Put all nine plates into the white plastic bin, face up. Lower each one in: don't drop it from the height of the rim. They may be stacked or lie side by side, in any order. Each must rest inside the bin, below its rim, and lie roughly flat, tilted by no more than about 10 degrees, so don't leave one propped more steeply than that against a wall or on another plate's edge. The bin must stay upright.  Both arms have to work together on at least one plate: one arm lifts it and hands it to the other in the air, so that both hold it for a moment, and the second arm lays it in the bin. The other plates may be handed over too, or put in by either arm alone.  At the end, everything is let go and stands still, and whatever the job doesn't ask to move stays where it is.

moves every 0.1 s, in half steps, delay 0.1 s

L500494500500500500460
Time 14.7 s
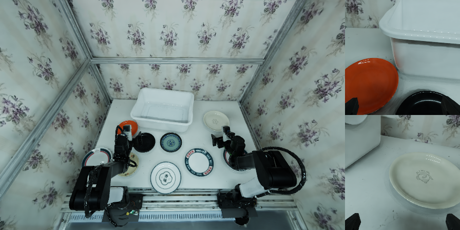C551 R579703374477533591596495526093 L440695371503529596600497497094

L500490500500500500460
R500494500500500500460 L502472500498502498469
R500490500498500502460 L506454499497504496489
R504478501494504511460 L514434499492508491495
R507462503491508518479 L524430497485514485500
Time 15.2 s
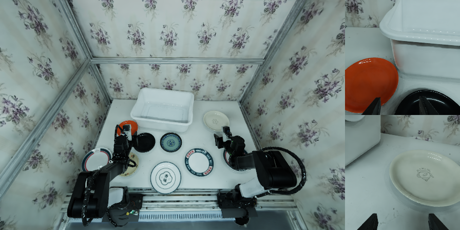C551 R579704373477536591596496526049 L441692370504530595600497497045

R511452506488512531488 L535444489474518479500
R515456503481516538500 L541464480465522476500
R518474499474518546500 L547482471458522473500
R517484495471518548500 L551490466454522472500
R517490495469520551500 L556486463454522470500
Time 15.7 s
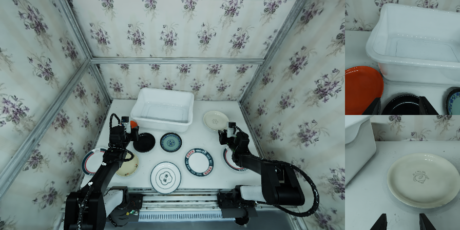C551 R582695375479538590598515517034 L447678370517539590598486487044

R520488496471520550500 L562480460454522470500
R520486498471520550500 L567480457454522470500
R520484498473520550500 L571484454454522470500
R520486498473522550500 L573488454450520471500
R518486499475522550500 L572486452449518469500
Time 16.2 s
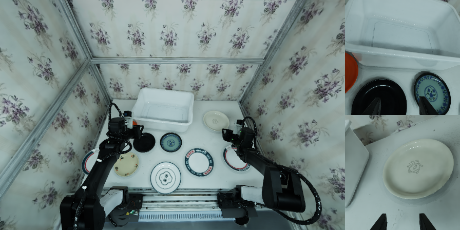C551 R588694375480549585590543497034 L457672365534555576593468482044

R518490499474522548500 L574478449449518469500
R518492501474522548500 L573476447449516469500
R517500503472522546500 L575472445447516469500
R515508503470524546500 L575470443445516470500
R513514504468524547500 L574468441446514472500
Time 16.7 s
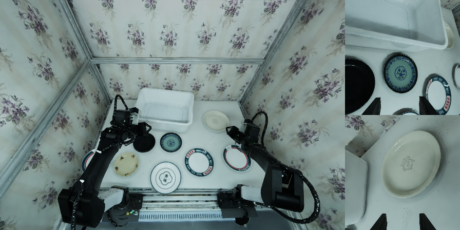C551 R593692376480556580574563475034 L470666358551566556584449484044

R513514504470526546500 L574466439446514472500
R511514506470526544500 L574464439444512474500
R509516506470528544500 L572462439444512474500
R505516507471528542500 L566460441445510478500
R505516507475526539500 L558464442447508480500
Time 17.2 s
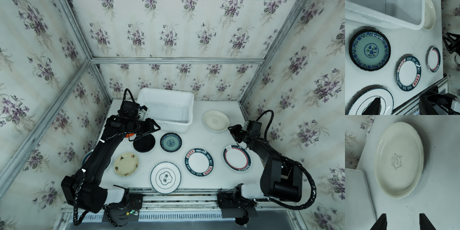C551 R597696378478565572550571451034 L484658351564570532575434493044

R503510506480520532500 L544470451456506484500
R501508506484516525500 L536474456467504488500
R498504509489512518500 L531476461474502491500
R498504509493508516500 L530474466480502494500
R498504509494506513500 L525476473482502493500
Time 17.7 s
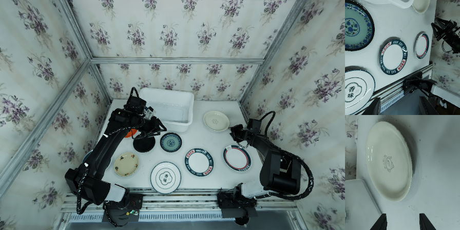C551 R598699379476570567532571437034 L492653345570570517570429503044

R498502509496506511500 L521480480485500495500
R498498511498504509500 L519484482485500495500
R498496511500504508500 L519484482487502496500
R498496513499504506500 L519482482489502496500
R498496511499504506500 L517484482489502496500
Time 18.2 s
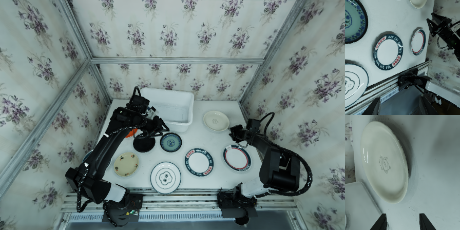C551 R598701379475571565526570434034 L495650342570570514569428506044

R500494512 L512488486489502496500
R500492510 L508492488491500496500
R500490510 L506494491491502498500
R500490510 L506494491493502497500
R502490510 L506494491493502497500
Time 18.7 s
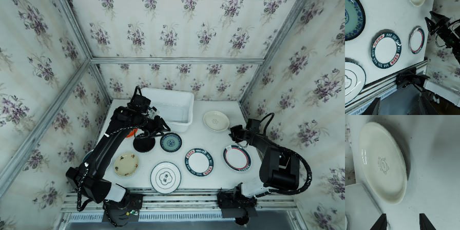C551 R598702379475572565524570432034 L496649342571570513569428508044

R500490508 L506492491493502497500
R499496504 L504492491495502497500
L503496493
L501498496
hold
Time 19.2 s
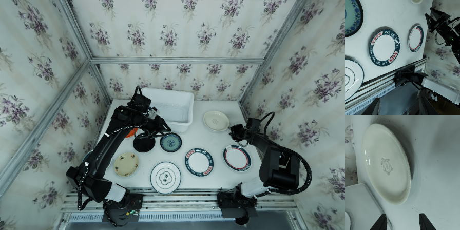C551 R598701381475571566524570433034 L497649341572569511568428509044

hold
hold
hold
R496514513
R492528524
R489546539502500502500
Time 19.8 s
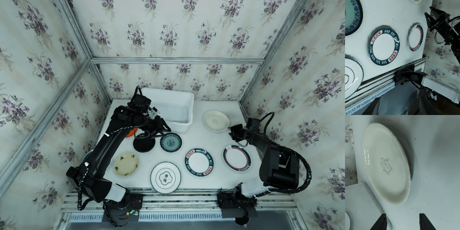C551 R598702381474571565523570433034 L497649340572569510568428509044

R485554548
R487544549508500499500
R491534547510500498500
R496518542511502496500
R497512537511502496500
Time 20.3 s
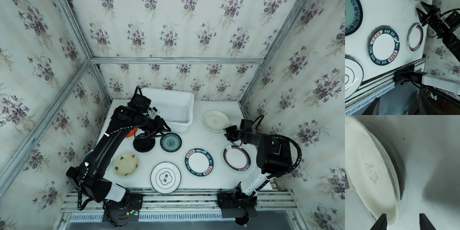C551 R595714387471572563522569431034 L497648340572569510568428509044

R496512531509502494500
R497516527507502495500
R498514523505502495495
R501514516503502495495
R503512514503504495492
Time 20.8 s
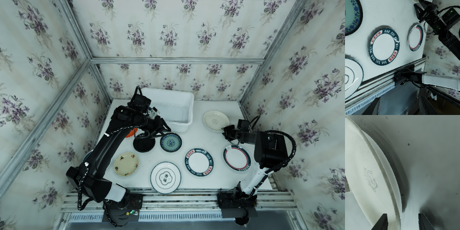C551 R594718391471570565522571433030 L497648340572569510568428509044

R502514512503502495495
R500514508
R501512504
R500510500499502496475
R500508498497502496475
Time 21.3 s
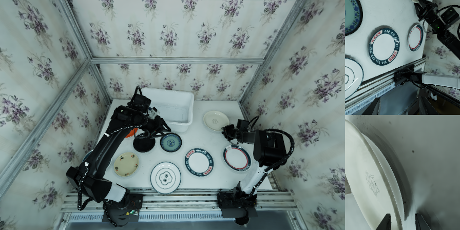C551 R594719393472569567522572435017 L497648340572569510568428509044

R500502498499502496491
R499498496
R499482494
R500468492
R500440490
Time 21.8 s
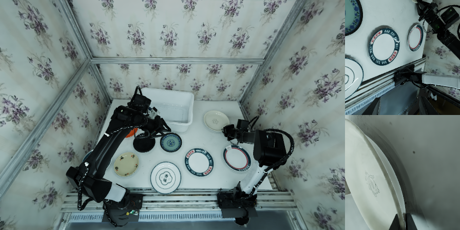C551 R594718393472569567522572435004 L497648340572569510568428509044

R499412492
R494370491506500497497
R489336494511496496497
R478324480514486497497
R469328465512476500497
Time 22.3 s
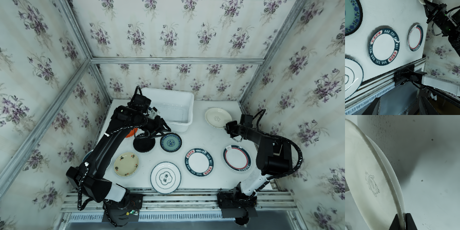C551 R594702391472570565522571433004 L497648340572569510568427509044

R455346444508466500497
R444360429507460503497
R433368415505456503497
R425372406505454503497
R413380396507452503497
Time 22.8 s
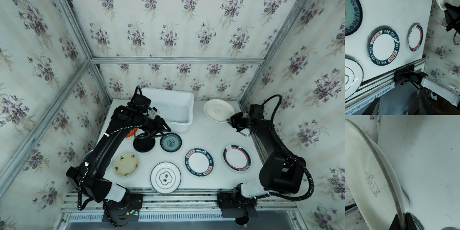C551 R588675382461567563532574441004 L497648340572569510568427509044

R403390388507452503497
R406418390505456503497
R415438398502460502497
R426454408502466502497
R444464431502474502497
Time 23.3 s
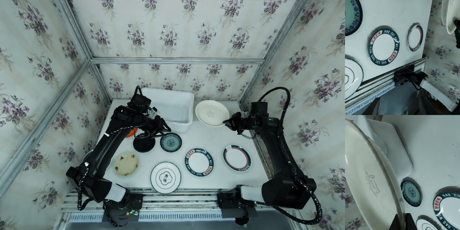C551 R572659365447567551545574450004 L497648340572569510568427509044

R445472433506476501497
R440476430508474500497
R432480421508472500497
R449488436506478501497
R453506438504480501497
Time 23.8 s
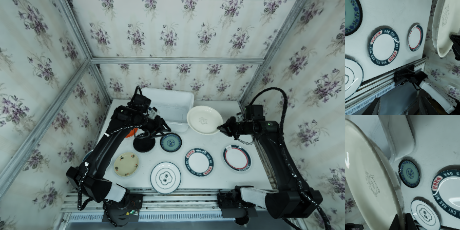C551 R561656352440568543553574458004 L497648340572569510568427509044

R452518440502480502497
R445522437504480499497
R451516448506484501497
R465512464510492500497
R473512477511496502497
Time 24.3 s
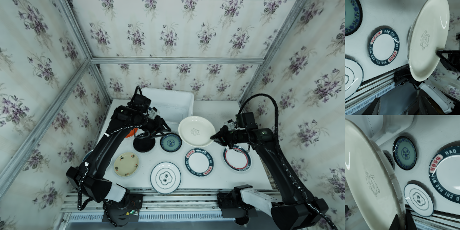C551 R551661340435569532559572462004 L497648340572569510568427509044

R479508484511498502497
R482504489511498502497
R484500493513500502497
R487500494513500502497
R487500496511502504497
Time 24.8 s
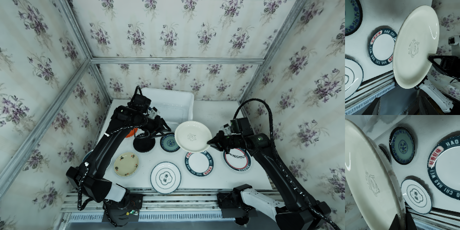C551 R548665336435570530560571464004 L497648340572569510568427509044

R487500496511502504497
R487500496511500504497
R489496498513500504497
R494492503513500504497
R495488505513502504497
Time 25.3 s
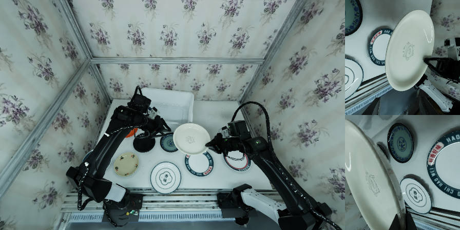C551 R546667334435570530560571464004 L497648340572569510568427509044

R497488505513500502497
R497488505511500502497
R496490503511500502497
R496490503511500502497
R498494502507500503497
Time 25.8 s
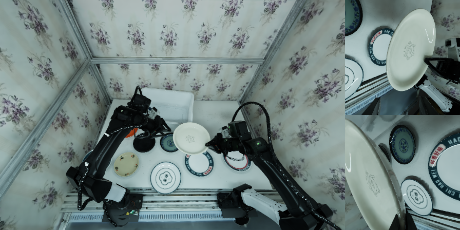C551 R545666334435569532560572465004 L497648340572569510568427509044

R499496504
hold
hold
hold
hold
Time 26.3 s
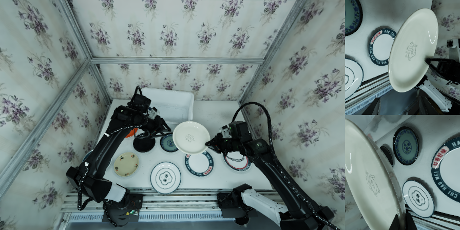C551 R545665334434567534559574468004 L497648340572569510568427509044

hold
L506510499
L512522500
L522542500502500502500
L530558496505500503500
L530556498509500502500
L529540503512498500500
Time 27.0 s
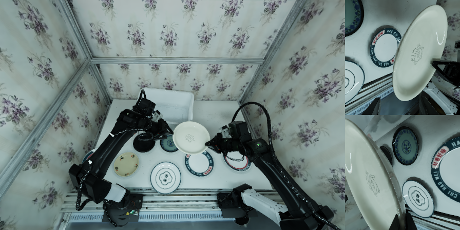C551 R545665334434567534559574467004 L501656340570570509570429509044

L524526510512496498500
L520520508511496496500
L511510506507498497500
L509510502506498499500
L508508500
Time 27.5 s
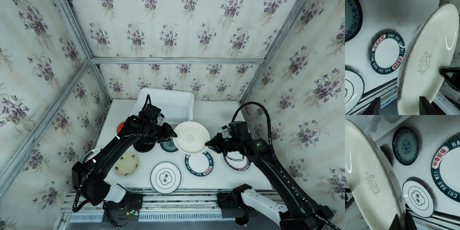C551 R545665334434567534559574467004 L505662342570570512570429507044

L509514496
L509520494
L507520497
L507520497
L506516497
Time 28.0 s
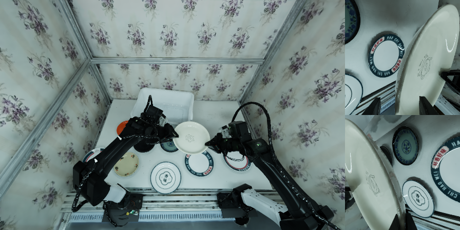C551 R545665334434567534559574467004 L507664342570570513570428506044

L503514495500500500460
L501510496500500500460
L499510496500500500477
L503506493
L503506493
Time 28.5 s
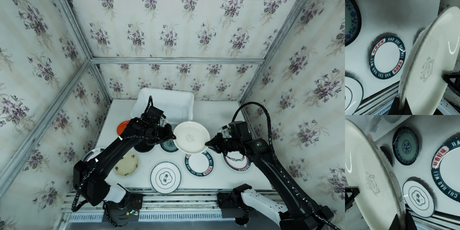C551 R545665334434567534559574467004 L507665342570570514570429506004

L503504493
L501500494
L501498496
R498496502 L501498496
R498496502 L501498496
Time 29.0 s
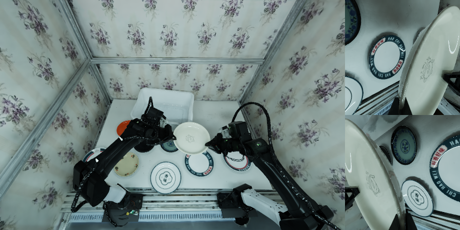C551 R545666334435568533559573466004 L507666342570570514570428506004

R498496502 L499498496
R498496502
R500496502
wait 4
R500498502502500500527
R498498500502500500527
R500500500500500500520
R505510493495500497500 L499496504
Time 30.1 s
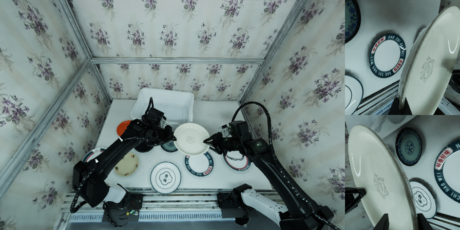C551 R545664335433565535558576469029 L508667341570570513570429506004

R507510493495500495500 L499496506
R505512493495500495500 L499496504
R512504490495500495500 L499496504
R520496486495500495500 L501496504
R536476477 L501492508
R549454470 L503486516
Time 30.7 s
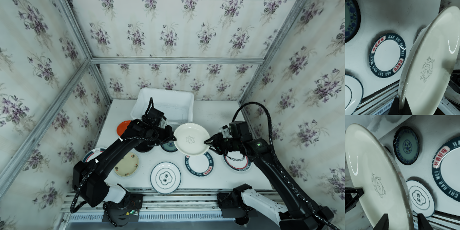C551 R546664334434567534558574467030 L508667341570570513570429506004

R559448466500500498500 L502476534503502495497
R560458460497498496500 L502466553503502493497
R561482458494500491500 L498462574502502489497
R564498459491504487500 L497462580501504485497
R542506464492502489500 L500474555500506488497
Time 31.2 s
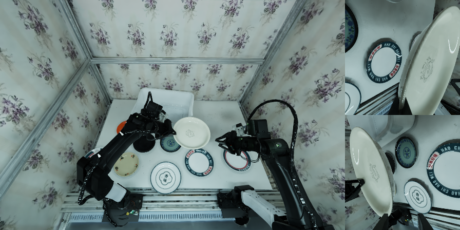C551 R559655332437567540557574465030 L507661349572568515568427505004

R541512470492504489500 L500476555501506484497
R544516473491508487500 L499474557500508480497
R547516479493512487500 L498470565502506479497
R547520481493512487500 L492472577504504477497
R545524481493512487500 L494472576503504473497
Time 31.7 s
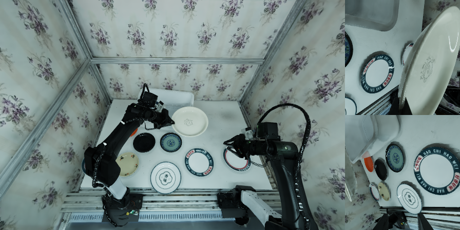C551 R568656329444571543558570459030 L505657362577561517561421505004

R550530482491514487500 L494470585504504469497
R535530483490508490500 L498474565505504475497
R533536483488508490500 L497478568506502477497
R535540483486508490500 L493478571506502477497
R541546482486512490500 L486478588505498475497
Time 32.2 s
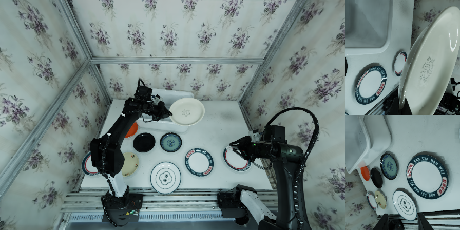C551 R575659328452574547557568453030 L502655375584552519552414505004

R531538482488508492500 L488486574504498479497
R531540480488508492500 L485498570501496482497
R535540481489510494500 L483502570501498484497
R539546480487514494500 L480504579501496484497
R541548478485514495500 L471518585500494488497
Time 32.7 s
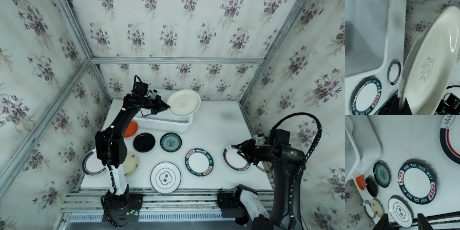C551 R582664327459576550554565446030 L498655389587544523544410505004

R538550476487512494500 L469532581497494493497
R535546479487512496500 L472530568497496494497
R534548477487512498500 L473540562494496499497
R537548479489512498500 L470552555491494506497
R533544480489510498500 L472552546491496506497
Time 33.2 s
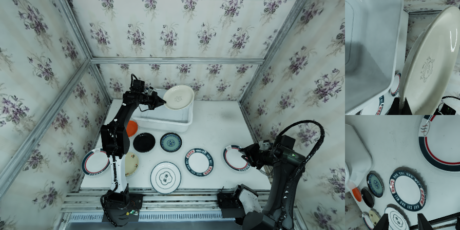C551 R590671326465579551548561437030 L493660404586543528542410509004

R529542482492508500500 L469570542490494514497
R530542484494508499500 L465584541487490519497
R530544484494510501500 L463592542488488523497
R527542483494510501500 L462602538487490527497
R525540483496508503500 L464606533485490529497
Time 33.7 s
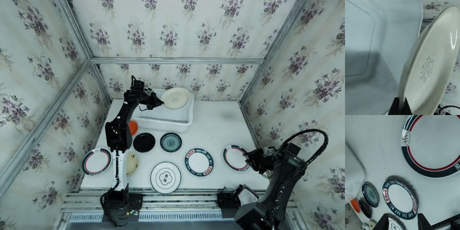C551 R597678323471580552541559431030 L488671411581551529549414515004

R526540485496510503500 L463610531485492529497
R514532489497504505500 L471588520488494523497
R512532490499504506500 L474590515488496523497
R514534487499506506500 L476594513490496522497
R517540484500510508500 L477604517490498522497
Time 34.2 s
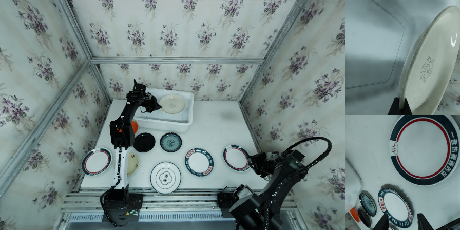C551 R603684321476581554535559427030 L484687415571564528560423522004

R508530490500504508500 L482590512491498518497
R514532489501504508500 L488596510491500516497
R518538486501504508500 L494598509492500514497
R517540484501504508500 L500592508494500511497
R513538485501500506500 L501592508496500509497
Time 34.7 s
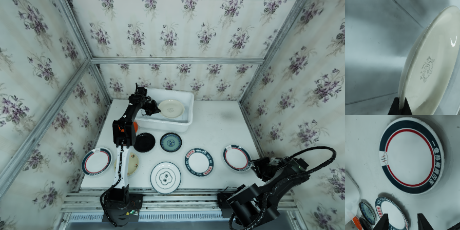C551 R609690319479580556528560425030 L481699417565571526567430525004

R512536488503496506500 L503588506495500507497
R508532488503496506500 L507578505
R502528489501494506500 L507572505
R498522490501494506500 L507558503
R496520491501494506500 L502548502
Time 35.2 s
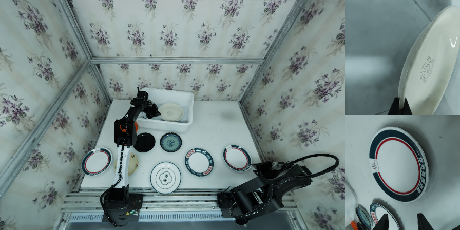C551 R614695317480580557527560425030 L481709418563573526569432526004

R496522491501496508500 L504538501496500501516
R494522491501496508500 L506534501496500501516
R492522491501496508500 L504532497494500501513
R492520491501496508500 L503534493492500501500
R486516492500496510500 L494526489489500504500
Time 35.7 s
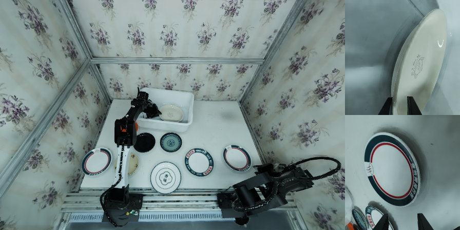C551 R617698315481580557528560425030 L481709419563573528569431524019

R485510495500496510500 L487518486487498509500
R481508497500496510500 L476496480487498509500
R481506497500498510500 L467480476489498508500
R481506497500498512500 L485458472495502505500
R479506496500498512500 L499430476501504506500
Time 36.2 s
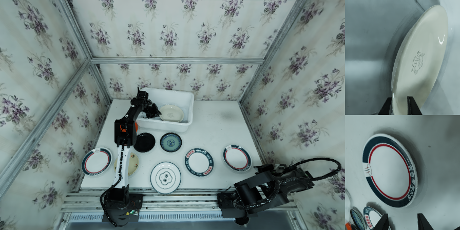C551 R617699315481580557529560426030 L481708417562574524570433526019

R481506497500498510500 L515406481509506504500
R483504497500500508500 L533400480515512503514
R487500498499500506500 L546410473517516503514
R492500500 L557422467516518501508
R496500501 L560432462518520501500
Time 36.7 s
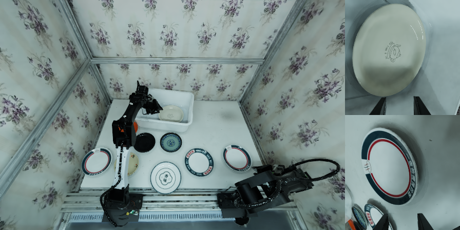C551 R616700314478579557528561426030 L484693415564572528571431516033

L557436459520520500500
L554442461520518498500
L554444461522520498500
L555446457524520497500
L544460463518516499500
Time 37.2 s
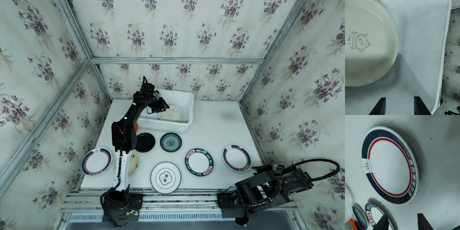C551 R615700314478579557527561426030 L496680408568567529571429498033

L542460455518516499500
L544460451518516497500
L532474455512514500500
L535472447512516500500
L533476439512516500500
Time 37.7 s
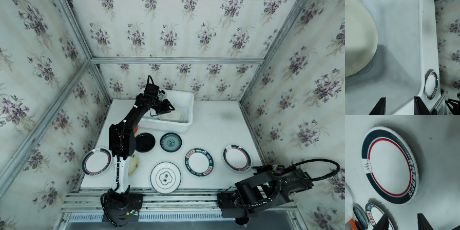C551 R615700314478579557527561425030 L504673398572564528569429485033

L524488445506514501500
L524488436504516501500
L521494431502518502500
L518506423499516504500
L516510415493518505500
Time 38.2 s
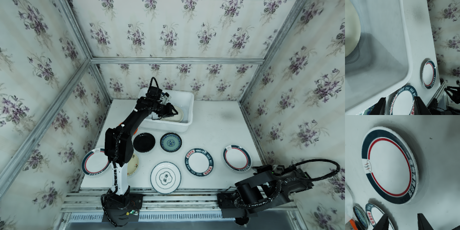C551 R615700314478579557527561425030 L509670386574563523567430476033

L514516412489520508500
L509526407485520509500
L502526426485516509500
L500536425482516512500
L499540421480518514500
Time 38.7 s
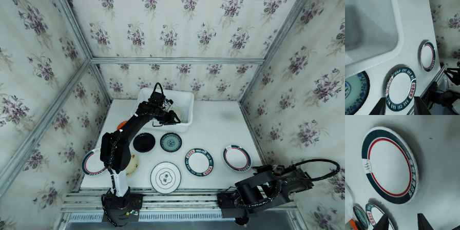C551 R615700314478579557527561425030 L512671372574566512566431471033

L498552405477520517500
L498540423480516512500
L496544425478514512500
L496552427478514514500
L496564415475518517500
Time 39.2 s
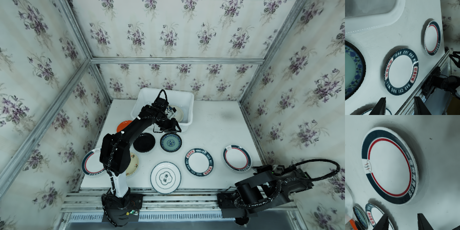C551 R615700314478579557527561425030 L512678359571571498567432471033

L497550431480514514500
L500556437482510512500
L501560443482506512500
L504566444482506512500
L505546460488504510500
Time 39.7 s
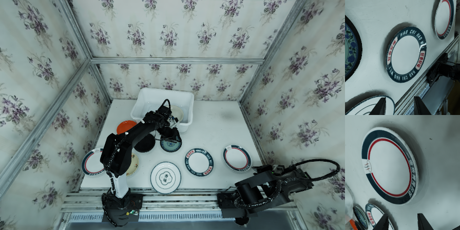C551 R615700314478579557527561425030 L513688348565574485570434473033

L507540474491500508500
L507542482493498507500
L506548480491496508500
L507546482491496508500
L503542485491496508500
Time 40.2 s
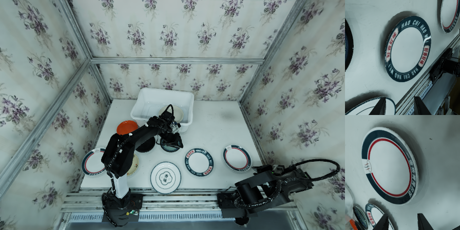C551 R615700314478579557527561425030 L516694343564574482569433472033

L502538489492496510500
L500538488492496510500
L500542488492496510500
L497546486490496512500
L495542487490496512500
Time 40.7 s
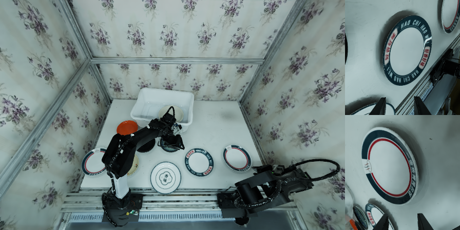C551 R615700314478579557527561425030 L518697342565574482569433472033

L494538489490496512500
L492538489490496512500
L490536492490496512500
L490536490490496512500
L490536490490498512500
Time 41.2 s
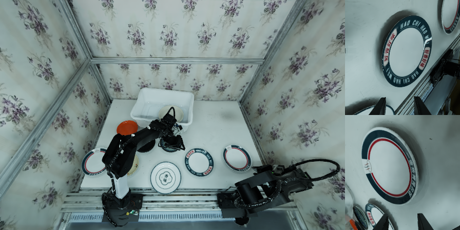C551 R615700314478579557527561425030 L518697342565574482568433472033

L490536490488498512500
L490532492490498512500
L490524492492498510500
L493512493495498507500
L495504495
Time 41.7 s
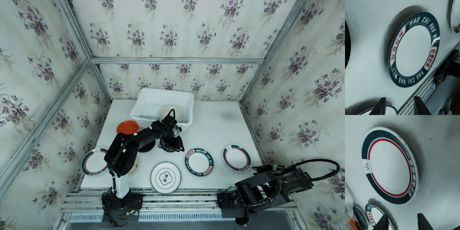C551 R615700314478579557527561425030 L517701341562576480572435475033

hold
hold
hold
hold
L507510497500498498500
L515524491500496498500
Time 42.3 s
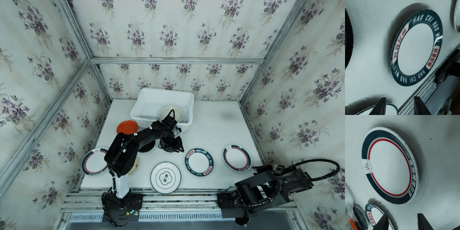C551 R615700314478579557527561425030 L517702340561577480573436476033

L528542488501490496500
L539552493505486493500
L543550502507486493500
L545540514510486490500
L543528522510488490500
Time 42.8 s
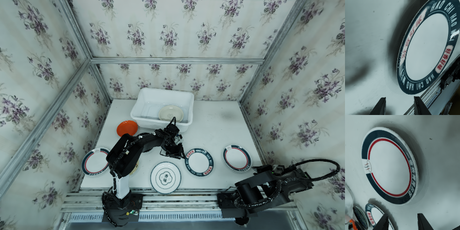C551 R615700314478579557527561425030 L520712334561577479575436482033

L535522522509492492500
L530518521509494492500
L527520515507496495500
L523520512507498495491
L520518510505498495491
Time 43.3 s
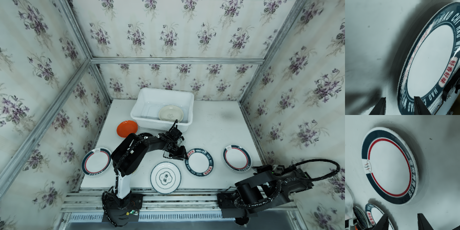C551 R615700314478579557527561425030 L525718335563576483574435483031

L516518511505498495485
L514516512505498495490
L510516510506500497494
L508512509
L505510505504500499486
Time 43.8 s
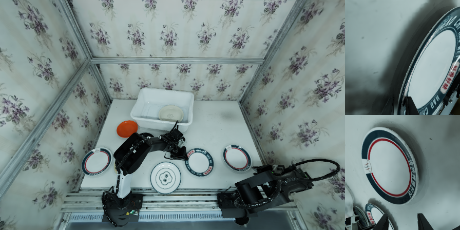C551 R615700314478579557527561425030 L527721336564575484573434483015

L503508504502500500486
L499506504503498504492
L494504503501498506493
L489488504501498506493
L487470505501498506493
L487444507503498506493
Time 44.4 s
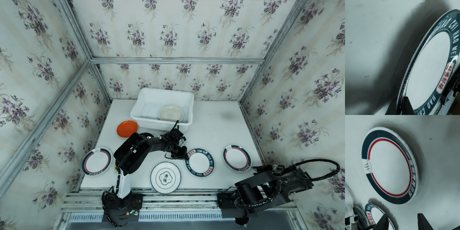C551 R615700314478579557527561425030 L528719336566573484571432482008

L487420507503498506493
L484392511503498506494
L480376514501496506500
L482362522502492498500
L488344533506490489500
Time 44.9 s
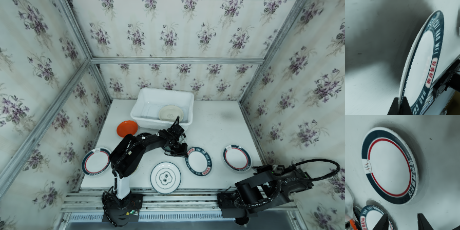C551 R615700314478579557527561425030 L526708336562577483575436485004

L491374528508492486497
L497414517506496487497
L499448506502498489497
L503458506502500489497
L506454509506500489497
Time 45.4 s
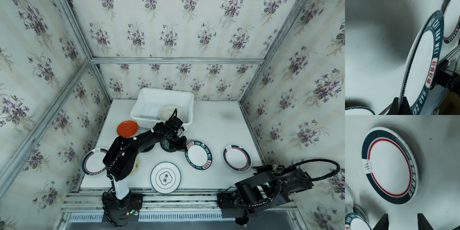C551 R615700314478579557527561425030 L524696339563577486576436487004

L508454511506500487497
L509454513508500486497
L510458510506500487497
L509468504504502489497
L508482500503502493497
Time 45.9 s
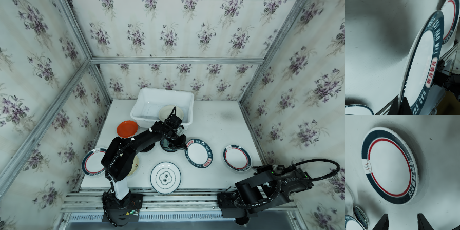C551 R615700314478579557527561425030 L525692340565575488574434487004

L506496499
hold
hold
hold
hold
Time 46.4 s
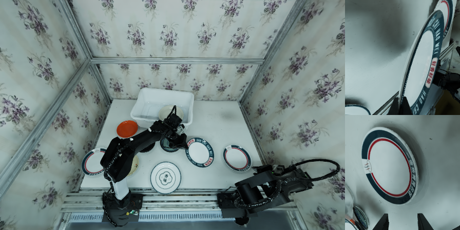C551 R615700314478579557527561425030 L525690340567573488572432486004

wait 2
L500504498
L500504498
L498504498
L498504498
L498494500
L498484500
L497458505498498500497
L496432509
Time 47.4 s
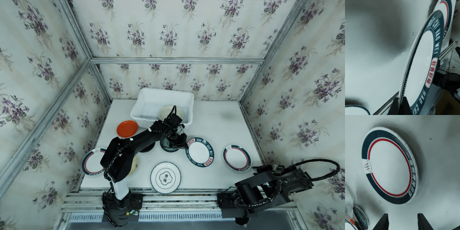C551 R615700314478579557527561425030 L525689340567573488572432486004

L488410521499494494497
L477402529497490493497
L461404542492484491497
L453404552492482489497
L445414565491480485497
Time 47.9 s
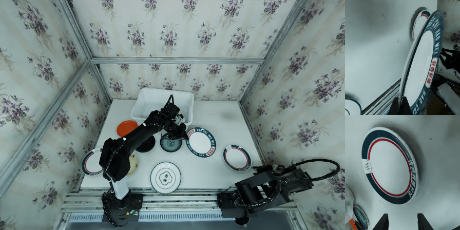C551 R615700314478579557527561425030 L524672348572569494568428488004

L441428576489480484497
L443456576487484484497
L449480573485486487497
L454498568484490489497
L472508544486494492497
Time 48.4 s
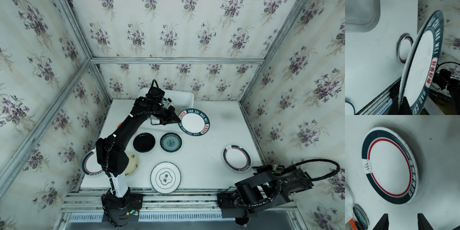C551 R615700314478579557527561425030 L512656365580560506560420498004

L471506548490494492497
L465508551492494491497
L456506569494492491497
L464512558495494493497
L464522556493494495497
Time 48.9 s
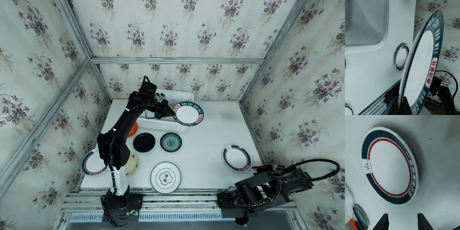C551 R615700314478579557527561425030 L505654376582556511556417505004

L464528556493494497497
L458528567495492497497
L461530554496494499497
L461538554494492501497
L463544554494494503497
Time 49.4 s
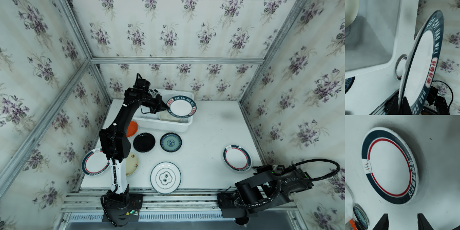C551 R615700314478579557527561425030 L497656388582555516554416510004

L457552565494492503497
L463550552494492503497
L463562550493490507497
L465568551494490509497
L463578564496488513497
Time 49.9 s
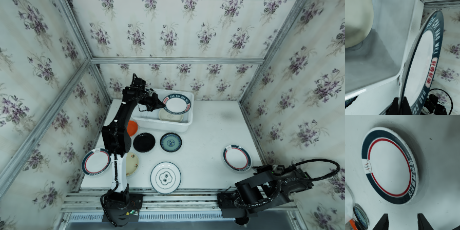C551 R615700314478579557527561425030 L491661397581556520554417514004

L464572556496488511497
L463580554496486513497
L467584553497486515497
L468598559495484517497
L473596548492486514497
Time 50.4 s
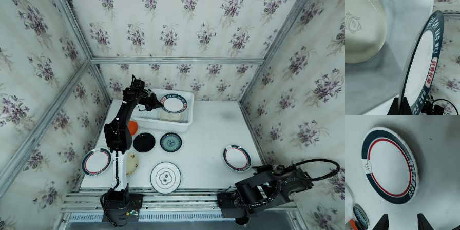C551 R615700314478579557527561425030 L487670405577559525557419517004

L474606546491488516497
L477608541493490516497
L480618545493490516497
L482602536492492514497
L489608529492492514497
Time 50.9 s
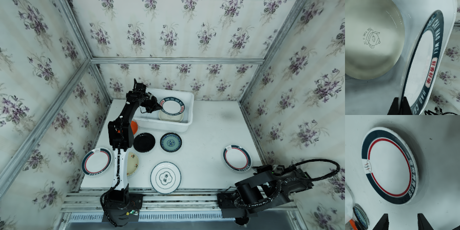C551 R615700314478579557527561425030 L485684412572564527561424521004

L495612525492494514497
L501622526492496514497
L505628526494496511497
L510630519492498510497
L508610511493498507497
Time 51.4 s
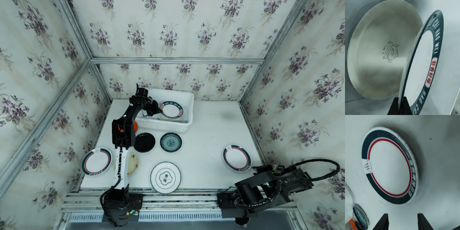C551 R615700314478579557527561425030 L485699416568568527564427525004

L504588509497498507497
L497566507499498506497
L495550505497498507497
L497540507497498505516
L499538504495498505516
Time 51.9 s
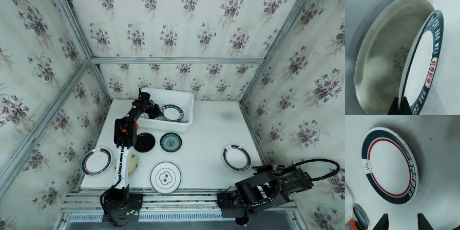C551 R615700314478579557527561425030 L486707417568569527564427524005

L496538503495498505512
L494538501495498505500
L485530497495498505500
L476522492495498505500
L461502487493498505500
L450480481493498505500
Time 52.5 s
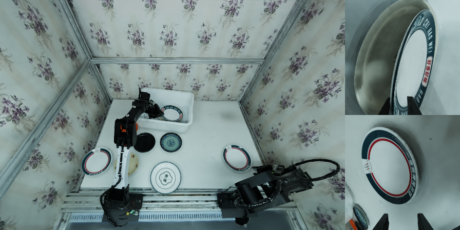C551 R615700314478579557527561425030 L486707417568569527564427524019

L434444484497496505500
L429406491501496504500
L428368497509490504514
L428354497511486506514
L423364482507478507508
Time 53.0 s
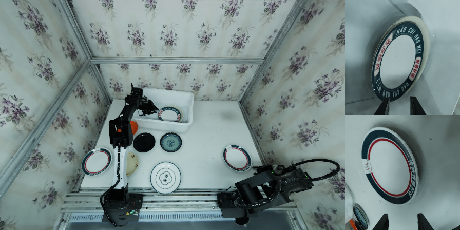C551 R615700314478579557527561425030 L475694418566568532563427526029

L417380479505468507500
L409404473502462510500
L405420469500458512500
L406440467500458512500
L406454465500460512500
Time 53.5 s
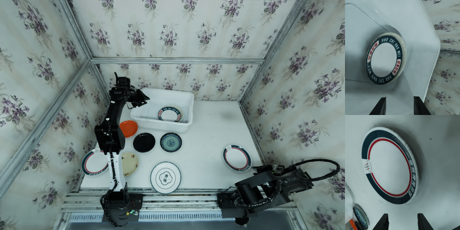C551 R615700314478579557527561425030 L462666414559565549559425529033

L409470460503462514500
L411476460503462514500
L417484459503464514500
L420488456505466513500
L419496450503466514500
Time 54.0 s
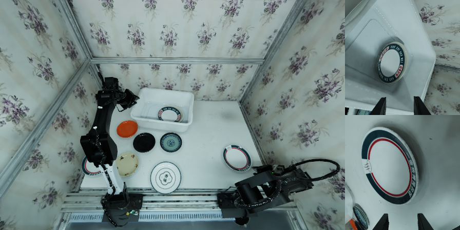C551 R615700314478579557527561425030 L448656404546564561555425537033

L416502445503464514500
L434504466502472512500
L438512461500472512500
L436518455498470513500
L429530438496466511500
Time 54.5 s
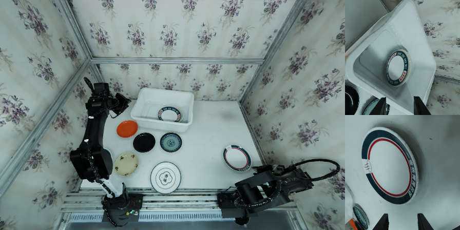C551 R615700314478579557527561425030 L439654393534563569552426542033

L436520451496470511500
L438520451498470511500
L439528448496470509500
L434544431491466508500
L441534448491472508500
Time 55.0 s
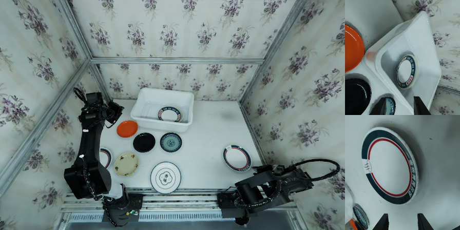C551 R615700314478579557527561425030 L430656381522564573546427550033

L445534447493472507500
L444540443491470506500
L441554426487466505500
L449540447489472504500
L451542444488472502500
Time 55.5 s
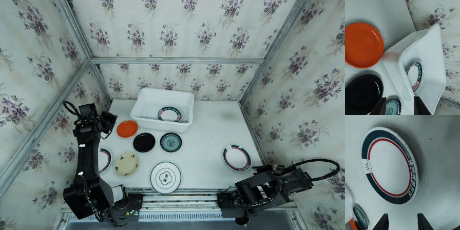C551 R615700314478579557527561425030 L423660368511565575539428557033

L452552438486472501500
L449562426483468497500
L450560422483468497500
L454560419483468495500
L456566419480468494500
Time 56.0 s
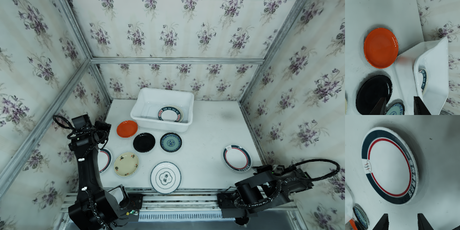C551 R615700314478579557527561425030 L416664357501566575528428563033

L460570418480470492500
L464572417482470489500
L465572415481472487500
L471572414483474485500
L474572415485476485500
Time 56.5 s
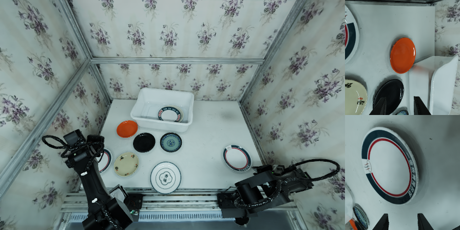C551 R615700314478579557527561425030 L408673342490570571511430570033

L480576414485478485500
L490564435485486487500
L492562436488488488500
L491564432490488488500
L487572419487482486500
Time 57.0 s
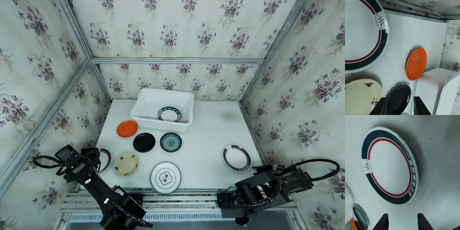C551 R615700314478579557527561425030 L403681329483572568495431572033

L497558442488490488500
L502558445490496490500
L501562439492496489500
L497570429491494487500
L506560444492498489500
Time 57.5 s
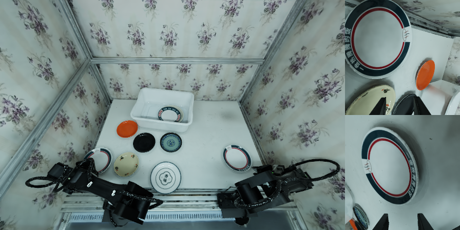C551 R615700314478579557527561425030 L398689316477573564483432571033

L511550459494506491500
L514548465494508491500
L512548467494508489500
L515546471494508489500
L518540476496508489500
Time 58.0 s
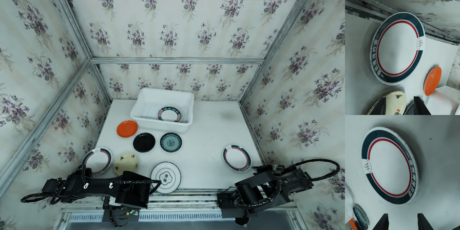C551 R615700314478579557527561425030 L396694308476574563481433572033

L519536480496506489500
L519534482496504489500
L519534484496504489500
L521534482497504486500
L519532484497504486500
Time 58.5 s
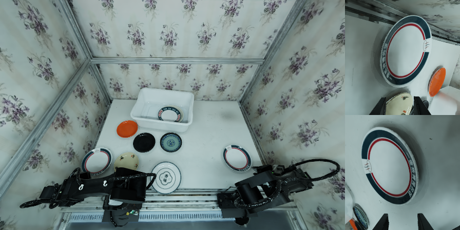C551 R615700314478579557527561425030 L395697305476574562481433572033

L522528490497504486500
L524524496498504488500
L526522497498504488500
L524522497497502486500
L524522496497502486500
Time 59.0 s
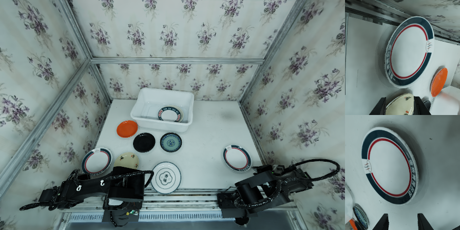C551 R615700314478579557527561425030 L394699304477575562482434573033

L520518496498502488500
L515514495498500490500
L507508497
L504504497
L502504498
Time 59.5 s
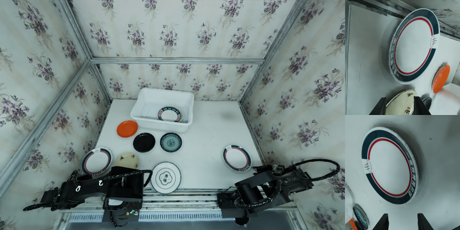C551 R615700314478579557527561425030 L397700304481576563479435573033

hold
hold
hold
hold
hold
L497510505500498502500
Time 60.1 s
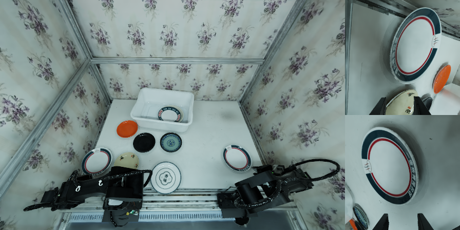C551 R615700314478579557527561425030 L397701303481576562479435573033

L496520511502498502500
L494534520507494503500
L484538525509490506500
L477540531514486510500
L470536534516484511500
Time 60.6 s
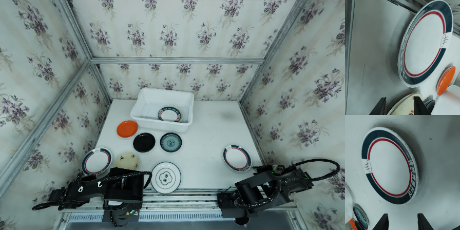C551 R615700314478579557527561425030 L400709305483576563475435572033

L464524533515486513500
L462516534513490514500
L461508530511492514500
L464508527508494511500
L468506522506494509500
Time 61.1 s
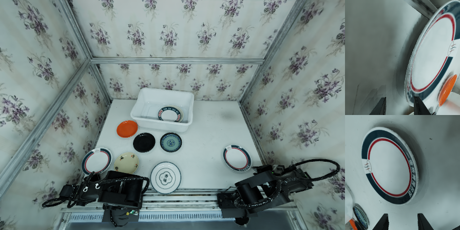C551 R615700314478579557527561425030 L398717310478573565472432568033

L469508520504496509500
L473508517504496509491
L476510515504496509491
L482514512501496506485
L485518509501496504490
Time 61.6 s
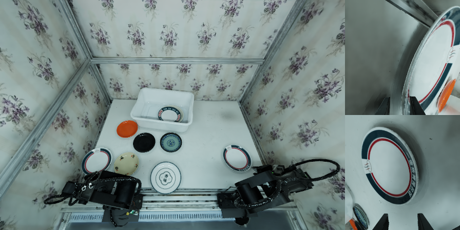C551 R615700314478579557527561425030 L395720313475571566474429566022

L491516506500498502495
L494512503
L500510500496496499486
L504508497495496497486
L505504495495496495494
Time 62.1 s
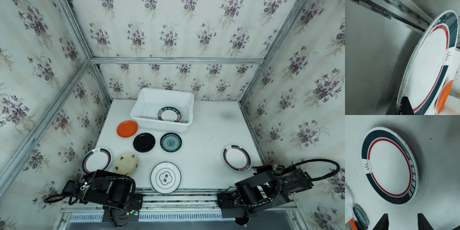C551 R615700314478579557527561425030 L393720316473567569477426563007

L506504491493496493494
L510490486493496493495
L511476482493496493495
L513462485492496491495
L514454489492496491496
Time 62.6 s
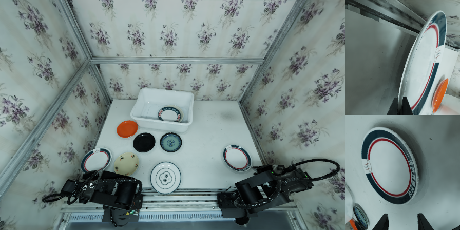C551 R615700314478579557527561425030 L393716315472567569478425563005

L518436511493500493496
L520414531497504496497
L517404546502508500497
L515406546506508501497
L508436531506502499497
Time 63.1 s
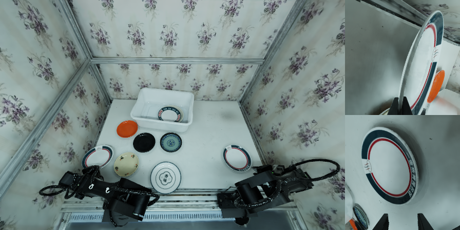C551 R615700314478579557527561425030 L398705318477571566478430568004

L501458518
L492472510504496501497
L488470510507498505497
L484468513508500509497
L482466514508500511497
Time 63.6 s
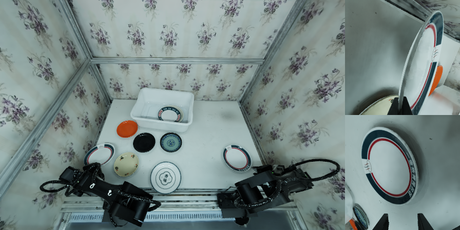C551 R615700314478579557527561425030 L400703319480573565474432568004

L484468513508500511497
L488476510506502509497
L491484508505502507497
L495490505
L499496504
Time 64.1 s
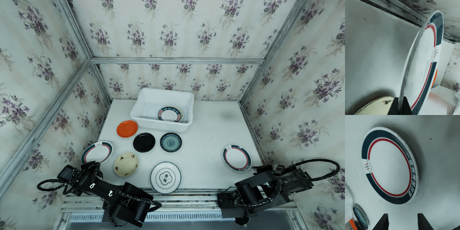C551 R615700314478579557527561425030 L398699320477571567477429567004

L501496504
hold
hold
hold
hold
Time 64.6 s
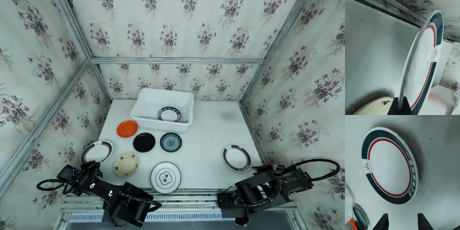C551 R615700314478579557527561425030 L398699321477570568478428566004

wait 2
L500492500
L500484500
L503458507
L509438513
L520418529497502496497
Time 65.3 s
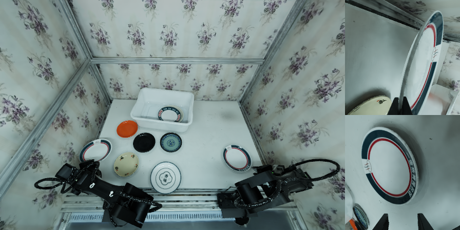C551 R615700314478579557527561425030 L398693322476568569480427565004

L526412540495502495497
L536418550495508493497
L537428554492510491497
L538440562490516492497
L540444570488520492497
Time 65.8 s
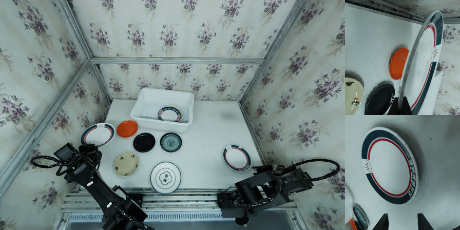C551 R615700314478579557527561425030 L405670335484563576492423563004

L537458566489520494497
L532470559489518496497
L528474552492516500497
L517486537492510500497
L518488541492510501497
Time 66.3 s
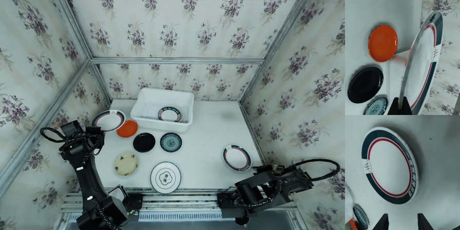C551 R615700314478579557527561425030 L414659351502564576503424564004

L523488546492512501497
L526486552492514501497
L527488556492516501497
L529492558493518503497
L529496554493516503497
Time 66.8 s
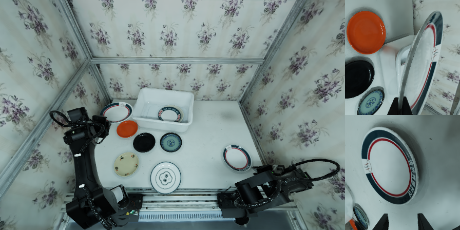C551 R615700314478579557527561425030 L422653362513564575512424563004

L533500557493518503497
L538500558494520503497
L535502554494520503497
L539508558494522503497
L542510559494524503497
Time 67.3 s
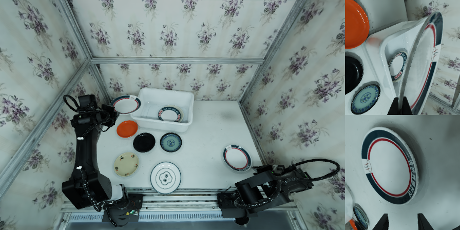C551 R615700314478579557527561425030 L431650374525565572522424561004

L541512553495522505497
L545518553495524505497
L549524552495526505497
L554526559494528503497
L558534560494530503497
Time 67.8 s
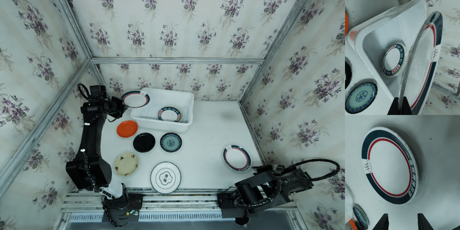C551 R615700314478579557527561425030 L441650386535565567532424557004

L560540558494530503497
L559544552493530505497
L558548548493530505497
L560554546495530505497
L559560542493530505497
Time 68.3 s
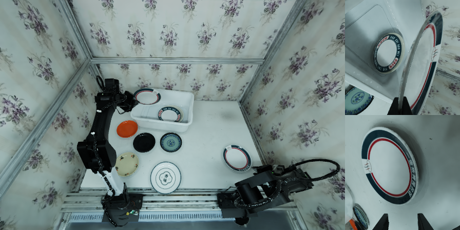C551 R615700314478579557527561425030 L454655398547566558542425551004

L558568540493532505497
L556570538493532505497
L555574532493532505497
L554580526493532503497
L553584522493532503497
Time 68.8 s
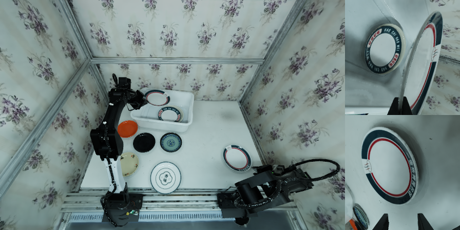C551 R615700314478579557527561425030 L466664408556568548553426542004

L541572513493526503497
L539576511493526503497
L539580511493528503497
L532570510494524503497
L534586506493522503497
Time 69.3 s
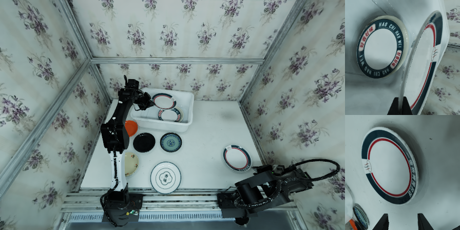C551 R615700314478579557527561425030 L474675413563568538559427534004

L535594500491522504497
L538598505493522503497
L538606509493518503497
L536610509494514503497
L532608510496510503497
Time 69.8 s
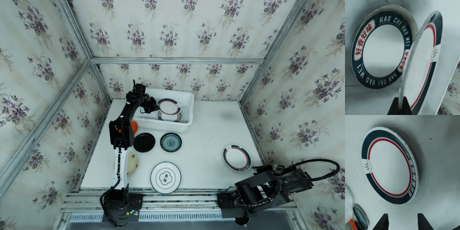C551 R615700314478579557527561425030 L482690415565570529564429529004

L522584506496508501497
L515588505496504501497
L515596503494502503497
L510594498494502501497
L507588497492502501497
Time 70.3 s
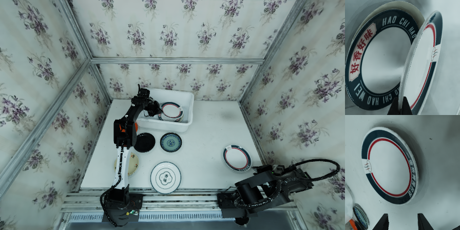C551 R615700314478579557527561425030 L486701417566570528565428525004

L501570496493500503497
L497554494493500503497
L499544492493500503516
L498542490491500504516
L496544489488500502512
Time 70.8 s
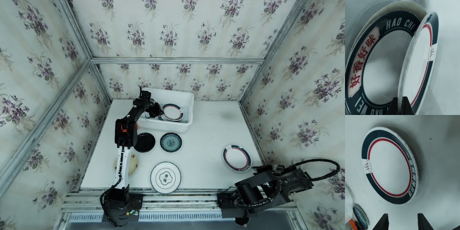C551 R615700314478579557527561425030 L487705418567569529565427524013

L495542485488500502500
L484536483489500504500
L475530478491500504500
L465508474491500504500
L458484471491500504500
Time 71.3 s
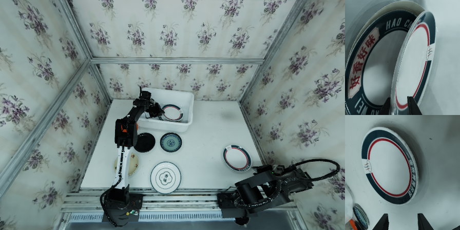C551 R615700314478579557527561425030 L487706418567569528565428524019

L478436480496500503500
L503400485501500504500
L542374486511500502514
L563372478511500502514
L583392454509500504508
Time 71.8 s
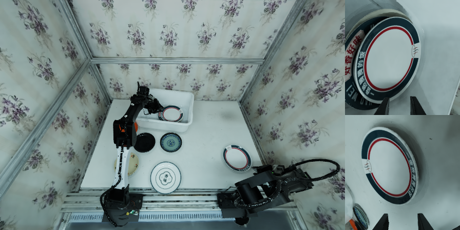C551 R615700314478579557527561425030 L488692418568566531564425520029

L586408447511498506500
L559440436509500513500
L537460436509502517500
L515482448508504519500
L497506443506506523500
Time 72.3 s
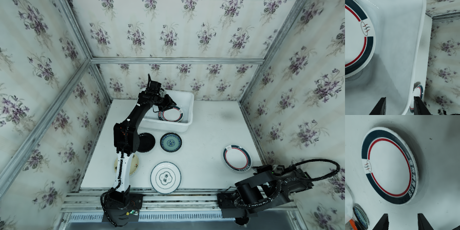C551 R615700314478579557527561425030 L507671406571562532564423506033

L488520435507512527500
L479530421508516529500
L478526417509520527500
L471530412507524527500
L465536413507526527500
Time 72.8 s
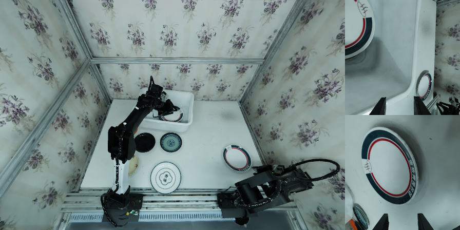C551 R615700314478579557527561425030 L507670392569567528570429495033

L465540433503520526500
L462548428499522525500
L458554420495526525500
L452560407491528526500
L449558402488532525500
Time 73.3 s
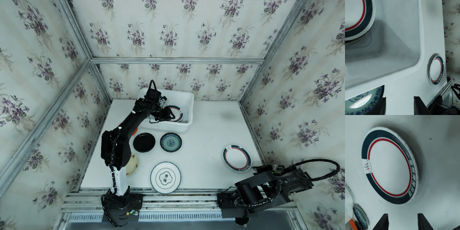C551 R615700314478579557527561425030 L503674380567571521574436481033

L446556400486534521500
L446556400481534520500
L440558399479536516500
L435558396474536515500
L438554400474534513500
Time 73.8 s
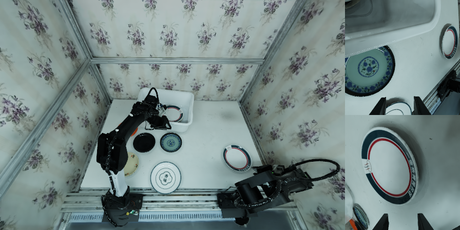C551 R615700314478579557527561425030 L497680366564577504574441469033

L437552396474536511500
L439552392473538507500
L441546395472536505500
L439546394470536504500
L439544394469538500500
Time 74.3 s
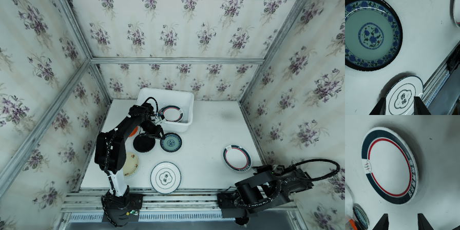C551 R615700314478579557527561425030 L488688353560578485569440460033

L439544394469536500500
L441544395469532498500
L444542401471528499500
L450536408473524499500
L458526418476520501500
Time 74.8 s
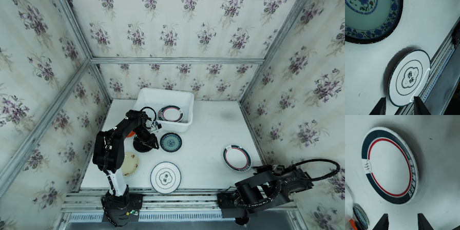C551 R615700314478579557527561425030 L479696341558575469559435453033

L461520426478516502500
L465516431478512504500
L465514433478508504500
L466510439479506506500
L468508441481506506500
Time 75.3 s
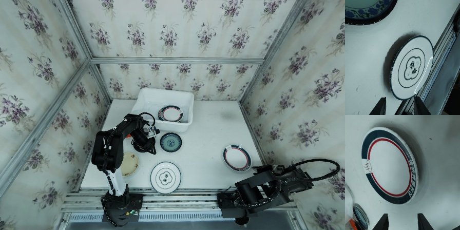C551 R615700314478579557527561425030 L476700336558573464555432451033

L469508443481506508500
L469510443481506508500
L469508447483506507500
L472506450483506507500
L477504454483506507500
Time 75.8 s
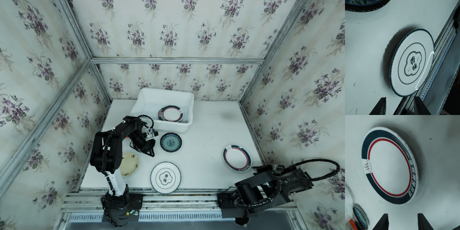C551 R615700314478579557527561425030 L474701333559572462554431452033

L480502457483506507500
L480504457483504509500
L480504457483504509500
L480502457481504510500
L481500463483504507500
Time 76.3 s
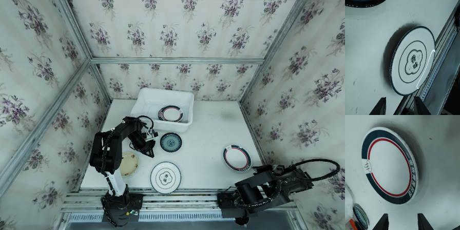C551 R615700314478579557527561425030 L473701332558572462554431451033

L486496470485502505500
L491496475488502502500
L497496482492502501500
L499496492
hold
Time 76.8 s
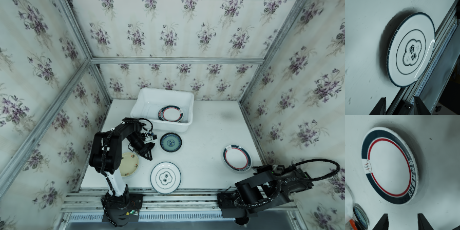C551 R615700314478579557527561425030 L471701327555571456555430455033

hold
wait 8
L508516499
L513532495
L524556487
L531570482
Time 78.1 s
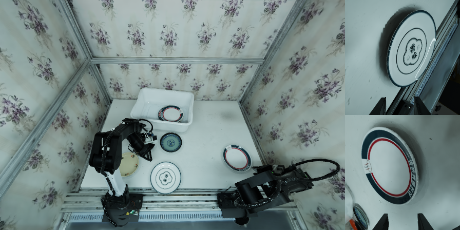C551 R615700314478579557527561425030 L471703326555571456555430455033

L536568485
L535562491502494498500
L530550498501492496500
L528546499499492496500
L526540497497494496500
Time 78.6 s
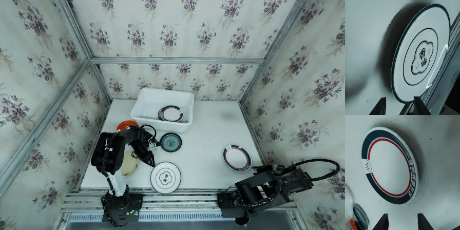C551 R615700314478579557527561425030 L475713322554572456555431453033

L526540495495496497500
L523538492495496497491
L523536492495494497491
L521534492495494497485
L519534494493494497490
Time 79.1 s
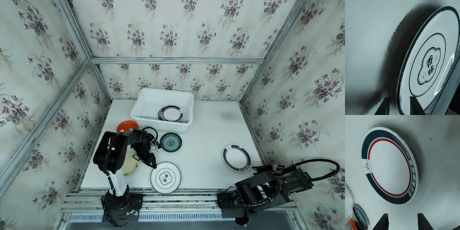C551 R615700314478579557527561425030 L477718321554573457555431452022

L515530495493496497495
L513524493493496497500
L513514493493496497485
L511512494496496499485
L506510497496498501494
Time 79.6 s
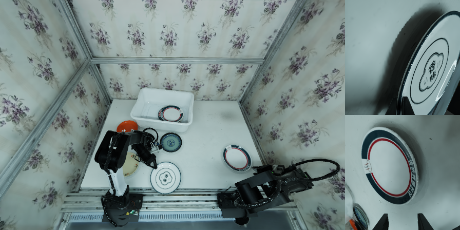C551 R615700314478579557527561425030 L479720321556571457554429455007

L502508498498500502494
L498492502498500502495
L493476505
L495460505
L497450505
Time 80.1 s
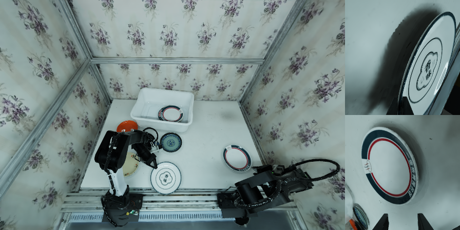C551 R615700314478579557527561425030 L479717321557570456554428456006

L498438513502498502496
L501430518500496502496
L506428523496492499497
L510428522491488498497
L508452509487488498497
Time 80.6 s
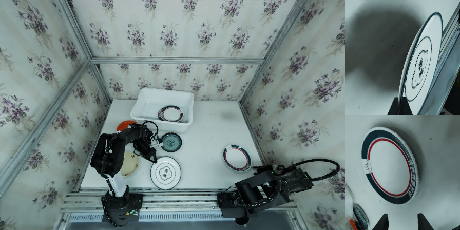C551 R615700314478579557527561425030 L479706326557572459554431453004

L506468497487490498497
L506482491487492498497
L507484493491492496497
L507486497493492495497
L508486499493492495497
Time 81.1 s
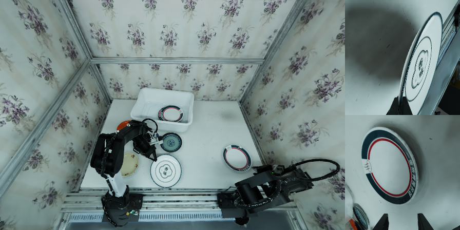C551 R615700314478579557527561425030 L479703326556571459556430456004

L508486499495494495497
L508488499497496494497
L506492501
L505496503
hold
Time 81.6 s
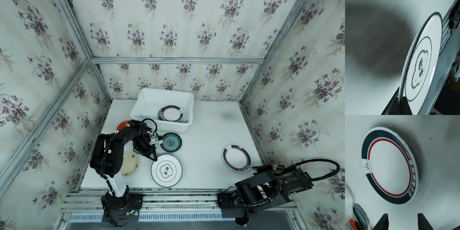C551 R615700314478579557527561425030 L480701326559569458556428459004

hold
hold
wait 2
L500492502
L501482504
L503464514500496500497
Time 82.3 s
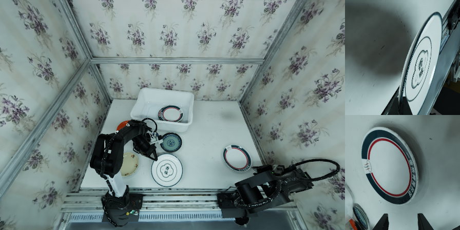C551 R615700314478579557527561425030 L481700327559569459556428459004

L506448521498494500497
L513438536496486499497
L517432546493478497497
L512454532491480498497
L513460536487476496497
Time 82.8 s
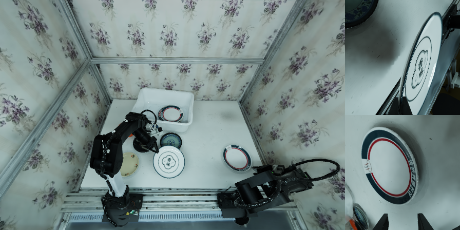C551 R615700314478579557527561425030 L483689335563569466557428460004

L516464544487474494497
L517468546489476494497
R500512502 L521468557490474492497
R499526506 L520470561488472492497
R499532506 L520474561490474492497
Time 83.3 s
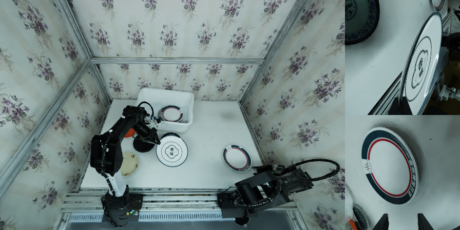C551 R615700314478579557527561425030 L485680343570566474560425470004

R498544511 L519474570492472491497
R501550516 L523474577492470489497
R501552518 L522476581496470489497
R505544517 L521478590498470488497
R510536519503504495500 L520478596500468490497
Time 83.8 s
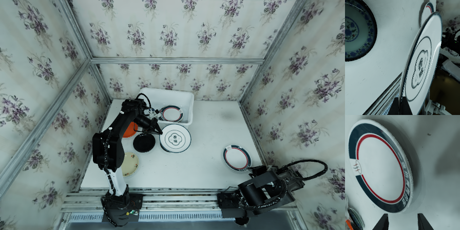C551 R613709316475579556527561425030 L488672355577562485560422484004

R510532519503504495500 L522476606502468489497
R507524513 L518488582502476491497
R506518511 L516490586502476491497
R506516511 L514492593502474491497
R502520512 L515488611507470493497
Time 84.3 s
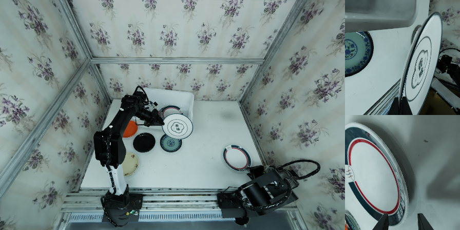C551 R614714318477580556527561425030 L491667368580560497559420497004

R500516510 L512490597509474492497
R500516510 L509494600509472496497
R500516510 L506498609510470498497
R498520511 L506502625512466500497
R500516508 L502508607513472502497
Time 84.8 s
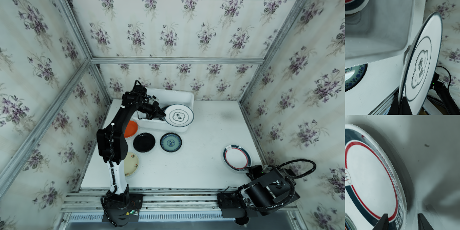C551 R613717319477580556527561425030 L493664381582557509556418507004

R501514508502502500493 L496518609511470506497
R501514508502502500493 L492524616514470508497
R497518507 L488528631516466509497
R497514507 L488528608516472509497
R499516506502502500490 L483538603514476510497
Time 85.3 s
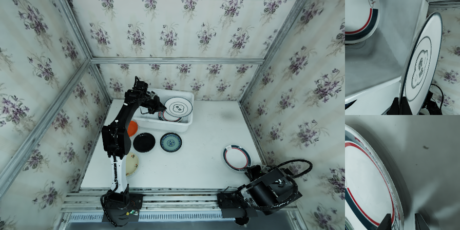C551 R613719320477579556527561425024 L493666396579558521555418517004

R499522504500502500490 L479544602514480512497
R498520502500502500495 L482540595516484509497
R498518500 L478560590514488512497
R497520496 L475572582513490514497
R497520494 L478566576515494513497
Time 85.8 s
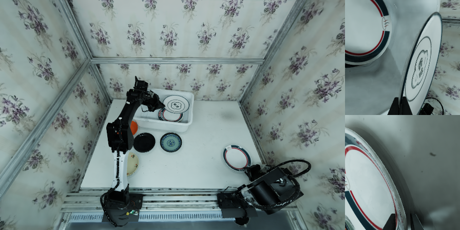C551 R613720322477577559527563427014 L490673407575561526556421523004

R497518493492500500486 L478578567513496514497
R496516491492500500486 L477584561513496514497
R497516486490500500490 L477592559515498515497
R497516486490500500490 L482574554517498513497
R497512484490500500490 L485580552519498513497
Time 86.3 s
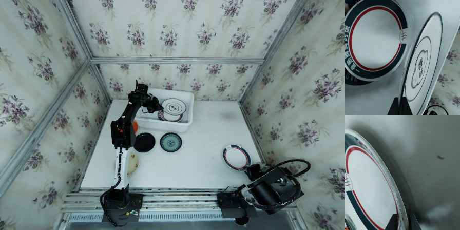C551 R613719323477576561526565429010 L487687413572564525559424527004

R497508484490500500490 L489588549519498513497
R499506484489500498490 L491590547518500511497
R501488482489500498490 L494588546518500511497
R502470477489500498490 L498582545520500508497
R502450479489500498491 L498574541520498508497
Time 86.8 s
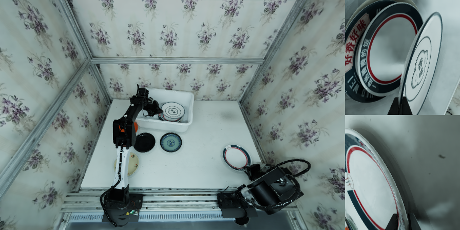C551 R613718323477576561526565429009 L486698415571566525560425527004

R499438484489500498492 L497568539520498508497
R489432494490498500493 L497552537520498508497
R480428504488498502495 L497538537520498508497
R476428513491498504500 L499532535518498509497
R470420526499494506500 L498528533516498509516
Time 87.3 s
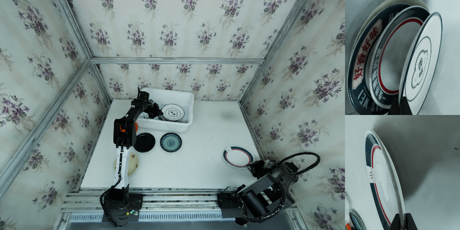C551 R612706323477579557530562427004 L486704416571566526560425526004

R470414534505490507496 L500528531516500507516
R473418538510488508496 L500528531514500508512
R467416543514484510496 L499524527514500508500
R460416548516480511496 L497518525514500508500
R458418549517480513496 L497510525516500507500
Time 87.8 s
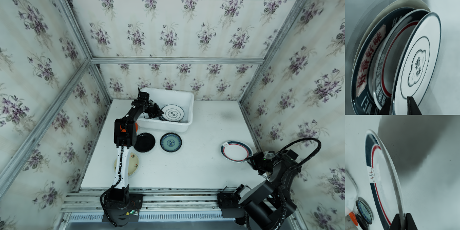C551 R607694329471579554537561430004 L486706417570566526561425525019

R455416553519478515496 L490504520509500506500
R452416556519478515496 L483500518503498507500
R455422553519480515496 L480498514500498508500
R446418559519476517496 L470488504501498508500
R441412564520474519496 L460482493501500508500
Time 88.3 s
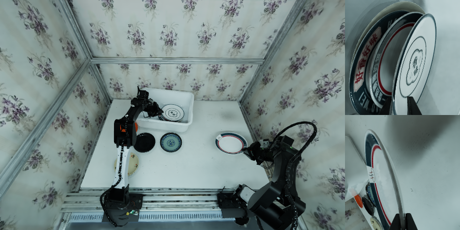C551 R599683337459575552545566440004 L485703418570566526561425526019

R426406573522468520496 L473450487503502504500
R423404576523468522496 L490410488508502500500
R425414567521472523496 L510378488515504495526
R430422562518476521496 L524366485521506494526
R435428555518478521496 L529368480521506492513
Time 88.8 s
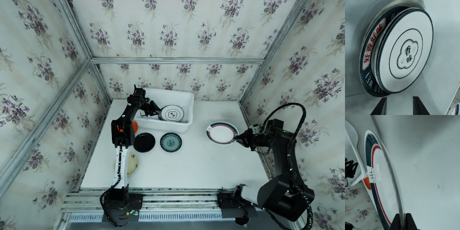C551 R587671349443569545551572454004 L481695415570567524561426529037

R453440544518484517496 L522402488517504495500
R452440546518484517496 L526412485515504493500
R447438551518480517496 L530414478513504493500
R432432562520474519496 L533402471513504491500
R448440549520480519496 L528414478513504493500
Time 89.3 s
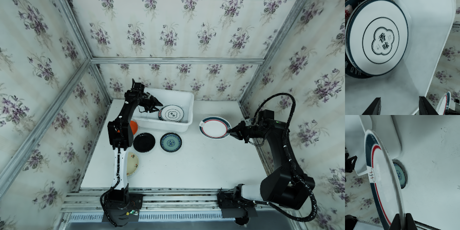C551 R577666356435565538552576461004 L484680411574562525557422524044

R445444545520482519496 L527412472513504493500
R442442546518482519496 L526416466511504494500
R427438557520476521496 L529408458511504492500
R444442549520480519496 L524422467511504494500
R444446547518484519496 L525424459509504494500
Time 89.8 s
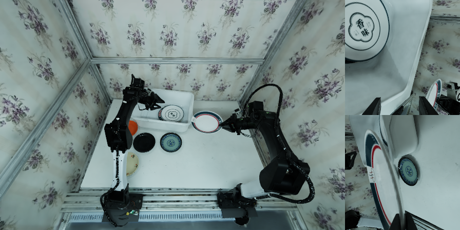C551 R567662363427561531553579470004 L488666404578558525554418520044

R436448549516488517496 L524432455507504495500
R419444558516486517496 L526430444505504495500
R436448547516488517496 L522442457505504495500
R438452550515494515496 L522438453507502497500
R438456548515498513496 L519446450
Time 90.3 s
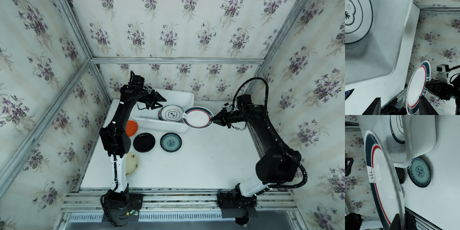C551 R556660370423558526552581474004 L491654396581554524551416518044

R431456554514498512496 L518450446
R440458550516498509496 L518450456506500501500
R458462547516502509496 L514456465506498501500
R473464542516504507496 L511470471505498503500
R477464537516502507496 L508478476505498503500
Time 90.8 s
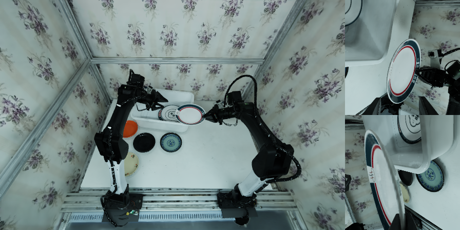C551 R545659375421556524551582475004 L494645386582553522550415518044

R476464533516500507496 L508480478507498503500
R479464530518500507496 L506482480507498503500
R481464528518500507496 L505484485507496503500
R481464528518500507496 L506484489509496504500
R481464528518500507496 L506484489509498504500
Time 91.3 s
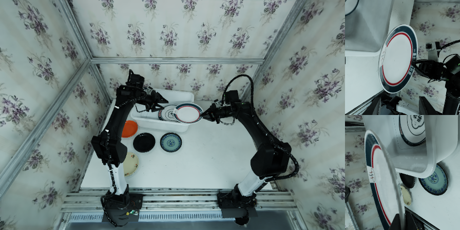C551 R542660377421556525550582474004 L494643381582553521550415519044

R481466528516498507496 L506484491509498504500
R487464527516498507496 L505488495509496504500
R490464524518498507496 L504490499509496504500
R492462522518498507496 L503492504509496504500
R492462520518498507496 L501494508511496504500
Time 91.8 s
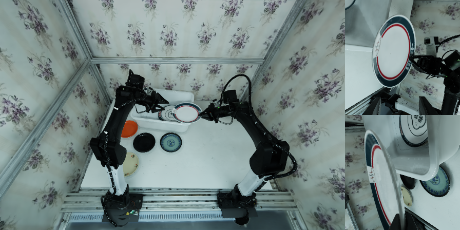C551 R541660379421556525550582474004 L495641379582553521550415519044

R492462520518498507496 L501494508511496504500
R493466518515498505496 L501494508511496504500
R494474511511498504496 L501492508511498504500
R495486505505498503496 L501492508509498502500
R496496499 L501496506507498503500
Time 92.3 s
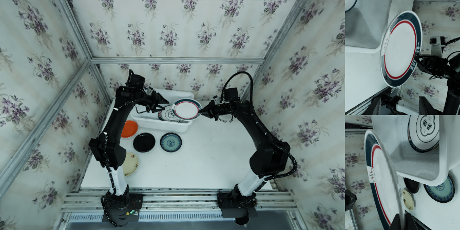C551 R541656381420553529549585480004 L495641379581554523551416518044

R495500497 L499496504
R497500496 L500498502
hold
hold
hold
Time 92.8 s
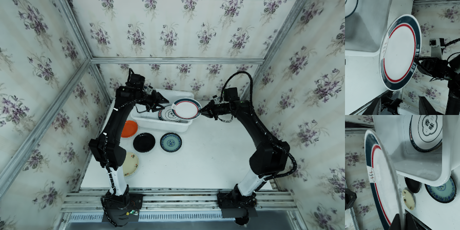C551 R540655381420552529548585481004 L495640380580554525551416516044

hold
hold
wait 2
L504508499
L508516500
L513526502497500496500
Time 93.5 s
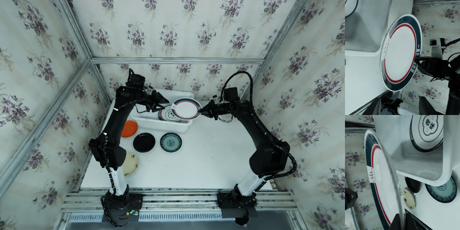C551 R540655381419552528548585481004 L495641380580554525552416516044

L517528505
L522530508503500493500
L529530513504500491500
L533528514506500491500
L534520518506500491500
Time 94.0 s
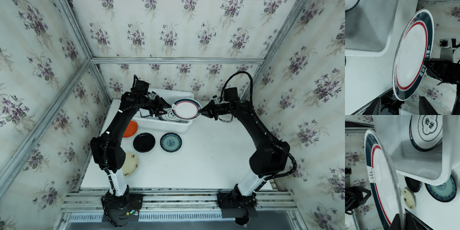C551 R540655381419552528548585480004 L499651379581554522551416520044

L530510517507498493500
L521502516507498493500
L517504515505498495500
L515504513506498497500
L514506512
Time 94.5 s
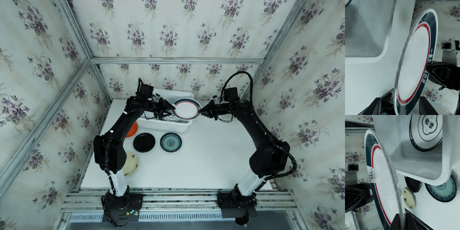C551 R540655381419552528548585480004 L504655381583551523548414518044

L514510510
L512514510
L512514510
L510512510
L506510509500498500460
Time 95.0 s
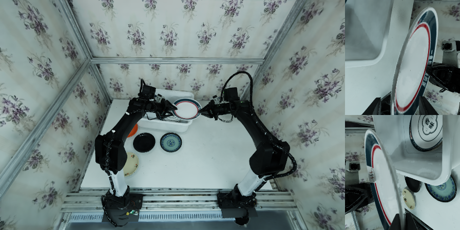C551 R540655381419552528548585480004 L507656381583550523547413517044

L502508510500498500460
L500510508500498500478
R495506497 L503502507
R495506497 L503504507
R495506497 L503502506
R497506496 L503502506
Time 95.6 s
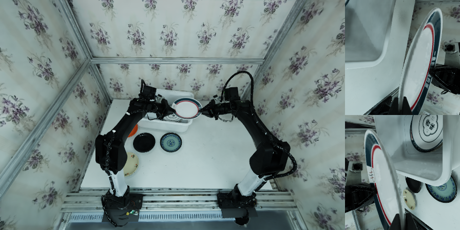C551 R540655381419552529548586480004 L507657382583551524548414518004

R497506496 L503502506
R495506497 L503502506
R495506497 L503502506
R497506496 L503502504
R497506496 L501502504
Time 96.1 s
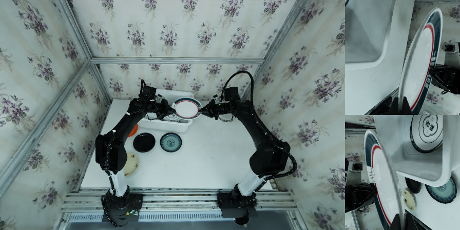C551 R541655382420552529548586481004 L507657382583550525547414517004

R497506494
R497506494
R497504494
R497502494
R497500494
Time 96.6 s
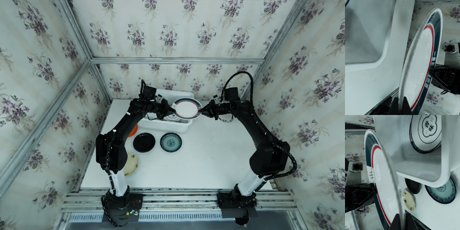C551 R541655382420552529548585480004 L507657382583550524547414517004

R497500494
R497500494
R497500494498498500526
R497500494498498500526 L502496500
R500500498500500500520
R518498511 L499498496
R523498516502508500500 L499500494
R521498514502506500500 L499500494
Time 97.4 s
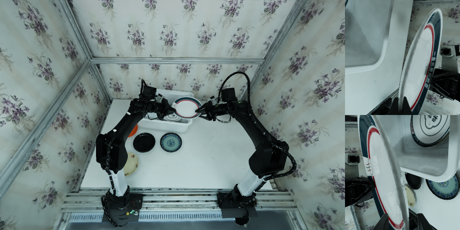C551 R537656379419552525549585481029 L508657383583549525547413516004

R524492508 L499500494
R526484499 L499500494
R539472489 L499492496
R549458480 L500486498
R543454480 L497472507
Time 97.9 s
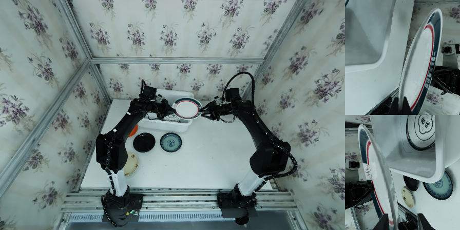C551 R544656380420553527549585478029 L508657382583550524547413517004

R530458478506498501500 L494462513502502498497
R518468476504496501500 L487466527
R514472479504496501500 L480474534501502496497
R515474483504496501500 L468492547
R517474484506498501500 L458504555
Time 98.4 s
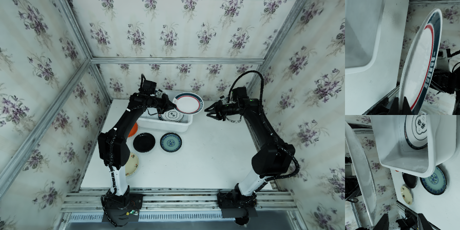C551 R550653378420554527549584477029 L508650387584548525546412516004

R515472485507498503500 L451518562502500498497
R513472485507498503500 L449528563
R510474486507498503500 L460526546
R508478486506498501500 L462530546504504499497
R508480486504498501500 L461536542
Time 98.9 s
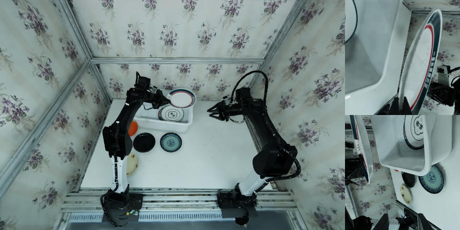C551 R553653377420553528549585478029 L499655400583549527545413518004

R508482486 L458540547506502499497
R506482489 L454554547502500502497
R502482489 L454564545501500506497
R498482490 L457566543503502507497
R498482490 L462572536502500510497
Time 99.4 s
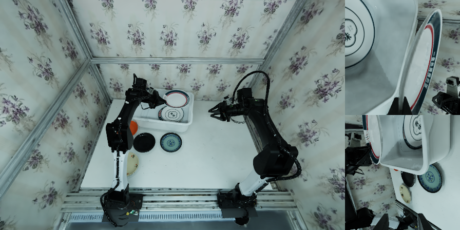C551 R555653377420553528549585478029 L492666410582550528547414519004

R499482492 L465578529499500515497
R499482492 L465582529499498518497
R499486496 L468590526498496521497
R500492498 L472596522498496523497
R500494502 L473600519496494523497
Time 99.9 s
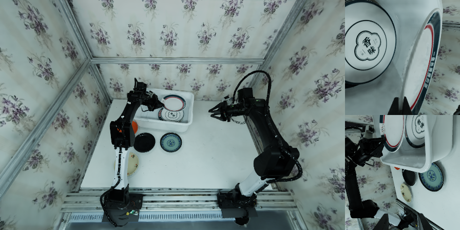C551 R554651375419552528548585479029 L488681415578557527553418521004

R500496502 L481608518498496521497
R500496502 L489616516497496519497
L492596514499498515497
L497574515502500510497
L502556512505502507497
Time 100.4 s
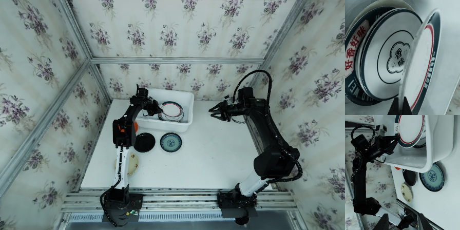C551 R554650375419552528548585480029 L486698417571565527560424526004

L503550507505502505497
L501552504
L498540502
L497530505
L496522503503500504516
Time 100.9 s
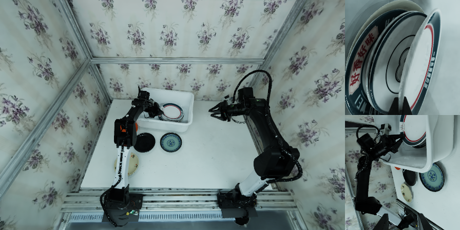C551 R554650375419552528548585480029 L487704418570566527561425525004

L498520502501500504516
L496520499499500504512
L495518495
L484512493495500505500
L475504488493498507500
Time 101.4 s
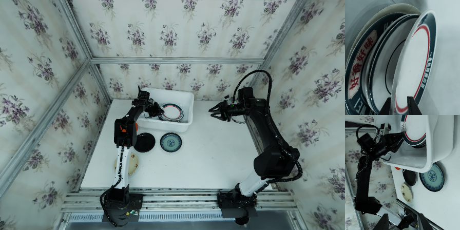C551 R554650375419552528548585480029 L487704419570565529561424523019

L460488483493498507500
L450468481495500507500
L435440492501496508500
L429414501507494507500
L437414502509494506500
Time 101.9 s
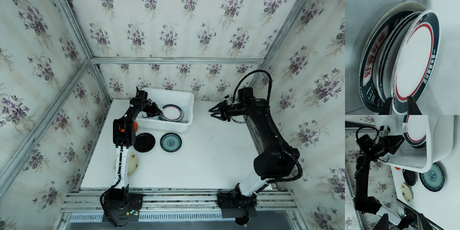C551 R554650375419552528548585480029 L482702417569567527562426527019

L440412497512492508515
L438412494514488512515
L432406495517484513508
L440428493512486512500
L433436492513484514500
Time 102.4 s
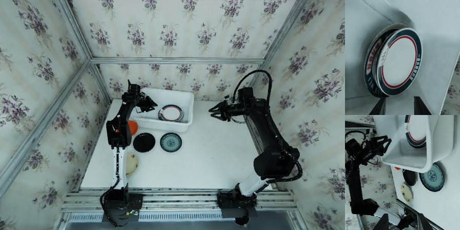C551 R554650375419552528548585480029 L473687420566566537562425523033

L427448490513482514500
L420450489513480516500
L408440487517476515500
L404434486521476516500
L416444486519478517500
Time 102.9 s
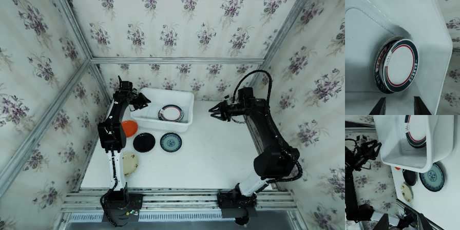C551 R554650375419552528548585480029 L462677418559565547563426524033

L415454480516478517500
L412464474514480518500
L421476472509482515500
L414482466507480515500
L413486458503480518500
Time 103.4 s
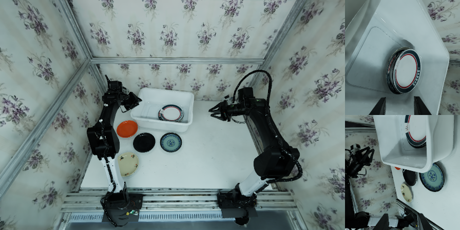C551 R554650375419552528548585480029 L448671414549565558564428526033

L415492451501480518500
L414496445497480517500
L415506439490480514500
L414516435486480513500
L435518445486484513500
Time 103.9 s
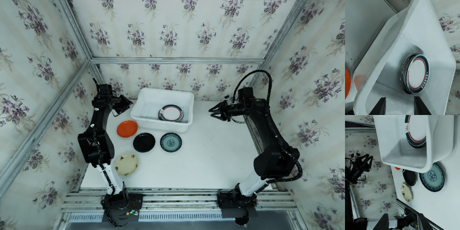C551 R554650375419552528548585480029 L434670406539568562564431535033

L439530438481486510500
L442534432477486506500
L434542421471482506500
L444532431475484507500
L450538430474488505500
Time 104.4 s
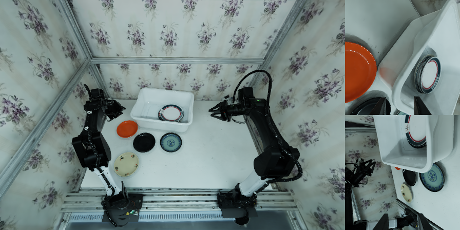C551 R554650375419552528548585480029 L423675397533574558560436548033

L455544425474490503500
L449554414469488500500
L458544427474490501500
L462546430478494500500
L468552431480498502500
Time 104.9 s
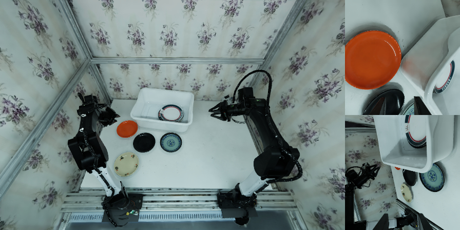C551 R554650375419552528548585480029 L415683388531581550555442560033

L468558427480500500500
L471550434482500499500
L480540449488502500500
L490540459490504500500
L495540464492504500500
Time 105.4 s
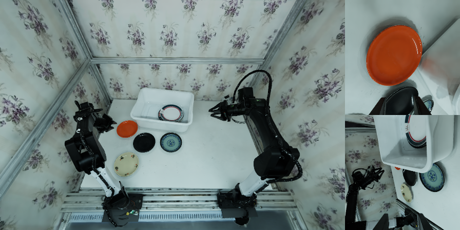C551 R554650375419552528548585480029 L410692380532584544553446565033

L494534471494502501500
L493530475
L494526477
L492524477
L494526477
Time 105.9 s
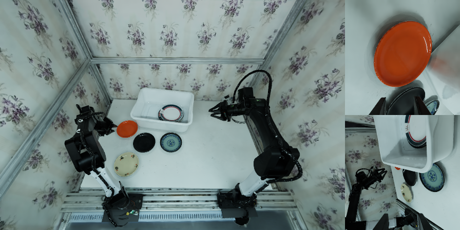C551 R554650375419552528548585480029 L410697378532585543554447565033

L493526475494500499500
L494520477494500499500
L496514478494500499500
L498514478494500499500
L498514478494500499500
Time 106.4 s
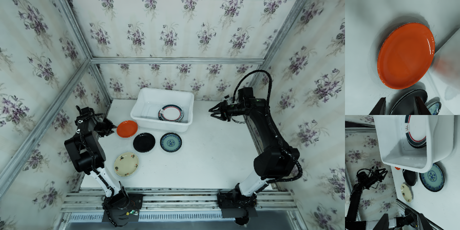C551 R554650375419552528548585480029 L409699378532584543554447565033

L500514478492502500500
L500514478492500500500
L500512480494500499500
L499510482494500499500
L500504488
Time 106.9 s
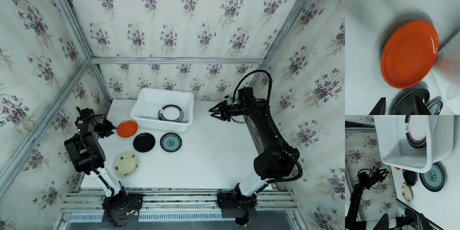C551 R554650375419552528548585480029 L409700376532585542553447566033

L499498494
L500496498
hold
L498496500
L498496502
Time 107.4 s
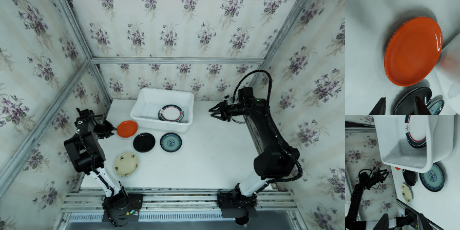C551 R554650375419552528548585480029 L409701375533585540553448567033

L498496502
L498496502
L498496502
L500496502
L500496502
L499516506
L500536510502500500500
L503560516504500499500
L508582519504500497500
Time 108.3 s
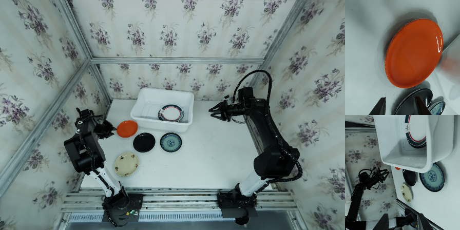C551 R554650375419552528548585480029 L409702375532585541554448566033

L508584523
L507580525
L511566524
L512556522
L514554518
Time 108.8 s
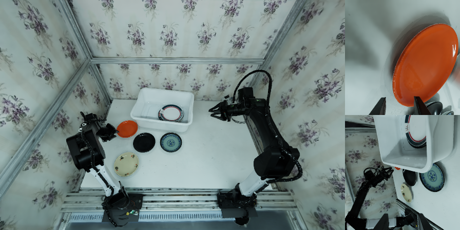C551 R554650375419552528548585480029 L409712377531585543555447565033

L513556514
L514554510497498494490
L511552506497498494490
L511548504497498494485
L511550504497498494490
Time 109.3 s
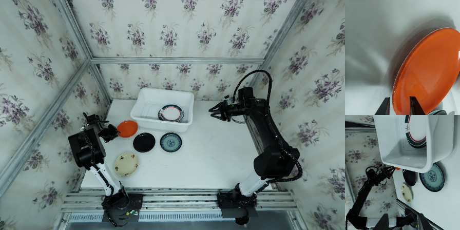C551 R554650375419552528548585480029 L410717379531584544555446564022

L511546502495498493495
L513542502495498493500
L512532500495498493486
L512526500495500495486
L512522500495500495495
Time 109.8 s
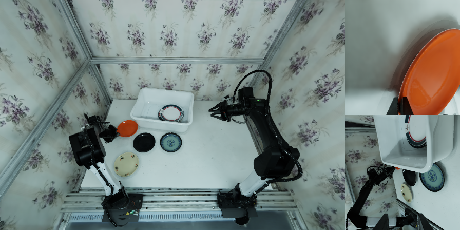C551 R554650375419552528548585480030 L410719380531584545555445564005

L509520496493498495500
L505506493493498495500
L502492491493498495496
L496474489493498495496
L489456486495498497496
L486428470
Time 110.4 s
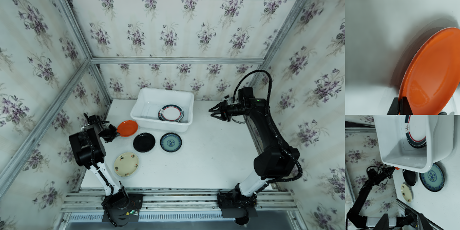C551 R554650375419552528548585480030 L411717379532584543554446565005

L484404456502500498496
L492388447506500497496
L505384442507502495496
L520398443507504493496
L526410446506506489497
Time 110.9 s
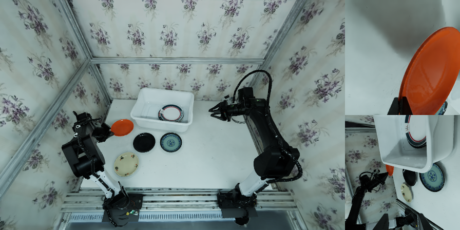C551 R554650375419552528548585480030 L407700370530585544553447566005

L524442467504506489497
L518466486504504489497
L515484501504504489497
L509490506504502491497
L508488511507502493497
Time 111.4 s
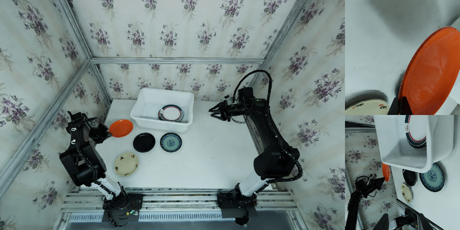C551 R554650375419552528548585480030 L410692363532585543553447566005

L506488511507502493497
L504490511507502495497
L502494510506502497497
L501500506
L499502504
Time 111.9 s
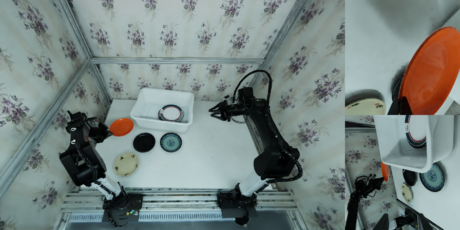C551 R554650375419552528548585480030 L411690364535582545552443564005

L496502503
L496504503
L496504503
L498504502
L498504500
L498504500
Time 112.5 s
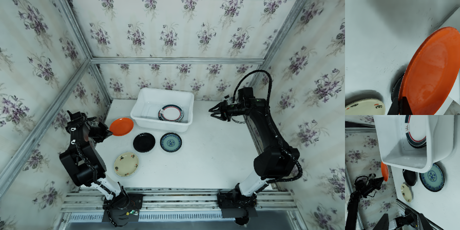C551 R554650375419552528548585480030 L411690364535582546552443563004

L498504500
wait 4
L501488496
L500476490
L511442484500500498497
L524412477499500496497
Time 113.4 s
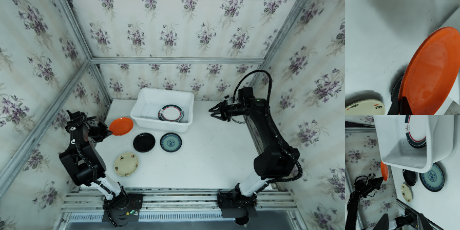C551 R554650375419552528548585480030 L410688365535582546552443563004

L550384482503500495497
L571370490507502493497
L594378504508508488497
L607394518506516487497
L603426525503516485497
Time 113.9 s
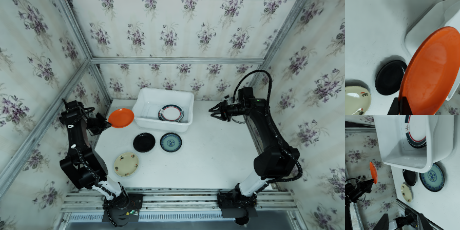C551 R554650375419552528548585480030 L417667367535579550555439557004

L593450529501516485497
L584470533497514484497
L557488524493508487497
L558492528496508489497
L565490532498510490497
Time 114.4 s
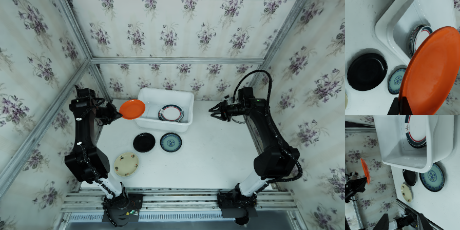C551 R554650375419552528548585480030 L432657374545575549559434547004

L578488544500514492497
L566490536503512493497
L564496539501510494497
L564500545501510496497
L570502558503514495497
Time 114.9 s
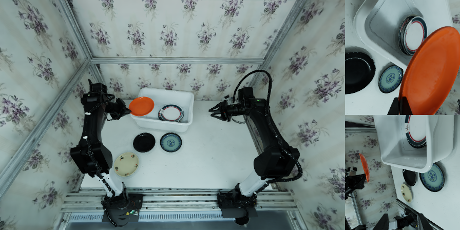C551 R554650375419552528548585480030 L444656381551574545562433541004

L557506544502510498497
L555512540502510498497
L557514542500510500497
L556512546502510502497
L563526551501508504497
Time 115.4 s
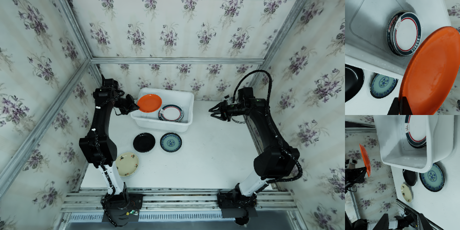C551 R554650375419552528548585480030 L454658391555573541565432534004

L564536549497504505497
L561540553497500507497
L560546558498498509497
L556552557496496511497
L553556555496494511497
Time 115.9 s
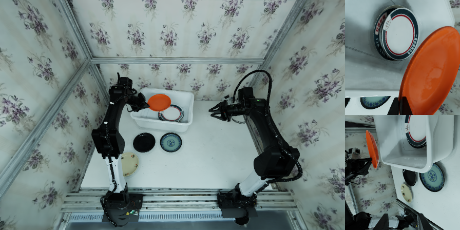C551 R554650375419552528548585480030 L467666400556575535568434531004

L534540540498492509497
L531544537498492509497
L532548539498492511497
L542558547500492512497
L544576547496492513497
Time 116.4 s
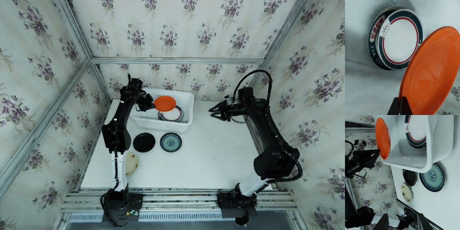C551 R554650375419552528548585480030 L475675407553578534571438533004

L544584540496494511497
L538582542498494511497
L524556532500492508497
L522556532501492508497
L524560532503494507497
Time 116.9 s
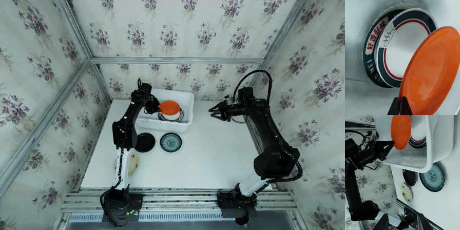C551 R554650375419552528548585480030 L483691412549582530574443535004

L528564531503494507497
L525572526501494506497
L522572518501494506497
L512562512501494504497
L508554509501494504497
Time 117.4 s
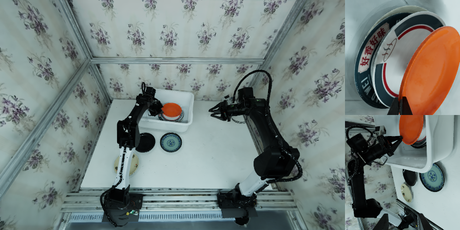C551 R554650375419552528548585480030 L486701416547582531575444535004

L506536509501494504497
L505524507501496504497
L505516507501496504516
L507516505501496504516
L507514503499496504512
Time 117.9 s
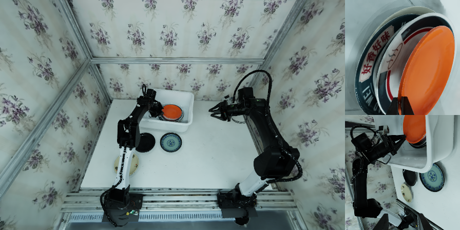C551 R554650375419552528548585480030 L487704417547582532575443535013

L504514501499496504500
L495508495495496505500
L486500490493496503500
L475480484493496503500
L467468478493498503500
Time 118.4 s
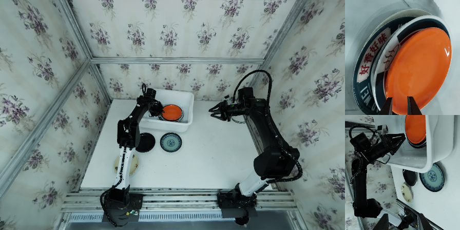C551 R554650375419552528548585480030 L487703417548582533575443534019

L453432478498498502500
L447392480507498503500
L445356480520498500514
L448334473530500498514
L449336467534502496508
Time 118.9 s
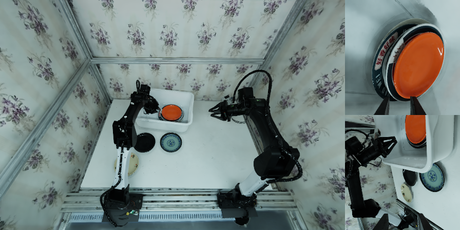C551 R554650375419552528548585480030 L478691416547581535574442535029

L446358463534502498500
L445406458525508503500
L444440450518514511500
L443456446515518515500
L442482432508522519500
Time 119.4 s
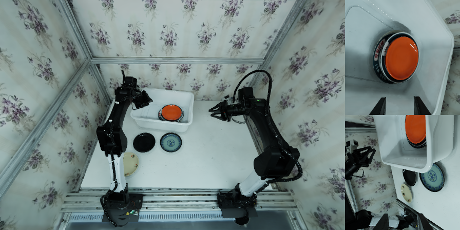C551 R554650375419552528548585480030 L466668410549573548574436521033

L444498421504524520500
L458506429501522516500
L462522428496522513500
L464532428492524512500
L458542420488524510500
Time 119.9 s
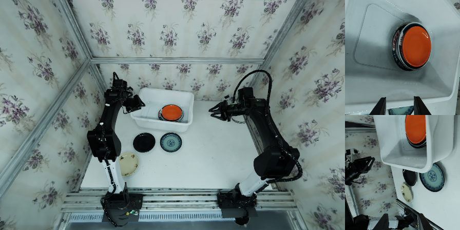C551 R554650375419552528548585480030 L455669400548576543581442511033

L470528437491520508500
L473528434488520502500
L474530430487522496500
L470542418480524494500
L476534429483518495500
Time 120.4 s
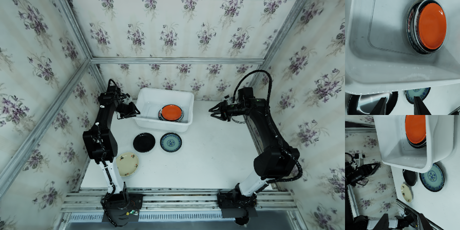C551 R554650375419552528548585480030 L447677390551580532583444506033

L478538429484518489500
L482548426482520481500
L474558419479520475500
L483546432480516479500
L487554433480514479500
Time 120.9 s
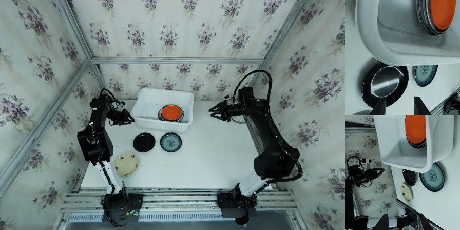C551 R554650375419552528548585480030 L439684380559577522579439503033

L491560430478512482500
L488562425478510480500
L486554436479506484500
L489546443483506487500
L498538447486506488500
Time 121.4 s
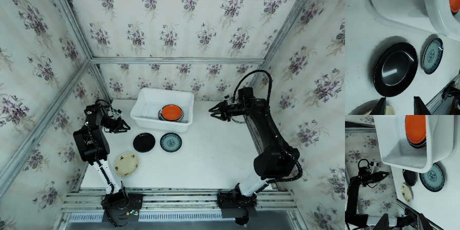C551 R554650375419552528548585480030 L433693372566574515574433504033

L501534451486504490500
L502530455486504490500
L501526461486502492500
L503524465487502494500
L505526464487502494500
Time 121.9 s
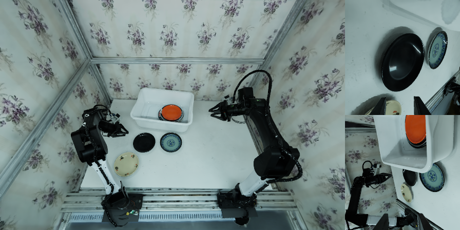C551 R554650375419552528548585480030 L430697367568572513573431504033

L503526465487502494500
L501526465487502494500
L502522467487502494500
L507520470487502494500
L511518471487502494500
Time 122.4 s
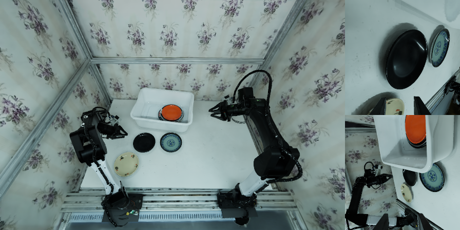C551 R554650375419552528548585480030 L429699365568572513572431504033

L511516473487502494500
L511516473485502495500
L511514473485502495500
L510512476487500496500
L508506480489500498500
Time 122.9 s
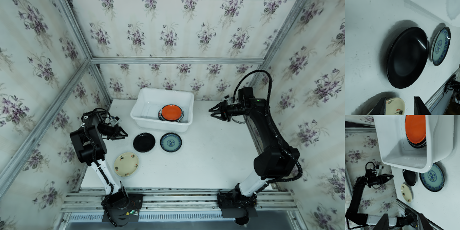C551 R554650375419552528548585480030 L429701364569571511571430505033

L504500487494500499500
L501498494
L499498496
hold
hold
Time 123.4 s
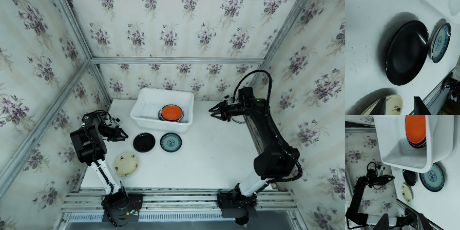C551 R554650375419552528548585480030 L430701362570571508570429507033

hold
hold
L506514501
L513530504
L523552506502500498500
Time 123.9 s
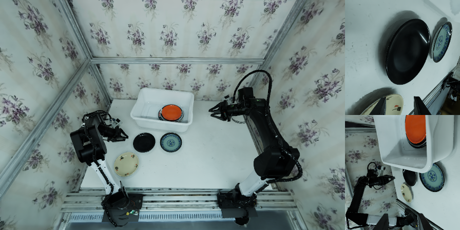C551 R554650375419552528548585480030 L430702361570571507570429508033

L529564515
L532564520506500499500
L533560524506498499500
L525546526508498499500
L523538526508496499500
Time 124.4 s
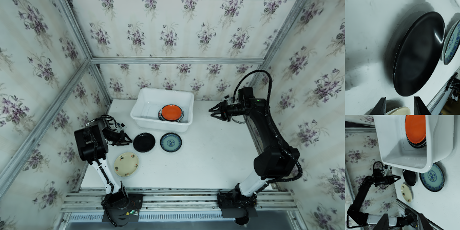C551 R554650375419552528548585480030 L435713360570571505571430509033

L521532525507496497500
L523530522507496495500
L522530520505498495491
L522528518505498495491
L520526519505498495485
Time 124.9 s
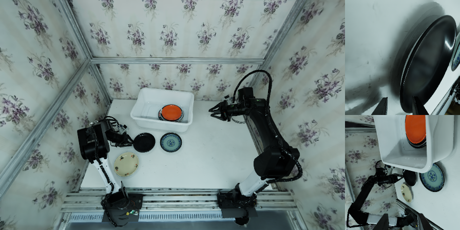C551 R554650375419552528548585480030 L438718361569572506571430508027

L519526517505498495490
L516520517505498495495
L515516515505498495500
L511512514503498495485
L510510512503498495485
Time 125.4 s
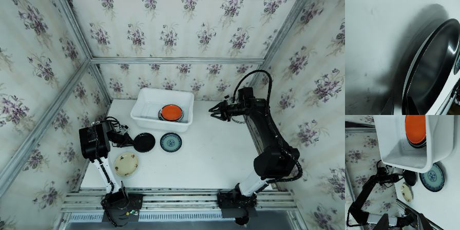C551 R554650375419552528548585480030 L439720362570571507570429508010

L508506511502500498495
L504506509
L497488507
L491468506
L492440500
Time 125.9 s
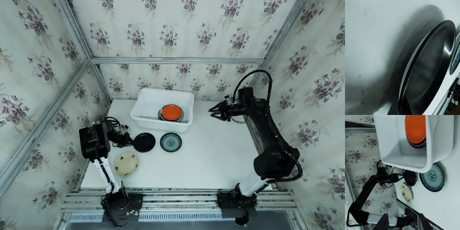C551 R554650375419552528548585480030 L440719362572569508569428509004

L495418495
L504380491508502499497
L508350490510500498497
L521344492509500494497
L531350492506500491497
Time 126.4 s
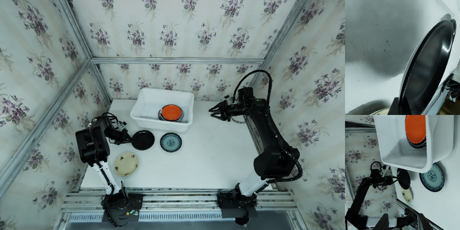C551 R554650375419552528548585480030 L440704360570571507570429509004

L529398492502500489497
L526438495500498488497
L522464498500498488497
L519470504504498489497
L518472509506498491497
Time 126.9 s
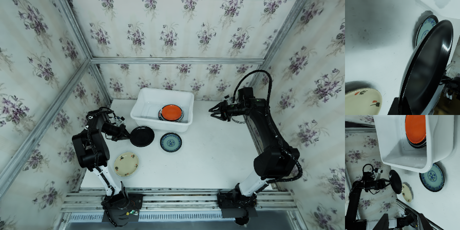C551 R554650375419552528548585480030 L441692358571570506570429509004

L516472511509498492497
L514474512507498493497
L508478509507498497497
L503484507506500497497
L501492504
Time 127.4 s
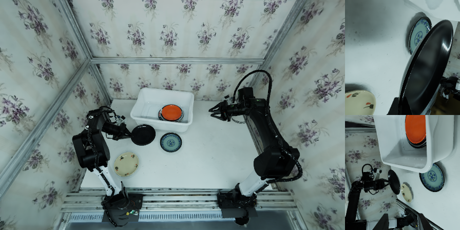C551 R554650375419552528548585480030 L443689359573568508567426508004

hold
L498504500
L498506498
L498506498
L498506498
L498506498
L498506498
L498506500
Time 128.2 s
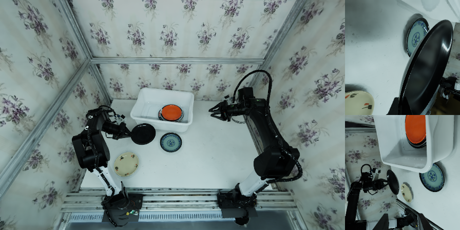C551 R554650375419552528548585480030 L443688359574567509567426507004

L500506500
L500504500
L500494500
L500484500
L510460510500498500497
L520440519
L544424538500492500497
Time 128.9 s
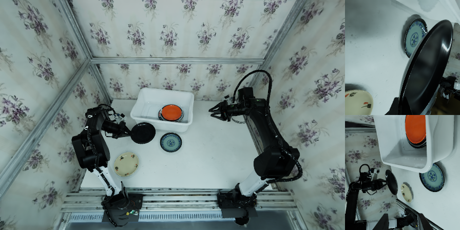C551 R554650375419552528548585480030 L443685361573567509567426506004

L563416551497486496497
L570428558495482493497
L567440561494480491497
L559454564494478491497
L541474555495480493497
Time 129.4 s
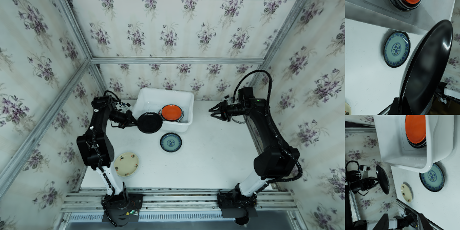C551 R554650375419552528548585480030 L455670369573567513567426506004

L541482564497480493497
L546484571499482494497
L555480585503482493497
L544482569505486495497
L540488572503484495497
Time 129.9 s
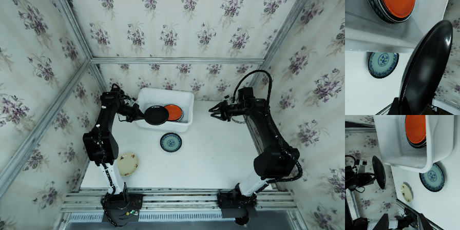C551 R554650375419552528548585480030 L465667379573566517565425514004

L542492580504482497497
L543494585506482499497
L548504591506482501497
L546510593505482505497
L532510583507482505497
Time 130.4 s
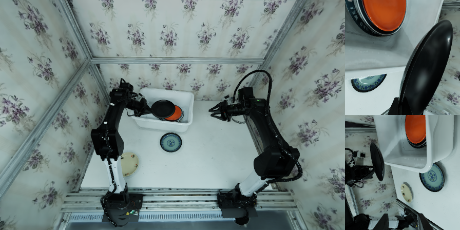C551 R554650375419552528548585480030 L475666389573565520562424518004

L527522587507480507497
L527532587506480509497
L522528585508482509497
L522542585508482511497
L520552582506480511497
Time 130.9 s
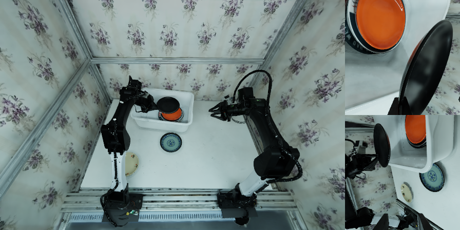C551 R554650375419552528548585480030 L482671401570567523563426523004

L518560586509478513497
L512544575510482510497
L509550570510484510497
L507552568512484510497
L509566570512482510497
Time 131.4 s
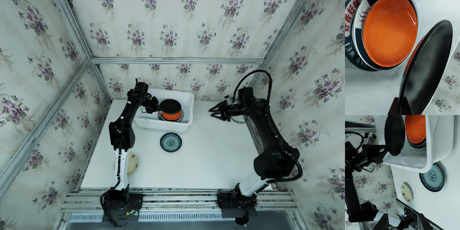C551 R554650375419552528548585480030 L485683408565572525566431530004

L508556562512484508497
L512570555512488508497
L512580553511490506497
L509572549511490506497
L509566547511490504497
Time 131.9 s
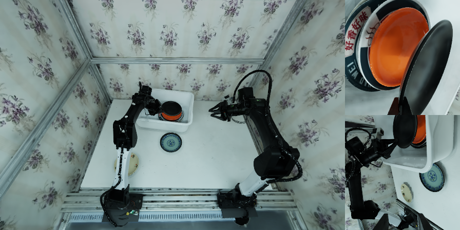C551 R554650375419552528548585480030 L488694413561574527567433532004

L508554543511492504497
L506544540513492504497
L505542536513492504497
L502534532511492504497
L500520531511492502497
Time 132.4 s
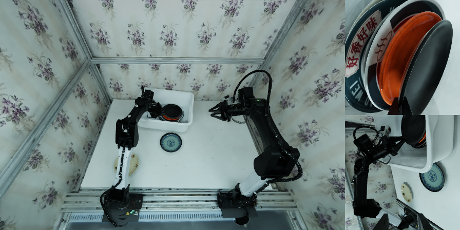C551 R554650375419552528548585480030 L489703415561575527567434533004

L502510532513492502516
L502508530511492502516
L499508527511492502512
L499506525509494504500
L489498518505494503500
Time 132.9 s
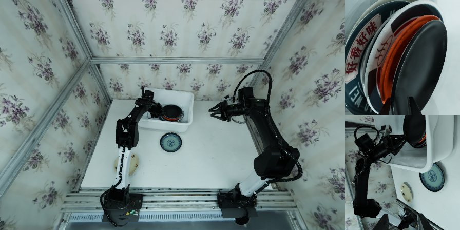C551 R554650375419552528548585480030 L489704416561574529567433532019

L482488514499494504500
L469466510501494504500
L462450505503496504500
L454424503511496502500
L451386507522496500500
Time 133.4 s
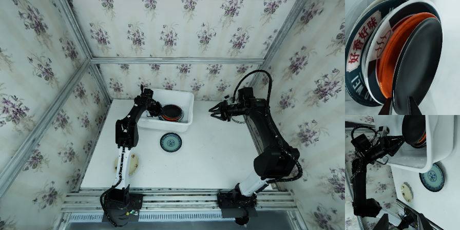C551 R554650375419552528548585480030 L487700414560576526567435534019

L456354504536496497515
L464330501548496497515
L472340493550498497508
L478366492549498499500
L480408492540496498500
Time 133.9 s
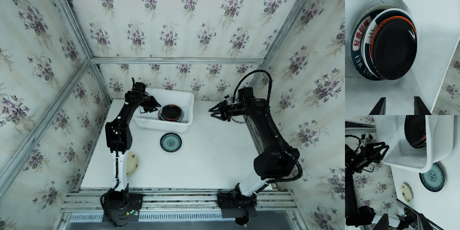C551 R554650375419552528548585480030 L481679410561570536566429526033

L482436489533496500500
L482450489531494500500
L484450489531494500500
L485454485531494500500
L487456484531494502500
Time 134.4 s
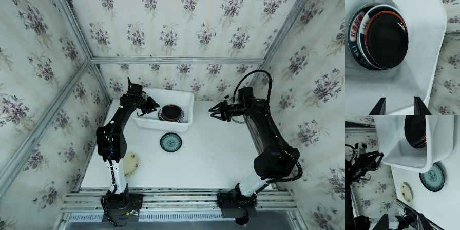C551 R554650375419552528548585480030 L479672402562566542565427520033

L486464482529494503500
L488472482527494503500
L490482478525494503500
L493488473523494504500
L495500462518492507500
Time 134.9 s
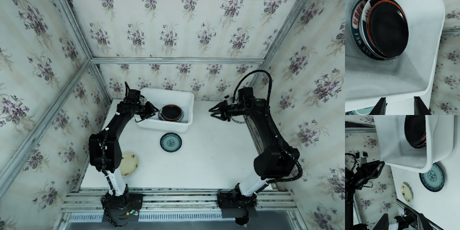C551 R554650375419552528548585480030 L479673392563564544565426517033

L494506458512492508500
L494498479514492508500
L496506478508492509500
L494520471502490510500
L495536454494490511500
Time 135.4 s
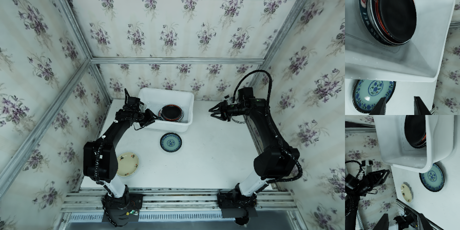C551 R554650375419552528548585480030 L479677381561567542567428518033

L494522471498490509500
L494524471494490509500
L494534467490490510500
L497550450484490513500
L494540460488490510500
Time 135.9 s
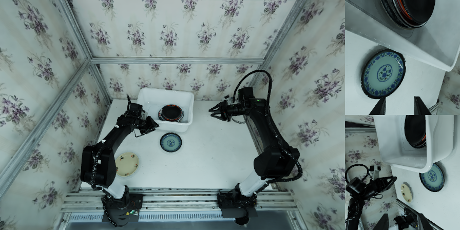C551 R554650375419552528548585480030 L480685370559573534569432525033

L493540463490490510500
L492538469494490509500
L494540469494490509500
L496534476498492509500
L493526487501490508500
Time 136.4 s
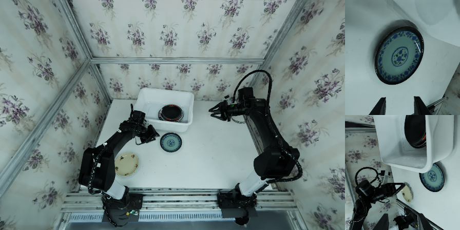C551 R554650375419552528548585480030 L480694359556579524572439534033

L493520493507490507500
L494514501509490506500
L495510507511492506500
L494508511513492506500
L494508509513492506500
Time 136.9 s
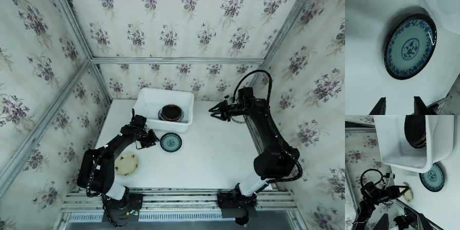C551 R554650375419552528548585480030 L481699354555581521572441536033

L494508509511492506500
L496506511511492506500
L495504515513492506500
L493502516513490504500
L492498520513490504500
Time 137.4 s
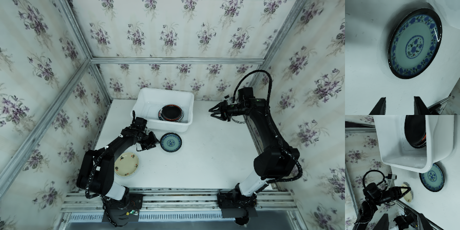C551 R554650375419552528548585480030 L481701352555581520573442536033

L492494522513490504500
L492494522511492504500
L492494520511492506500
L493496518511492504500
L496498513509494502500
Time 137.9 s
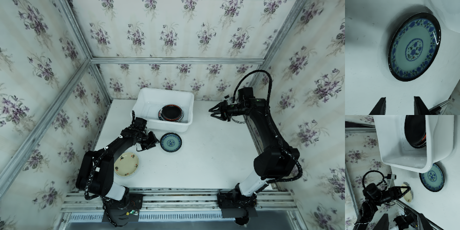C551 R554650375419552528548585480030 L480701353554581524573441536033

L499500506
L501500504
hold
hold
hold
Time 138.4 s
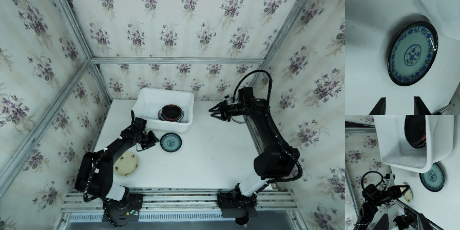C551 R554650375419552528548585480030 L480701355552581528572441536033

hold
L509522502
L514542508
L523564512499502496500
L526578517499500496500
L524570520
L523552524505498495500
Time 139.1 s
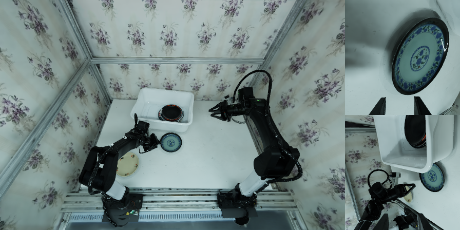C551 R554650375419552528548585480030 L483710355553581526572441536033

L519534525507498497500
L517530523506498497500
L514532518
L510536512
L508534509498498500490
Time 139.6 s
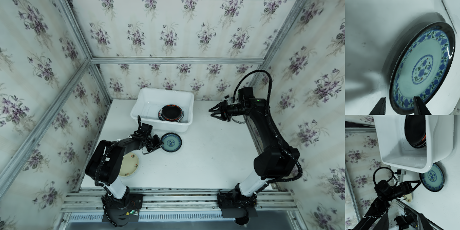C551 R554650375419552528548585480030 L487716358555579528571438534033

L505532505498498500490
L503530506498498502485
L501532504498500502490
L500528502498500502495
L500524500
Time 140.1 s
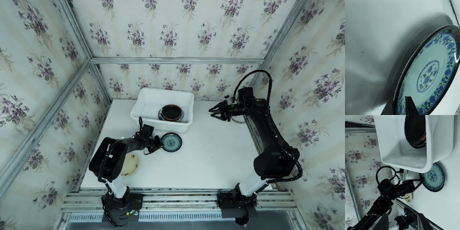C551 R554650375419552528548585480030 L488720359555579529571438534015

L500516498496500501486
L500512498496500501486
L498508498496500501494
L493510493493498503495
L490498488491498506495
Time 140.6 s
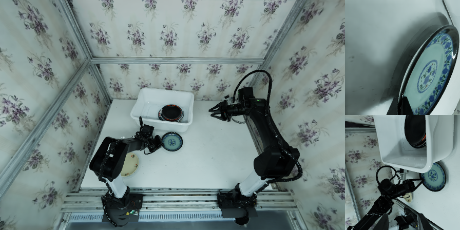C551 R554650375419552528548585480030 L489719360557577530570436532006

L485486485491498506496
L486470478491498506496
L484462470489498506496
L485448464491498506497
L489432463
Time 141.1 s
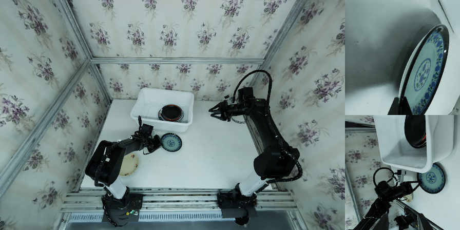C551 R554650375419552528548585480030 L487715357555578529571438534004

L495408464500500498497
L500394465501500496497
L503388471502500491497
L505390475500500492497
L506426480499500492497
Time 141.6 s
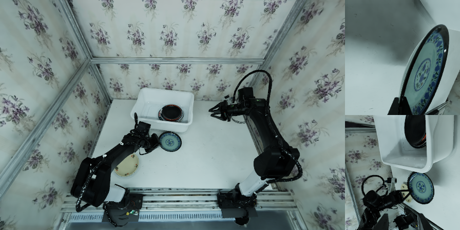C551 R554650375419552528548585480030 L486697350555577531570437533004

L508458486495502495497
L506484491495502495497
L507488497495502495497
L509484502499504494497
L511482504501504494497
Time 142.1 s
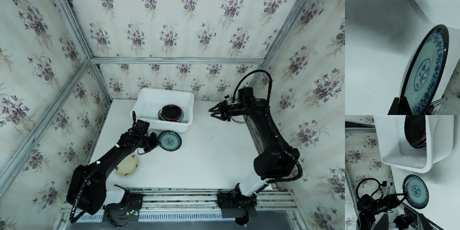C551 R554650375419552528548585480030 L486692348555578530569437535004

L509482504501504494497
L507488505
L503496504
hold
hold
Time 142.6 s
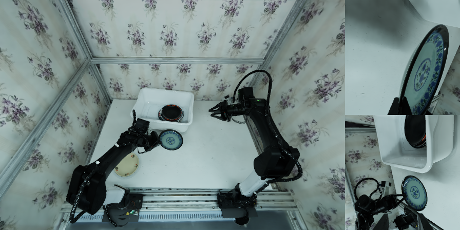C551 R554650375419552528548585480030 L487690348558576530568435534004

hold
hold
hold
L500490500
L500482500
L500460502
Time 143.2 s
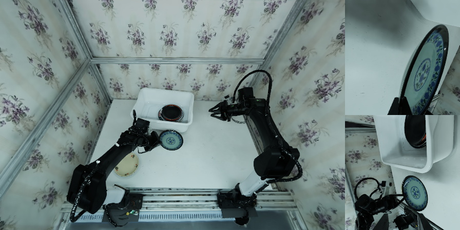C551 R554650375419552528548585480030 L487689348558576529568435534004

L498444502
L497430507
L495428507500500500497
L492434510
L490444512496500499497
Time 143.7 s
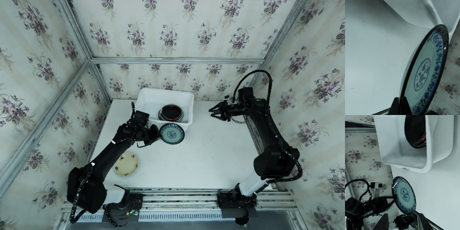C551 R554650375419552528548585480030 L488675352559574532567433531004

L488454521
L488458525
L488464535496500499497
L489468539
L487476547497500496497
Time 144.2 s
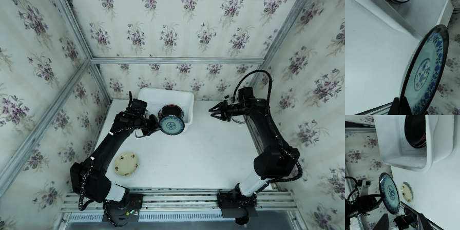C551 R554650375419552528548585480030 L488663359560573532566432532004

L488480553
L487486560
L487490561499502496497
L488498563
L486504566
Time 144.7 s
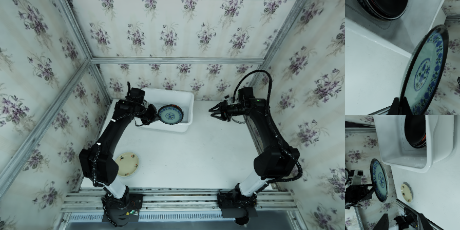C551 R554650375419552528548585480030 L486659372562572533564430532004

L489510569
L489514569499504496497
L488520565
L488524565
L488530565
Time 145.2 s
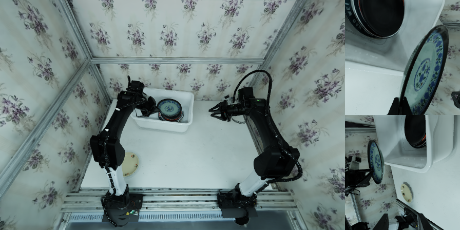C551 R554650375419552528548585480030 L484660388563570533563429532004

L490534565
L492544563496502501497
L494552562
L497564558
L498572555494500503497
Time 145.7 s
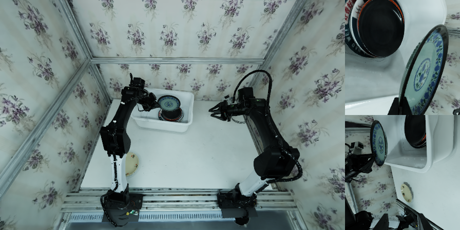C551 R554650375419552528548585480030 L483667402563570532563429531004

L498562545
L500564543
L503570538
L506578544503500504497
L507568535
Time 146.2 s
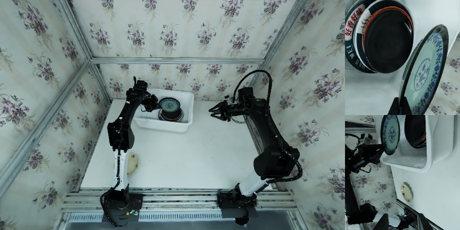C551 R554650375419552528548585480030 L484679410563572530564430533004

L510580529
L511584526
L515590528
L519596525
L518596521
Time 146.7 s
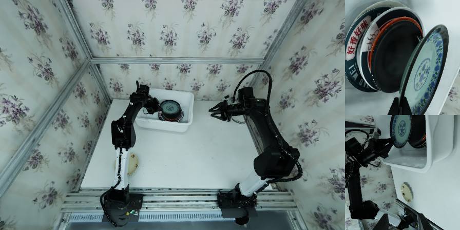C551 R554650375419552528548585480030 L486692415563571530564430532004

L511580514
L504564511
L500544510501496504497
L499532506499496504497
L499526504497496505516
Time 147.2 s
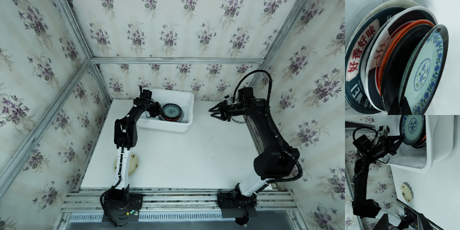C551 R554650375419552528548585480030 L488701417563571530564430531004

L501524504497496505516
L500522502497496505513
L498520502497496505500
L491510498497496505500
L483502495497496505500
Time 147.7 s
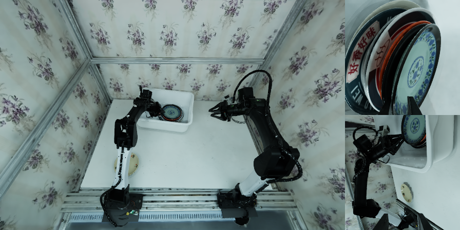C551 R554650375419552528548585480030 L488702417563571530564430531019

L472484491497496505500
L464464484497496505500
L455440490501496504500
L449414498505498503500
L438386496511498502514
L428378485512500500514
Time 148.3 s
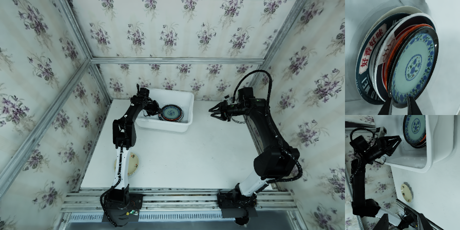C551 R554650375419552528548585480030 L483696417562572531564431532022

L423406460509502502508
L420420446509502506500
L431438440510504510500
L442454440513504514500
L448472441514506518500
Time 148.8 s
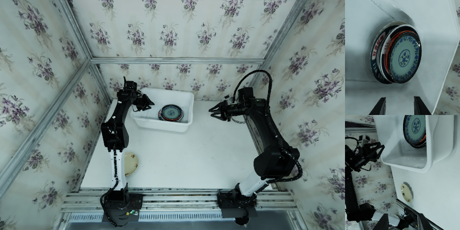C551 R554650375419552528548585480030 L468679413561570538565429527033

L446486443513506524500
L441490446516506530500
L435492447519506533500
L431496438517506535500
L428500434517506537500
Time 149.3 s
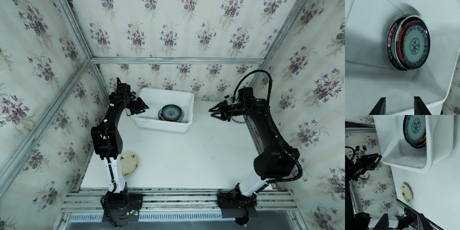C551 R554650375419552528548585480030 L460676401555574539574435519033

L428506430514508540500
L427512426510510541500
L435514435505510538500
L436522429499512535500
L436530421492514534500
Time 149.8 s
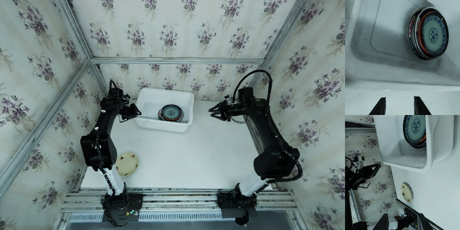C551 R554650375419552528548585480030 L449676390543580542585449509033

L436536408488514535500
L449530422487512529500
L452528420484514525500
L449530416482516522500
L444540401476518523500
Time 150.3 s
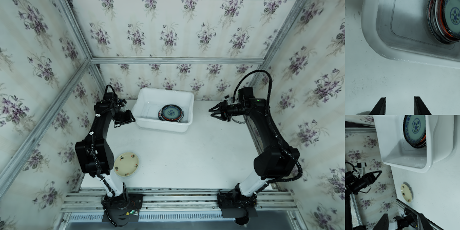C551 R554650375419552528548585480030 L440680379535586536592461503033

L455534413477514519500
L458532410475518517500
L459534404474522513500
L453540391469524510500
L464532407473520509500
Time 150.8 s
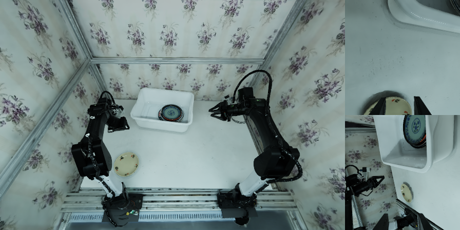C551 R554650375419552528548585480030 L432685367532592524595468497033

L468532406472522505500
L469534402472526501500
L462542387467526498500
L471536404471522497500
L478538404473520497500
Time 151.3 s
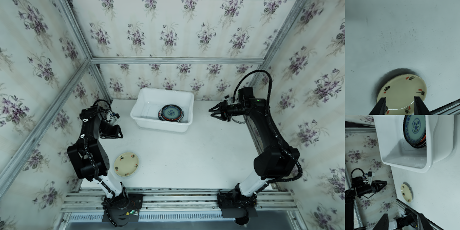C551 R554650375419552528548585480030 L424689355533594511594468489033

L480540404477518494500
L475544399475514495500
L478534408479512496500
L487524421483510497500
L492520428485508499500
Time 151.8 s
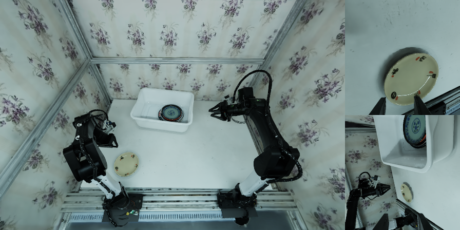C551 R554650375419552528548585480030 L418696344536593502592464486033

L493516432488506500500
L495512440490506500500
L496510448490504502500
L497510452490504500500
L499510451490504500500
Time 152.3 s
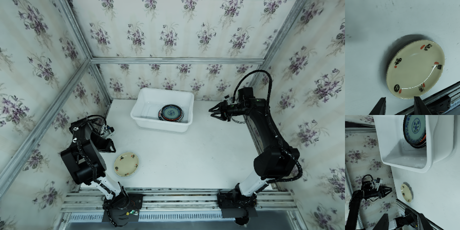C551 R554650375419552528548585480030 L416699337537593500592463485033

L499510451490504500500
L499510451490502500500
L502506457490502500500
L505504460490502500500
L507502464490502502500
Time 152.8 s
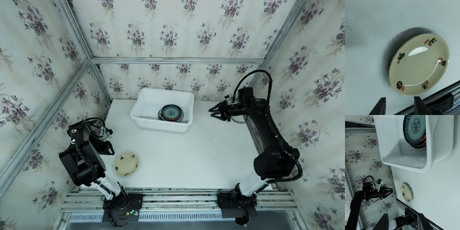C551 R554650375419552528548585480030 L414700335538593500591463484033

L508502466488502500500
L508502466488502500500
L508502466488502500500
L508500468490502500500
L508498476492500500500
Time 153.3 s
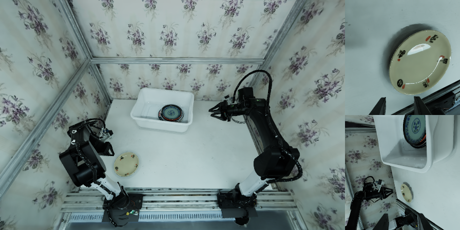C551 R554650375419552528548585480030 L414701333537593498592464484033

L505498485494500499500
L504500491
L503500495
hold
hold
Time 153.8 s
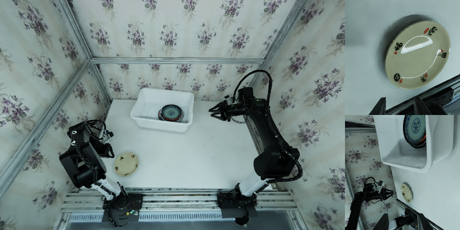C551 R554650375419552528548585480030 L415700330537593495592463485033

hold
hold
L500520502
L500540502500500498500
L503564504
L500578510500500498500
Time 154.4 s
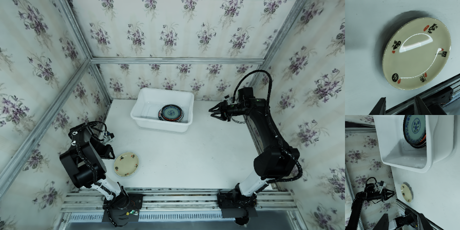C551 R554650375419552528548585480030 L416703329538592493591462485033

L499582516
L497576519
L498562521506500501500
L497550519507498503500
L499544518506498501500
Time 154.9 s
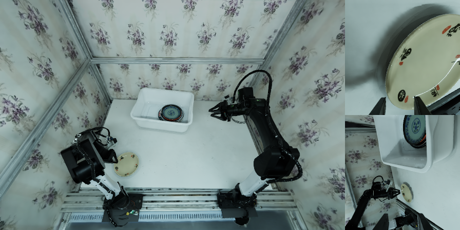C551 R554650375419552528548585480030 L417715328539592491591460486033

L501542516
L503538516502498500490
L503534516502498500490
L503532516502498500485
L505532513502500500490
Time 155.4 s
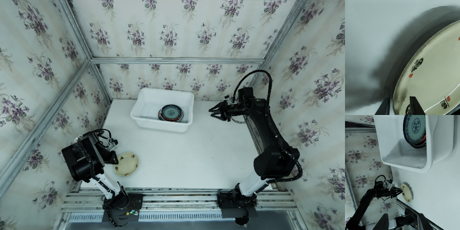C551 R554650375419552528548585480030 L417720328538592493591461486022

L504526511502500500495
L504522511
L504518511502500500486
L504514511502500500486
L498514511502500502489
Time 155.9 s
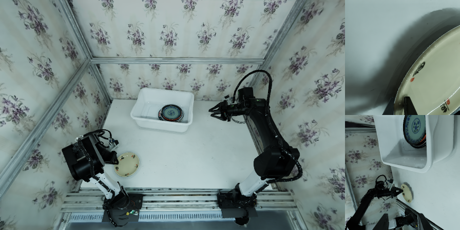C551 R554650375419552528548585480030 L418721328540591493590459486012

L494510511501500504490
L492496512501500506490
L490482512
L489462516503502507490
L489446518503502507491
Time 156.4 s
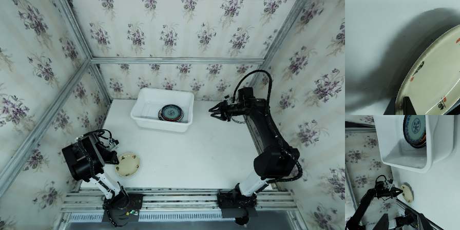C551 R554650375419552528548585480030 L419719328543590493589457488010

L501434528504502509492
L515430536503500507494
L512450532503500507495
L503474524503498506500
L502488510
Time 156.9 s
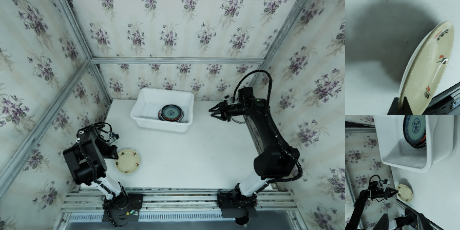C551 R554650375419552528548585480030 L421708332540591493590460484005

L501492506
L501492506
L501492506
L499492506
L499494506
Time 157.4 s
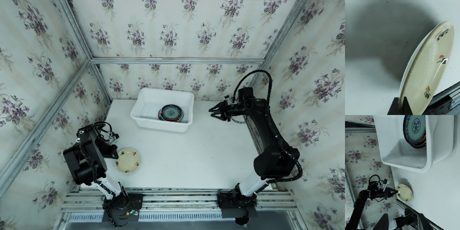C551 R554650375419552528548585480030 L421707332540592493590460486005

L501496504
hold
hold
hold
L507488505
L512476508
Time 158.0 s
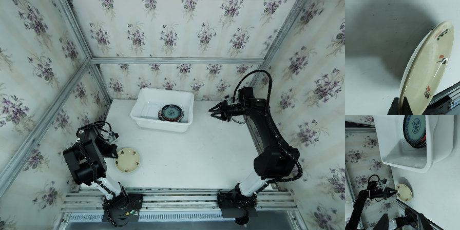C551 R554650375419552528548585480030 L421707332539592493591460486005

L535450524502498498497
L558428536501496496497
L585414551500488488497
L603408558498480478497
L612414564496472468497
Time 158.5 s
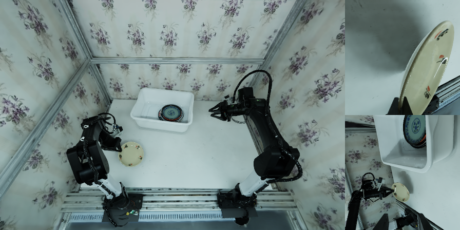C551 R554650375419552528548585480030 L429696340539592494591461484005

L617418567495466462497
L599438560493468465497
L583456553492470467497
L569468550490474471497
L563470551493476473497
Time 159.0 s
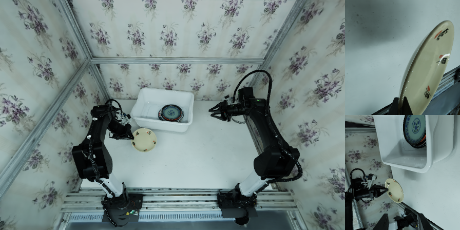C551 R554650375419552528548585480030 L447681351552585501585448496005

L562468557497480474497
L562470559499480476497
L561470564502482477497
L560472568504482477497
L559472572506482478497
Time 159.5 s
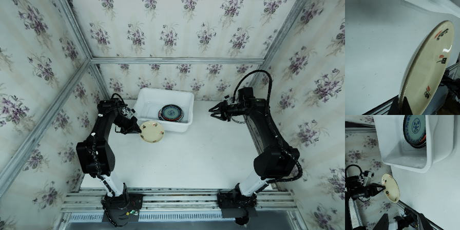C551 R554650375419552528548585480030 L459675358560580505579439507005

L559474576506482480497
L560472578508482480497
L560472580508482480497
L561474586509482482497
L563474594511482482497
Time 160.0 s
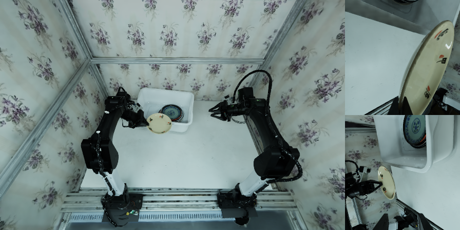C551 R554650375419552528548585480030 L469669367565575511574434514004

L566474599511482484497
L550480582512484486497
L549482586512484486497
L548484591512484488497
L546486593512486490497
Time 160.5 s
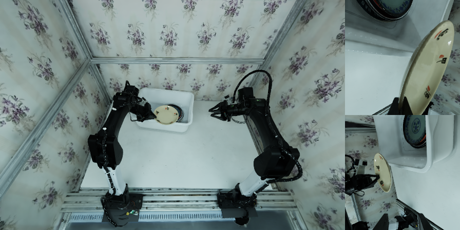C551 R554650375419552528548585480030 L479665379567572518569430521004

L546494601513484491497
L543500606513482493497
L530502594513484495497
L525514597514484497497
L519524602514484499497
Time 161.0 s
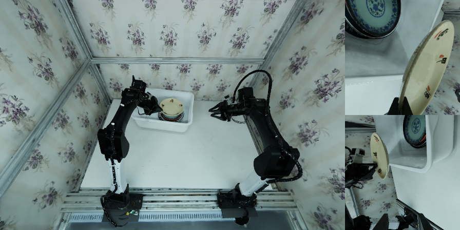C551 R554650375419552528548585480030 L488664391568569524564428526004

L518524603516484499497
L511542602515486501497
L504554597513488502497
L500556596515490501497
L496566588515492503497
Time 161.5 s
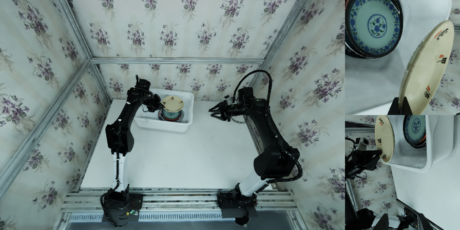C551 R554650375419552528548585480030 L490672404565570529563429531004

L493572583515494503497
L493576581517496505497
L495556570517498503497
L494560566519498503497
L496564562521500502497
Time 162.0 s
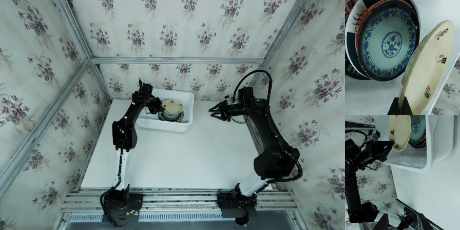C551 R554650375419552528548585480030 L490687411563573527564432535004

L497558558521500502497
L498566551517500503497
L501568547515500503497
L500562541515500501497
L499558537516500501497
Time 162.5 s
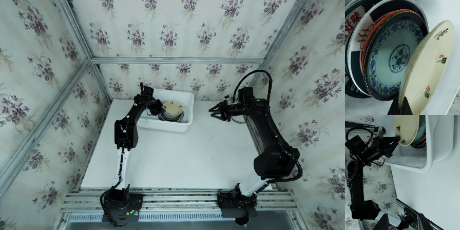C551 R554650375419552528548585480030 L490695415562573529564431534004

L499542535516500501497
L500528533516500501497
L501512536518500501516
L502510534516500501516
L500510531515500501512
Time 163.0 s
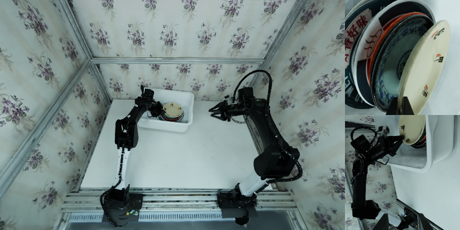C551 R554650375419552528548585480030 L490699415562572530564431534013

L497510529515500501500
L488504525509500502500
L482498522503500504500
L472486513
L458484506
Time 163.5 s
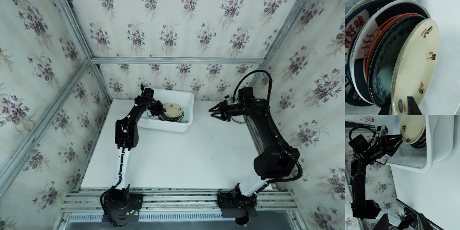C551 R554650375419552528548585480030 L490697416562573530564431534019

L444474517513500502500
L439446534526502499500
L441418532529502494500
L443398523529504490500
L449394491517506491500
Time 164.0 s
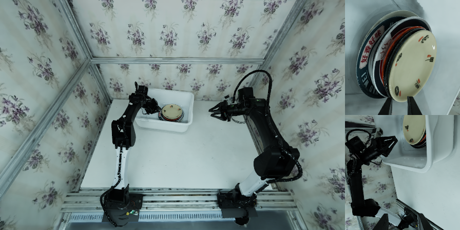C551 R554650375419552528548585480030 L481693417561572531564431535019

L455394468508506490500
L472420469505506493500
L486446482507506495500
L496470499510506498500
L497484507512504498500
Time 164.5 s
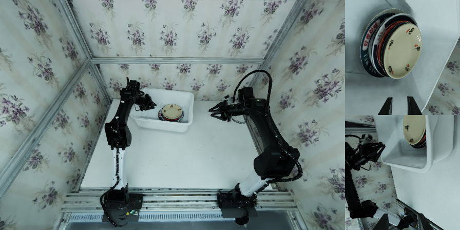C551 R554650375419552528548585480030 L474680412565570530560429536019

L496484513514504499500
L497484515514504499500
L497484515514502499500
L494486513512502500500
L496488511510500500500
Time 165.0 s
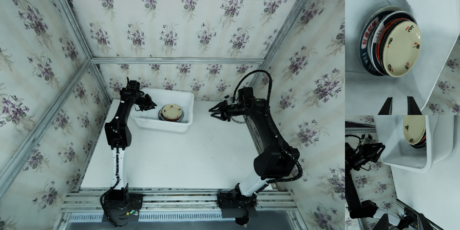C551 R554650375419552528548585480030 L475679412566569530561428533019

L495492505
L498496502
hold
L500506498
L500506498
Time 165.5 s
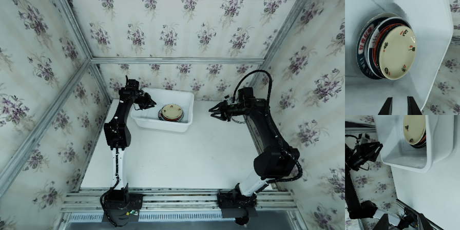C551 R554650375419552528548585480030 L474677414566568533561426530019

L500508498
L500506498
L500506498
hold
hold
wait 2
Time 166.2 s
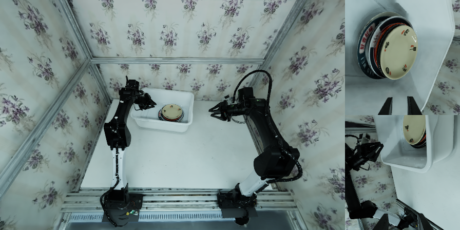C551 R554650375419552528548585480030 L474678413566568533561427530019

hold
hold
hold
hold
hold
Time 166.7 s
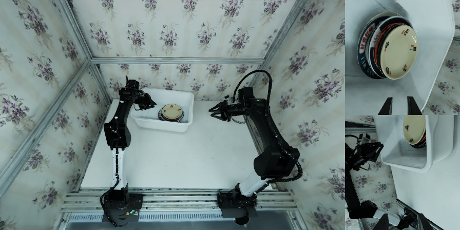C551 R554650375419552528548585480030 L474678413566568533561427530019

hold
hold
hold
hold
hold
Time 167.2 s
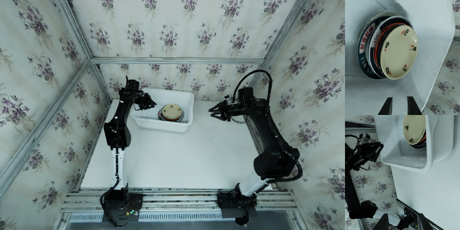C551 R554650375419552528548585480030 L474678413566568533561427530019

done
